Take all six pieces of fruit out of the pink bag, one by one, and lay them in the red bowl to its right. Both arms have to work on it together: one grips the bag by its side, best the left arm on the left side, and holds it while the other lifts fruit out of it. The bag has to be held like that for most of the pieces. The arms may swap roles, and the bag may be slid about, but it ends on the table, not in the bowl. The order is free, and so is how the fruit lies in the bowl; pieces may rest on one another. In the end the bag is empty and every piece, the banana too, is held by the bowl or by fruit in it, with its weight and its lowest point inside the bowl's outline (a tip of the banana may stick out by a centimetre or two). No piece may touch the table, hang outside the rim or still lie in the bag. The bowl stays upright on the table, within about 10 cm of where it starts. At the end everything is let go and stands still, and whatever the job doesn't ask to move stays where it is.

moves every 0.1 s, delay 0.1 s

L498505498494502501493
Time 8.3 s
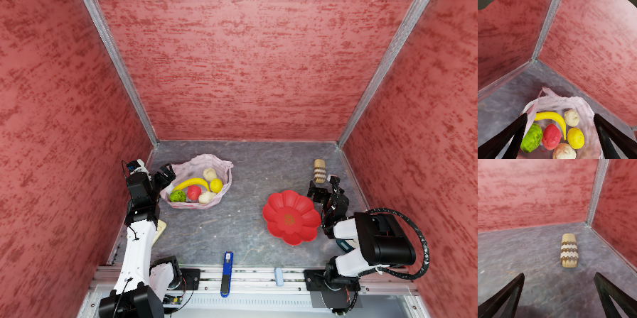C551 R594695373513522597599503486095 L417661366492535593580447527096

L497510496488504503493
L496513495482507504489
L495513493479509505492
L496515491478510505489
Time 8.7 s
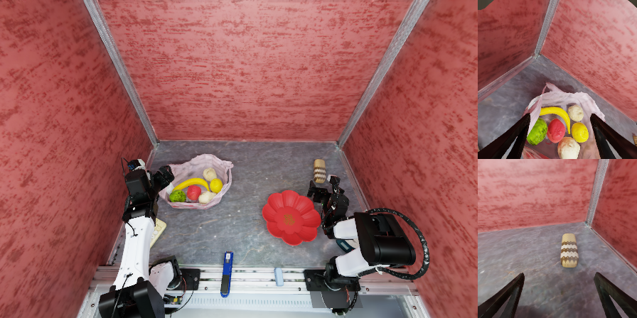C551 R594695373513522597599503486095 L415664366494547588583453531083

L498519489476511505492
L499521487475511505488
L498521487475511505492
L498520486476511505489
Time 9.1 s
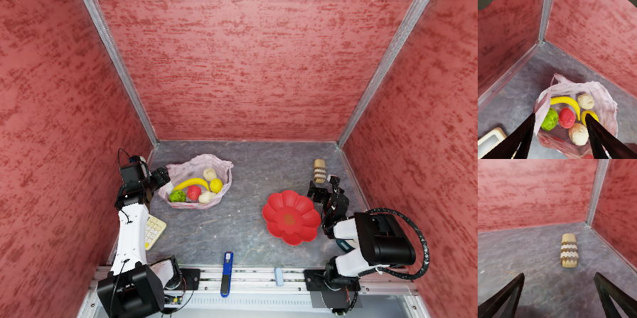C551 R594695373513522597599503486095 L413669364498566575587465533069

L497520485476511504492
L497520484475511504488
L496519484475510505492
L497514486482508504500
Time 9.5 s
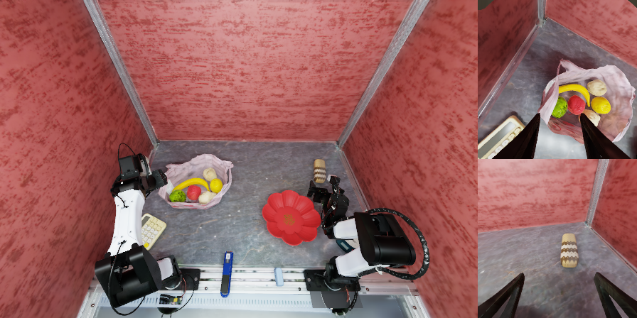C551 R594695373513522597599503486095 L412674362502581559592475531055

L497513485483507504492
L497511486484506504492
L495509489484506504500
L496507491488504503500
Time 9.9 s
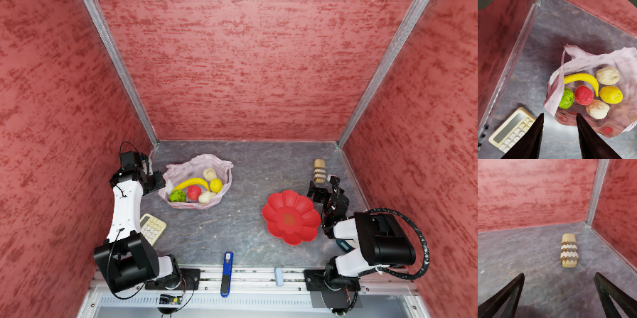C551 R594695373513522597599503486095 L411678360502588547594483529048

L497507490488504503493
L498507490487504503493
L497507491486505503500
L497507491488505502500
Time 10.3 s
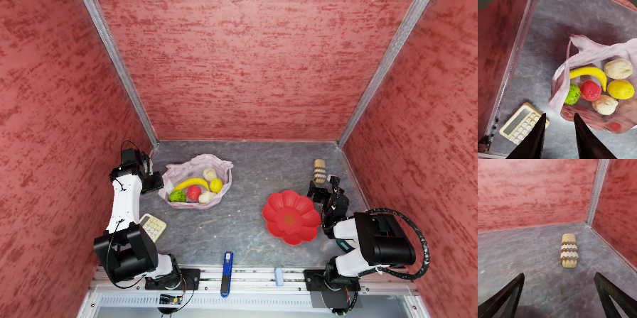C551 R594695373513522597599503486095 L409680359501593537595488528041

L500505491491504501500
L501502492494503501500
L501500495496502501500
L501499497497502501500
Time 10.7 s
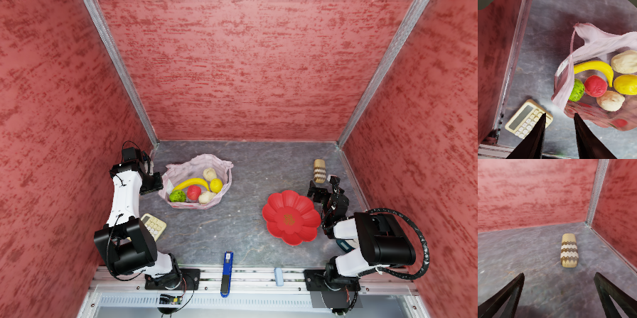C551 R594695373513522597599503486095 L409681357501595532596490526041

L501499497497501500500
L501499497497501500500
L501500498
L501501498
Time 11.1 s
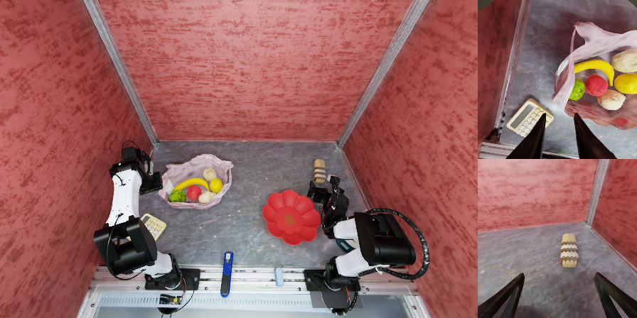C551 R594695373513522597599503486095 L409681357501595531596491526041

L501501498
hold
hold
hold
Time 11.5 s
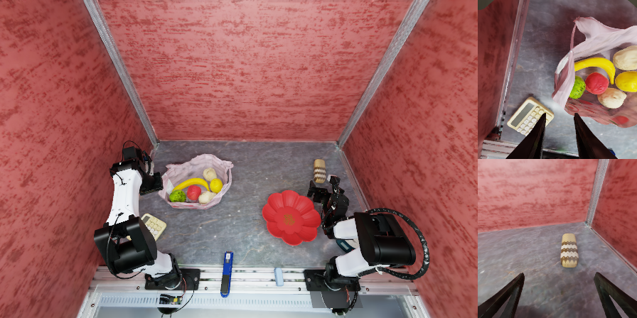C551 R594695373513522597599503486095 L409681356501596529596491525041

hold
R499493494 L499507503
R499485488 L498514505
R494476480 L498525508
R490472475 L497537509
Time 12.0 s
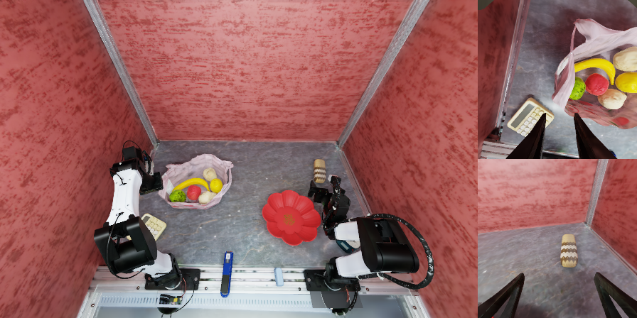C551 R594689371513519597599504486095 L409683357501595530596491525041

R479483475493496498500 L498542511
R473497476487494497500 L497541514
R467510480482493495500 L498535515
R464512485482492493500 L498531514503500501500
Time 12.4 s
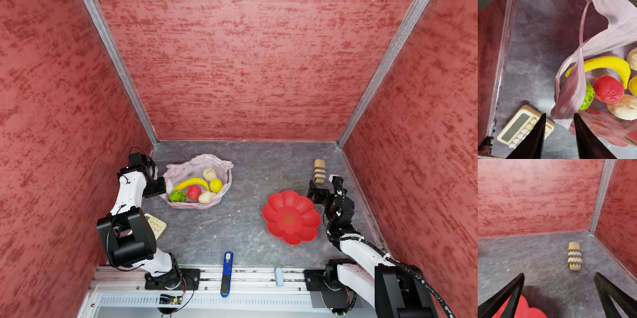C551 R584681363505520598600503495095 L409695359502596527596491525041

R463509488484492492500 L498527513503499501500
R465507489486493492500 L499524511
R465504490487494492500 L499517507502499500481
R465501492489494492500 L500511504502498500481
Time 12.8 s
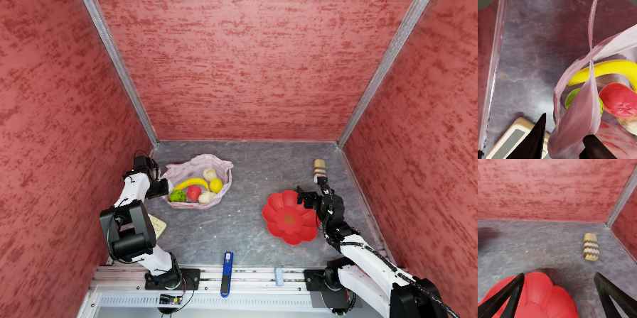C551 R569683360493534594600497509095 L408702363501596529597492523033

R465499493490494492500 L500507501501498500476
R466500493490494492500 L500507499500498500485
R466500493490494493500 L501507498500498499485
R465498493490494494500 L502507497499498499493
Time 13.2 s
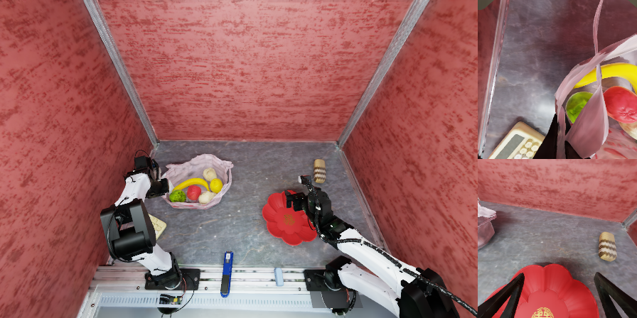C551 R555683357485544588597491521095 L408702364501595531597492524004

R464498493491494494500 L503497494499499498500
R463498493491494494500 L505488490499499497500
R463498492491494494500 L508489485500500495500
R463498493491494494500 L511489482501500493498
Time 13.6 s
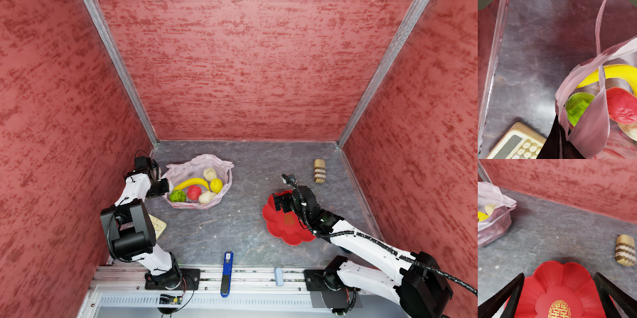C551 R541684355478554581594488533095 L409702363501595530596491525003

R463497493491493494500 L514491478502500491498
R463498493491493494500 L517492477503500489498
R463498492491493494500 L518492478505500487498
R461498491491492494500 L520492479506501486498
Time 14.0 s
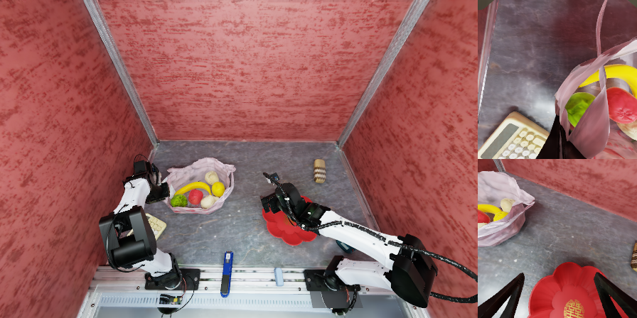C551 R527683353473562573589487544095 L412702356506595529596486526003

R460499490490491494500 L522492480506501485498
R460499490490491494500 L523493481506502484498
R460500489490490495500 L523493481506502484498
R460501488489490494500 L523493481506502484498
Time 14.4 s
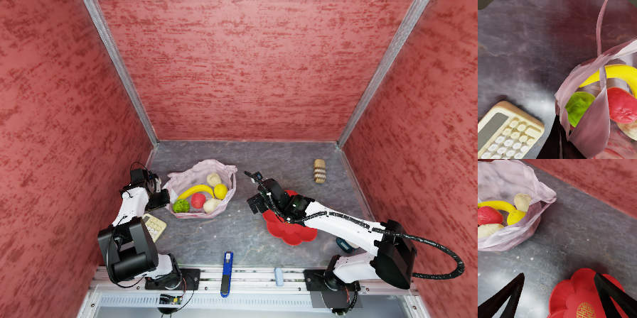C551 R513682351469570565583486554095 L416703349515593532593476526003

R459501488489490494500 L523493482506502485498
R458501488489490494500 L523493484506502485498
R459502487489489494500 L521493487506502487498
R461503486489489493500 L519492489505502488498
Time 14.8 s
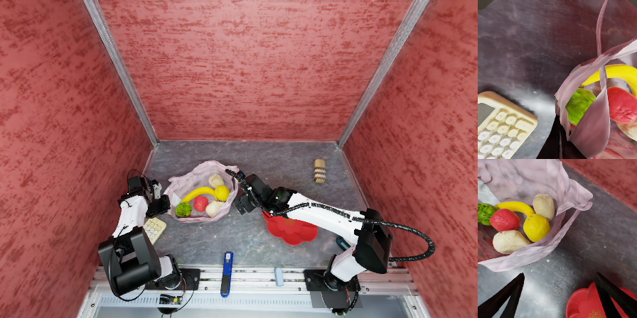C551 R499682349466577554576489564095 L419703344523591535591467526003

R461504486489489493500 L515494493504502490498
R461505485489488492500 L512497496504502491498
R461508485489487492500 L510499498504502492498
R462511486488487491500 L510501498503502493498
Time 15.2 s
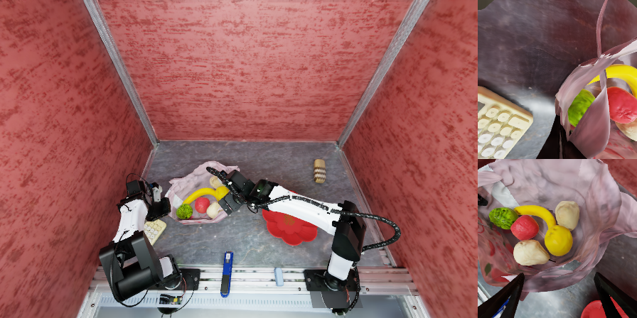C551 R484682347463582543568493572095 L421703342526589537590463525003

R465518487488487491500 L509501498502502494498
R469522489489487491500 L509501497501502495498
R482521488491490492500 L509501496501502495498
R489523490492490492500 L509501496501502495498
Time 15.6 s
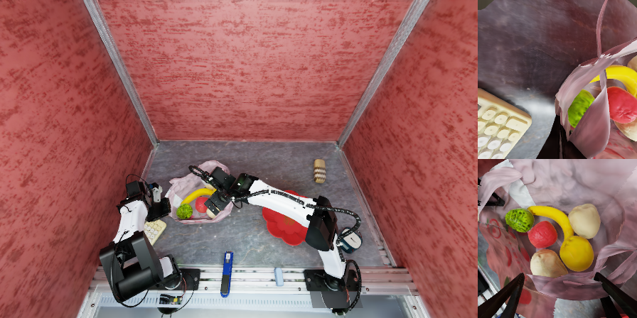C551 R472687347464588531560497580095 L421704342527588538589462525003

R493521493493491493500 L508501496500502495498
R491520496494492494500 L508501497500502495498
R492521497494493495500 L508501497500502495498
R495517496495494496500 L507501497500502496498
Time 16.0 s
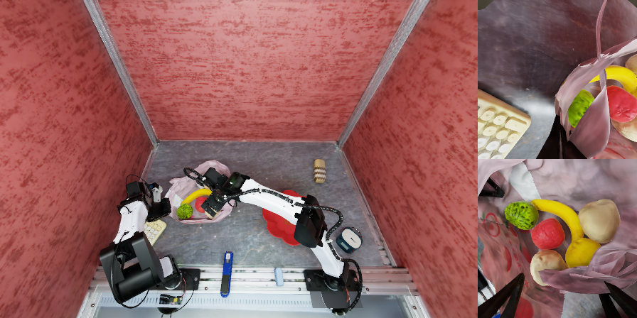C551 R470690346467591526556497583095 L421704342528588539589461524003

R494520496496495498500 L507501498500502496498
R493523496495495498500 L506500497500502497498
R492526496495495498500 L506501497499502497498
R491528497495496498500 L505500498499502498498
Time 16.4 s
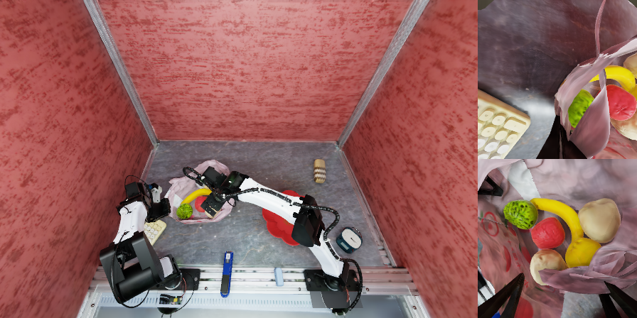C551 R470691347467591526555496583095 L421704342529587540588460524003

R490529496495496499500 L505501497
R487526496496495500500 L505501497
R485516494498495502500 L503501498
R492509495499496501500 L496499500499499503498
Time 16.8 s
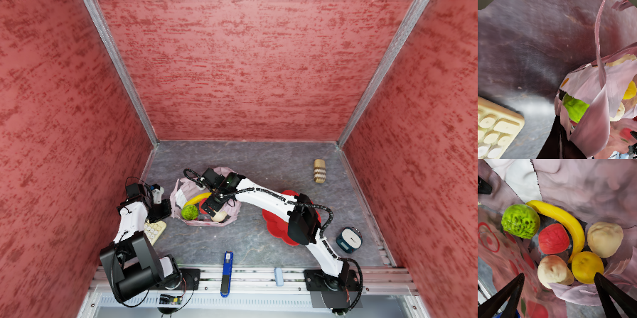C551 R468697348468592522554499584095 L425704341536585539586454521003

R496507496 L491499502499497505498
R499508496 L490499502499497505498
R500508496499498498500 L491499502499497505498
R500507496 L491499502499497505498
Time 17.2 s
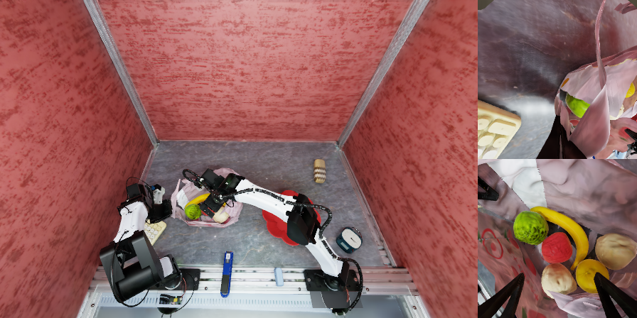C551 R467697347466591522553499585095 L425704341536585538586454520003

R500506496 L491499502499497504498
R500506496 L491499502500497504498
R501506497 L492499502500497504498
R502505498 L493499502500497503498
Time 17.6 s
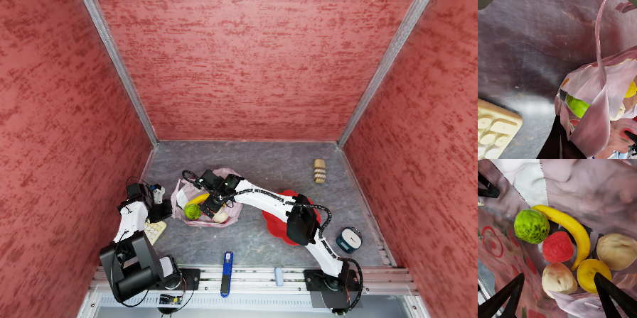C551 R467698347466592521552499585095 L425704341535586538587456521003

R502503500 L494499502500498503498
R502501500 L495499502
L497499501
hold
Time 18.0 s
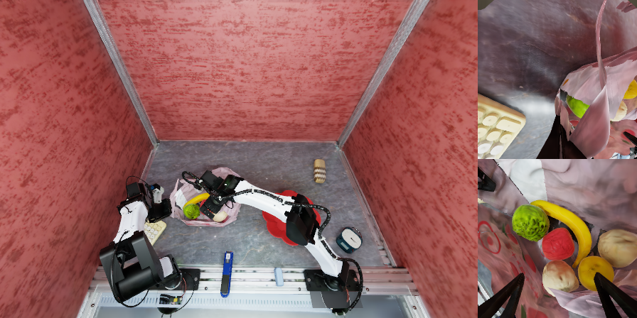C551 R467699346467592521552499585095 L423704342532587538588458523003

hold
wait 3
R495504503
R490510505
R484519508500500501493
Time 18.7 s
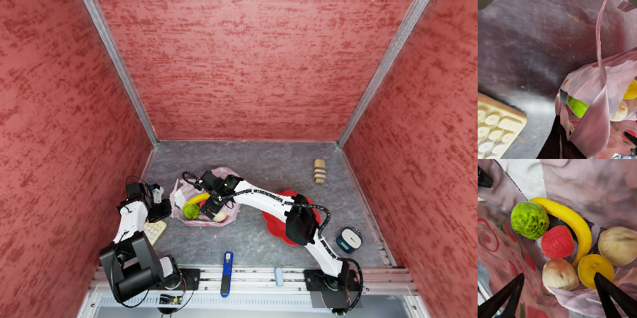C551 R467701346468593520552499585095 L423704341531587538588458523003

R480525509501500501493
R479526510501500502494
R479525510502500503500
R481518509502500504500
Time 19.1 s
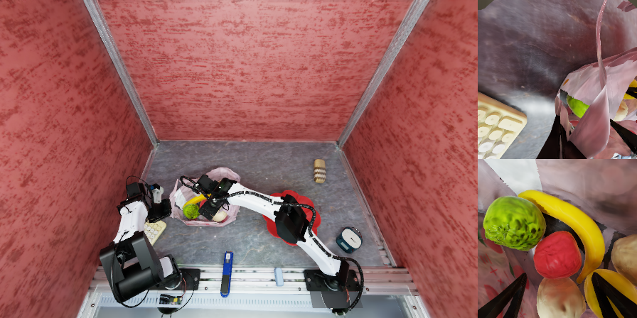C551 R463712349471594519552499586088 L423704341531587538588458523003

R483513508502500504500
R486513507502501503500
R489514507
R492510505501501502486
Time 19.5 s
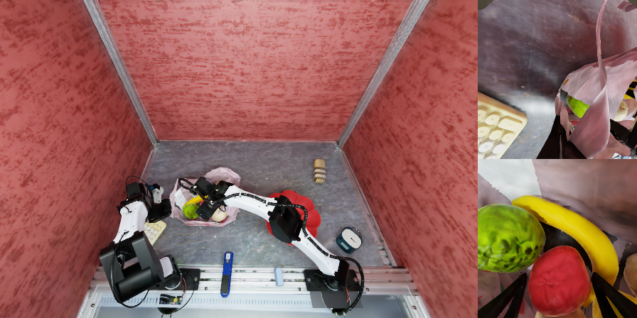C551 R459716350468593520551499586087 L423704341531587538588459523003

R495507503500501501486
R497505503500501501493
R498503503
R498503502
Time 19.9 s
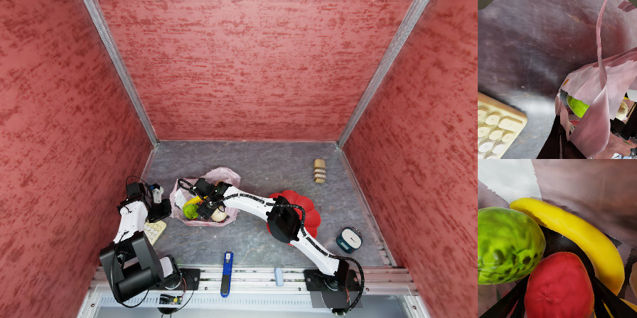C551 R458717351468592520551499586074 L423704341531587538588459523003

R498503502
R499503502500501500460
R499502501500501500460
R500501501500501500460
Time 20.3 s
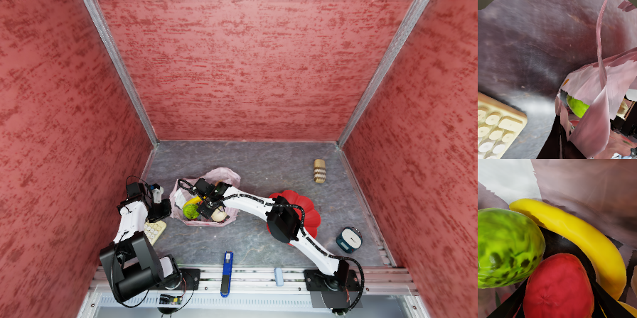C551 R458718351467592520551499586064 L423704341531587538588459523003

R500500501500501500460
R500500501500500500460
R503491498
R507482496
R514464492
R521445487
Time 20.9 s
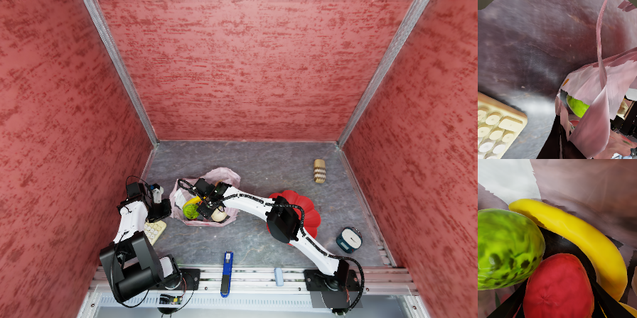C551 R458718351467592520552499586064 L423704341531587538588459523003

R528427484
R521433488
R522428489502499503490
R527438488
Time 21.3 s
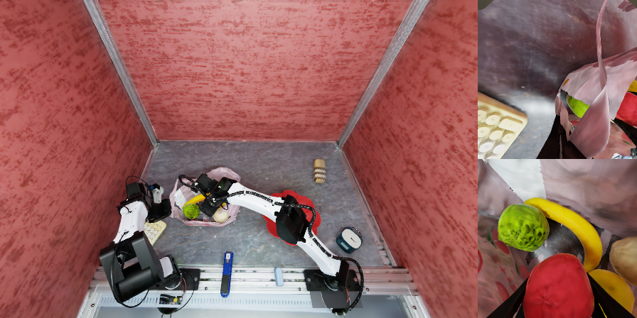C551 R463703348468592520552499586064 L423704341531587538588459523003

R533443487500498500490
R540447489500497500490
R544451493500497501490
R550462497500497501490
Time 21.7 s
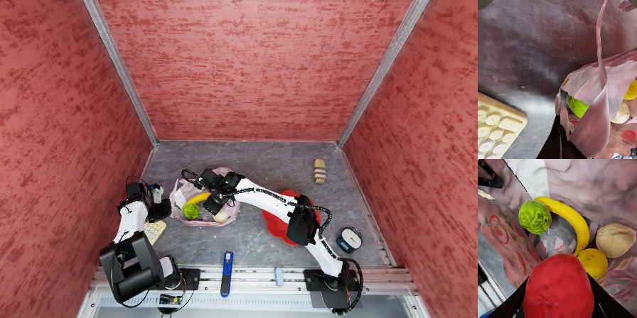C551 R472692344469593518551500586064 L423704341531587538588459523003

R551469499501496502490
R550478500501496502490
R545482502502495504490
R542484503503495505490
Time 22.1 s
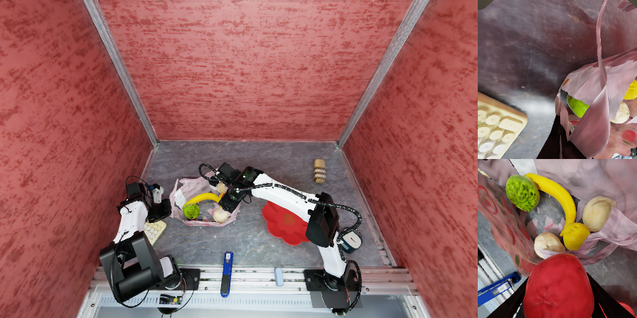C551 R489690344473595515551501586064 L423704341531587538588459523003

R541486504504494505490
R540486504504494506490
R540486505504494506490
R540487505504494506490
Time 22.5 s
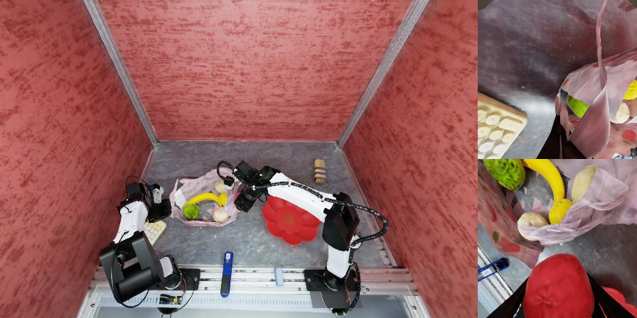C551 R503692346473595513550502586064 L423704341531587538588459523003

R540489504504494505490
R540490503504493505490
R540491502504493505490
R541492502504493505490
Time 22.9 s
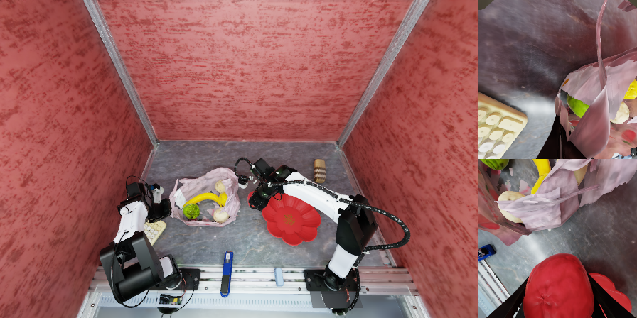C551 R518694348472595512550503587064 L423704341531587538588459523003

R541493501504493504490
R540495501504492504490
R539498500504492504490
R537503500503492504490
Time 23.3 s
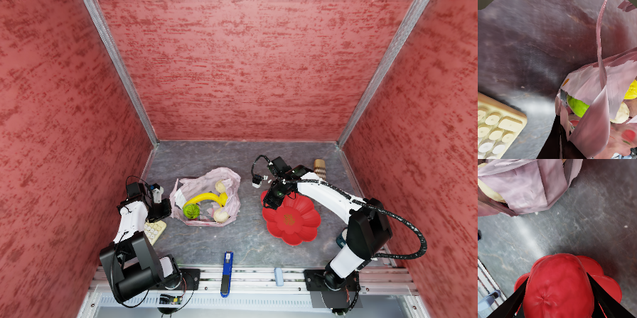C551 R532696350471595512548504587064 L423704342531587538588458523003

R534506499503492504490
R522501498504493504490
R515502497504493504490
R510502497505493504490
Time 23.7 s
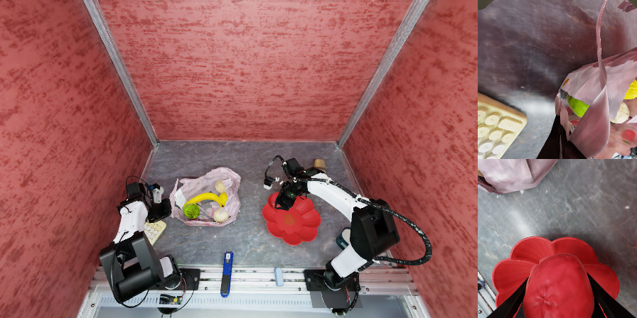C551 R542701350471595509547506588064 L423704342531587538588458523003

R510504497505494504490
R510503498504495503490
R506498499504496503490
R503496499504496504490
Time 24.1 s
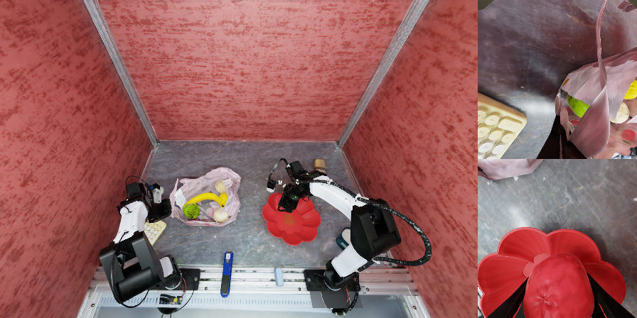C551 R545705350470595509544505590064 L423704342531587538588458523003

R502499497503496504490
R503501495502497503490
R503501496502497503490
R503502496502497503490
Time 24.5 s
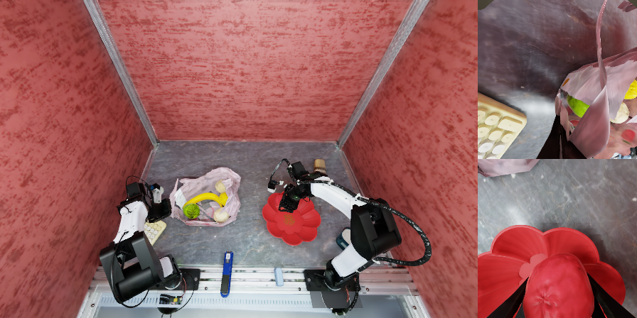C551 R546707351469595510543505590064 L423704342531587538588458523003

R504503496502497502490
R503501496502497502490
R501499496501498502490
R501497496501498502490
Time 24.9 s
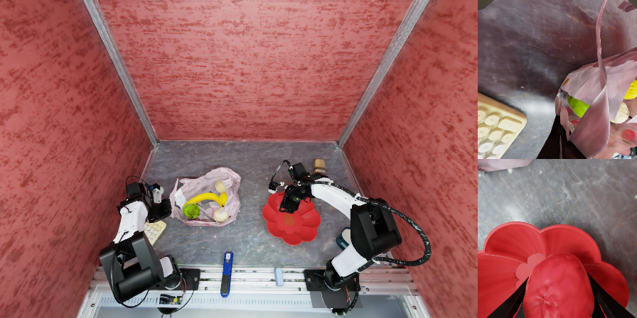C551 R547708351469594511543504590064 L423704342531587538588458523003

R501497495
R501497495
R501497495
R501497495
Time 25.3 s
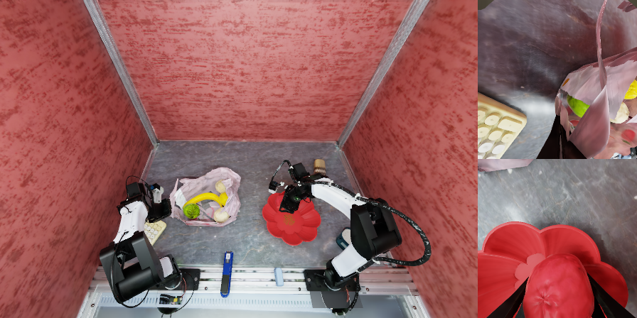C551 R547709350468594510542504591064 L423704342531587538588458523003

R500496496
R499494498
R499494500
R499496500
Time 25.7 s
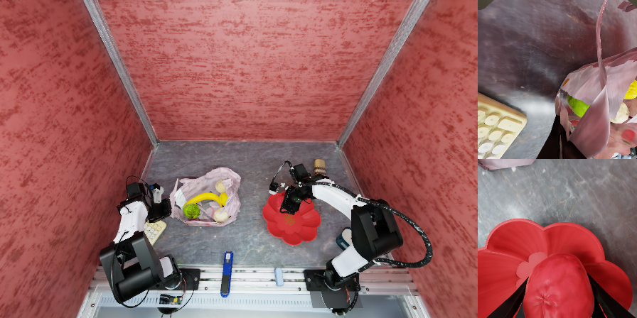C551 R547708350467594511541504591064 L423704342531587538588458523003

hold
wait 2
R500507501
R499513502
R499518502
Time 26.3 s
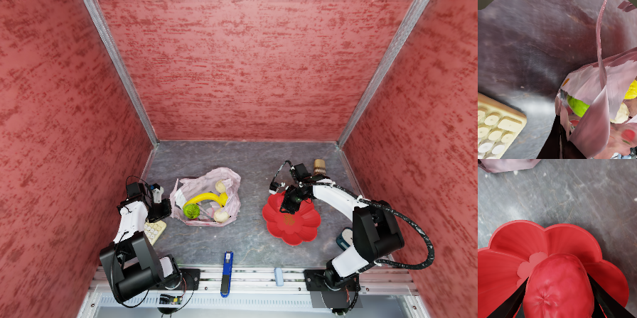C551 R547708350467594511541504591064 L423704342531587538588458523003

R499521503
R498518503500500500517
R498513503500500500517
R498508503500500500515
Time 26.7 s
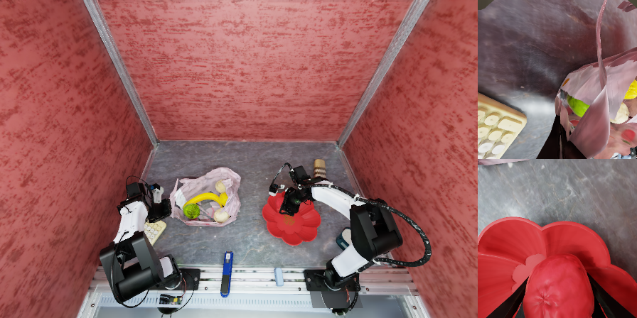C551 R547712350467594511541503591079 L423704342531587538588458523003

R498507502
R499507502
R499507501
R501497500
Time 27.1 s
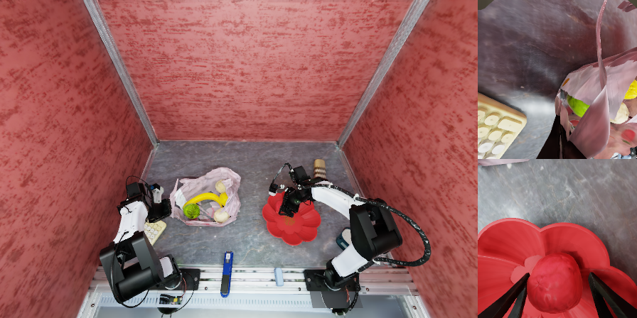C551 R547712350466593512541503591079 L423704342531587538588458523003

R503485499
R506463498500502499500
R508443499501504499500
R501430500503508499500
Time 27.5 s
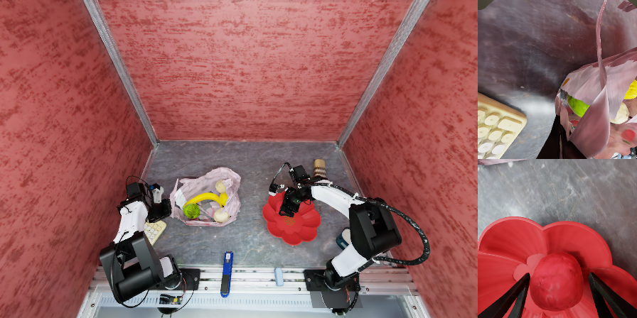C551 R547707350467594511541504591079 L423704342532587538588458523003

R495429497502512498500
R484447494499514497500
R476463492497514496500
R470478494497515496500
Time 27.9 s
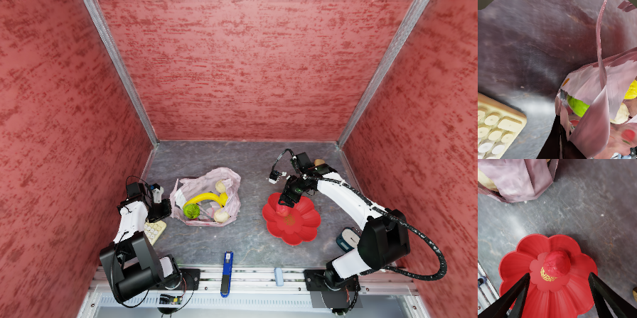C551 R541688351467593518548501587079 L423704342531587538588458523003

R467485499498516496500
R465493504498517496500
R463495507499518496500
R463495509501518497500
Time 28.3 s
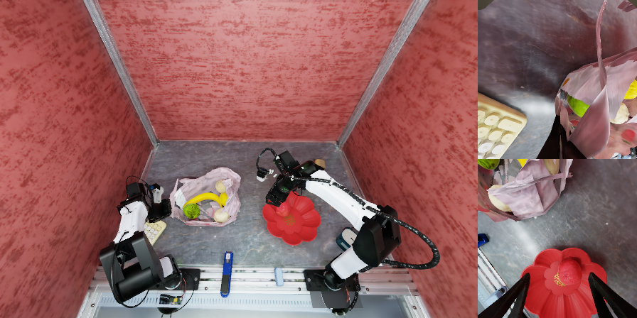C551 R528686350471594518557502582079 L423704342532587538588458523003

R462494509502518497500
R462493510504518499500
R461493511506518500500
R461494511507517502505
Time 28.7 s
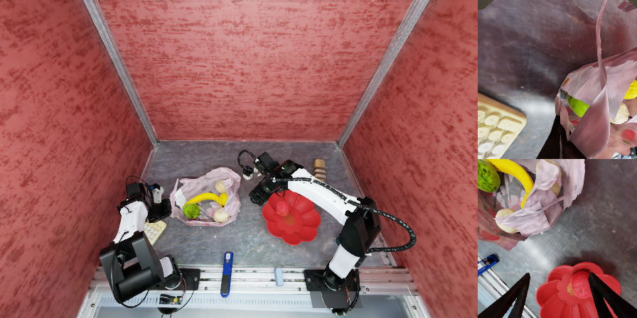C551 R514686351475594521566501575079 L423704342531587538588458523003

R459492514509517503505
R457491515509517504500
R456490516510517505500
R455490516510517506500
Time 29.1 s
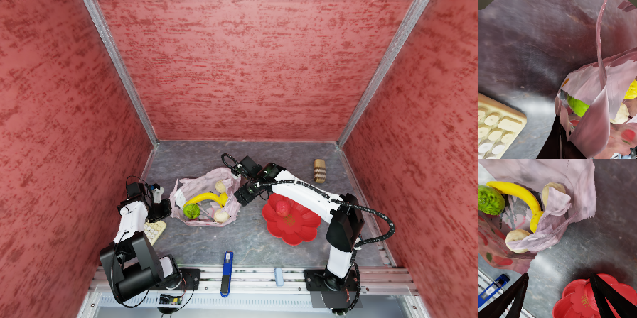C551 R500686352476593528574499567084 L423704342531587538588458523003

R456491515510517506500
R456490516509517506500
R456490515509517506500
R457492515509515506500
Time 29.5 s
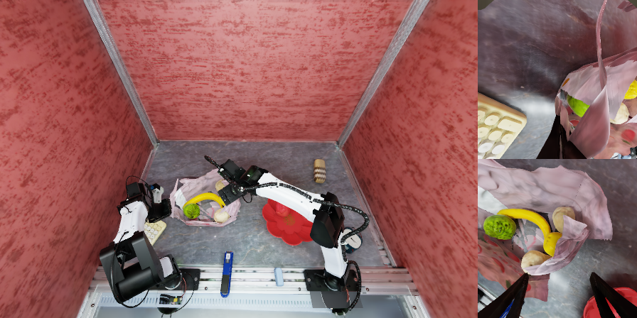C551 R484686355474589537581499558084 L423704342531587538588458523003

R459495512508512505500
R462503511508509503500
R464509512508507503500
R468517512507506502500
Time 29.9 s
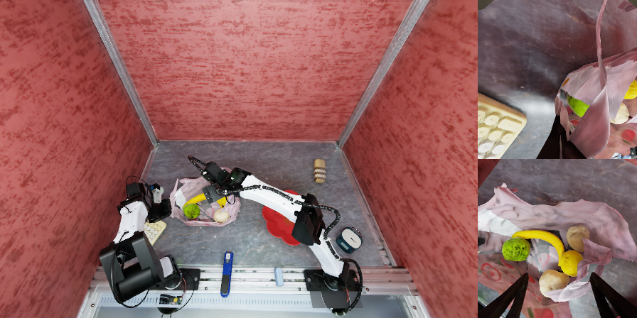C551 R470688357472586543585501553084 L423704342531587538588458523003

R469521513506505502500
R473521515506505502500
R478520514506504502500
R489520512505504502500
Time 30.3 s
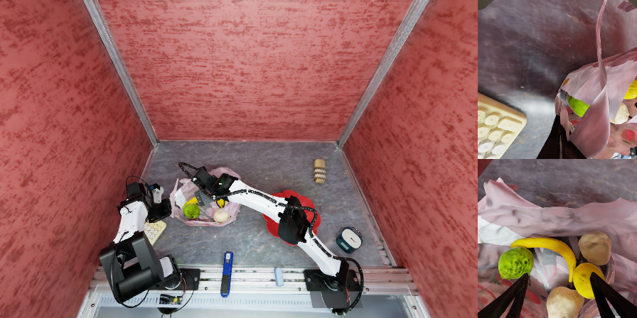C551 R462698359474586544585500552084 L423704342531587538588458523003

R496518511505504502500
R509512510503504500500
R520504509501503498500
R526488509499503497500
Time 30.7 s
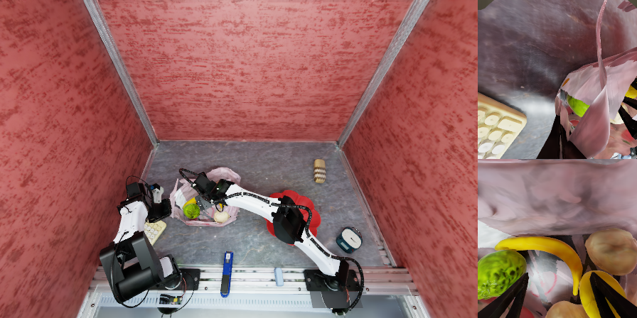C551 R463709359476587542585498552084 L423704342531587538588458523003

R532477508498503496500
R539478507495503493500
R541479503495502492500
R541480499494500491500
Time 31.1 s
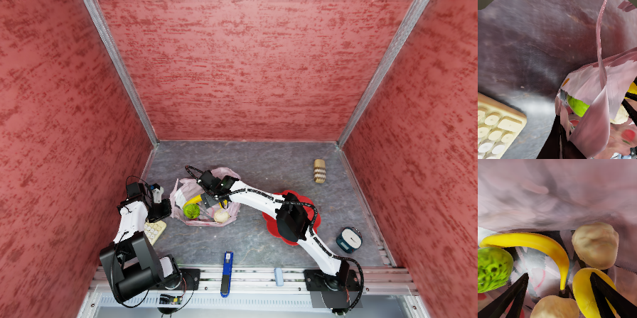C551 R471706361481590538587497550084 L423704342531587538588458523003

R541481497494500491500
R541481496495500493500
R540482496496500494500
R531482497498500496500
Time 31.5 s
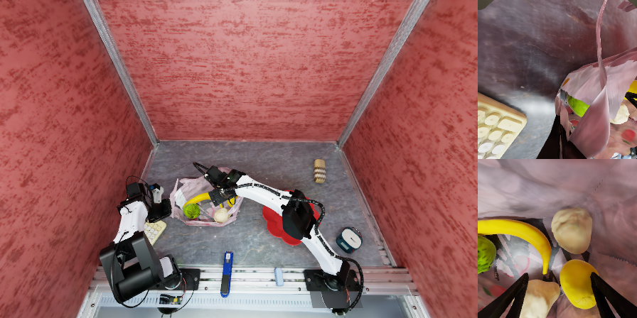C551 R482705360488594531587495550084 L423704342531587538588458523003

R519480493
R510479489
R507478486
R504477491503500501500
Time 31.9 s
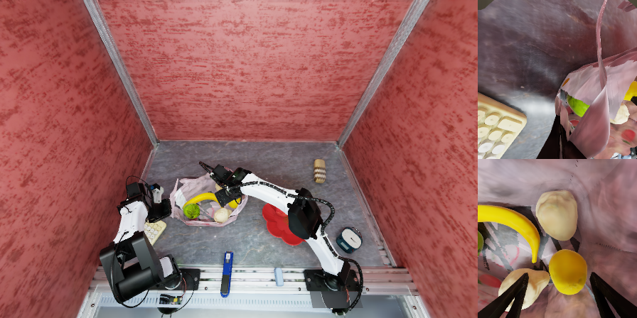C551 R487704358490595529586494550084 L423704342531587538588458523003

R500478491504500501500
R498480492504500501500
R498482493503501501500
R498481493503502500500
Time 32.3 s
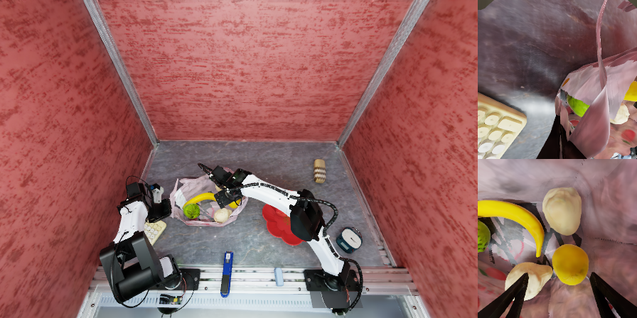C551 R486702355489595529585494552084 L423704342531587538588458523003

R498480494504502500500
R497479496504502501500
R497480499505502501500
R499481502505502501500
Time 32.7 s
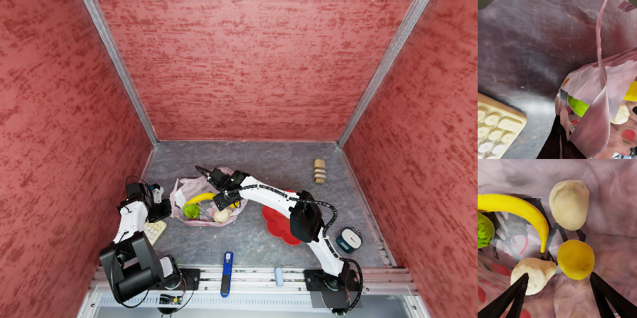C551 R485702352490596527585494552084 L423704341531587538588458523003

R500482504505502501500
R501482505505502501500
R501482505505502501500
R500482504505502501500
R500484504505502501500
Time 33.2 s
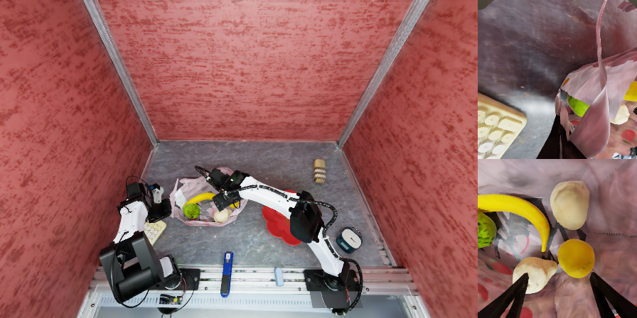C551 R485700353490595529586494551084 L423704341531587538588458523003

R500487502503502501500
R501490501
R501493501
R501497501
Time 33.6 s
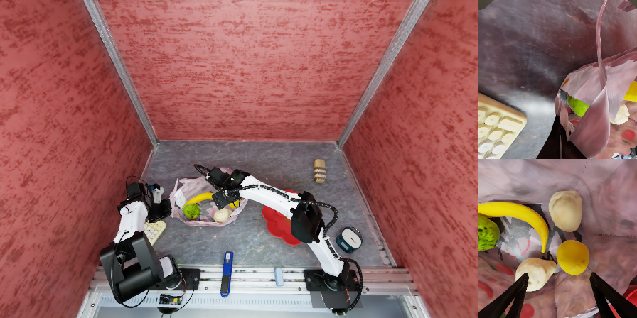C551 R485697353490594531586493550084 L423704341531587538588458523003

R500500500
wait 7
R507505502499503500500
R514508504497507500500
R518519506495513499500
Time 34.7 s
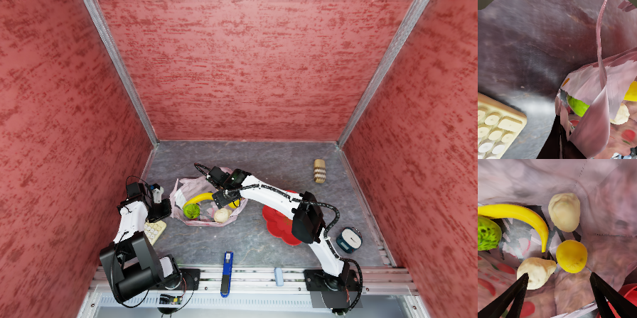C551 R485697353490594531587493548084 L423704341531587538588458523003

R519527509494518499500
R515534511494517500500
R511543510494513499500
R506546507495508498500
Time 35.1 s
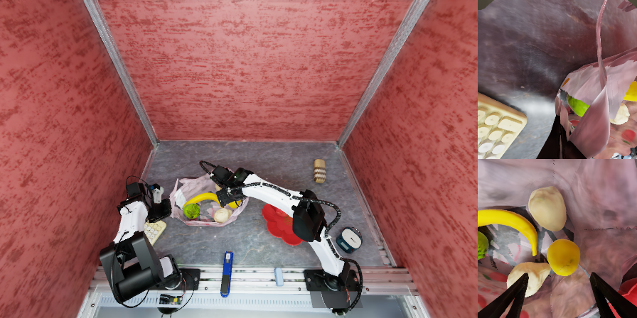C551 R490701357494595530594495535084 L423704341531587538588458523003

R503547505496504498500
R502544504496502498500
R501540504497501498500
R501532504497501498492
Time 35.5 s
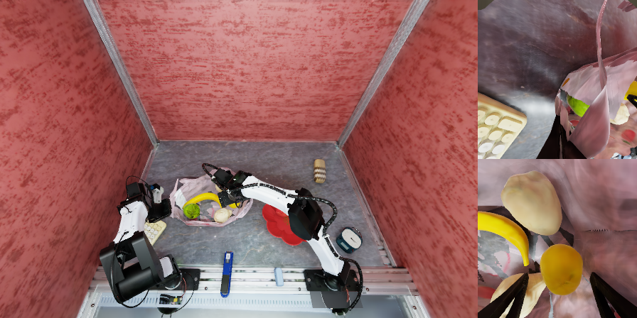C551 R490708358495595529595495532084 L423704341531587538588458523003

R502528502497501498492
R504524500496501498495
R505523500496501497500
R506523499496501497500
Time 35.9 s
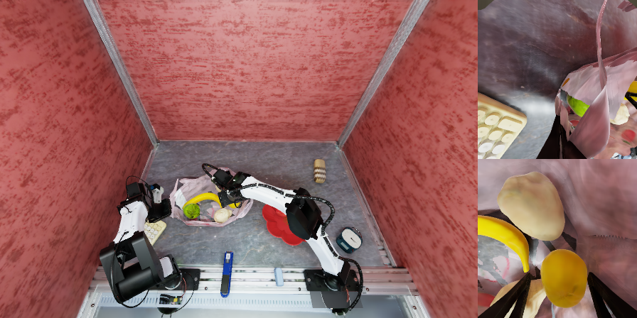C551 R489710359494595530595496532077 L423704341531587538588458523003

R506523499496501497500
R505521498496501497460
R503513498498500498460
R501505499499500499460
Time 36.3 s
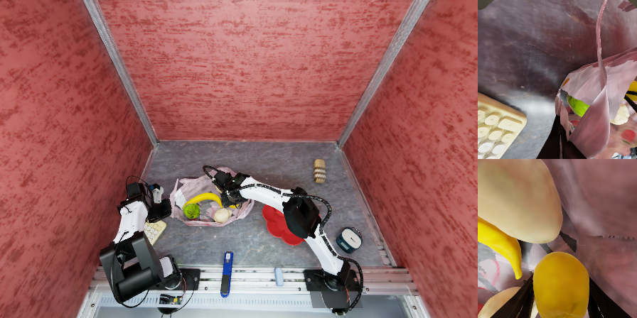C551 R490714359496596527595495531058 L423704341531587538588458523003

R502505499499500499460
R502505499499500499460
R502505499499500499460
R501495498
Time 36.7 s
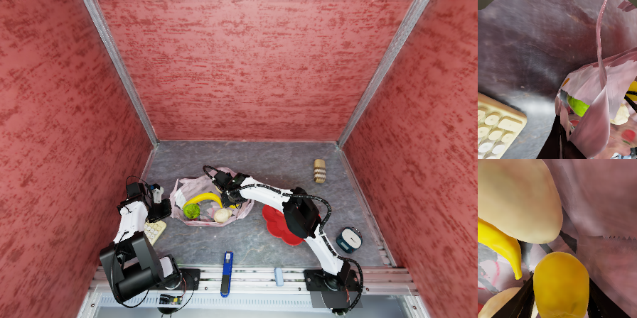C551 R490714359496596527595495531058 L423704341531587538588458523003

R501485496
R501465494
R500445492
R501427491501497501490
R504419489501495501490
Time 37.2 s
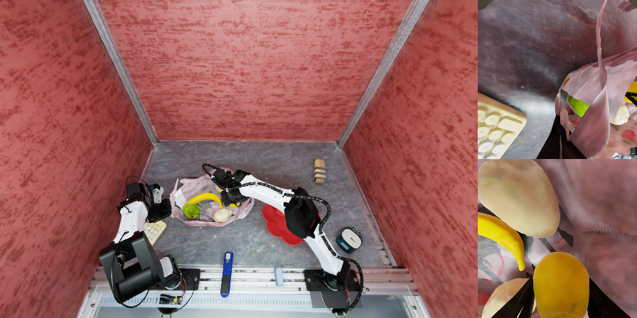C551 R490705359497596526595495531058 L423704341531587538588458523003

R517428486500493499490
R528434484500491498490
R539448483500490498490
R546452487502490499490
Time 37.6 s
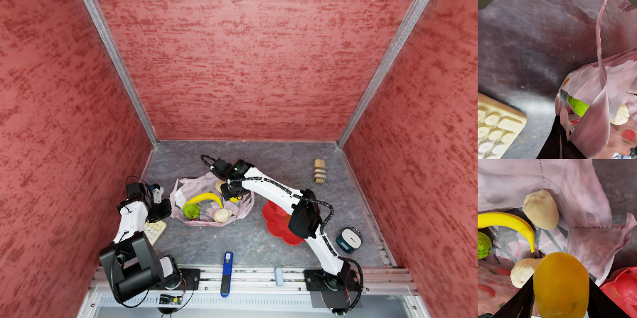C551 R494692355498597524593493536058 L423704341531587538588458523003

R549460491503490501490
R545466495504490503490
R541474497505489504490
R538478499506488505490
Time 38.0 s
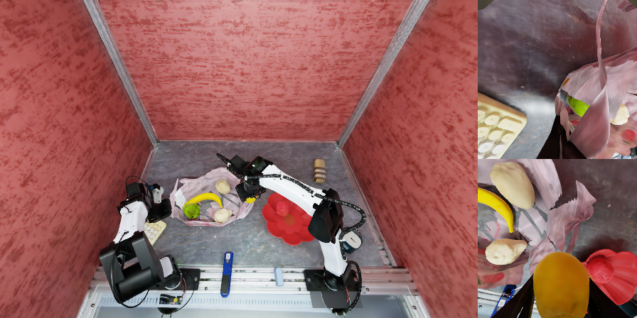C551 R512689352501598520591491541058 L423704341531587538588458523003

R536479500506488505490
R535478501507488506490
R535477502507488506490
R536479501507487506490
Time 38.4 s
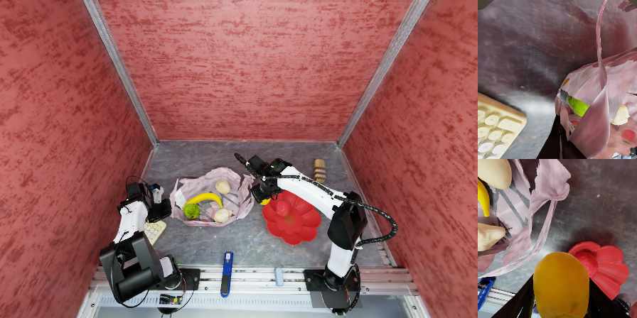C551 R527690351499598519588491547058 L423704341531587538588458523003

R536480501507487505490
R536482500507487504490
R535483500506487504490
R535485500506487504490
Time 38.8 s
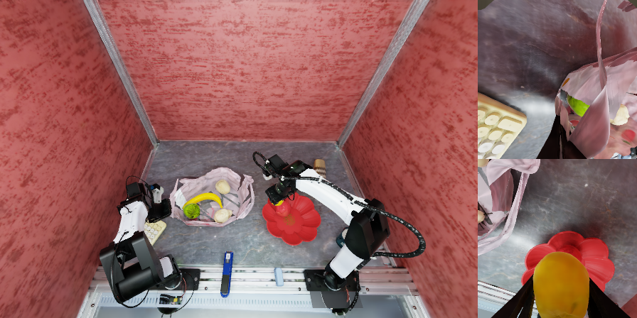C551 R541690350497598519584493553058 L423704341531587538588458523003

R535489500506486504490
R534493499507486503490
R530500499507486503490
R525503500507486503490
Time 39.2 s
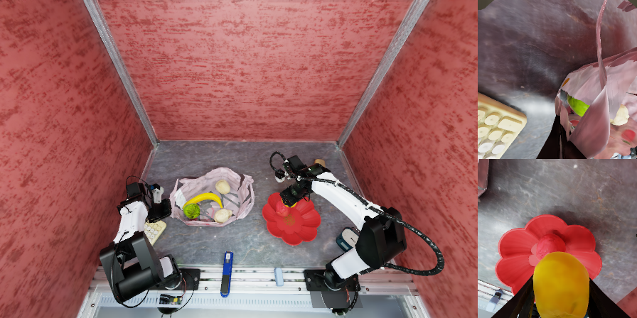C551 R555694349496598517581493558058 L423704341531587538588458523003

R514498503508488503490
R507499505508489503490
R502498507509489504490
R503500506508491503490
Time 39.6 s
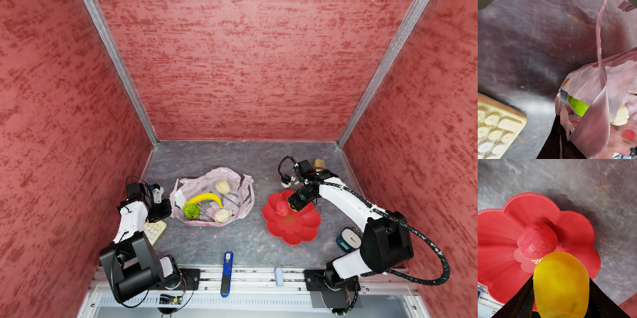C551 R561700347494599516576494564058 L423704341531587538588458523003

R503498506508492503490
R499492507508493503490
R498490507508494503490
R497490507508495503490
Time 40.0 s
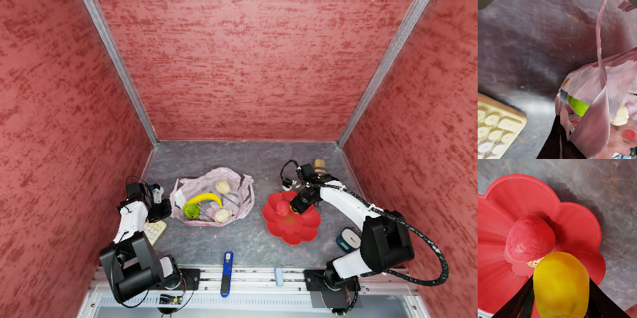C551 R563704347493598516574494567058 L423704341531587538588458523003

R498492506507495503490
R499493505507495503490
R498492505507495503490
R498493505506495503490
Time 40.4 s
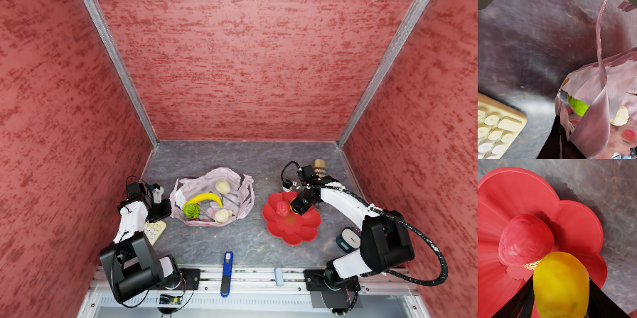C551 R564707347493598517573493568058 L423704341531587538588458523003

R497489505506496503490
R496487506506497503490
R496486505506497502490
R496486505506497502490
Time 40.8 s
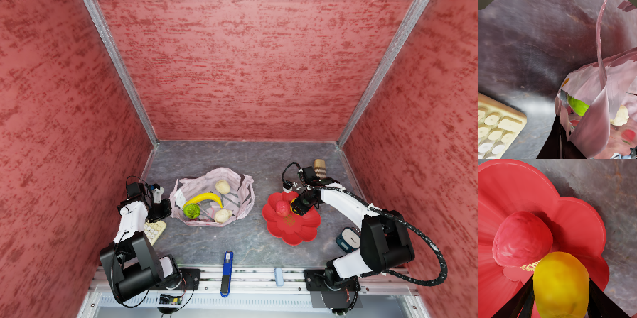C551 R564708348492598518572493569058 L423704341531587538588458523003

R496487504506497502490
R496486504505497502490
R496487503505498502490
R496490503504498502490
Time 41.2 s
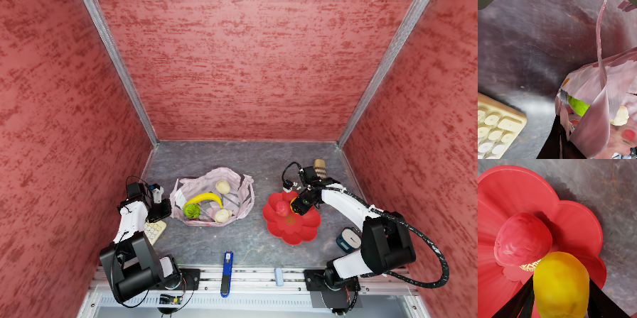C551 R564706348491598520571492570058 L423704341531587538588458523003

R497494502
R498497502
R499499502
hold
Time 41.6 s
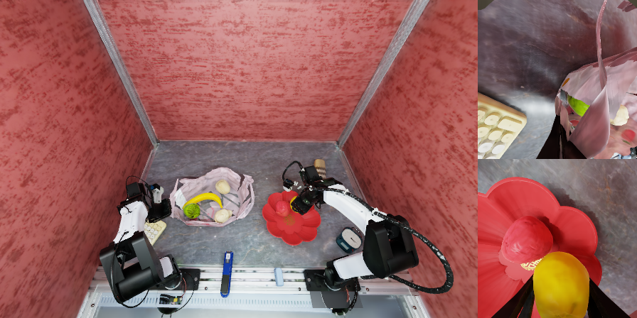C551 R563705348490597522570492571058 L423704341531587538588458523003

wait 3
R500505501
R500510502
R500515501
R501521498
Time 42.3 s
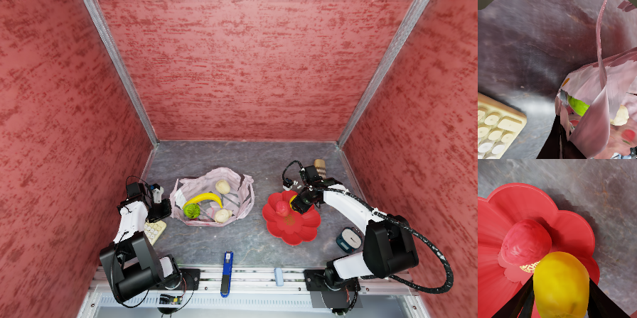C551 R563705350489596525570490570058 L423704341531587538588458523003

R502524496497500499490
R502524496497500499490
R501518496497500499517
R501513496497500499517
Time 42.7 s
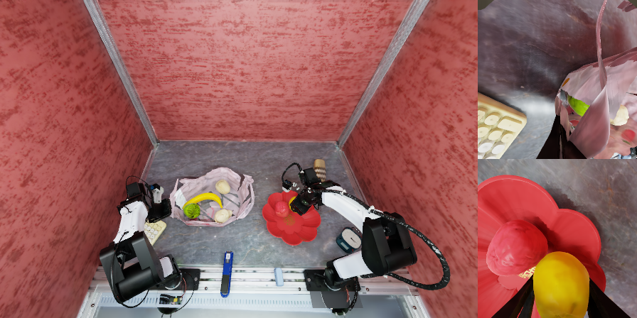C551 R563709350489596524570490570059 L423704341531587538588458523003

R501511496497500499515
R502511495497501499500
R502510495497500499500
R502510494496501499500
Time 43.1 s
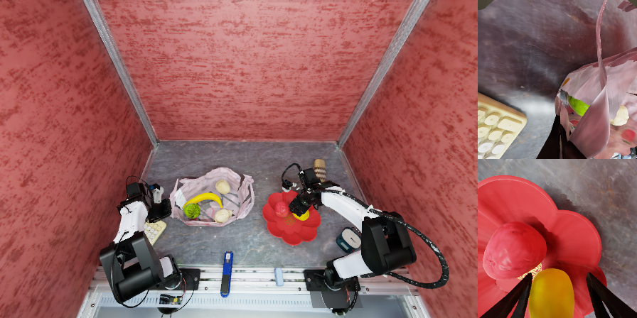C551 R563710351489596525570490570073 L423704341531587538588458523003

R503500493496501499500
R503487493
R503468492499498498500
R501449494501495498500
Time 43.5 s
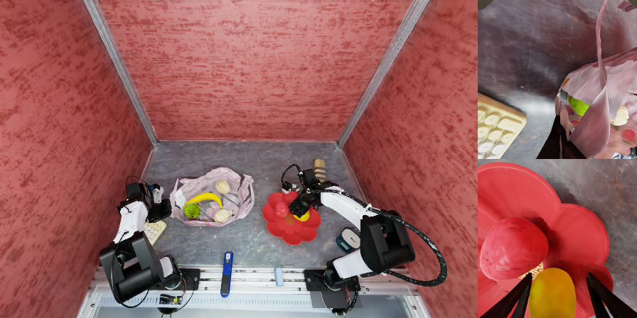C551 R563710348490597520570493571073 L423704341531587538588458523003

R493441497505488496500
R487443496506482494500
R478458493504477492500
R472468494503476490500
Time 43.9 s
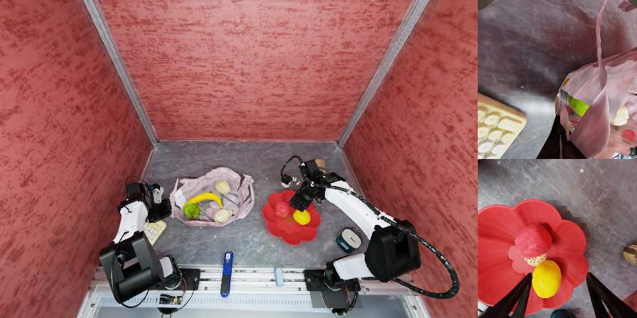C551 R558693350488596525559486580073 L423704341531587538588458523003

R468477498504477490506
R465483502505477490506
R464490505505478489506
R463491507506478490500
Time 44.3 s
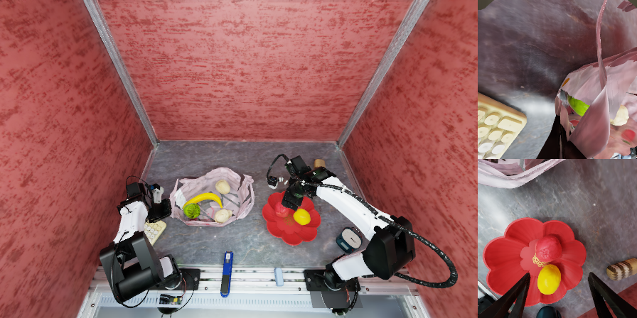C551 R545688350488596526535479591080 L423704341531587538588458523003

R462490510507478490500
R462490510508478491500
R462489511508477491500
R461489510508477491500
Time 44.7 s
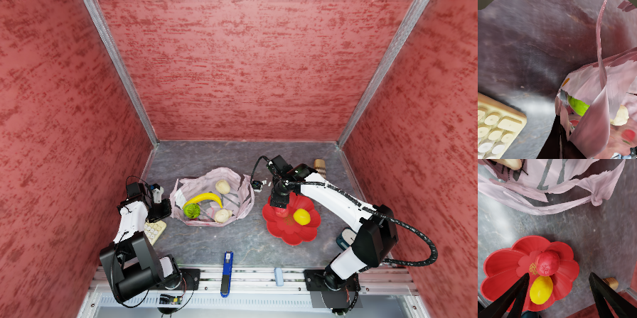C551 R532687352489595528510473596081 L423704341531587538588458523003

R460489511508477491506
R460490510508477491506
R461491509508477490506
R461491509508477490500
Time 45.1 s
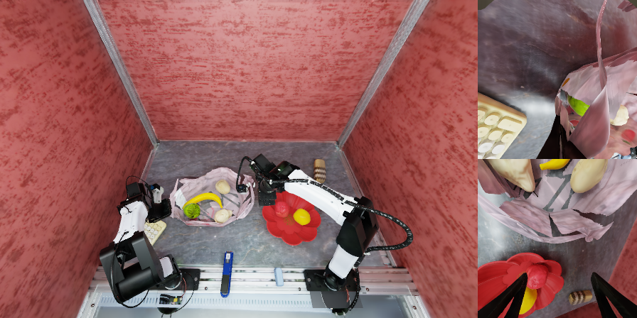C551 R517685355488594532485467593088 L423704341531587538588458523003

R461491509507476490500
R461492509507476490500
R462493508507476490500
R462494507507476490500
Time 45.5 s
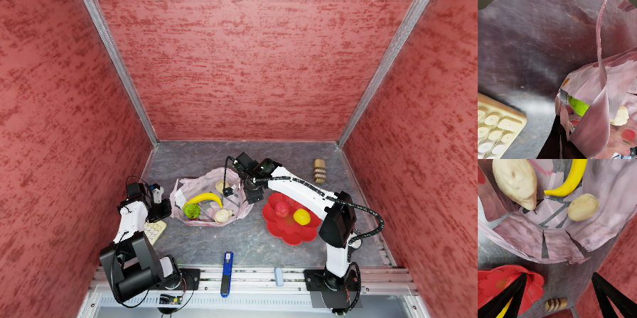C551 R502684359486593535461462584089 L423704341531587538588458523003

R462496508507476489506
R462498509507476489506
R465505510507476489505
R470511510506477488500
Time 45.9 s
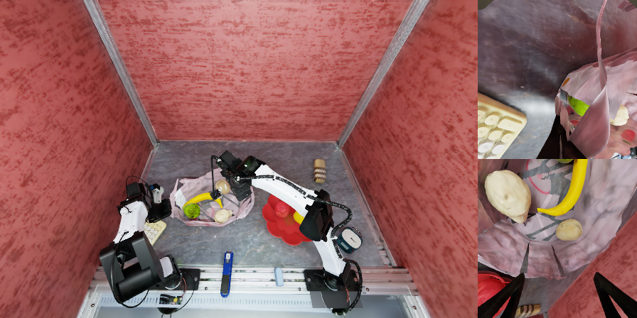C551 R487683363482591537440460569095 L423704341531587538588458523003

R482510506505482490500
R489513507504484491500
R495514506504486492500
R494514509505487494500
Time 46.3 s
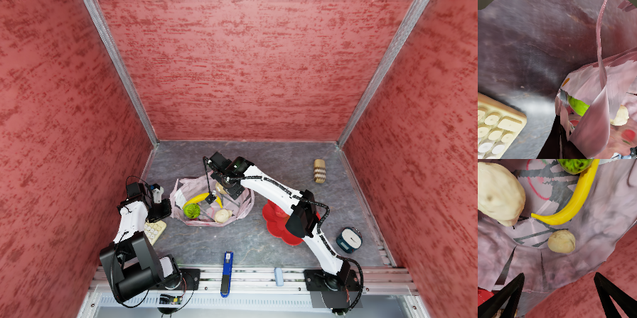C551 R482688365483591537426464556095 L423704341531587538588458523003

R492514510505488495500
R495511508504492496500
R497513507502495497500
R498513506501498497500
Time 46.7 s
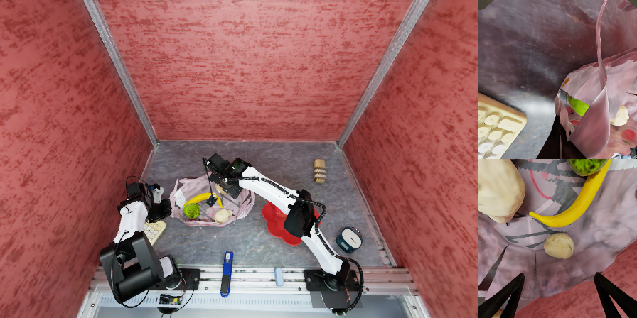C551 R480691366481591538420464548095 L423704341531587538588458523003

R499513506
R499515506
R498512506
R498509507
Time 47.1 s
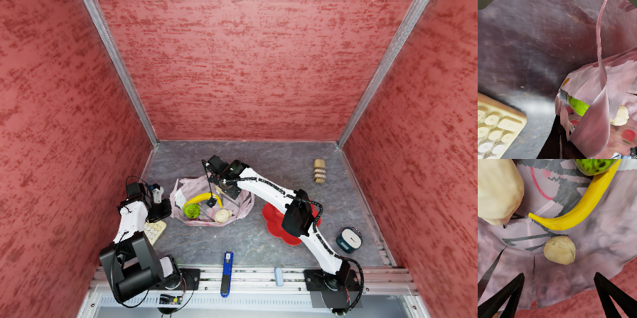C551 R479695367482591537419465547095 L423704341531587538588458523003

R500507506
R500506505
R502504505
R502505504
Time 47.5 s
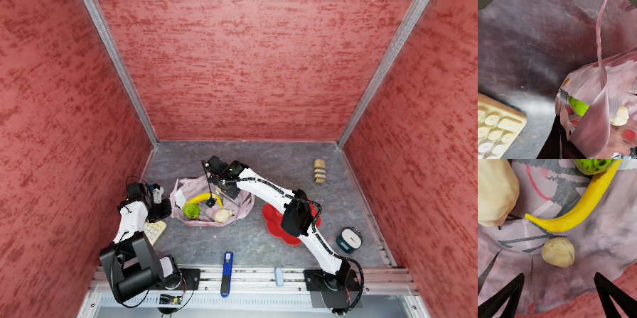C551 R478695368482591538419464546095 L423704341531587538588458523003

R503505504
R503505504
R503504503
R503502503
R502500502
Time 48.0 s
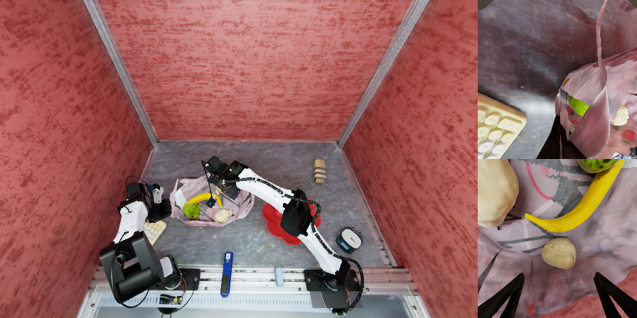C551 R478697368483591538419465547095 L423704341531587538588458523003

hold
hold
hold
hold
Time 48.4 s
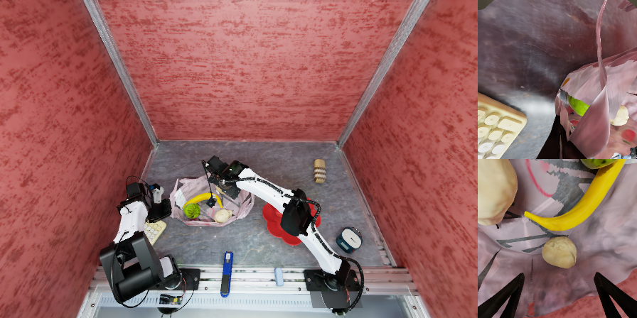C551 R479697369483591538419465547095 L423704341531587538588458523003

R500505505
R500511509
R498520515
R496527518
R493530517
R490529516
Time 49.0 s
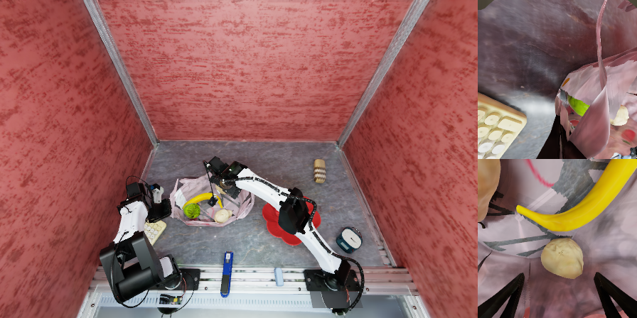C551 R480705374486592538418468548095 L423704341531587538588458523003

R489521512501499503500
R489515510501499504500
R490509509501499504500
R492509508501499503500
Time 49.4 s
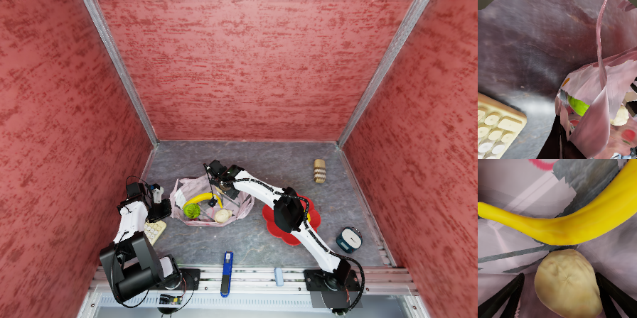C551 R478713377485591538418467547095 L423704341531587538588458523003

R493506506501499502477
R493501504501499503477
R494496502500499503487
R495495501
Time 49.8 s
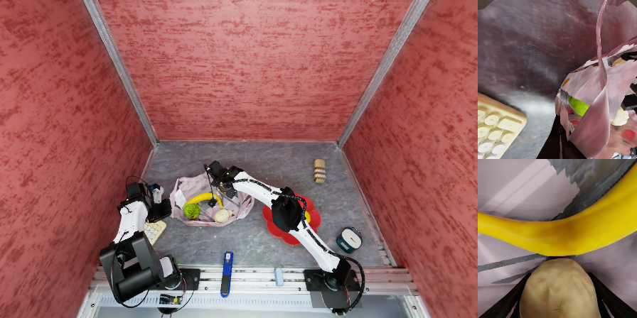C551 R478716378485591539418467547074 L423704341531587538588458523003

R495495501
R496496500
R496496500500499502460
R498498500500499501460
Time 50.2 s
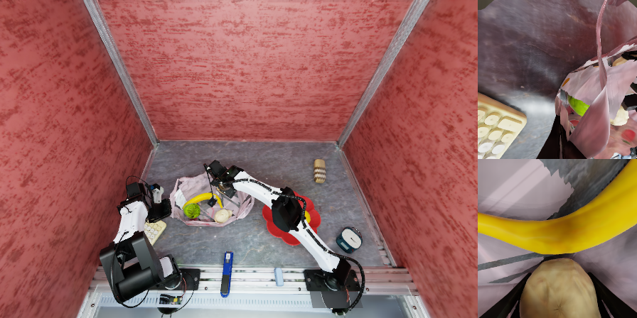C551 R477715378484591538418466547070 L423704341531587538588458523003

R498498500500500501460
R499498501500500501460
R499498501500500501460
R502490496
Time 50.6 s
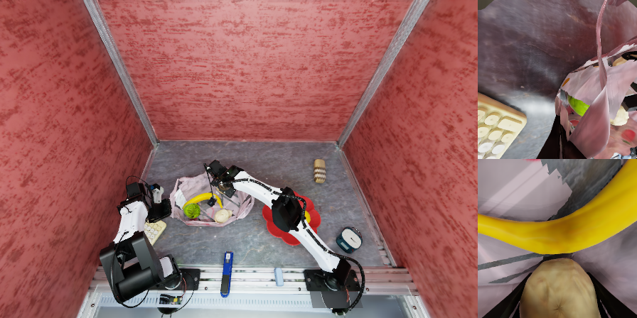C551 R476715378483591538419465546070 L423704341531587538588458523003

R504482492
R507464484
R511445476501500501490
R515427470503503502490
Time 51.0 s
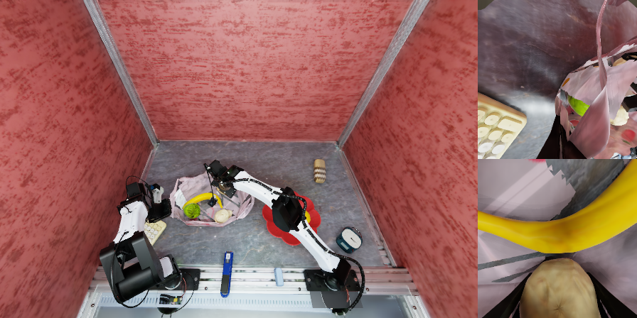C551 R478713377484592537418467547070 L423704341531587538588458523003

R515417468505505505490
R517426466504507504490
R522443466501508502490
R531462468499509498490
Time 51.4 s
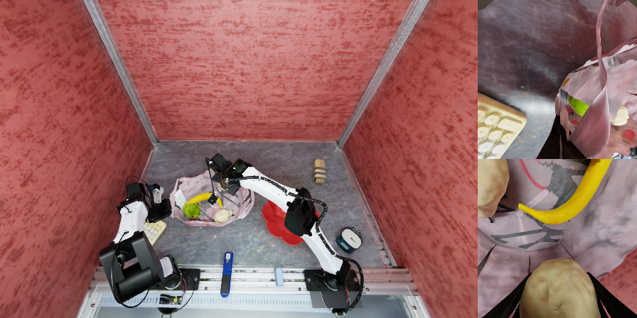C551 R481689369479589541422459548070 L423704341531587538588458523003

R538474469497509496490
R543481469497509495490
R544482469497509495490
R545487470497509496490
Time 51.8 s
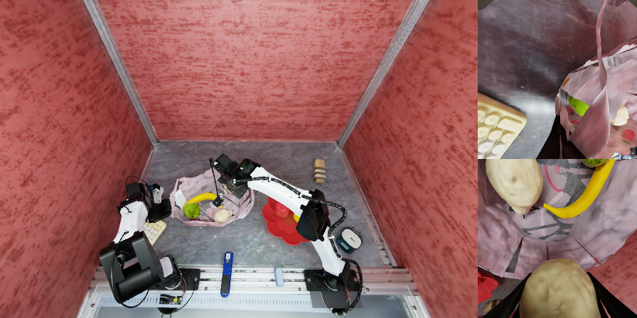C551 R492686361487591538424466555070 L423704341531587538588458523003

R545492471497508496490
R546498472497508496490
R545499475498508496490
R544500476498509496490
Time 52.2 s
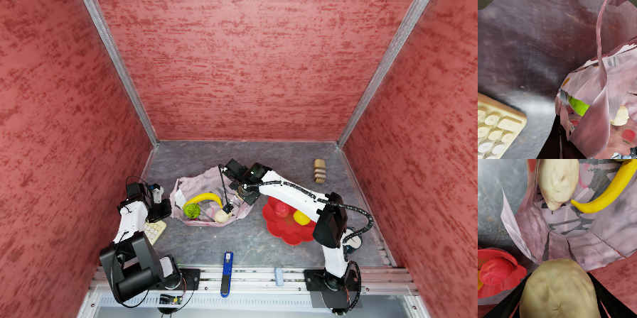C551 R504687352494594534426473561070 L423704341531587538588458523003

R544499478499509496490
R546500479499509496490
R547501479499509496490
R547501479499509496490
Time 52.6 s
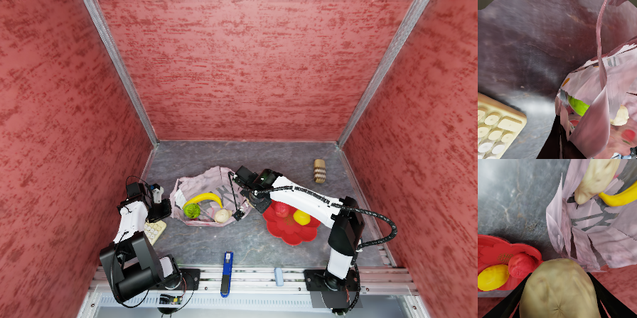C551 R517689345500595530429479567070 L423704341531587538588458523003

R546502479499509496490
R545506479498509495490
R546509479497509494490
R545514479495509493490
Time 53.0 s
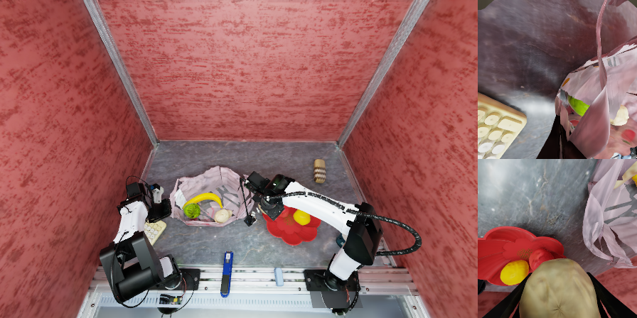C551 R528692339506596527433484572070 L423704341531587538588458523003

R543517479494508492490
R532512483496506493490
R526514484495505493490
R522514486496505494490
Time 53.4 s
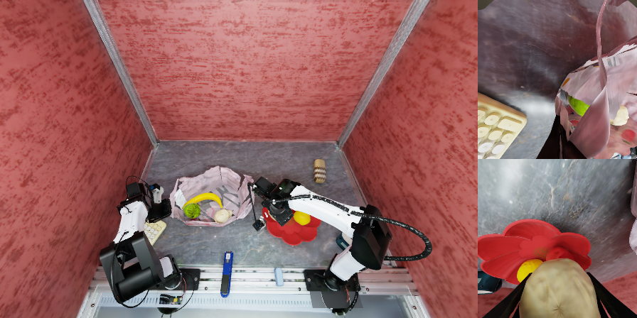C551 R537697335513597521436492577070 L423704341531587538588458523003

R522516487495505493490
R520515488495505494490
R515510491497504495490
R514512490496503495490
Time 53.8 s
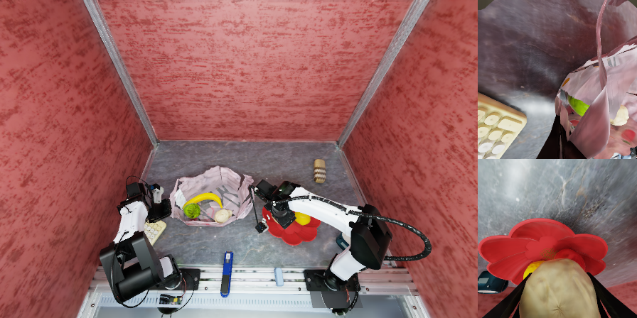C551 R541700333517597517439496579070 L423704341531587538588458523003

R513513490496503495490
R513514490495503495490
R513513491496503494490
R513513491496503494490
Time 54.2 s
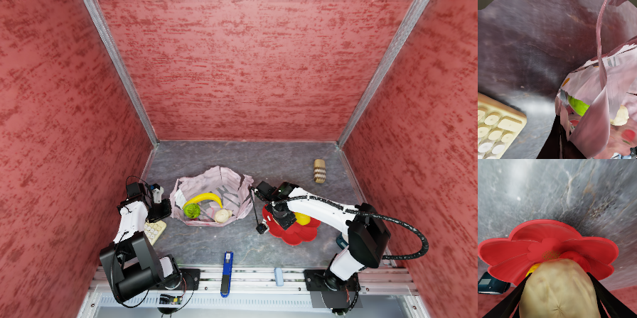C551 R542703333519597515440499580070 L423704341531587538588458523003

R513513490496503494490
R513510491496503495490
R512507491497502496490
R511505492497502497490
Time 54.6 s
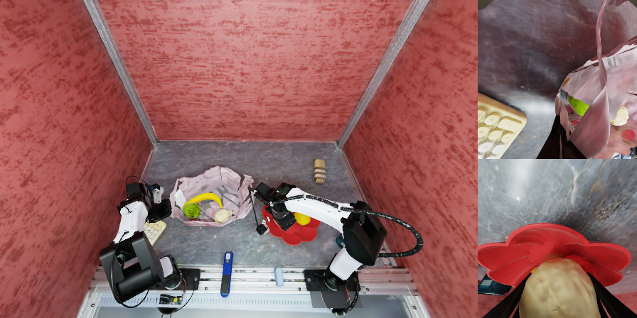C551 R543705333521597513441502581070 L423704341531587538588458523003

R510504491498501497490
R510503492498501497490
R510503491498501496490
R508501493498501497490
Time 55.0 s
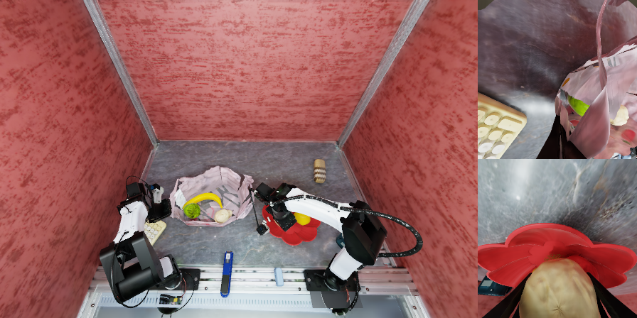C551 R544706332522597512441503581070 L423704341531587538588458523003

R506499495
R505499495
R504499496
R502498498
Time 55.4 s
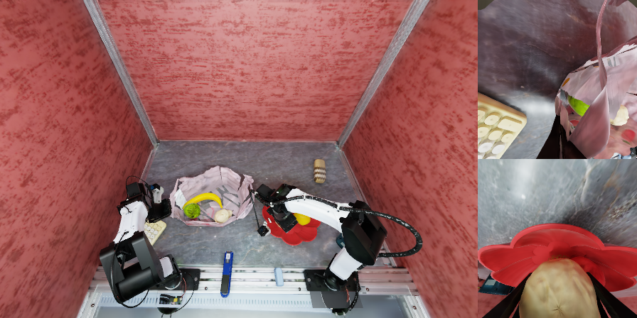C551 R545707330524597510442506581070 L423704341531587538588458523003

R500497499
R499497500
R498498501
R499498501
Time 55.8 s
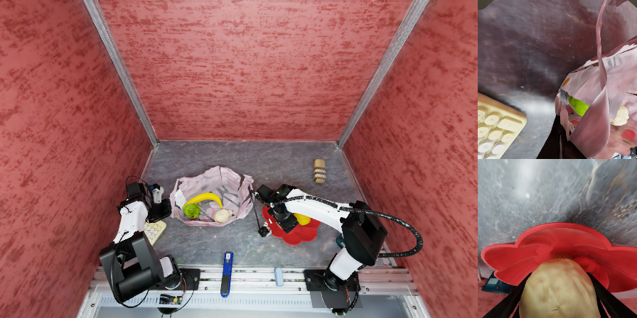C551 R545706330524597510442506581070 L423704341531587538588458523003

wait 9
R499505501
R498511501
R499515501
R499520500
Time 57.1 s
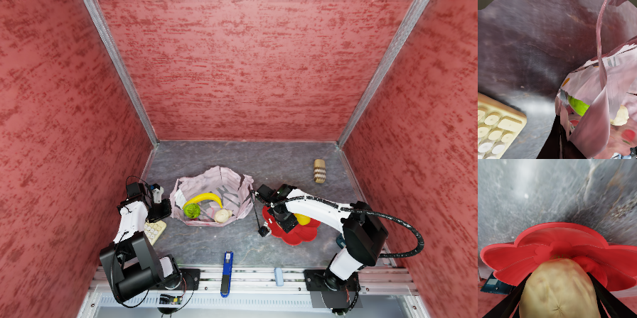C551 R545707330523597511442505581070 L423704341531587538588458523003

R500521500
R499521500
R500517501499500499517
R500514500499501499517
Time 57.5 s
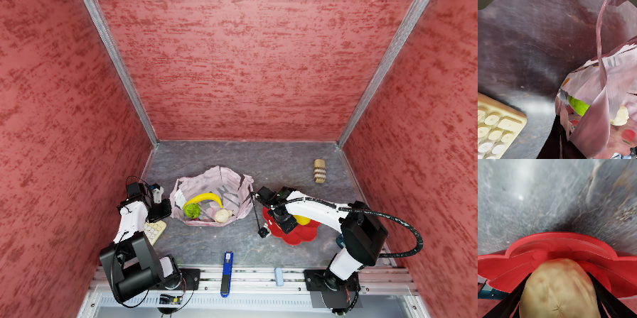C551 R545710330523597512442504581071 L423704341531587538588458523003

R500512500499501499515
R501511499
R502511499
R502511498
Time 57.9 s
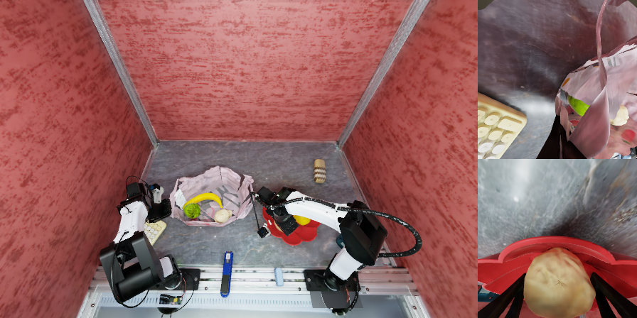C551 R545711331522597512442503582085 L423704341531587538588458523003

R501500498
R499487498
R494465498499501501500
R490446498499501503500
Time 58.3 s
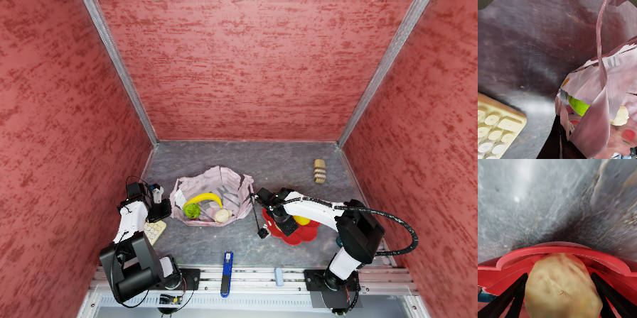C551 R545710330524596510443506582085 L423704341531587538588458523003

R481442499499503506500
R478446496497504508500
R474459495495505509500
R470470496493505509500
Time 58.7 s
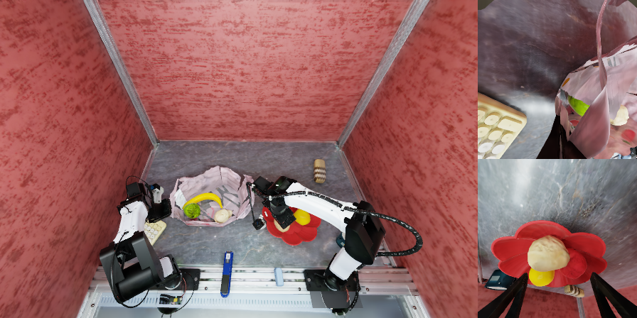C551 R537694333515598511446499584085 L423704341531587538588458523003

R465482498493505508500
R460490500492505508500
R458493501493506509500
R456493503494506511500
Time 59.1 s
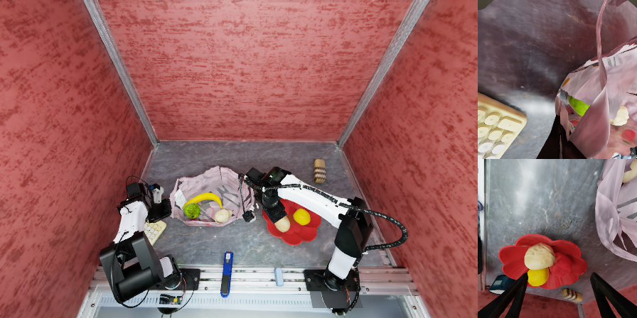C551 R525690336507600506450499587085 L423704341531587538588458523003

R456493504495506511500
R454493505495506512500
R453494505495506512500
R453495505495506512500
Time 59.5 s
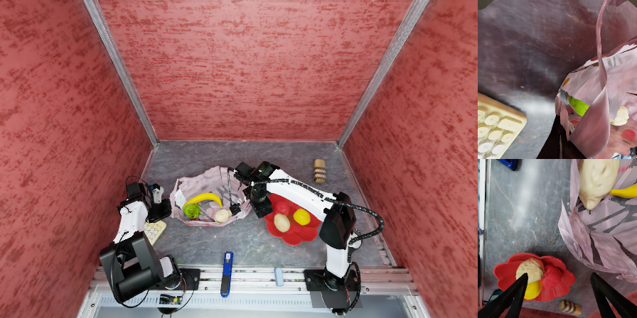C551 R511690339497600503456496590085 L423704341531587538588458523003

R453495504495506512500
R453494505495506512500
R452495505494506512500
R454496504494505511500
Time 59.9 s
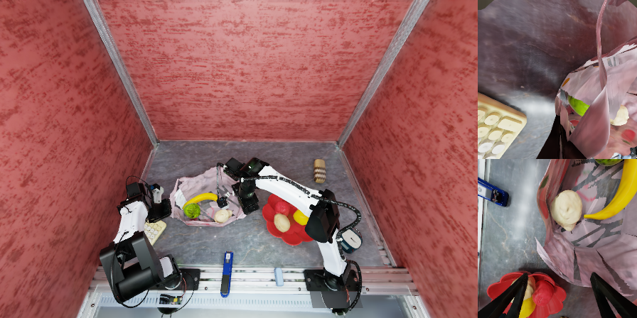C551 R497689343486599501462494592085 L423704341531587538588458523003

R467497501495504509500
R472499498496503507500
R475499498496503507500
R472498501497502508500
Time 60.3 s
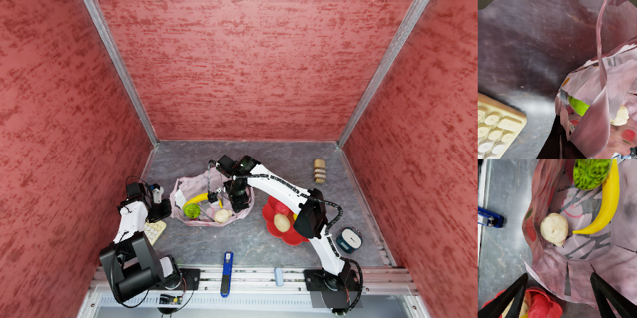C551 R488690345479598498466494594085 L423704341531587538588458523003

R475500501497502507500
R481499500498501505500
R485500498499501504500
R487501497499500504500
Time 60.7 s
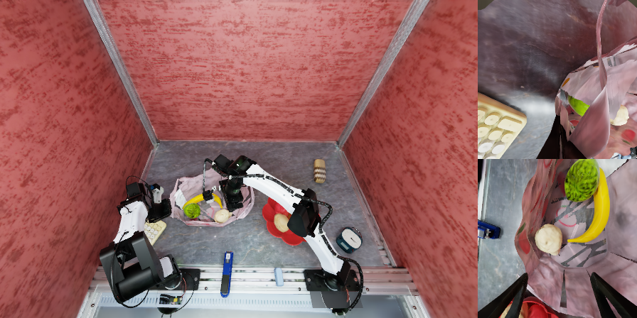C551 R484691346476597497468495595085 L423704341531587538588458523003

R488503497499500503500
R488506498499499503500
R488509499
R487509499
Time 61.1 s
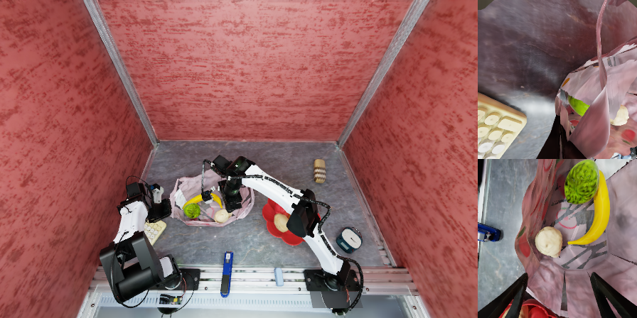C551 R483692345476597497469495595085 L423704341531587538588458523003

R489507498
R491505497
R492502498
R493502498
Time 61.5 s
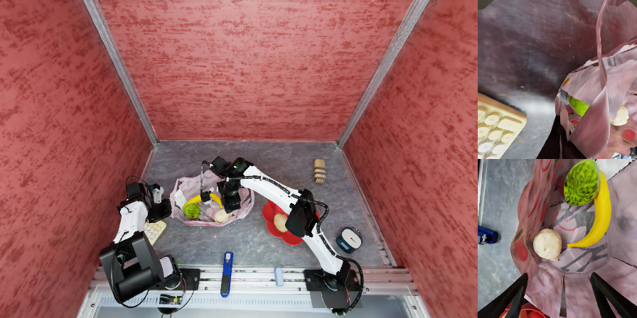C551 R482694345476597497468495595085 L423704341531587538588458523003

R493502498
R493502498
R494502498
R495502498
R497501499
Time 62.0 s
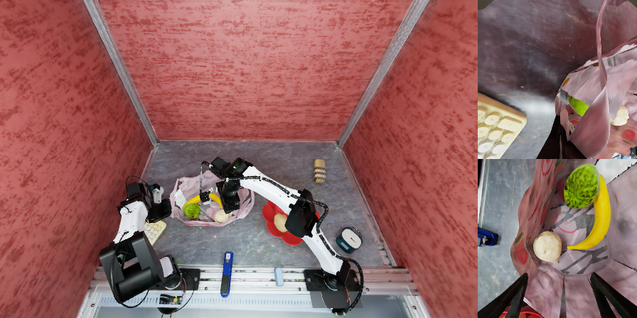C551 R480694345474597496468495595085 L423704341531587538588458523003

hold
hold
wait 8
R499506499
R497514498
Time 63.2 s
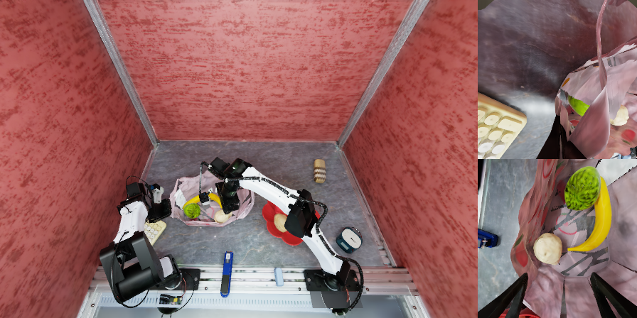C551 R480694345474596496468495595085 L423704341531587538588458523003

R496526495
R495532491
R494530489
R492523489503500504500
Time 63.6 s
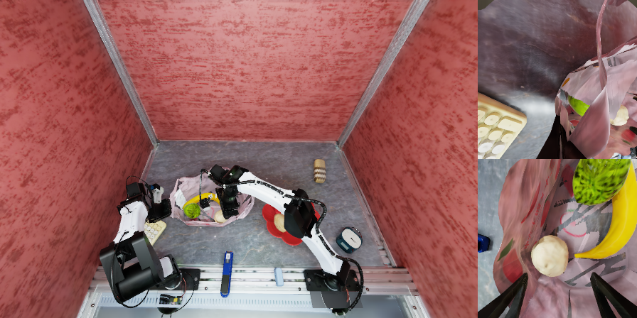C551 R480708341478597492468500595085 L423704341531587538588458523003

R490512494505501506500
R489501499506501507500
R488494503506501507500
R489493504506501507500
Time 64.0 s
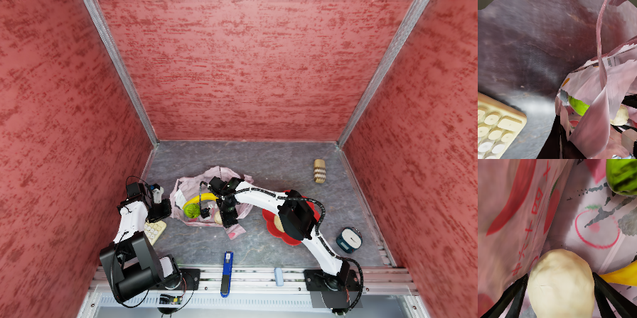C551 R479718338478597492468501595085 L423704341531587538588458523003

R492491504505500505482
R495490502504500504482
R496486502504500503489
R498487502503500503500
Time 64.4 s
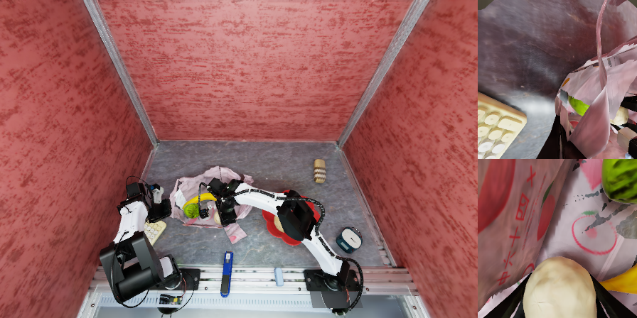C551 R477719339476597494468498595068 L423704341531587538588458523003

R499487502503500502500
R500487502503500502500
R500487501503500502460
R500489501502500502460
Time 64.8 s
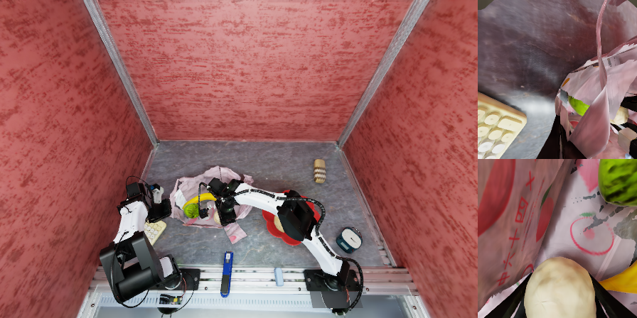C551 R477718339475597495468497595059 L423704341531587538588458523003

R500492501502500501460
R500497501501500500460
R501502500500500499460
R502493501
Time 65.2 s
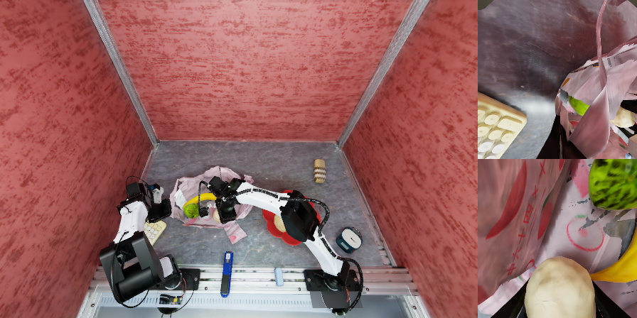C551 R477715339473596497468495595059 L423704341531587538588458523003

R504484503
R507465507
R509447511
R515437512500503501490
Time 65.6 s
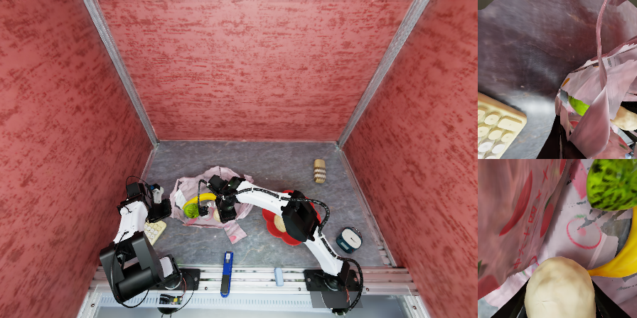C551 R477709340474596496468495595059 L423704341531587538588458523003

R524435514499506501490
R534447511497508499490
R538458508496509499490
R542473506495510499490
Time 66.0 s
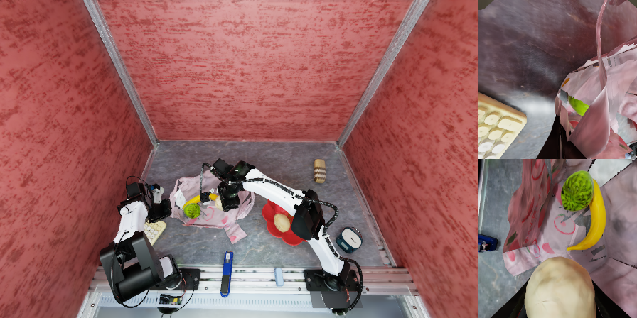C551 R483690345471596500475492596059 L423704341531587538588458523003

R543481505495511499490
R545490504495511500490
R544495505495511501490
R543500505496510502490
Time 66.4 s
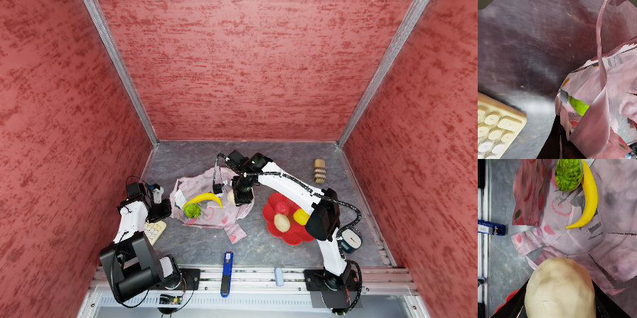C551 R498685346473596500486495599059 L423704341531587538588458523003

R539500508497510503490
R537501508498510504490
R536501509498510504490
R537502508498510504490
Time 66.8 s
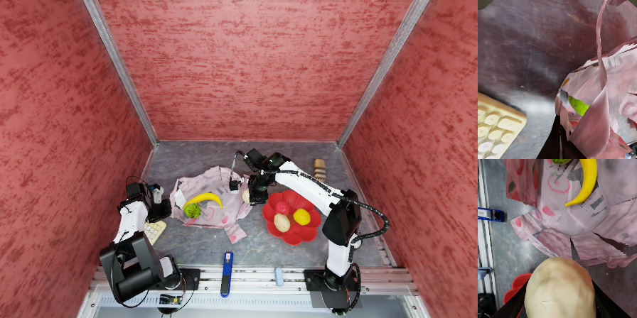C551 R513685347473596502497497600059 L423704341531587538588458523003

R537501509498510505490
R538502508498510505490
R538502508498509505490
R538502508499508504490
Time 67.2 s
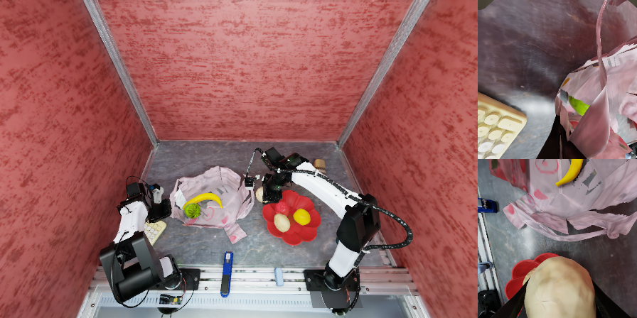C551 R527686349471596504510499599059 L423704341532587538588458523003

R537502507499507504490
R537504507499507504490
R538504506498507504490
R538507506498507504490
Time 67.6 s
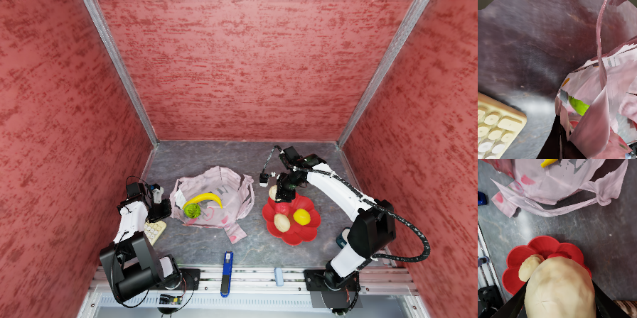C551 R540686351470595507522499598059 L423704341532587538588458523003

R538509506498507504490
R536515505498506504490
R532517505498506504490
R520514504499503504490
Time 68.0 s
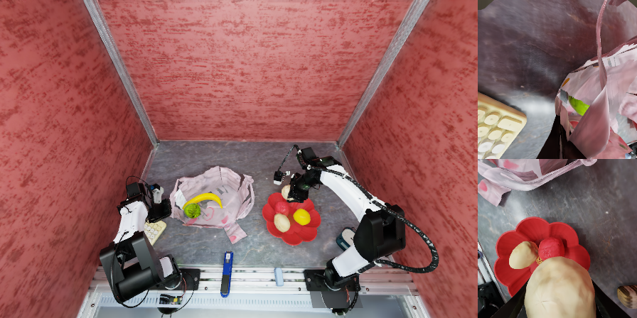C551 R554690352470595509532502595059 L423704341532587538588458523003

R512515504500502504490
R508516504501502504490
R508517503500502504490
R508515504500503503490
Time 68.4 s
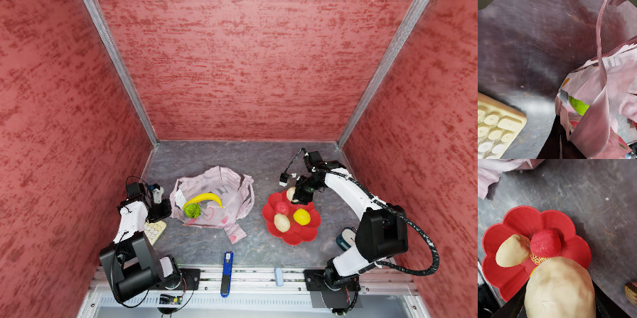C551 R558696352469595509537503593059 L423704341532587538588458523003

R504509505500501503490
R502509505500501503490
R502509503500501503490
R503512502499502503490
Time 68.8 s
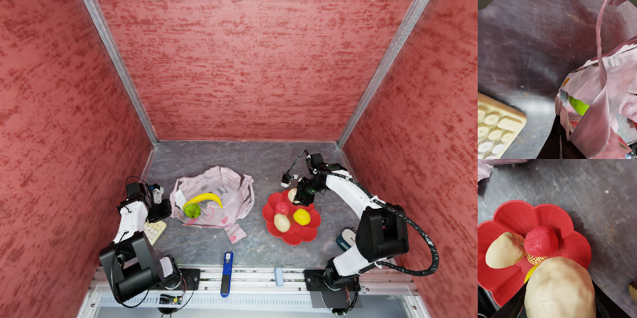C551 R560698353469594512538501592059 L423704341532587538588458523003

R503512501498502503490
R503511502499502503490
R502511502499502503490
R501509501498502503490
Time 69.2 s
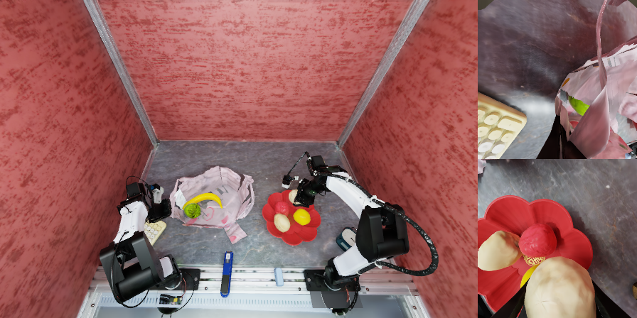C551 R561701353469594512540501592059 L423704341532587538588458523003

R500506502498501503490
R500504502498501503490
R500504501498501503490
R499504501498501503490
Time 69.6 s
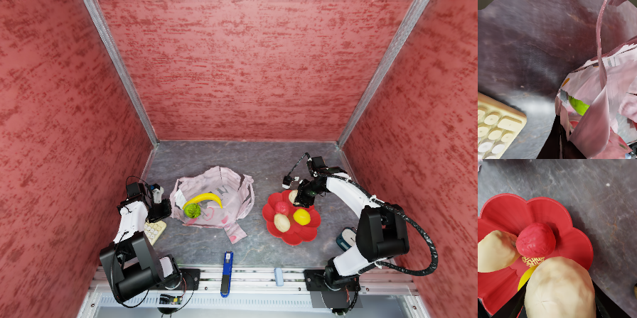C551 R561701353469594512540501592059 L423704341532587538588458523003

R499504500498501503490
R499505500498501502490
R500505499
R500505499
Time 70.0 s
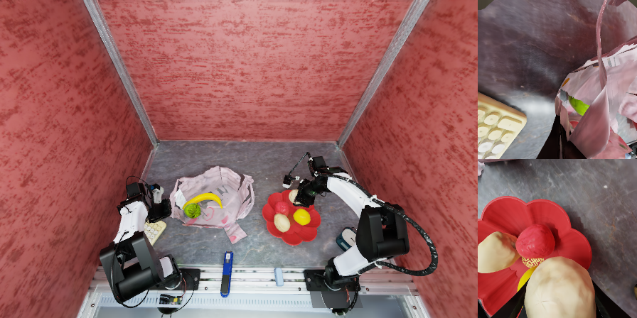C551 R561701354467594513541502591059 L423704341532587538588458523003

R500504499
R500502499
hold
hold
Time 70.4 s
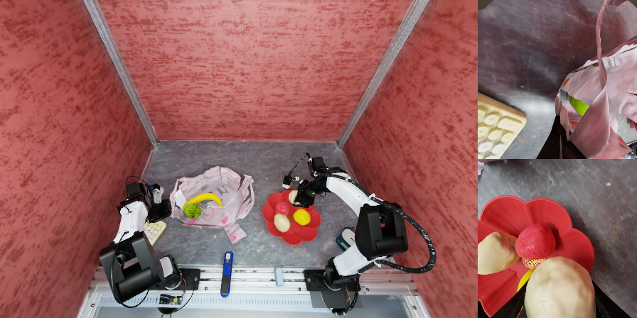C551 R561702353467594511541504591059 L423704341532587538588458523003

hold
R500505500
R500511500
R500515500
R500517501
R500515503
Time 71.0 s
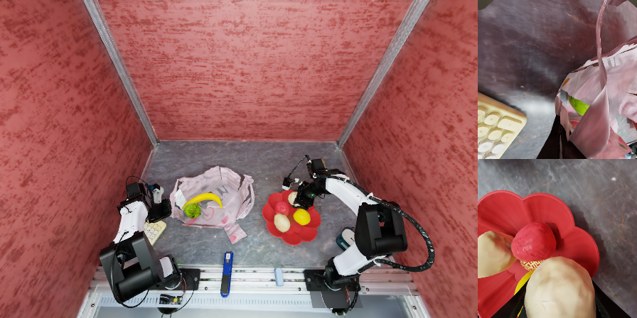C551 R561706353467594510541505591059 L423704341532587538588458523003

R500512504
R499507504502499500517
R499503504501499500517
R499500503501499500515
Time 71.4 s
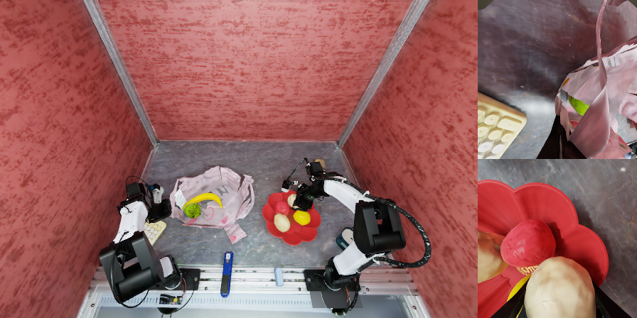C551 R561709353467594511541504591073 L423704341532587538588458523003

R500500502
R501500502
R501500502
R503490502
R504481501
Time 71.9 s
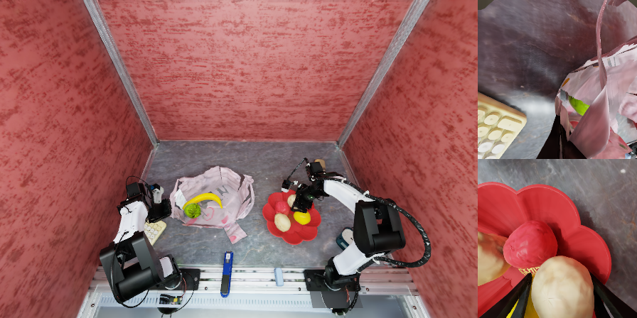C551 R561709353466594510541505591074 L423704341532587538588458523003

R503462500501500500500
R502446498501500501500
R490445493501500503500
R478450488501501504500
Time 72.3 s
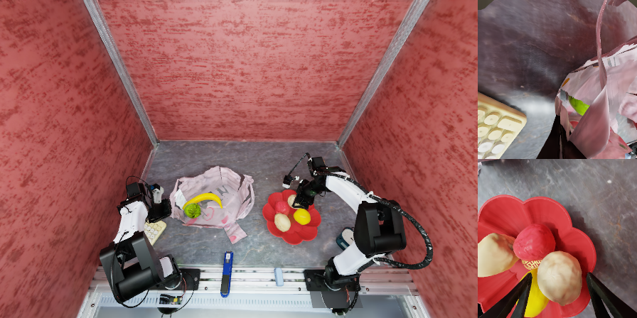C551 R561699355466593512542504591074 L423704341532587538588458523003

R466465482499501506500
R458475482497502506500
R455480486498503507500
R455481490500505507500
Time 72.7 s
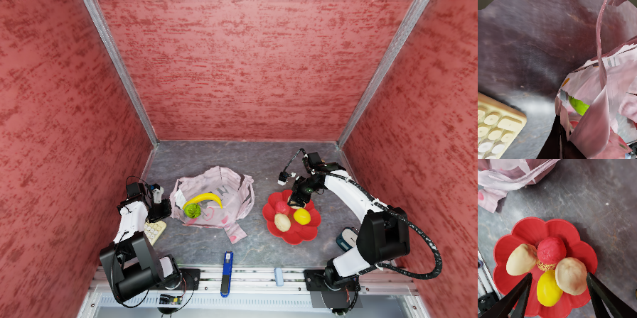C551 R550693350463592509541508591074 L423704341532587538588458523003

R454481493501505508500
R453481496503506509500
R453481497503506509505
R452481498503506509505
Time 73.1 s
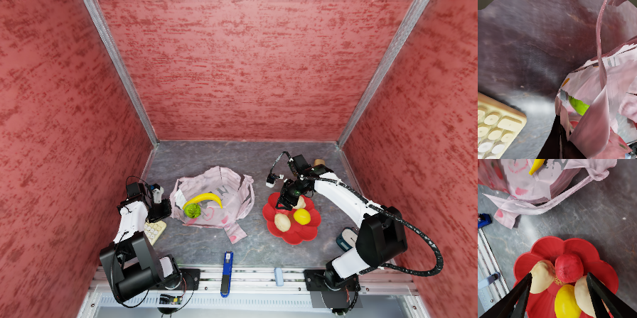C551 R536692347459591508542512590076 L423704341532587538588458523003

R452481498503506509500
R451482500503506510500
R450483502503506509500
R450485503503506509500
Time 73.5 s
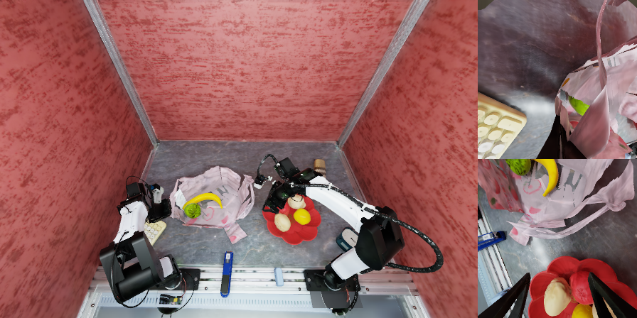C551 R522690344453588508544515589078 L423704341532587538588458523003

R450486503503506509500
R451486503503506508500
R451485504504506508500
R450484504504506509500
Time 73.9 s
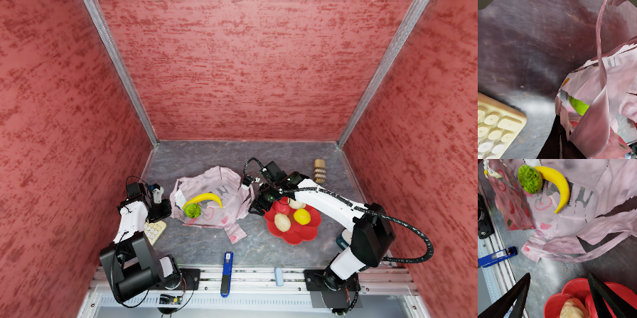C551 R508689341449585508545518588078 L423704341532587538588458523003

R450484503504506509505
R450484503504506509505
R449484504504506509500
R449485504504506509500
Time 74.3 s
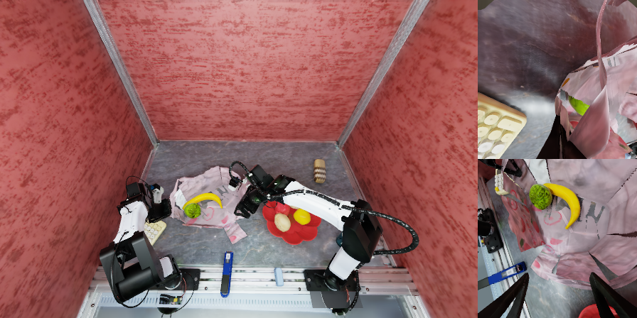C551 R493689339445583509546521586083 L423704341532587538588458523003

R448487505504506509500
R448490505504506510500
R449493506504506510500
R449496507504506510500
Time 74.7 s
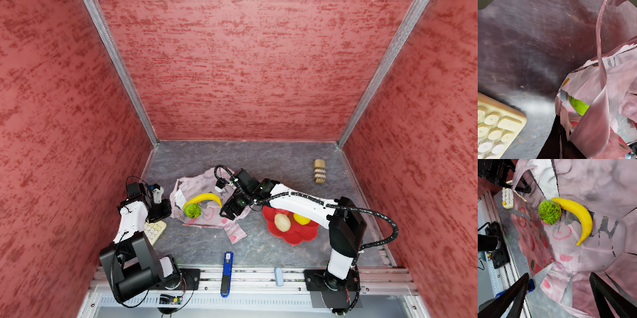C551 R479690338441580511547523585083 L423704341532587538588458523003

R450500510504506510500
R452501512504505511500
R464497511504505510500
R469496512504504509500
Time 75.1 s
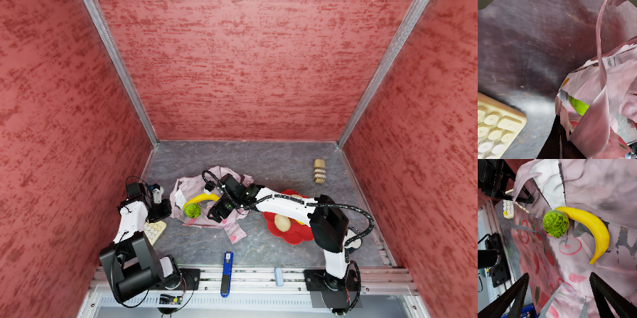C551 R468697339438578511548527583083 L423704341532587538588458523003

R472494512505504509500
R471495511505503509500
R474497509505502508500
R478493508505502507500
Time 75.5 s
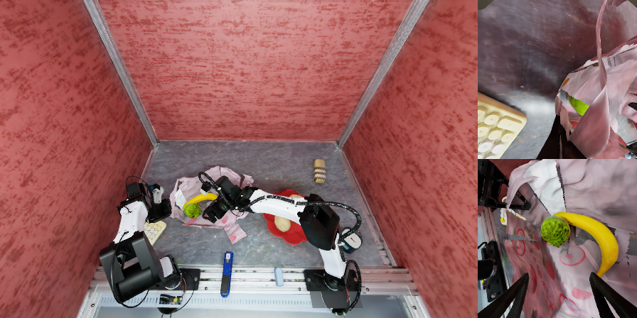C551 R463701340436576513549528582083 L423704341532587538588458523003

R480489508505502507500
R481487508505502507500
R481488508505501506500
R481491507505501505500
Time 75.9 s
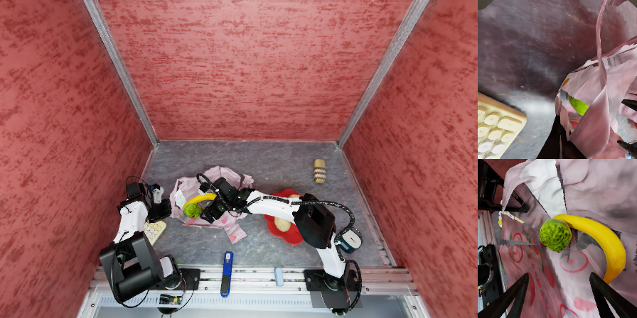C551 R460702341434574513549529582083 L423704341532587538588458523003

R482493506504501504500
R482494505504501504500
R484491505504501505500
R487489505504501505500
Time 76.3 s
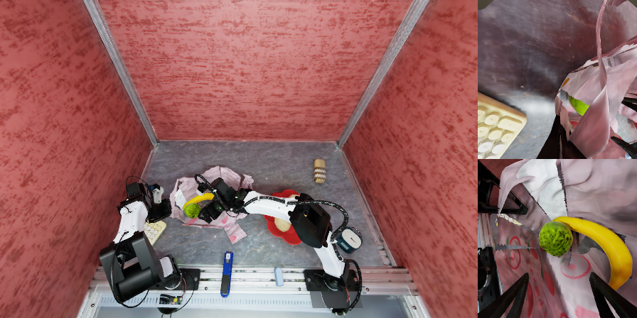C551 R458704342435574513549529582083 L423704341532587538588458523003

R489487505504502505500
R489487505504501504500
R490487504504501504500
R490487504504501504500
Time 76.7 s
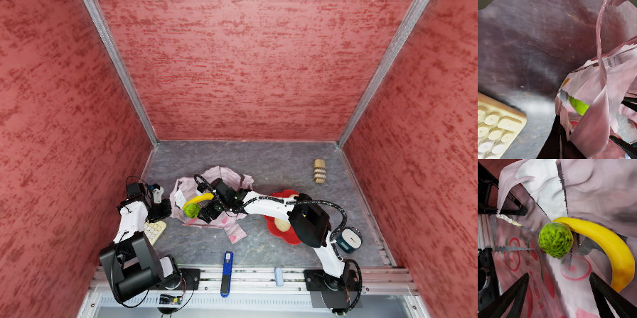C551 R457704342434574514549529582083 L423704341532587538588458523003

R491489503504501504500
R494492503503501503500
R497495502
R499497502
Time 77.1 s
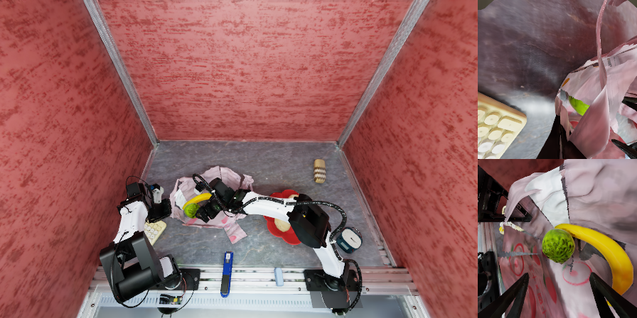C551 R455701343432571516549528583083 L423704341532587538588458523003

R500498501
hold
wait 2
R493502499501501496500
R486504499503502493500
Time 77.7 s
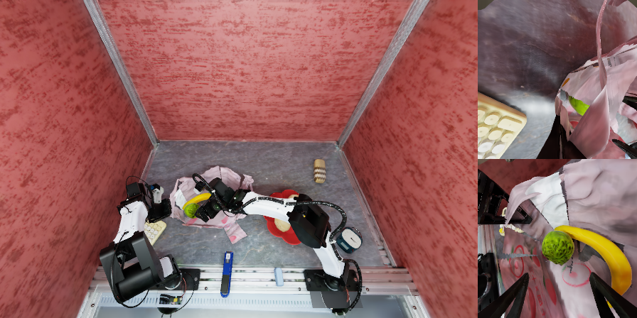C551 R455701343432571518549527583083 L423704341532587538588458523003

R478514500505503488500
R479530500506505482500
R486545503504505481500
R494552507502505482500
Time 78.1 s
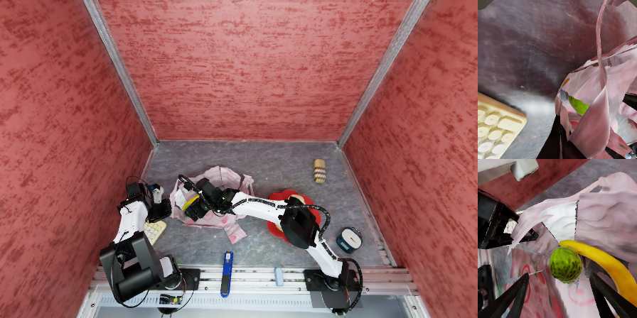C551 R442701344436573525552517584083 L423704341532587538588458523003

R502547508500504485500
R502537508500503489500
R502530505499501492500
R501526505499501494500
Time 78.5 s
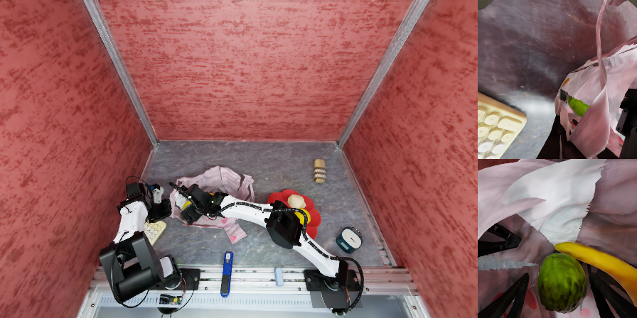C551 R440711346444578527556512582083 L423704341532587538588458523003

R503520504499501495494
R505515502499500496494
R507512501499500496500
R506511501499500496500
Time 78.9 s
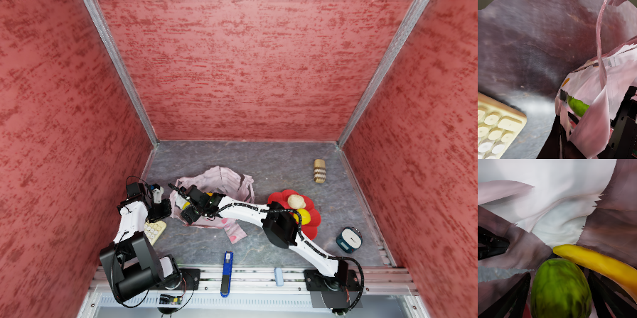C551 R439714347444578527556511582078 L423704341532587538588458523003

R506511500499500496500
R506511500499500496500
R506510500499500496460
R505509500500500497460
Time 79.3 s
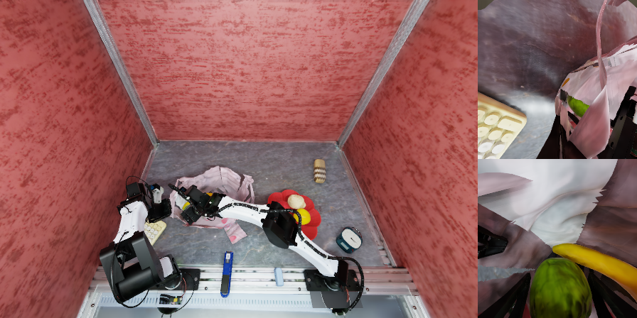C551 R439715347445579527556511582062 L423704341532587538588458523003

R503506500500500498460
R503505500500500498460
R503505500500500498460
R508497498
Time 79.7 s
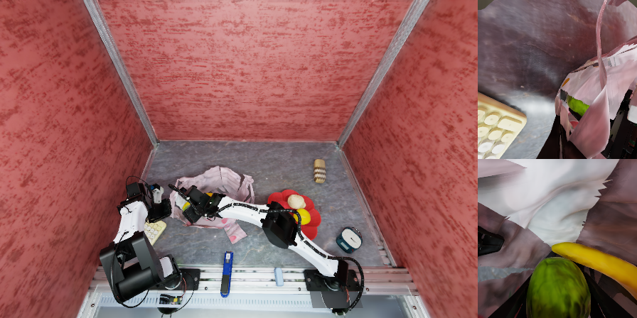C551 R439715347446580527556511582062 L423704341532587538588458523003

R514489495
R522478491
R529467488
R531456486
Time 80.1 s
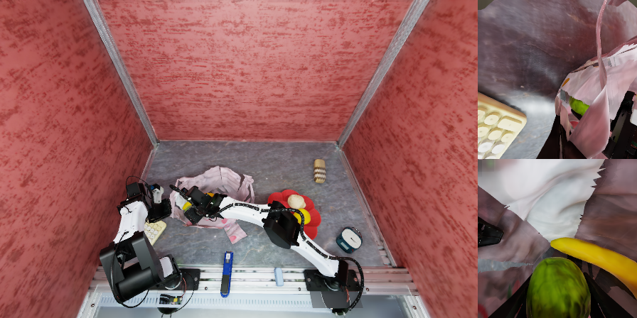C551 R444715345448581526557510582062 L423704341532587538588458523003

R528446487501501501490
R525438488502503503490
R523434488503505503490
R527438488504506502490
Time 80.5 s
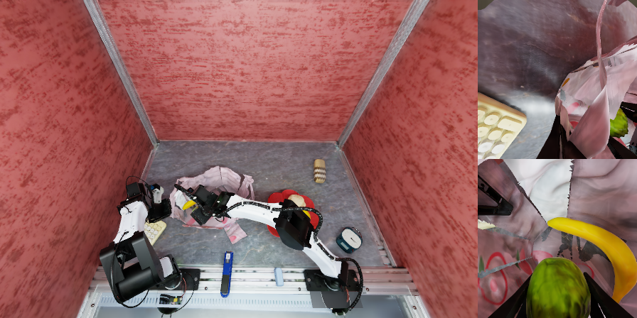C551 R453704342452584527558507581062 L423704341532587538588458523003

R531444487503507501490
R536453484502508500490
R538457485502508500490
R542462486502508500490
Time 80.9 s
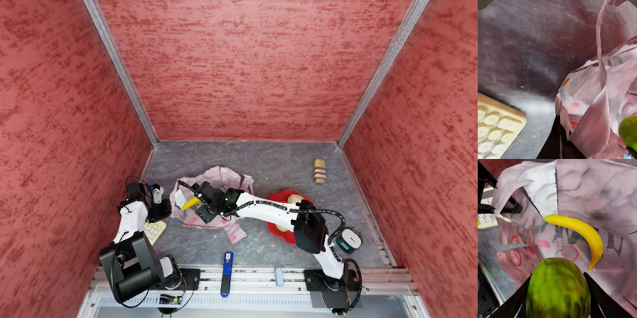C551 R463694338457585532563503577062 L423704341532587538588458523003

R544465488503508501490
R546470489503509501490
R545474491503509501490
R545479493503509502490
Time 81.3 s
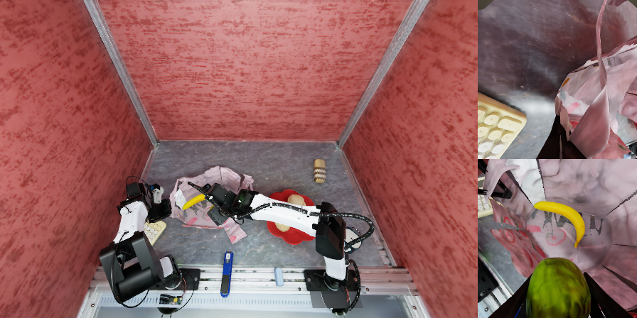C551 R478689335464586536568498573062 L423704341532587538588458523003

R546483494503509502490
R547485495503509502490
R545484496504509502490
R545484498504509502490
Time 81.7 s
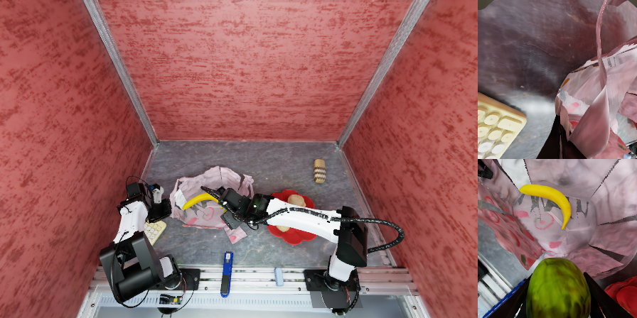C551 R492689332470587539572494569062 L423704341532587538588458523003

R547486498504509502490
R548487498504509502490
R549489498504510501490
R548489498504510501490
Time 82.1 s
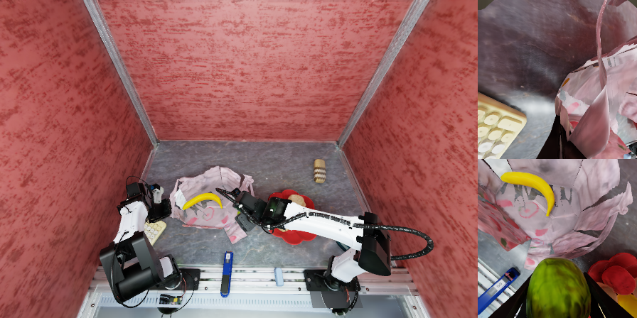C551 R506688330475587543576490564062 L423704341532587538588458523003

R548491497504509501490
R549493496503509500490
R549493496503509500490
R549493496503509500490
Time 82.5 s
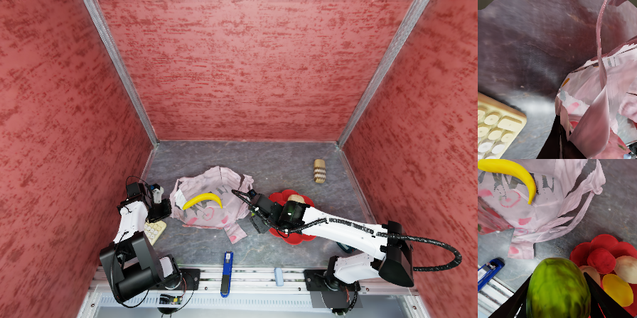C551 R521688329481587546580486558062 L423704341532587538588458523003

R550495496504509499490
R550497495504509499490
R550498495503509499490
R550501495503509498490
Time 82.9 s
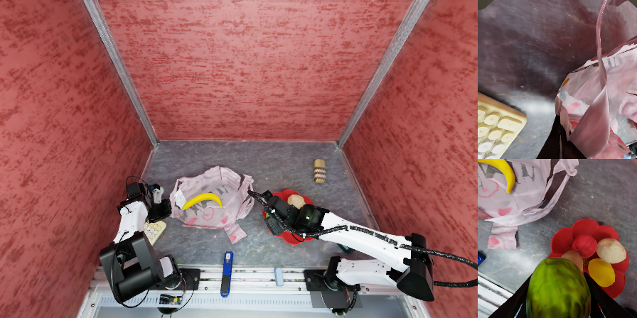C551 R535688327487586549584483552062 L423704341532587538588458523003

R549504495503509498490
R547511494503508497490
R544514495503507497490
R531510497503504498490
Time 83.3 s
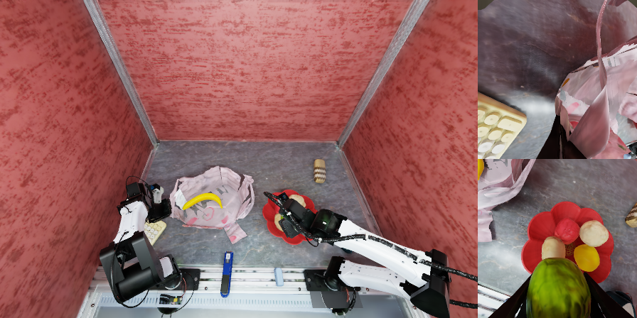C551 R550691325495586551587479544062 L423704341532587538588458523003

R522512498504503499490
R515513499504503500490
R514516500504504500490
R511512502504504501490
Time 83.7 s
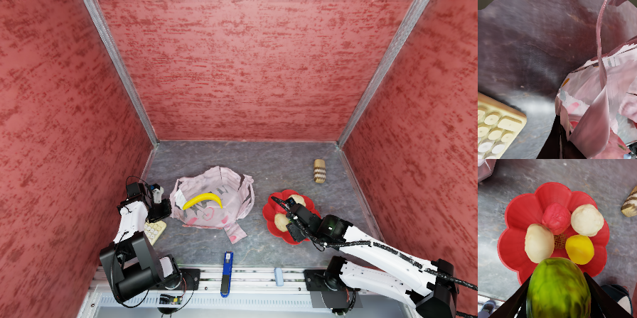C551 R557697324501587550587475542062 L423704341532587538588458523003

R506505504505503503490
R504503504505503504490
R503503504505503504490
R503504503505502503490
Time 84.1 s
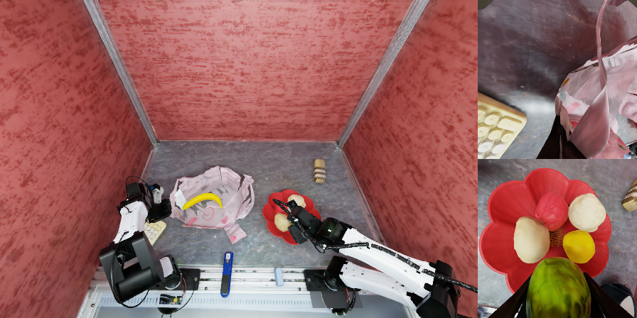C551 R559700324502586551588474540062 L423704341532587538588458523003

R503505503505503503490
R503504503505503503490
R503504504505503503490
R502502504505503504490
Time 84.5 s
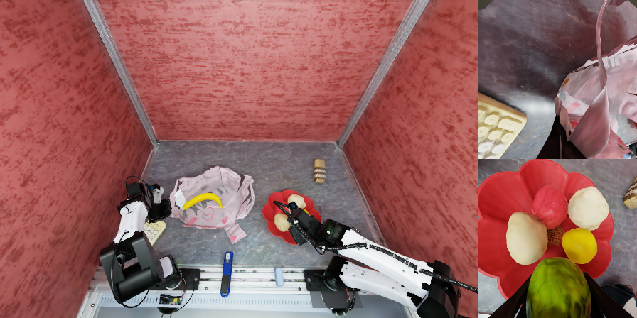C551 R560703323504586551588473539062 L423704341532587538588458523003

R501499504505503504490
R500497503504502504490
R500496503504502504490
R500497503504502504490
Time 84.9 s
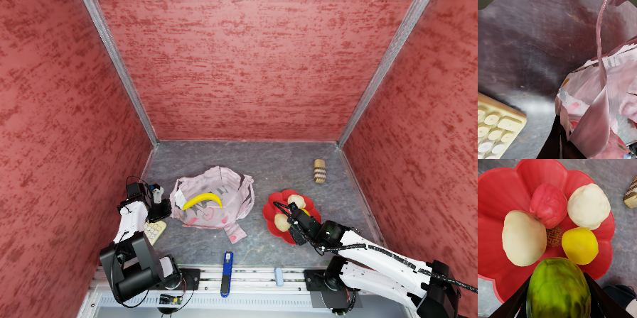C551 R560704324504586551588472539062 L423704341532587538588458523003

R500497503504502504490
R500497502503502503490
R500499502502502502490
hold
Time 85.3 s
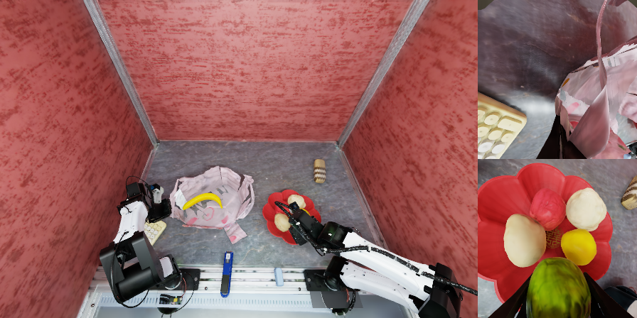C551 R560703324502584554589474537062 L423704341532587538588458523003

hold
hold
hold
hold
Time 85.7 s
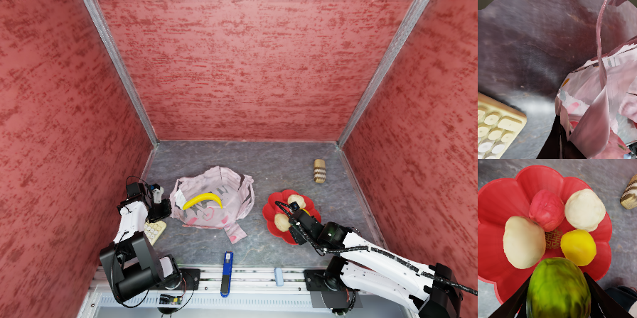C551 R560703324502584554590474536062 L423704341532587538588458523003

R501505500
R501510500
R501514500
R499514501
R498512502
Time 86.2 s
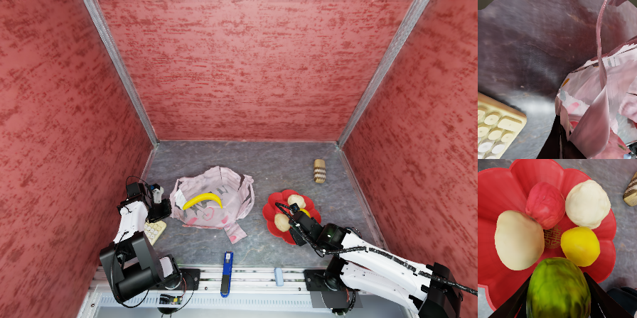C551 R561707324503584554590474536062 L423704341532587538588458523003

R497511502
R497507502500499501517
R498505501499499500517
R498503500499499500515
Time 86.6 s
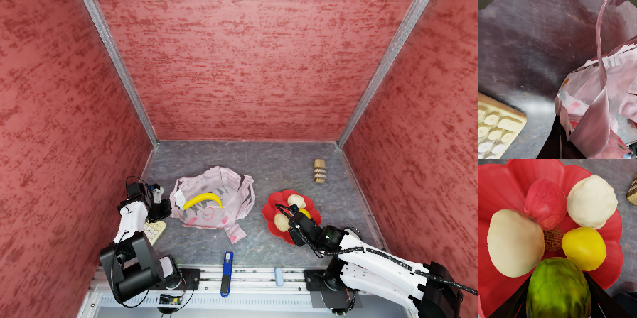C551 R561708325502583556590475534077 L423704341532587538588458523003

R498503499
R498503498
R499503498
R499494495
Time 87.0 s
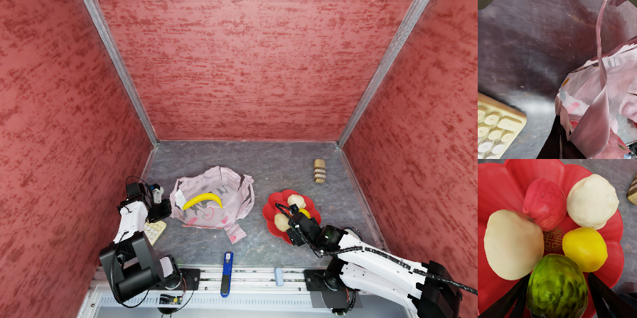C551 R561709325503583555590474535077 L423704341532587538588458523003

R499484493
R498465488499496500500
R494446486500495501500
R487443490500491501500
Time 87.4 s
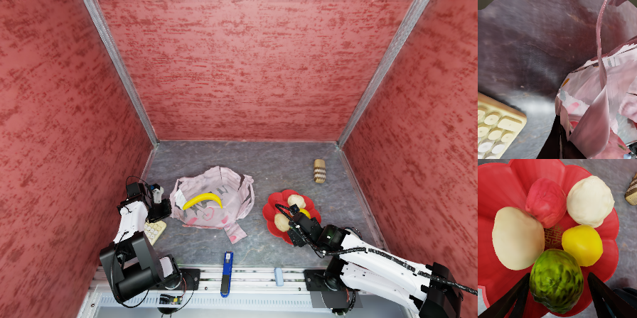C551 R559701323500583555589475538077 L423704341532587538588458523003

R484452492498488498500
R480470498497487496500
R472481503496484495500
R465489508497483497495
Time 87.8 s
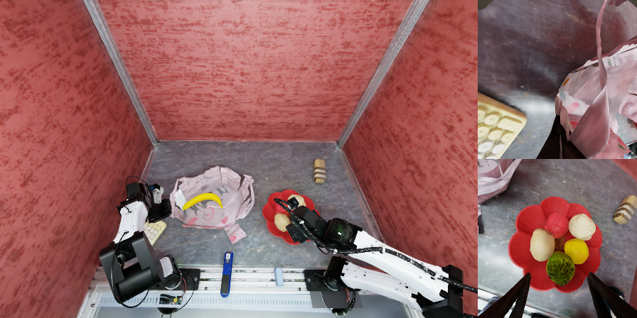C551 R553689324494583556585475546077 L423704341532587538588458523003

R459490512498482499495
R454491515499481502494
R451488518500481504500
R450489520501481504500
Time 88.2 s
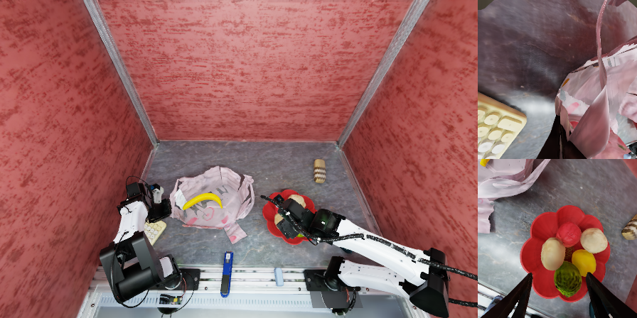C551 R542690328490586550575474560071 L423704341532587538588458523003

R450489520501481505500
R450490521501481505500
R450489521501481505500
R450489521501481505494
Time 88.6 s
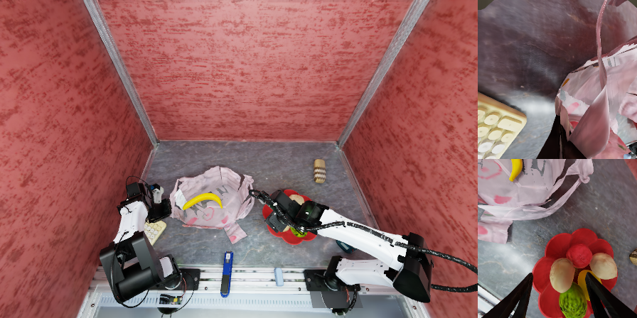C551 R529690334482586547565475572071 L423704341532587538588458523003

R450489521501481505494
R451489521501481505495
R451490520501481504500
R451490520501481504500
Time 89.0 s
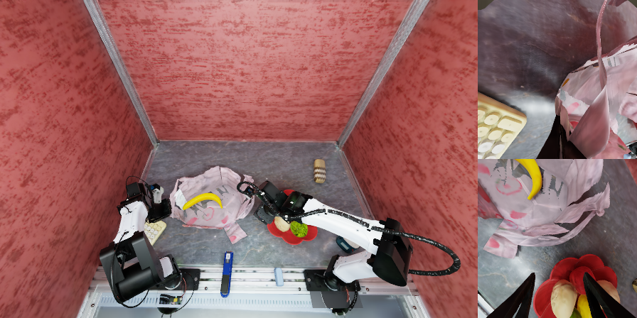C551 R516690341473587542553476581064 L423704341532587538588458523003

R451491519500481504500
R452492519500481504495
R453492519500481504495
R453493518500481504500
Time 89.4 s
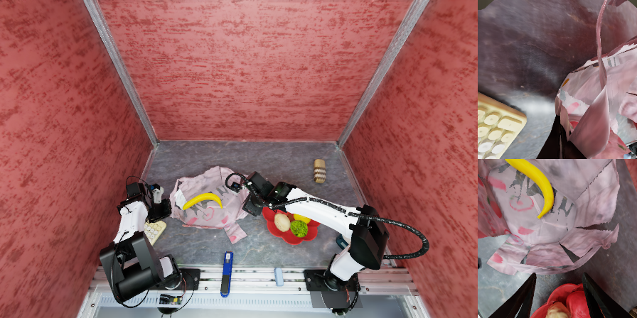C551 R503690347466586538540477589060 L423704341532587538588458523003

R453493517500481503500
R454495516499481503500
R456497515498481502500
R458500513498481501494
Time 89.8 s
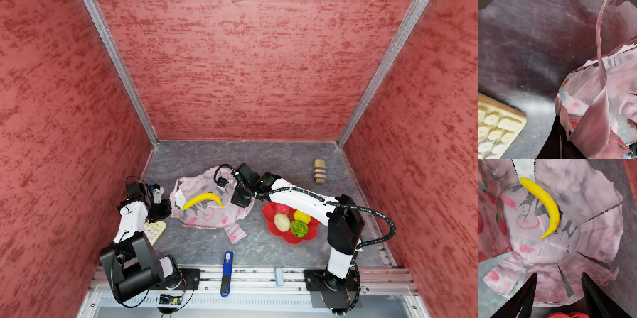C551 R489689355459585532526477594060 L423704341532587538588458523003

R459503512497481501494
R461508510497480500500
R464512508497481500500
R476511503497485500500
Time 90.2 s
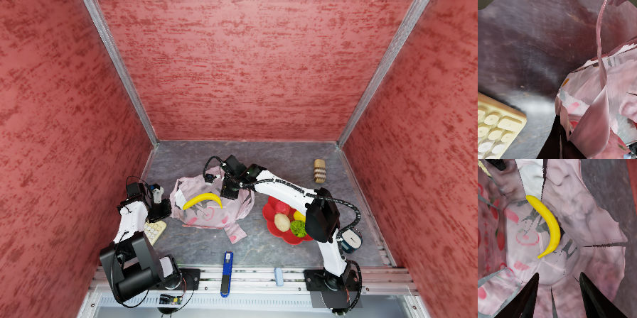C551 R476691361453585526511477597054 L423704341532587538588458523003

R481514499496487500500
R485514498497488500500
R483513500497489501500
R485513499497490501500
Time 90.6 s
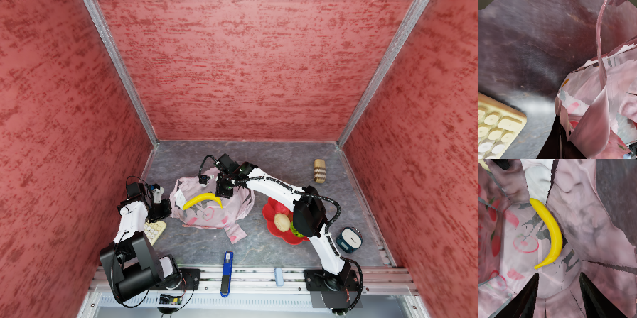C551 R471695363452585520502478598054 L423704341532587538588458523003

R489509498497492501500
R492507497497494501500
R492505497498496501500
R491506498498497501500
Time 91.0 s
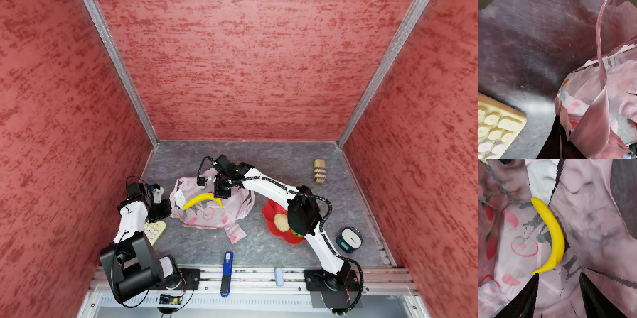C551 R469698363452586518498479598054 L423704341532587538588458523003

R491508499498497501500
R490509498498497501500
R490509498498497501500
R490505498498497502500
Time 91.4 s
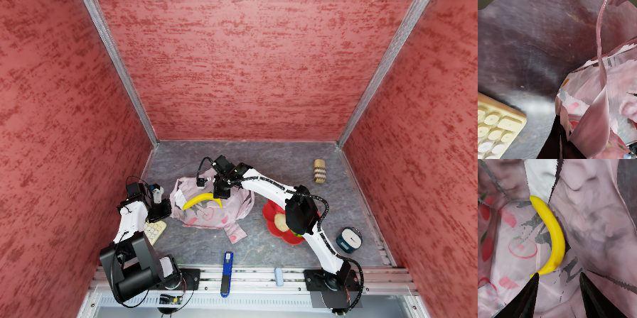C551 R468701363452586517498480598054 L423704341532587538588458523003

R491502498499497502500
R492499497499497503500
R492498496499497503500
R492499497499497503500
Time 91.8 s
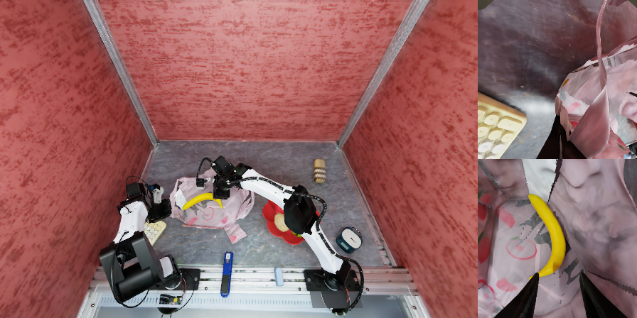C551 R468702364452586517498479598054 L423704341532587538588458523003

R493499496499497502500
R494500497499497502500
R495500498
R497500499
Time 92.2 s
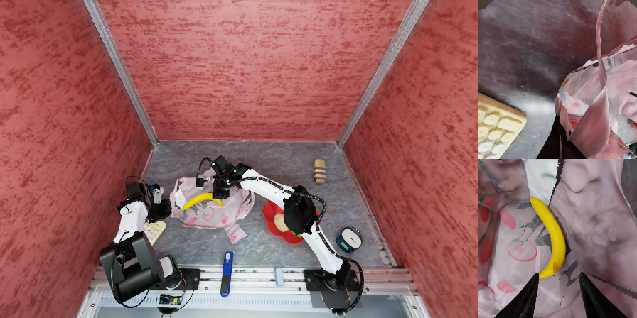C551 R467701363451586515496480598054 L423704341532587538588458523003

hold
hold
hold
hold
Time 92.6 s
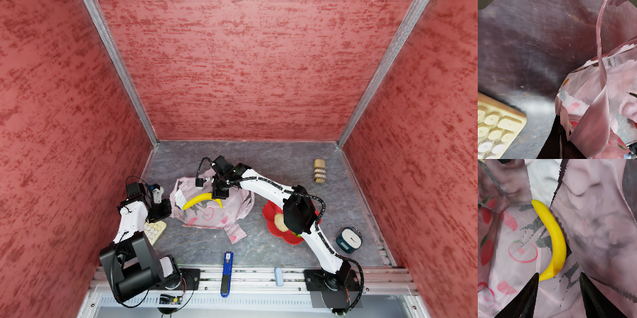C551 R466701363450585515495480598054 L423704341532587538588458523003

hold
R497507501
R493513503
R487523505
R483530506
R480532505
R479531504
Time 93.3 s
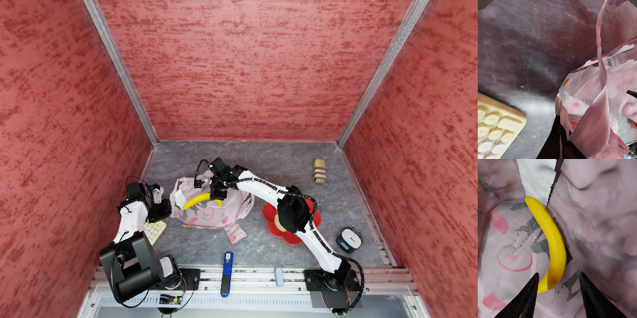C551 R462710366450586514495481598054 L423704341532587538588458523003

R482523503
R485517503
R489512503
R490510504
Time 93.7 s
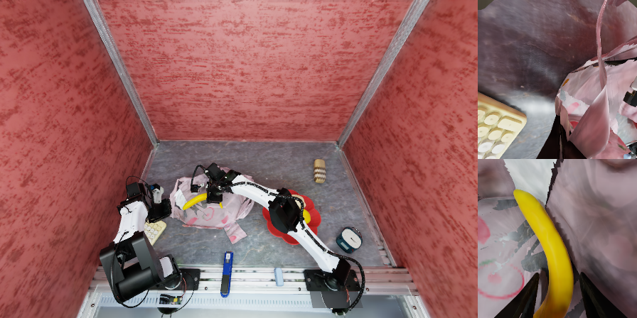C551 R457718366450586513493481598054 L423704341532587538588458523003

R493507503500503500482
R496507501500503499482
R500506499500503498491
R502505498499502498500
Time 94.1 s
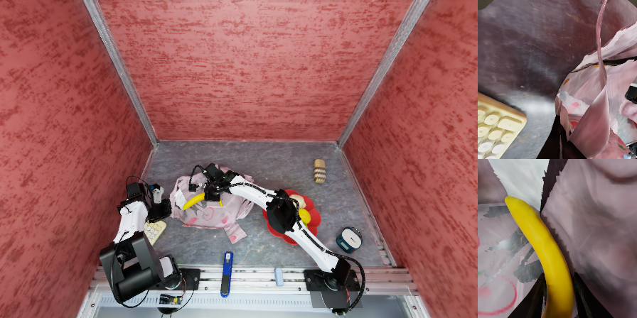C551 R455718367448584514494480598037 L423704341532587538588458523003

R502506498499502498500
R502506498499502498500
R502506498499502498464
R502505498499502498464
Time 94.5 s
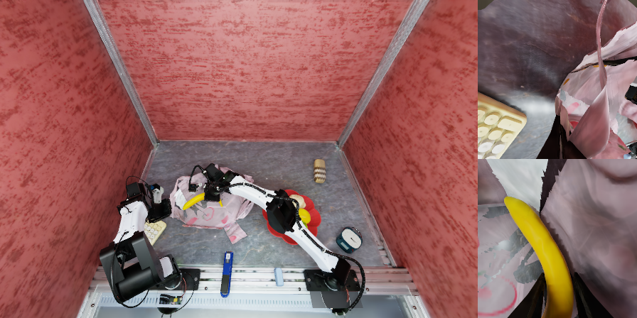C551 R454718367449585515495480598024 L423704341532587538588458523003

R502505499499501498477
R503504499499501498477
R502504499500500499477
R507495498
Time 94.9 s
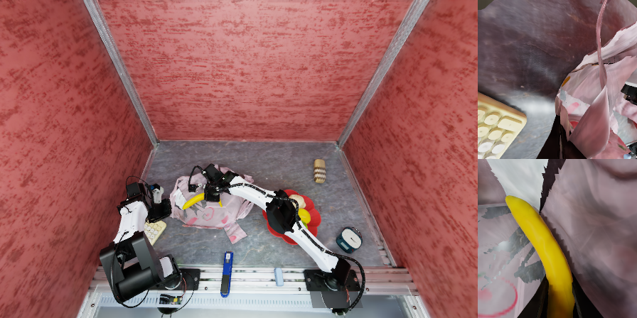C551 R454719367449585515496480598024 L423704341532587538588458523003

R512487496
R523470493
R532452491
R536438491
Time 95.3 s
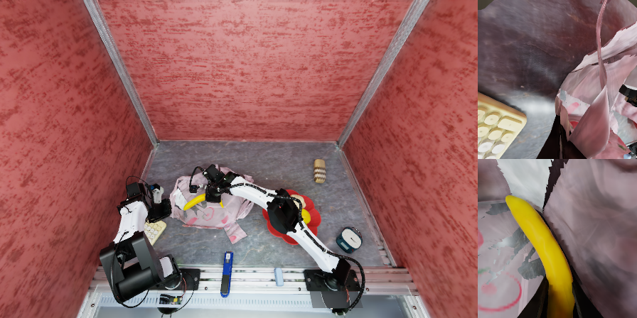C551 R459718364452587513495483598024 L423704341532587538588458523003

R534427494
R533426499504499504490
R534432499504499505490
R536443496503498504490
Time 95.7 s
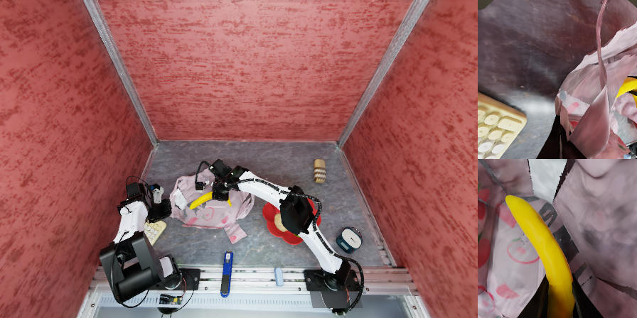C551 R469703362453587514497482598024 L423704341532587538588458523003

R539451493502498504490
R540456492502497504490
R541458492503497505490
R542461492503497506490
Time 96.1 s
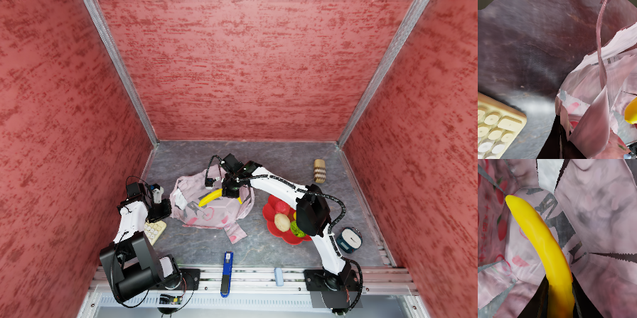C551 R482696359455589513497484599024 L423704341532587538588458523003

R542464493504497506490
R541468493504496507490
R540471494505496507490
R539473494505496508490
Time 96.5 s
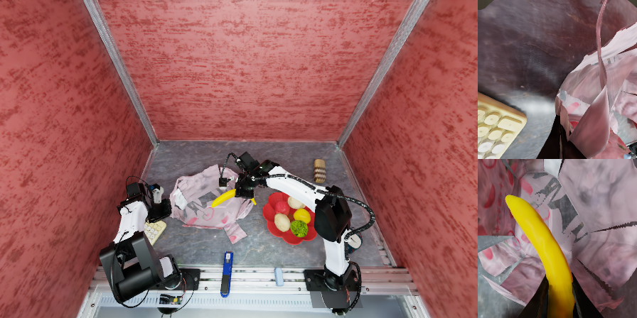C551 R497692356456589512498485599024 L423704341532587538588458523003

R539474494505496508490
R539474494505496508490
R539475494506495507490
R539476493506495507490
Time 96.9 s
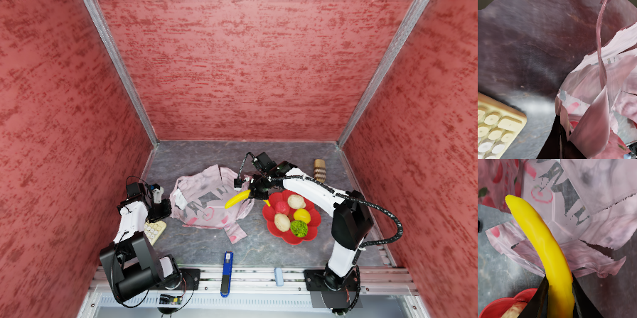C551 R511691354455589512499486599024 L423704341532587538588458523003

R539478492505495507490
R540479490505495506490
R541481489504495506490
R541482487504494505490
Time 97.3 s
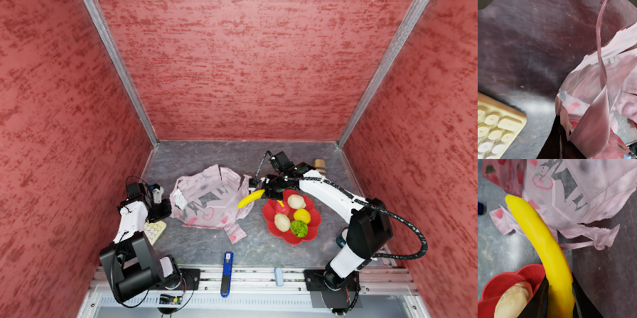C551 R525689353454588514500484599024 L423704341532587538588458523003

R541483486503494505490
R541486485503494505490
R541488483503494504490
R540493482503494504490
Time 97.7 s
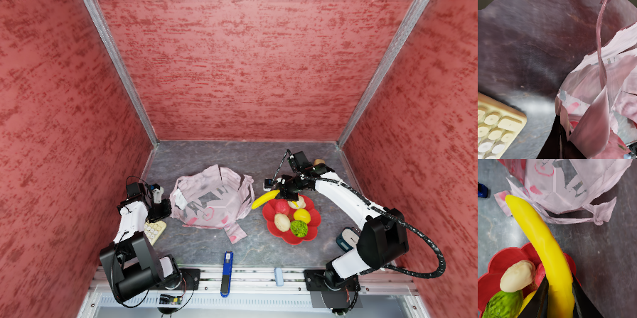C551 R539687351453587515500484599024 L423704341532587538588458523003

R537496483503494504490
R525495486503494505490
R518499487503494505490
R512501489504494505490
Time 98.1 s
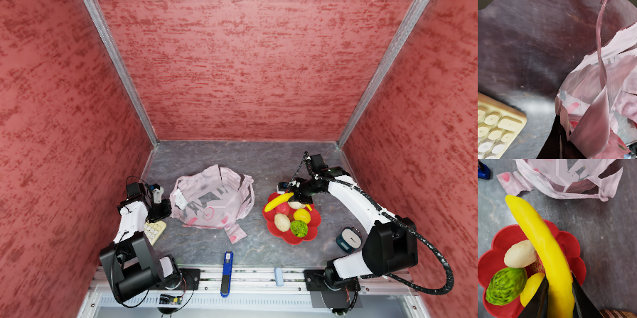C551 R550689349453587514499484599024 L423704341532587538588458523003

R512503489504495504490
R511501492505496504490
R505495495505496505490
R502494497506496505490
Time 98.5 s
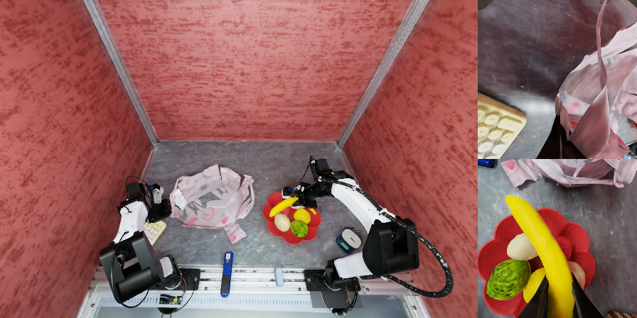C551 R555694346453588511498486599024 L423704341532587538588458523003

R501494498506496505490
R501497497505497505490
R502498497505497505490
R501498497505498504490
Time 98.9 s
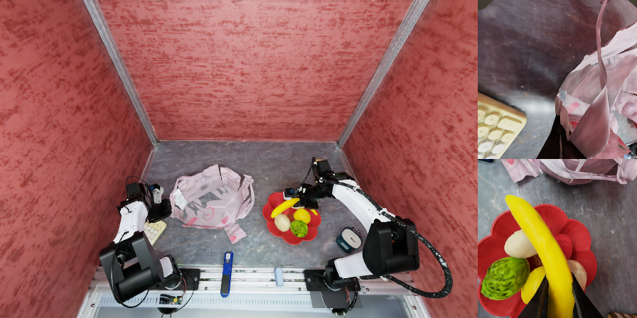C551 R556696346452587512497485599024 L423704341532587538588458523003

R502498498505498504490
R500495498505498504490
R500492499505498504490
R498491499505498504490
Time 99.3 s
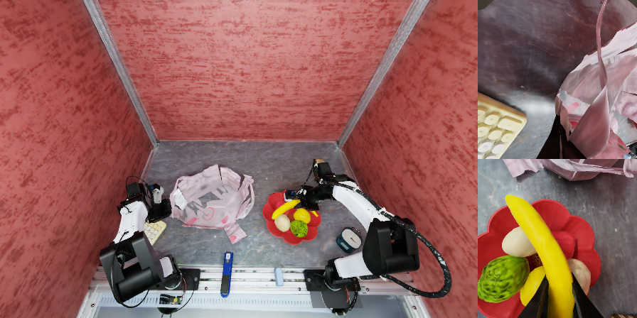C551 R557698346452587512497484599024 L423704341532587538588458523003

R498490498504498504490
R498491498504498504490
R498491498504498504490
R498492497503498504490
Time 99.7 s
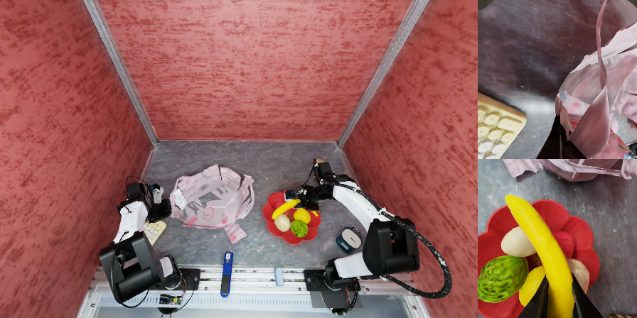C551 R557697346451586513496483598024 L423704341532587538588458523003

R498493498502499503490
R499497499
hold
hold
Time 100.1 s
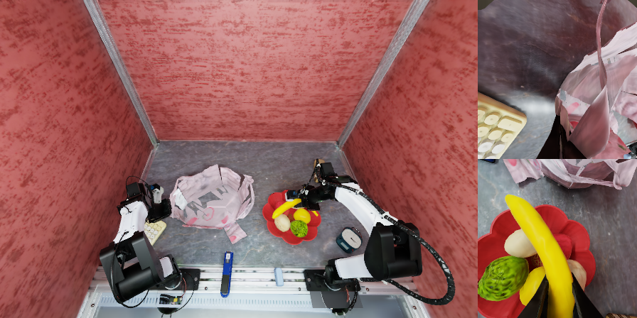C551 R556695345449585515496480598024 L423704341532587538588458523003

hold
hold
R501508500
R501515501
R500520501
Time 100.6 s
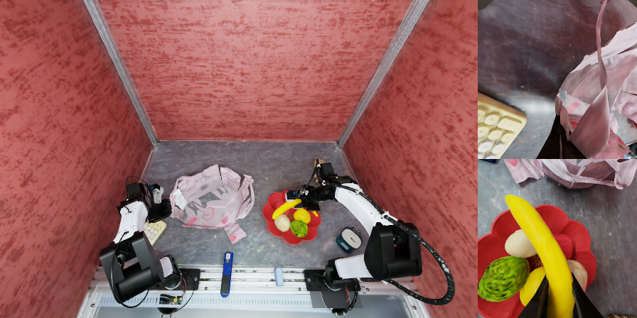C551 R556697345449585514496481598024 L423704341532587538588458523003

R500520503
R500514505501500500520 L500500500500500500528
R499509506501500500520 L500500500500500500528
R499504506501500500517 L500500500500500500520
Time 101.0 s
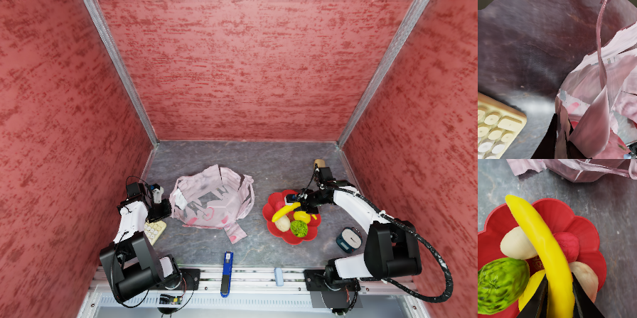C551 R556701344449585514496481598042 L423704341532587538588458523028

R500504504
R500504502
R500504502
R500504501
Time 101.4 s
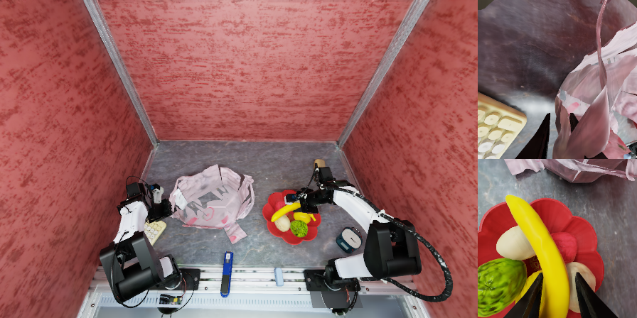C551 R556701345448584515496480598042 L423704341532587538588458523029

R503494500 L498494497
R505484499 L496487494
R510465498500500499505 L491472490501500500505
R514447497501500499505 L488457487502500500505
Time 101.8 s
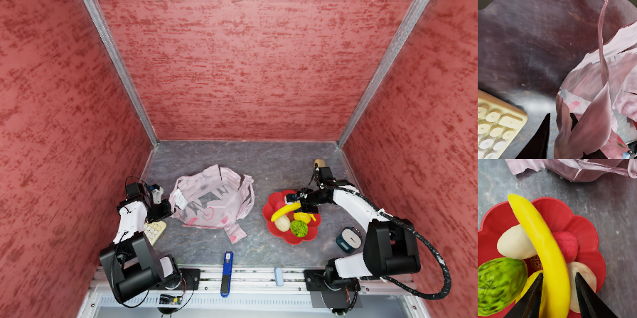C551 R557699345448585514496482598044 L422702340531588537588458524031

R516436495501499499525 L491447489502501500534
R516433489500499500523 L498445489500503499532
R512446484498498500523 L505456490499503497532
R509459481496498500512 L507467490498502497515
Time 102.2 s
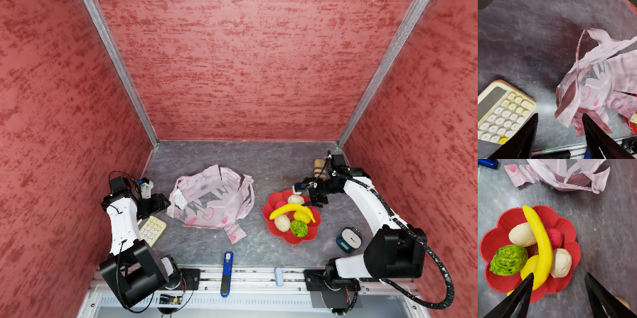C551 R563680348449584519498477597074 L417685339528587541589460523072

R504476481495498500506 L508483490497501496508
R501485485496498500500 L506490493498501497500
R499491489 L504494496
R499492493 L502495498
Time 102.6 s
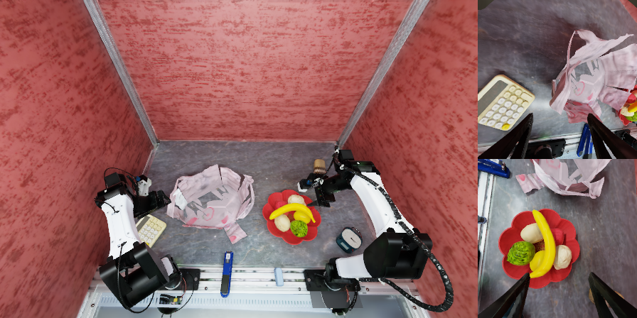C551 R564676345449585514496481598080 L419682337531588537588459524079

R499492495 L501495500
R499492497 L500495501
R499493498 L500495502
R500495498 L500496501
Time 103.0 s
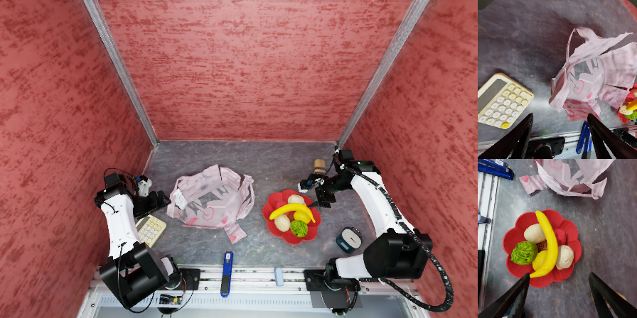C551 R564675344449585514496482598080 L419681337531587537588459523079

R500496498 L500498501
R500498499
R500498500
hold
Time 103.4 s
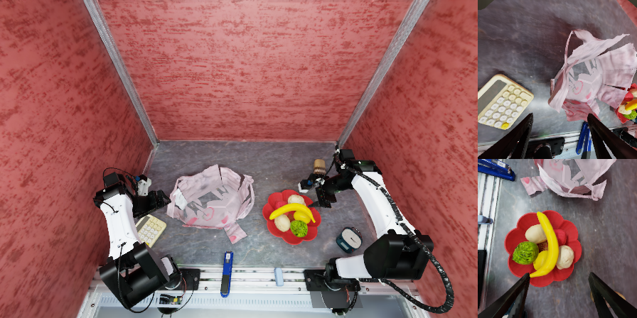C551 R564674343449585514495481598080 L419681337532587538588458523079

hold
hold
hold
hold
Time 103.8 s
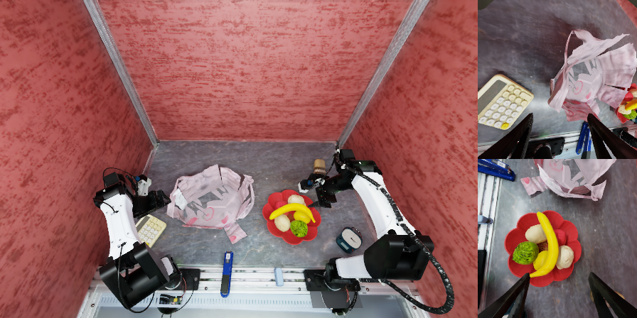C551 R564674343449585514495481598080 L419681337532587538588458523079

hold
hold
hold
hold
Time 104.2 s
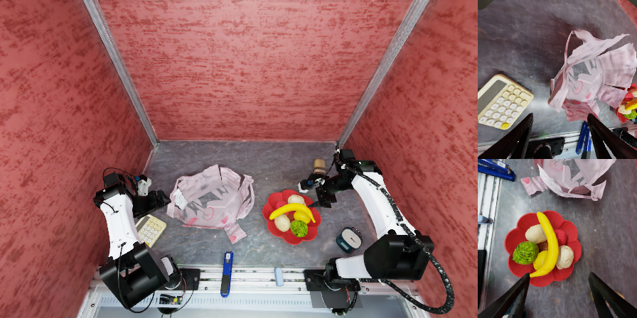C551 R564674343449585514495481598080 L419681337532587538588458523079

hold
hold
hold
hold
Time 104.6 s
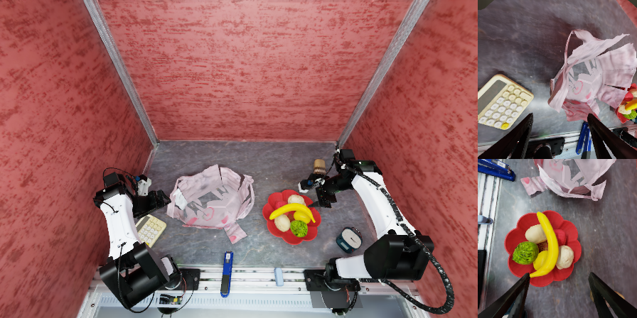C551 R564674343449585514495481598080 L419681337532587538588458523079

done
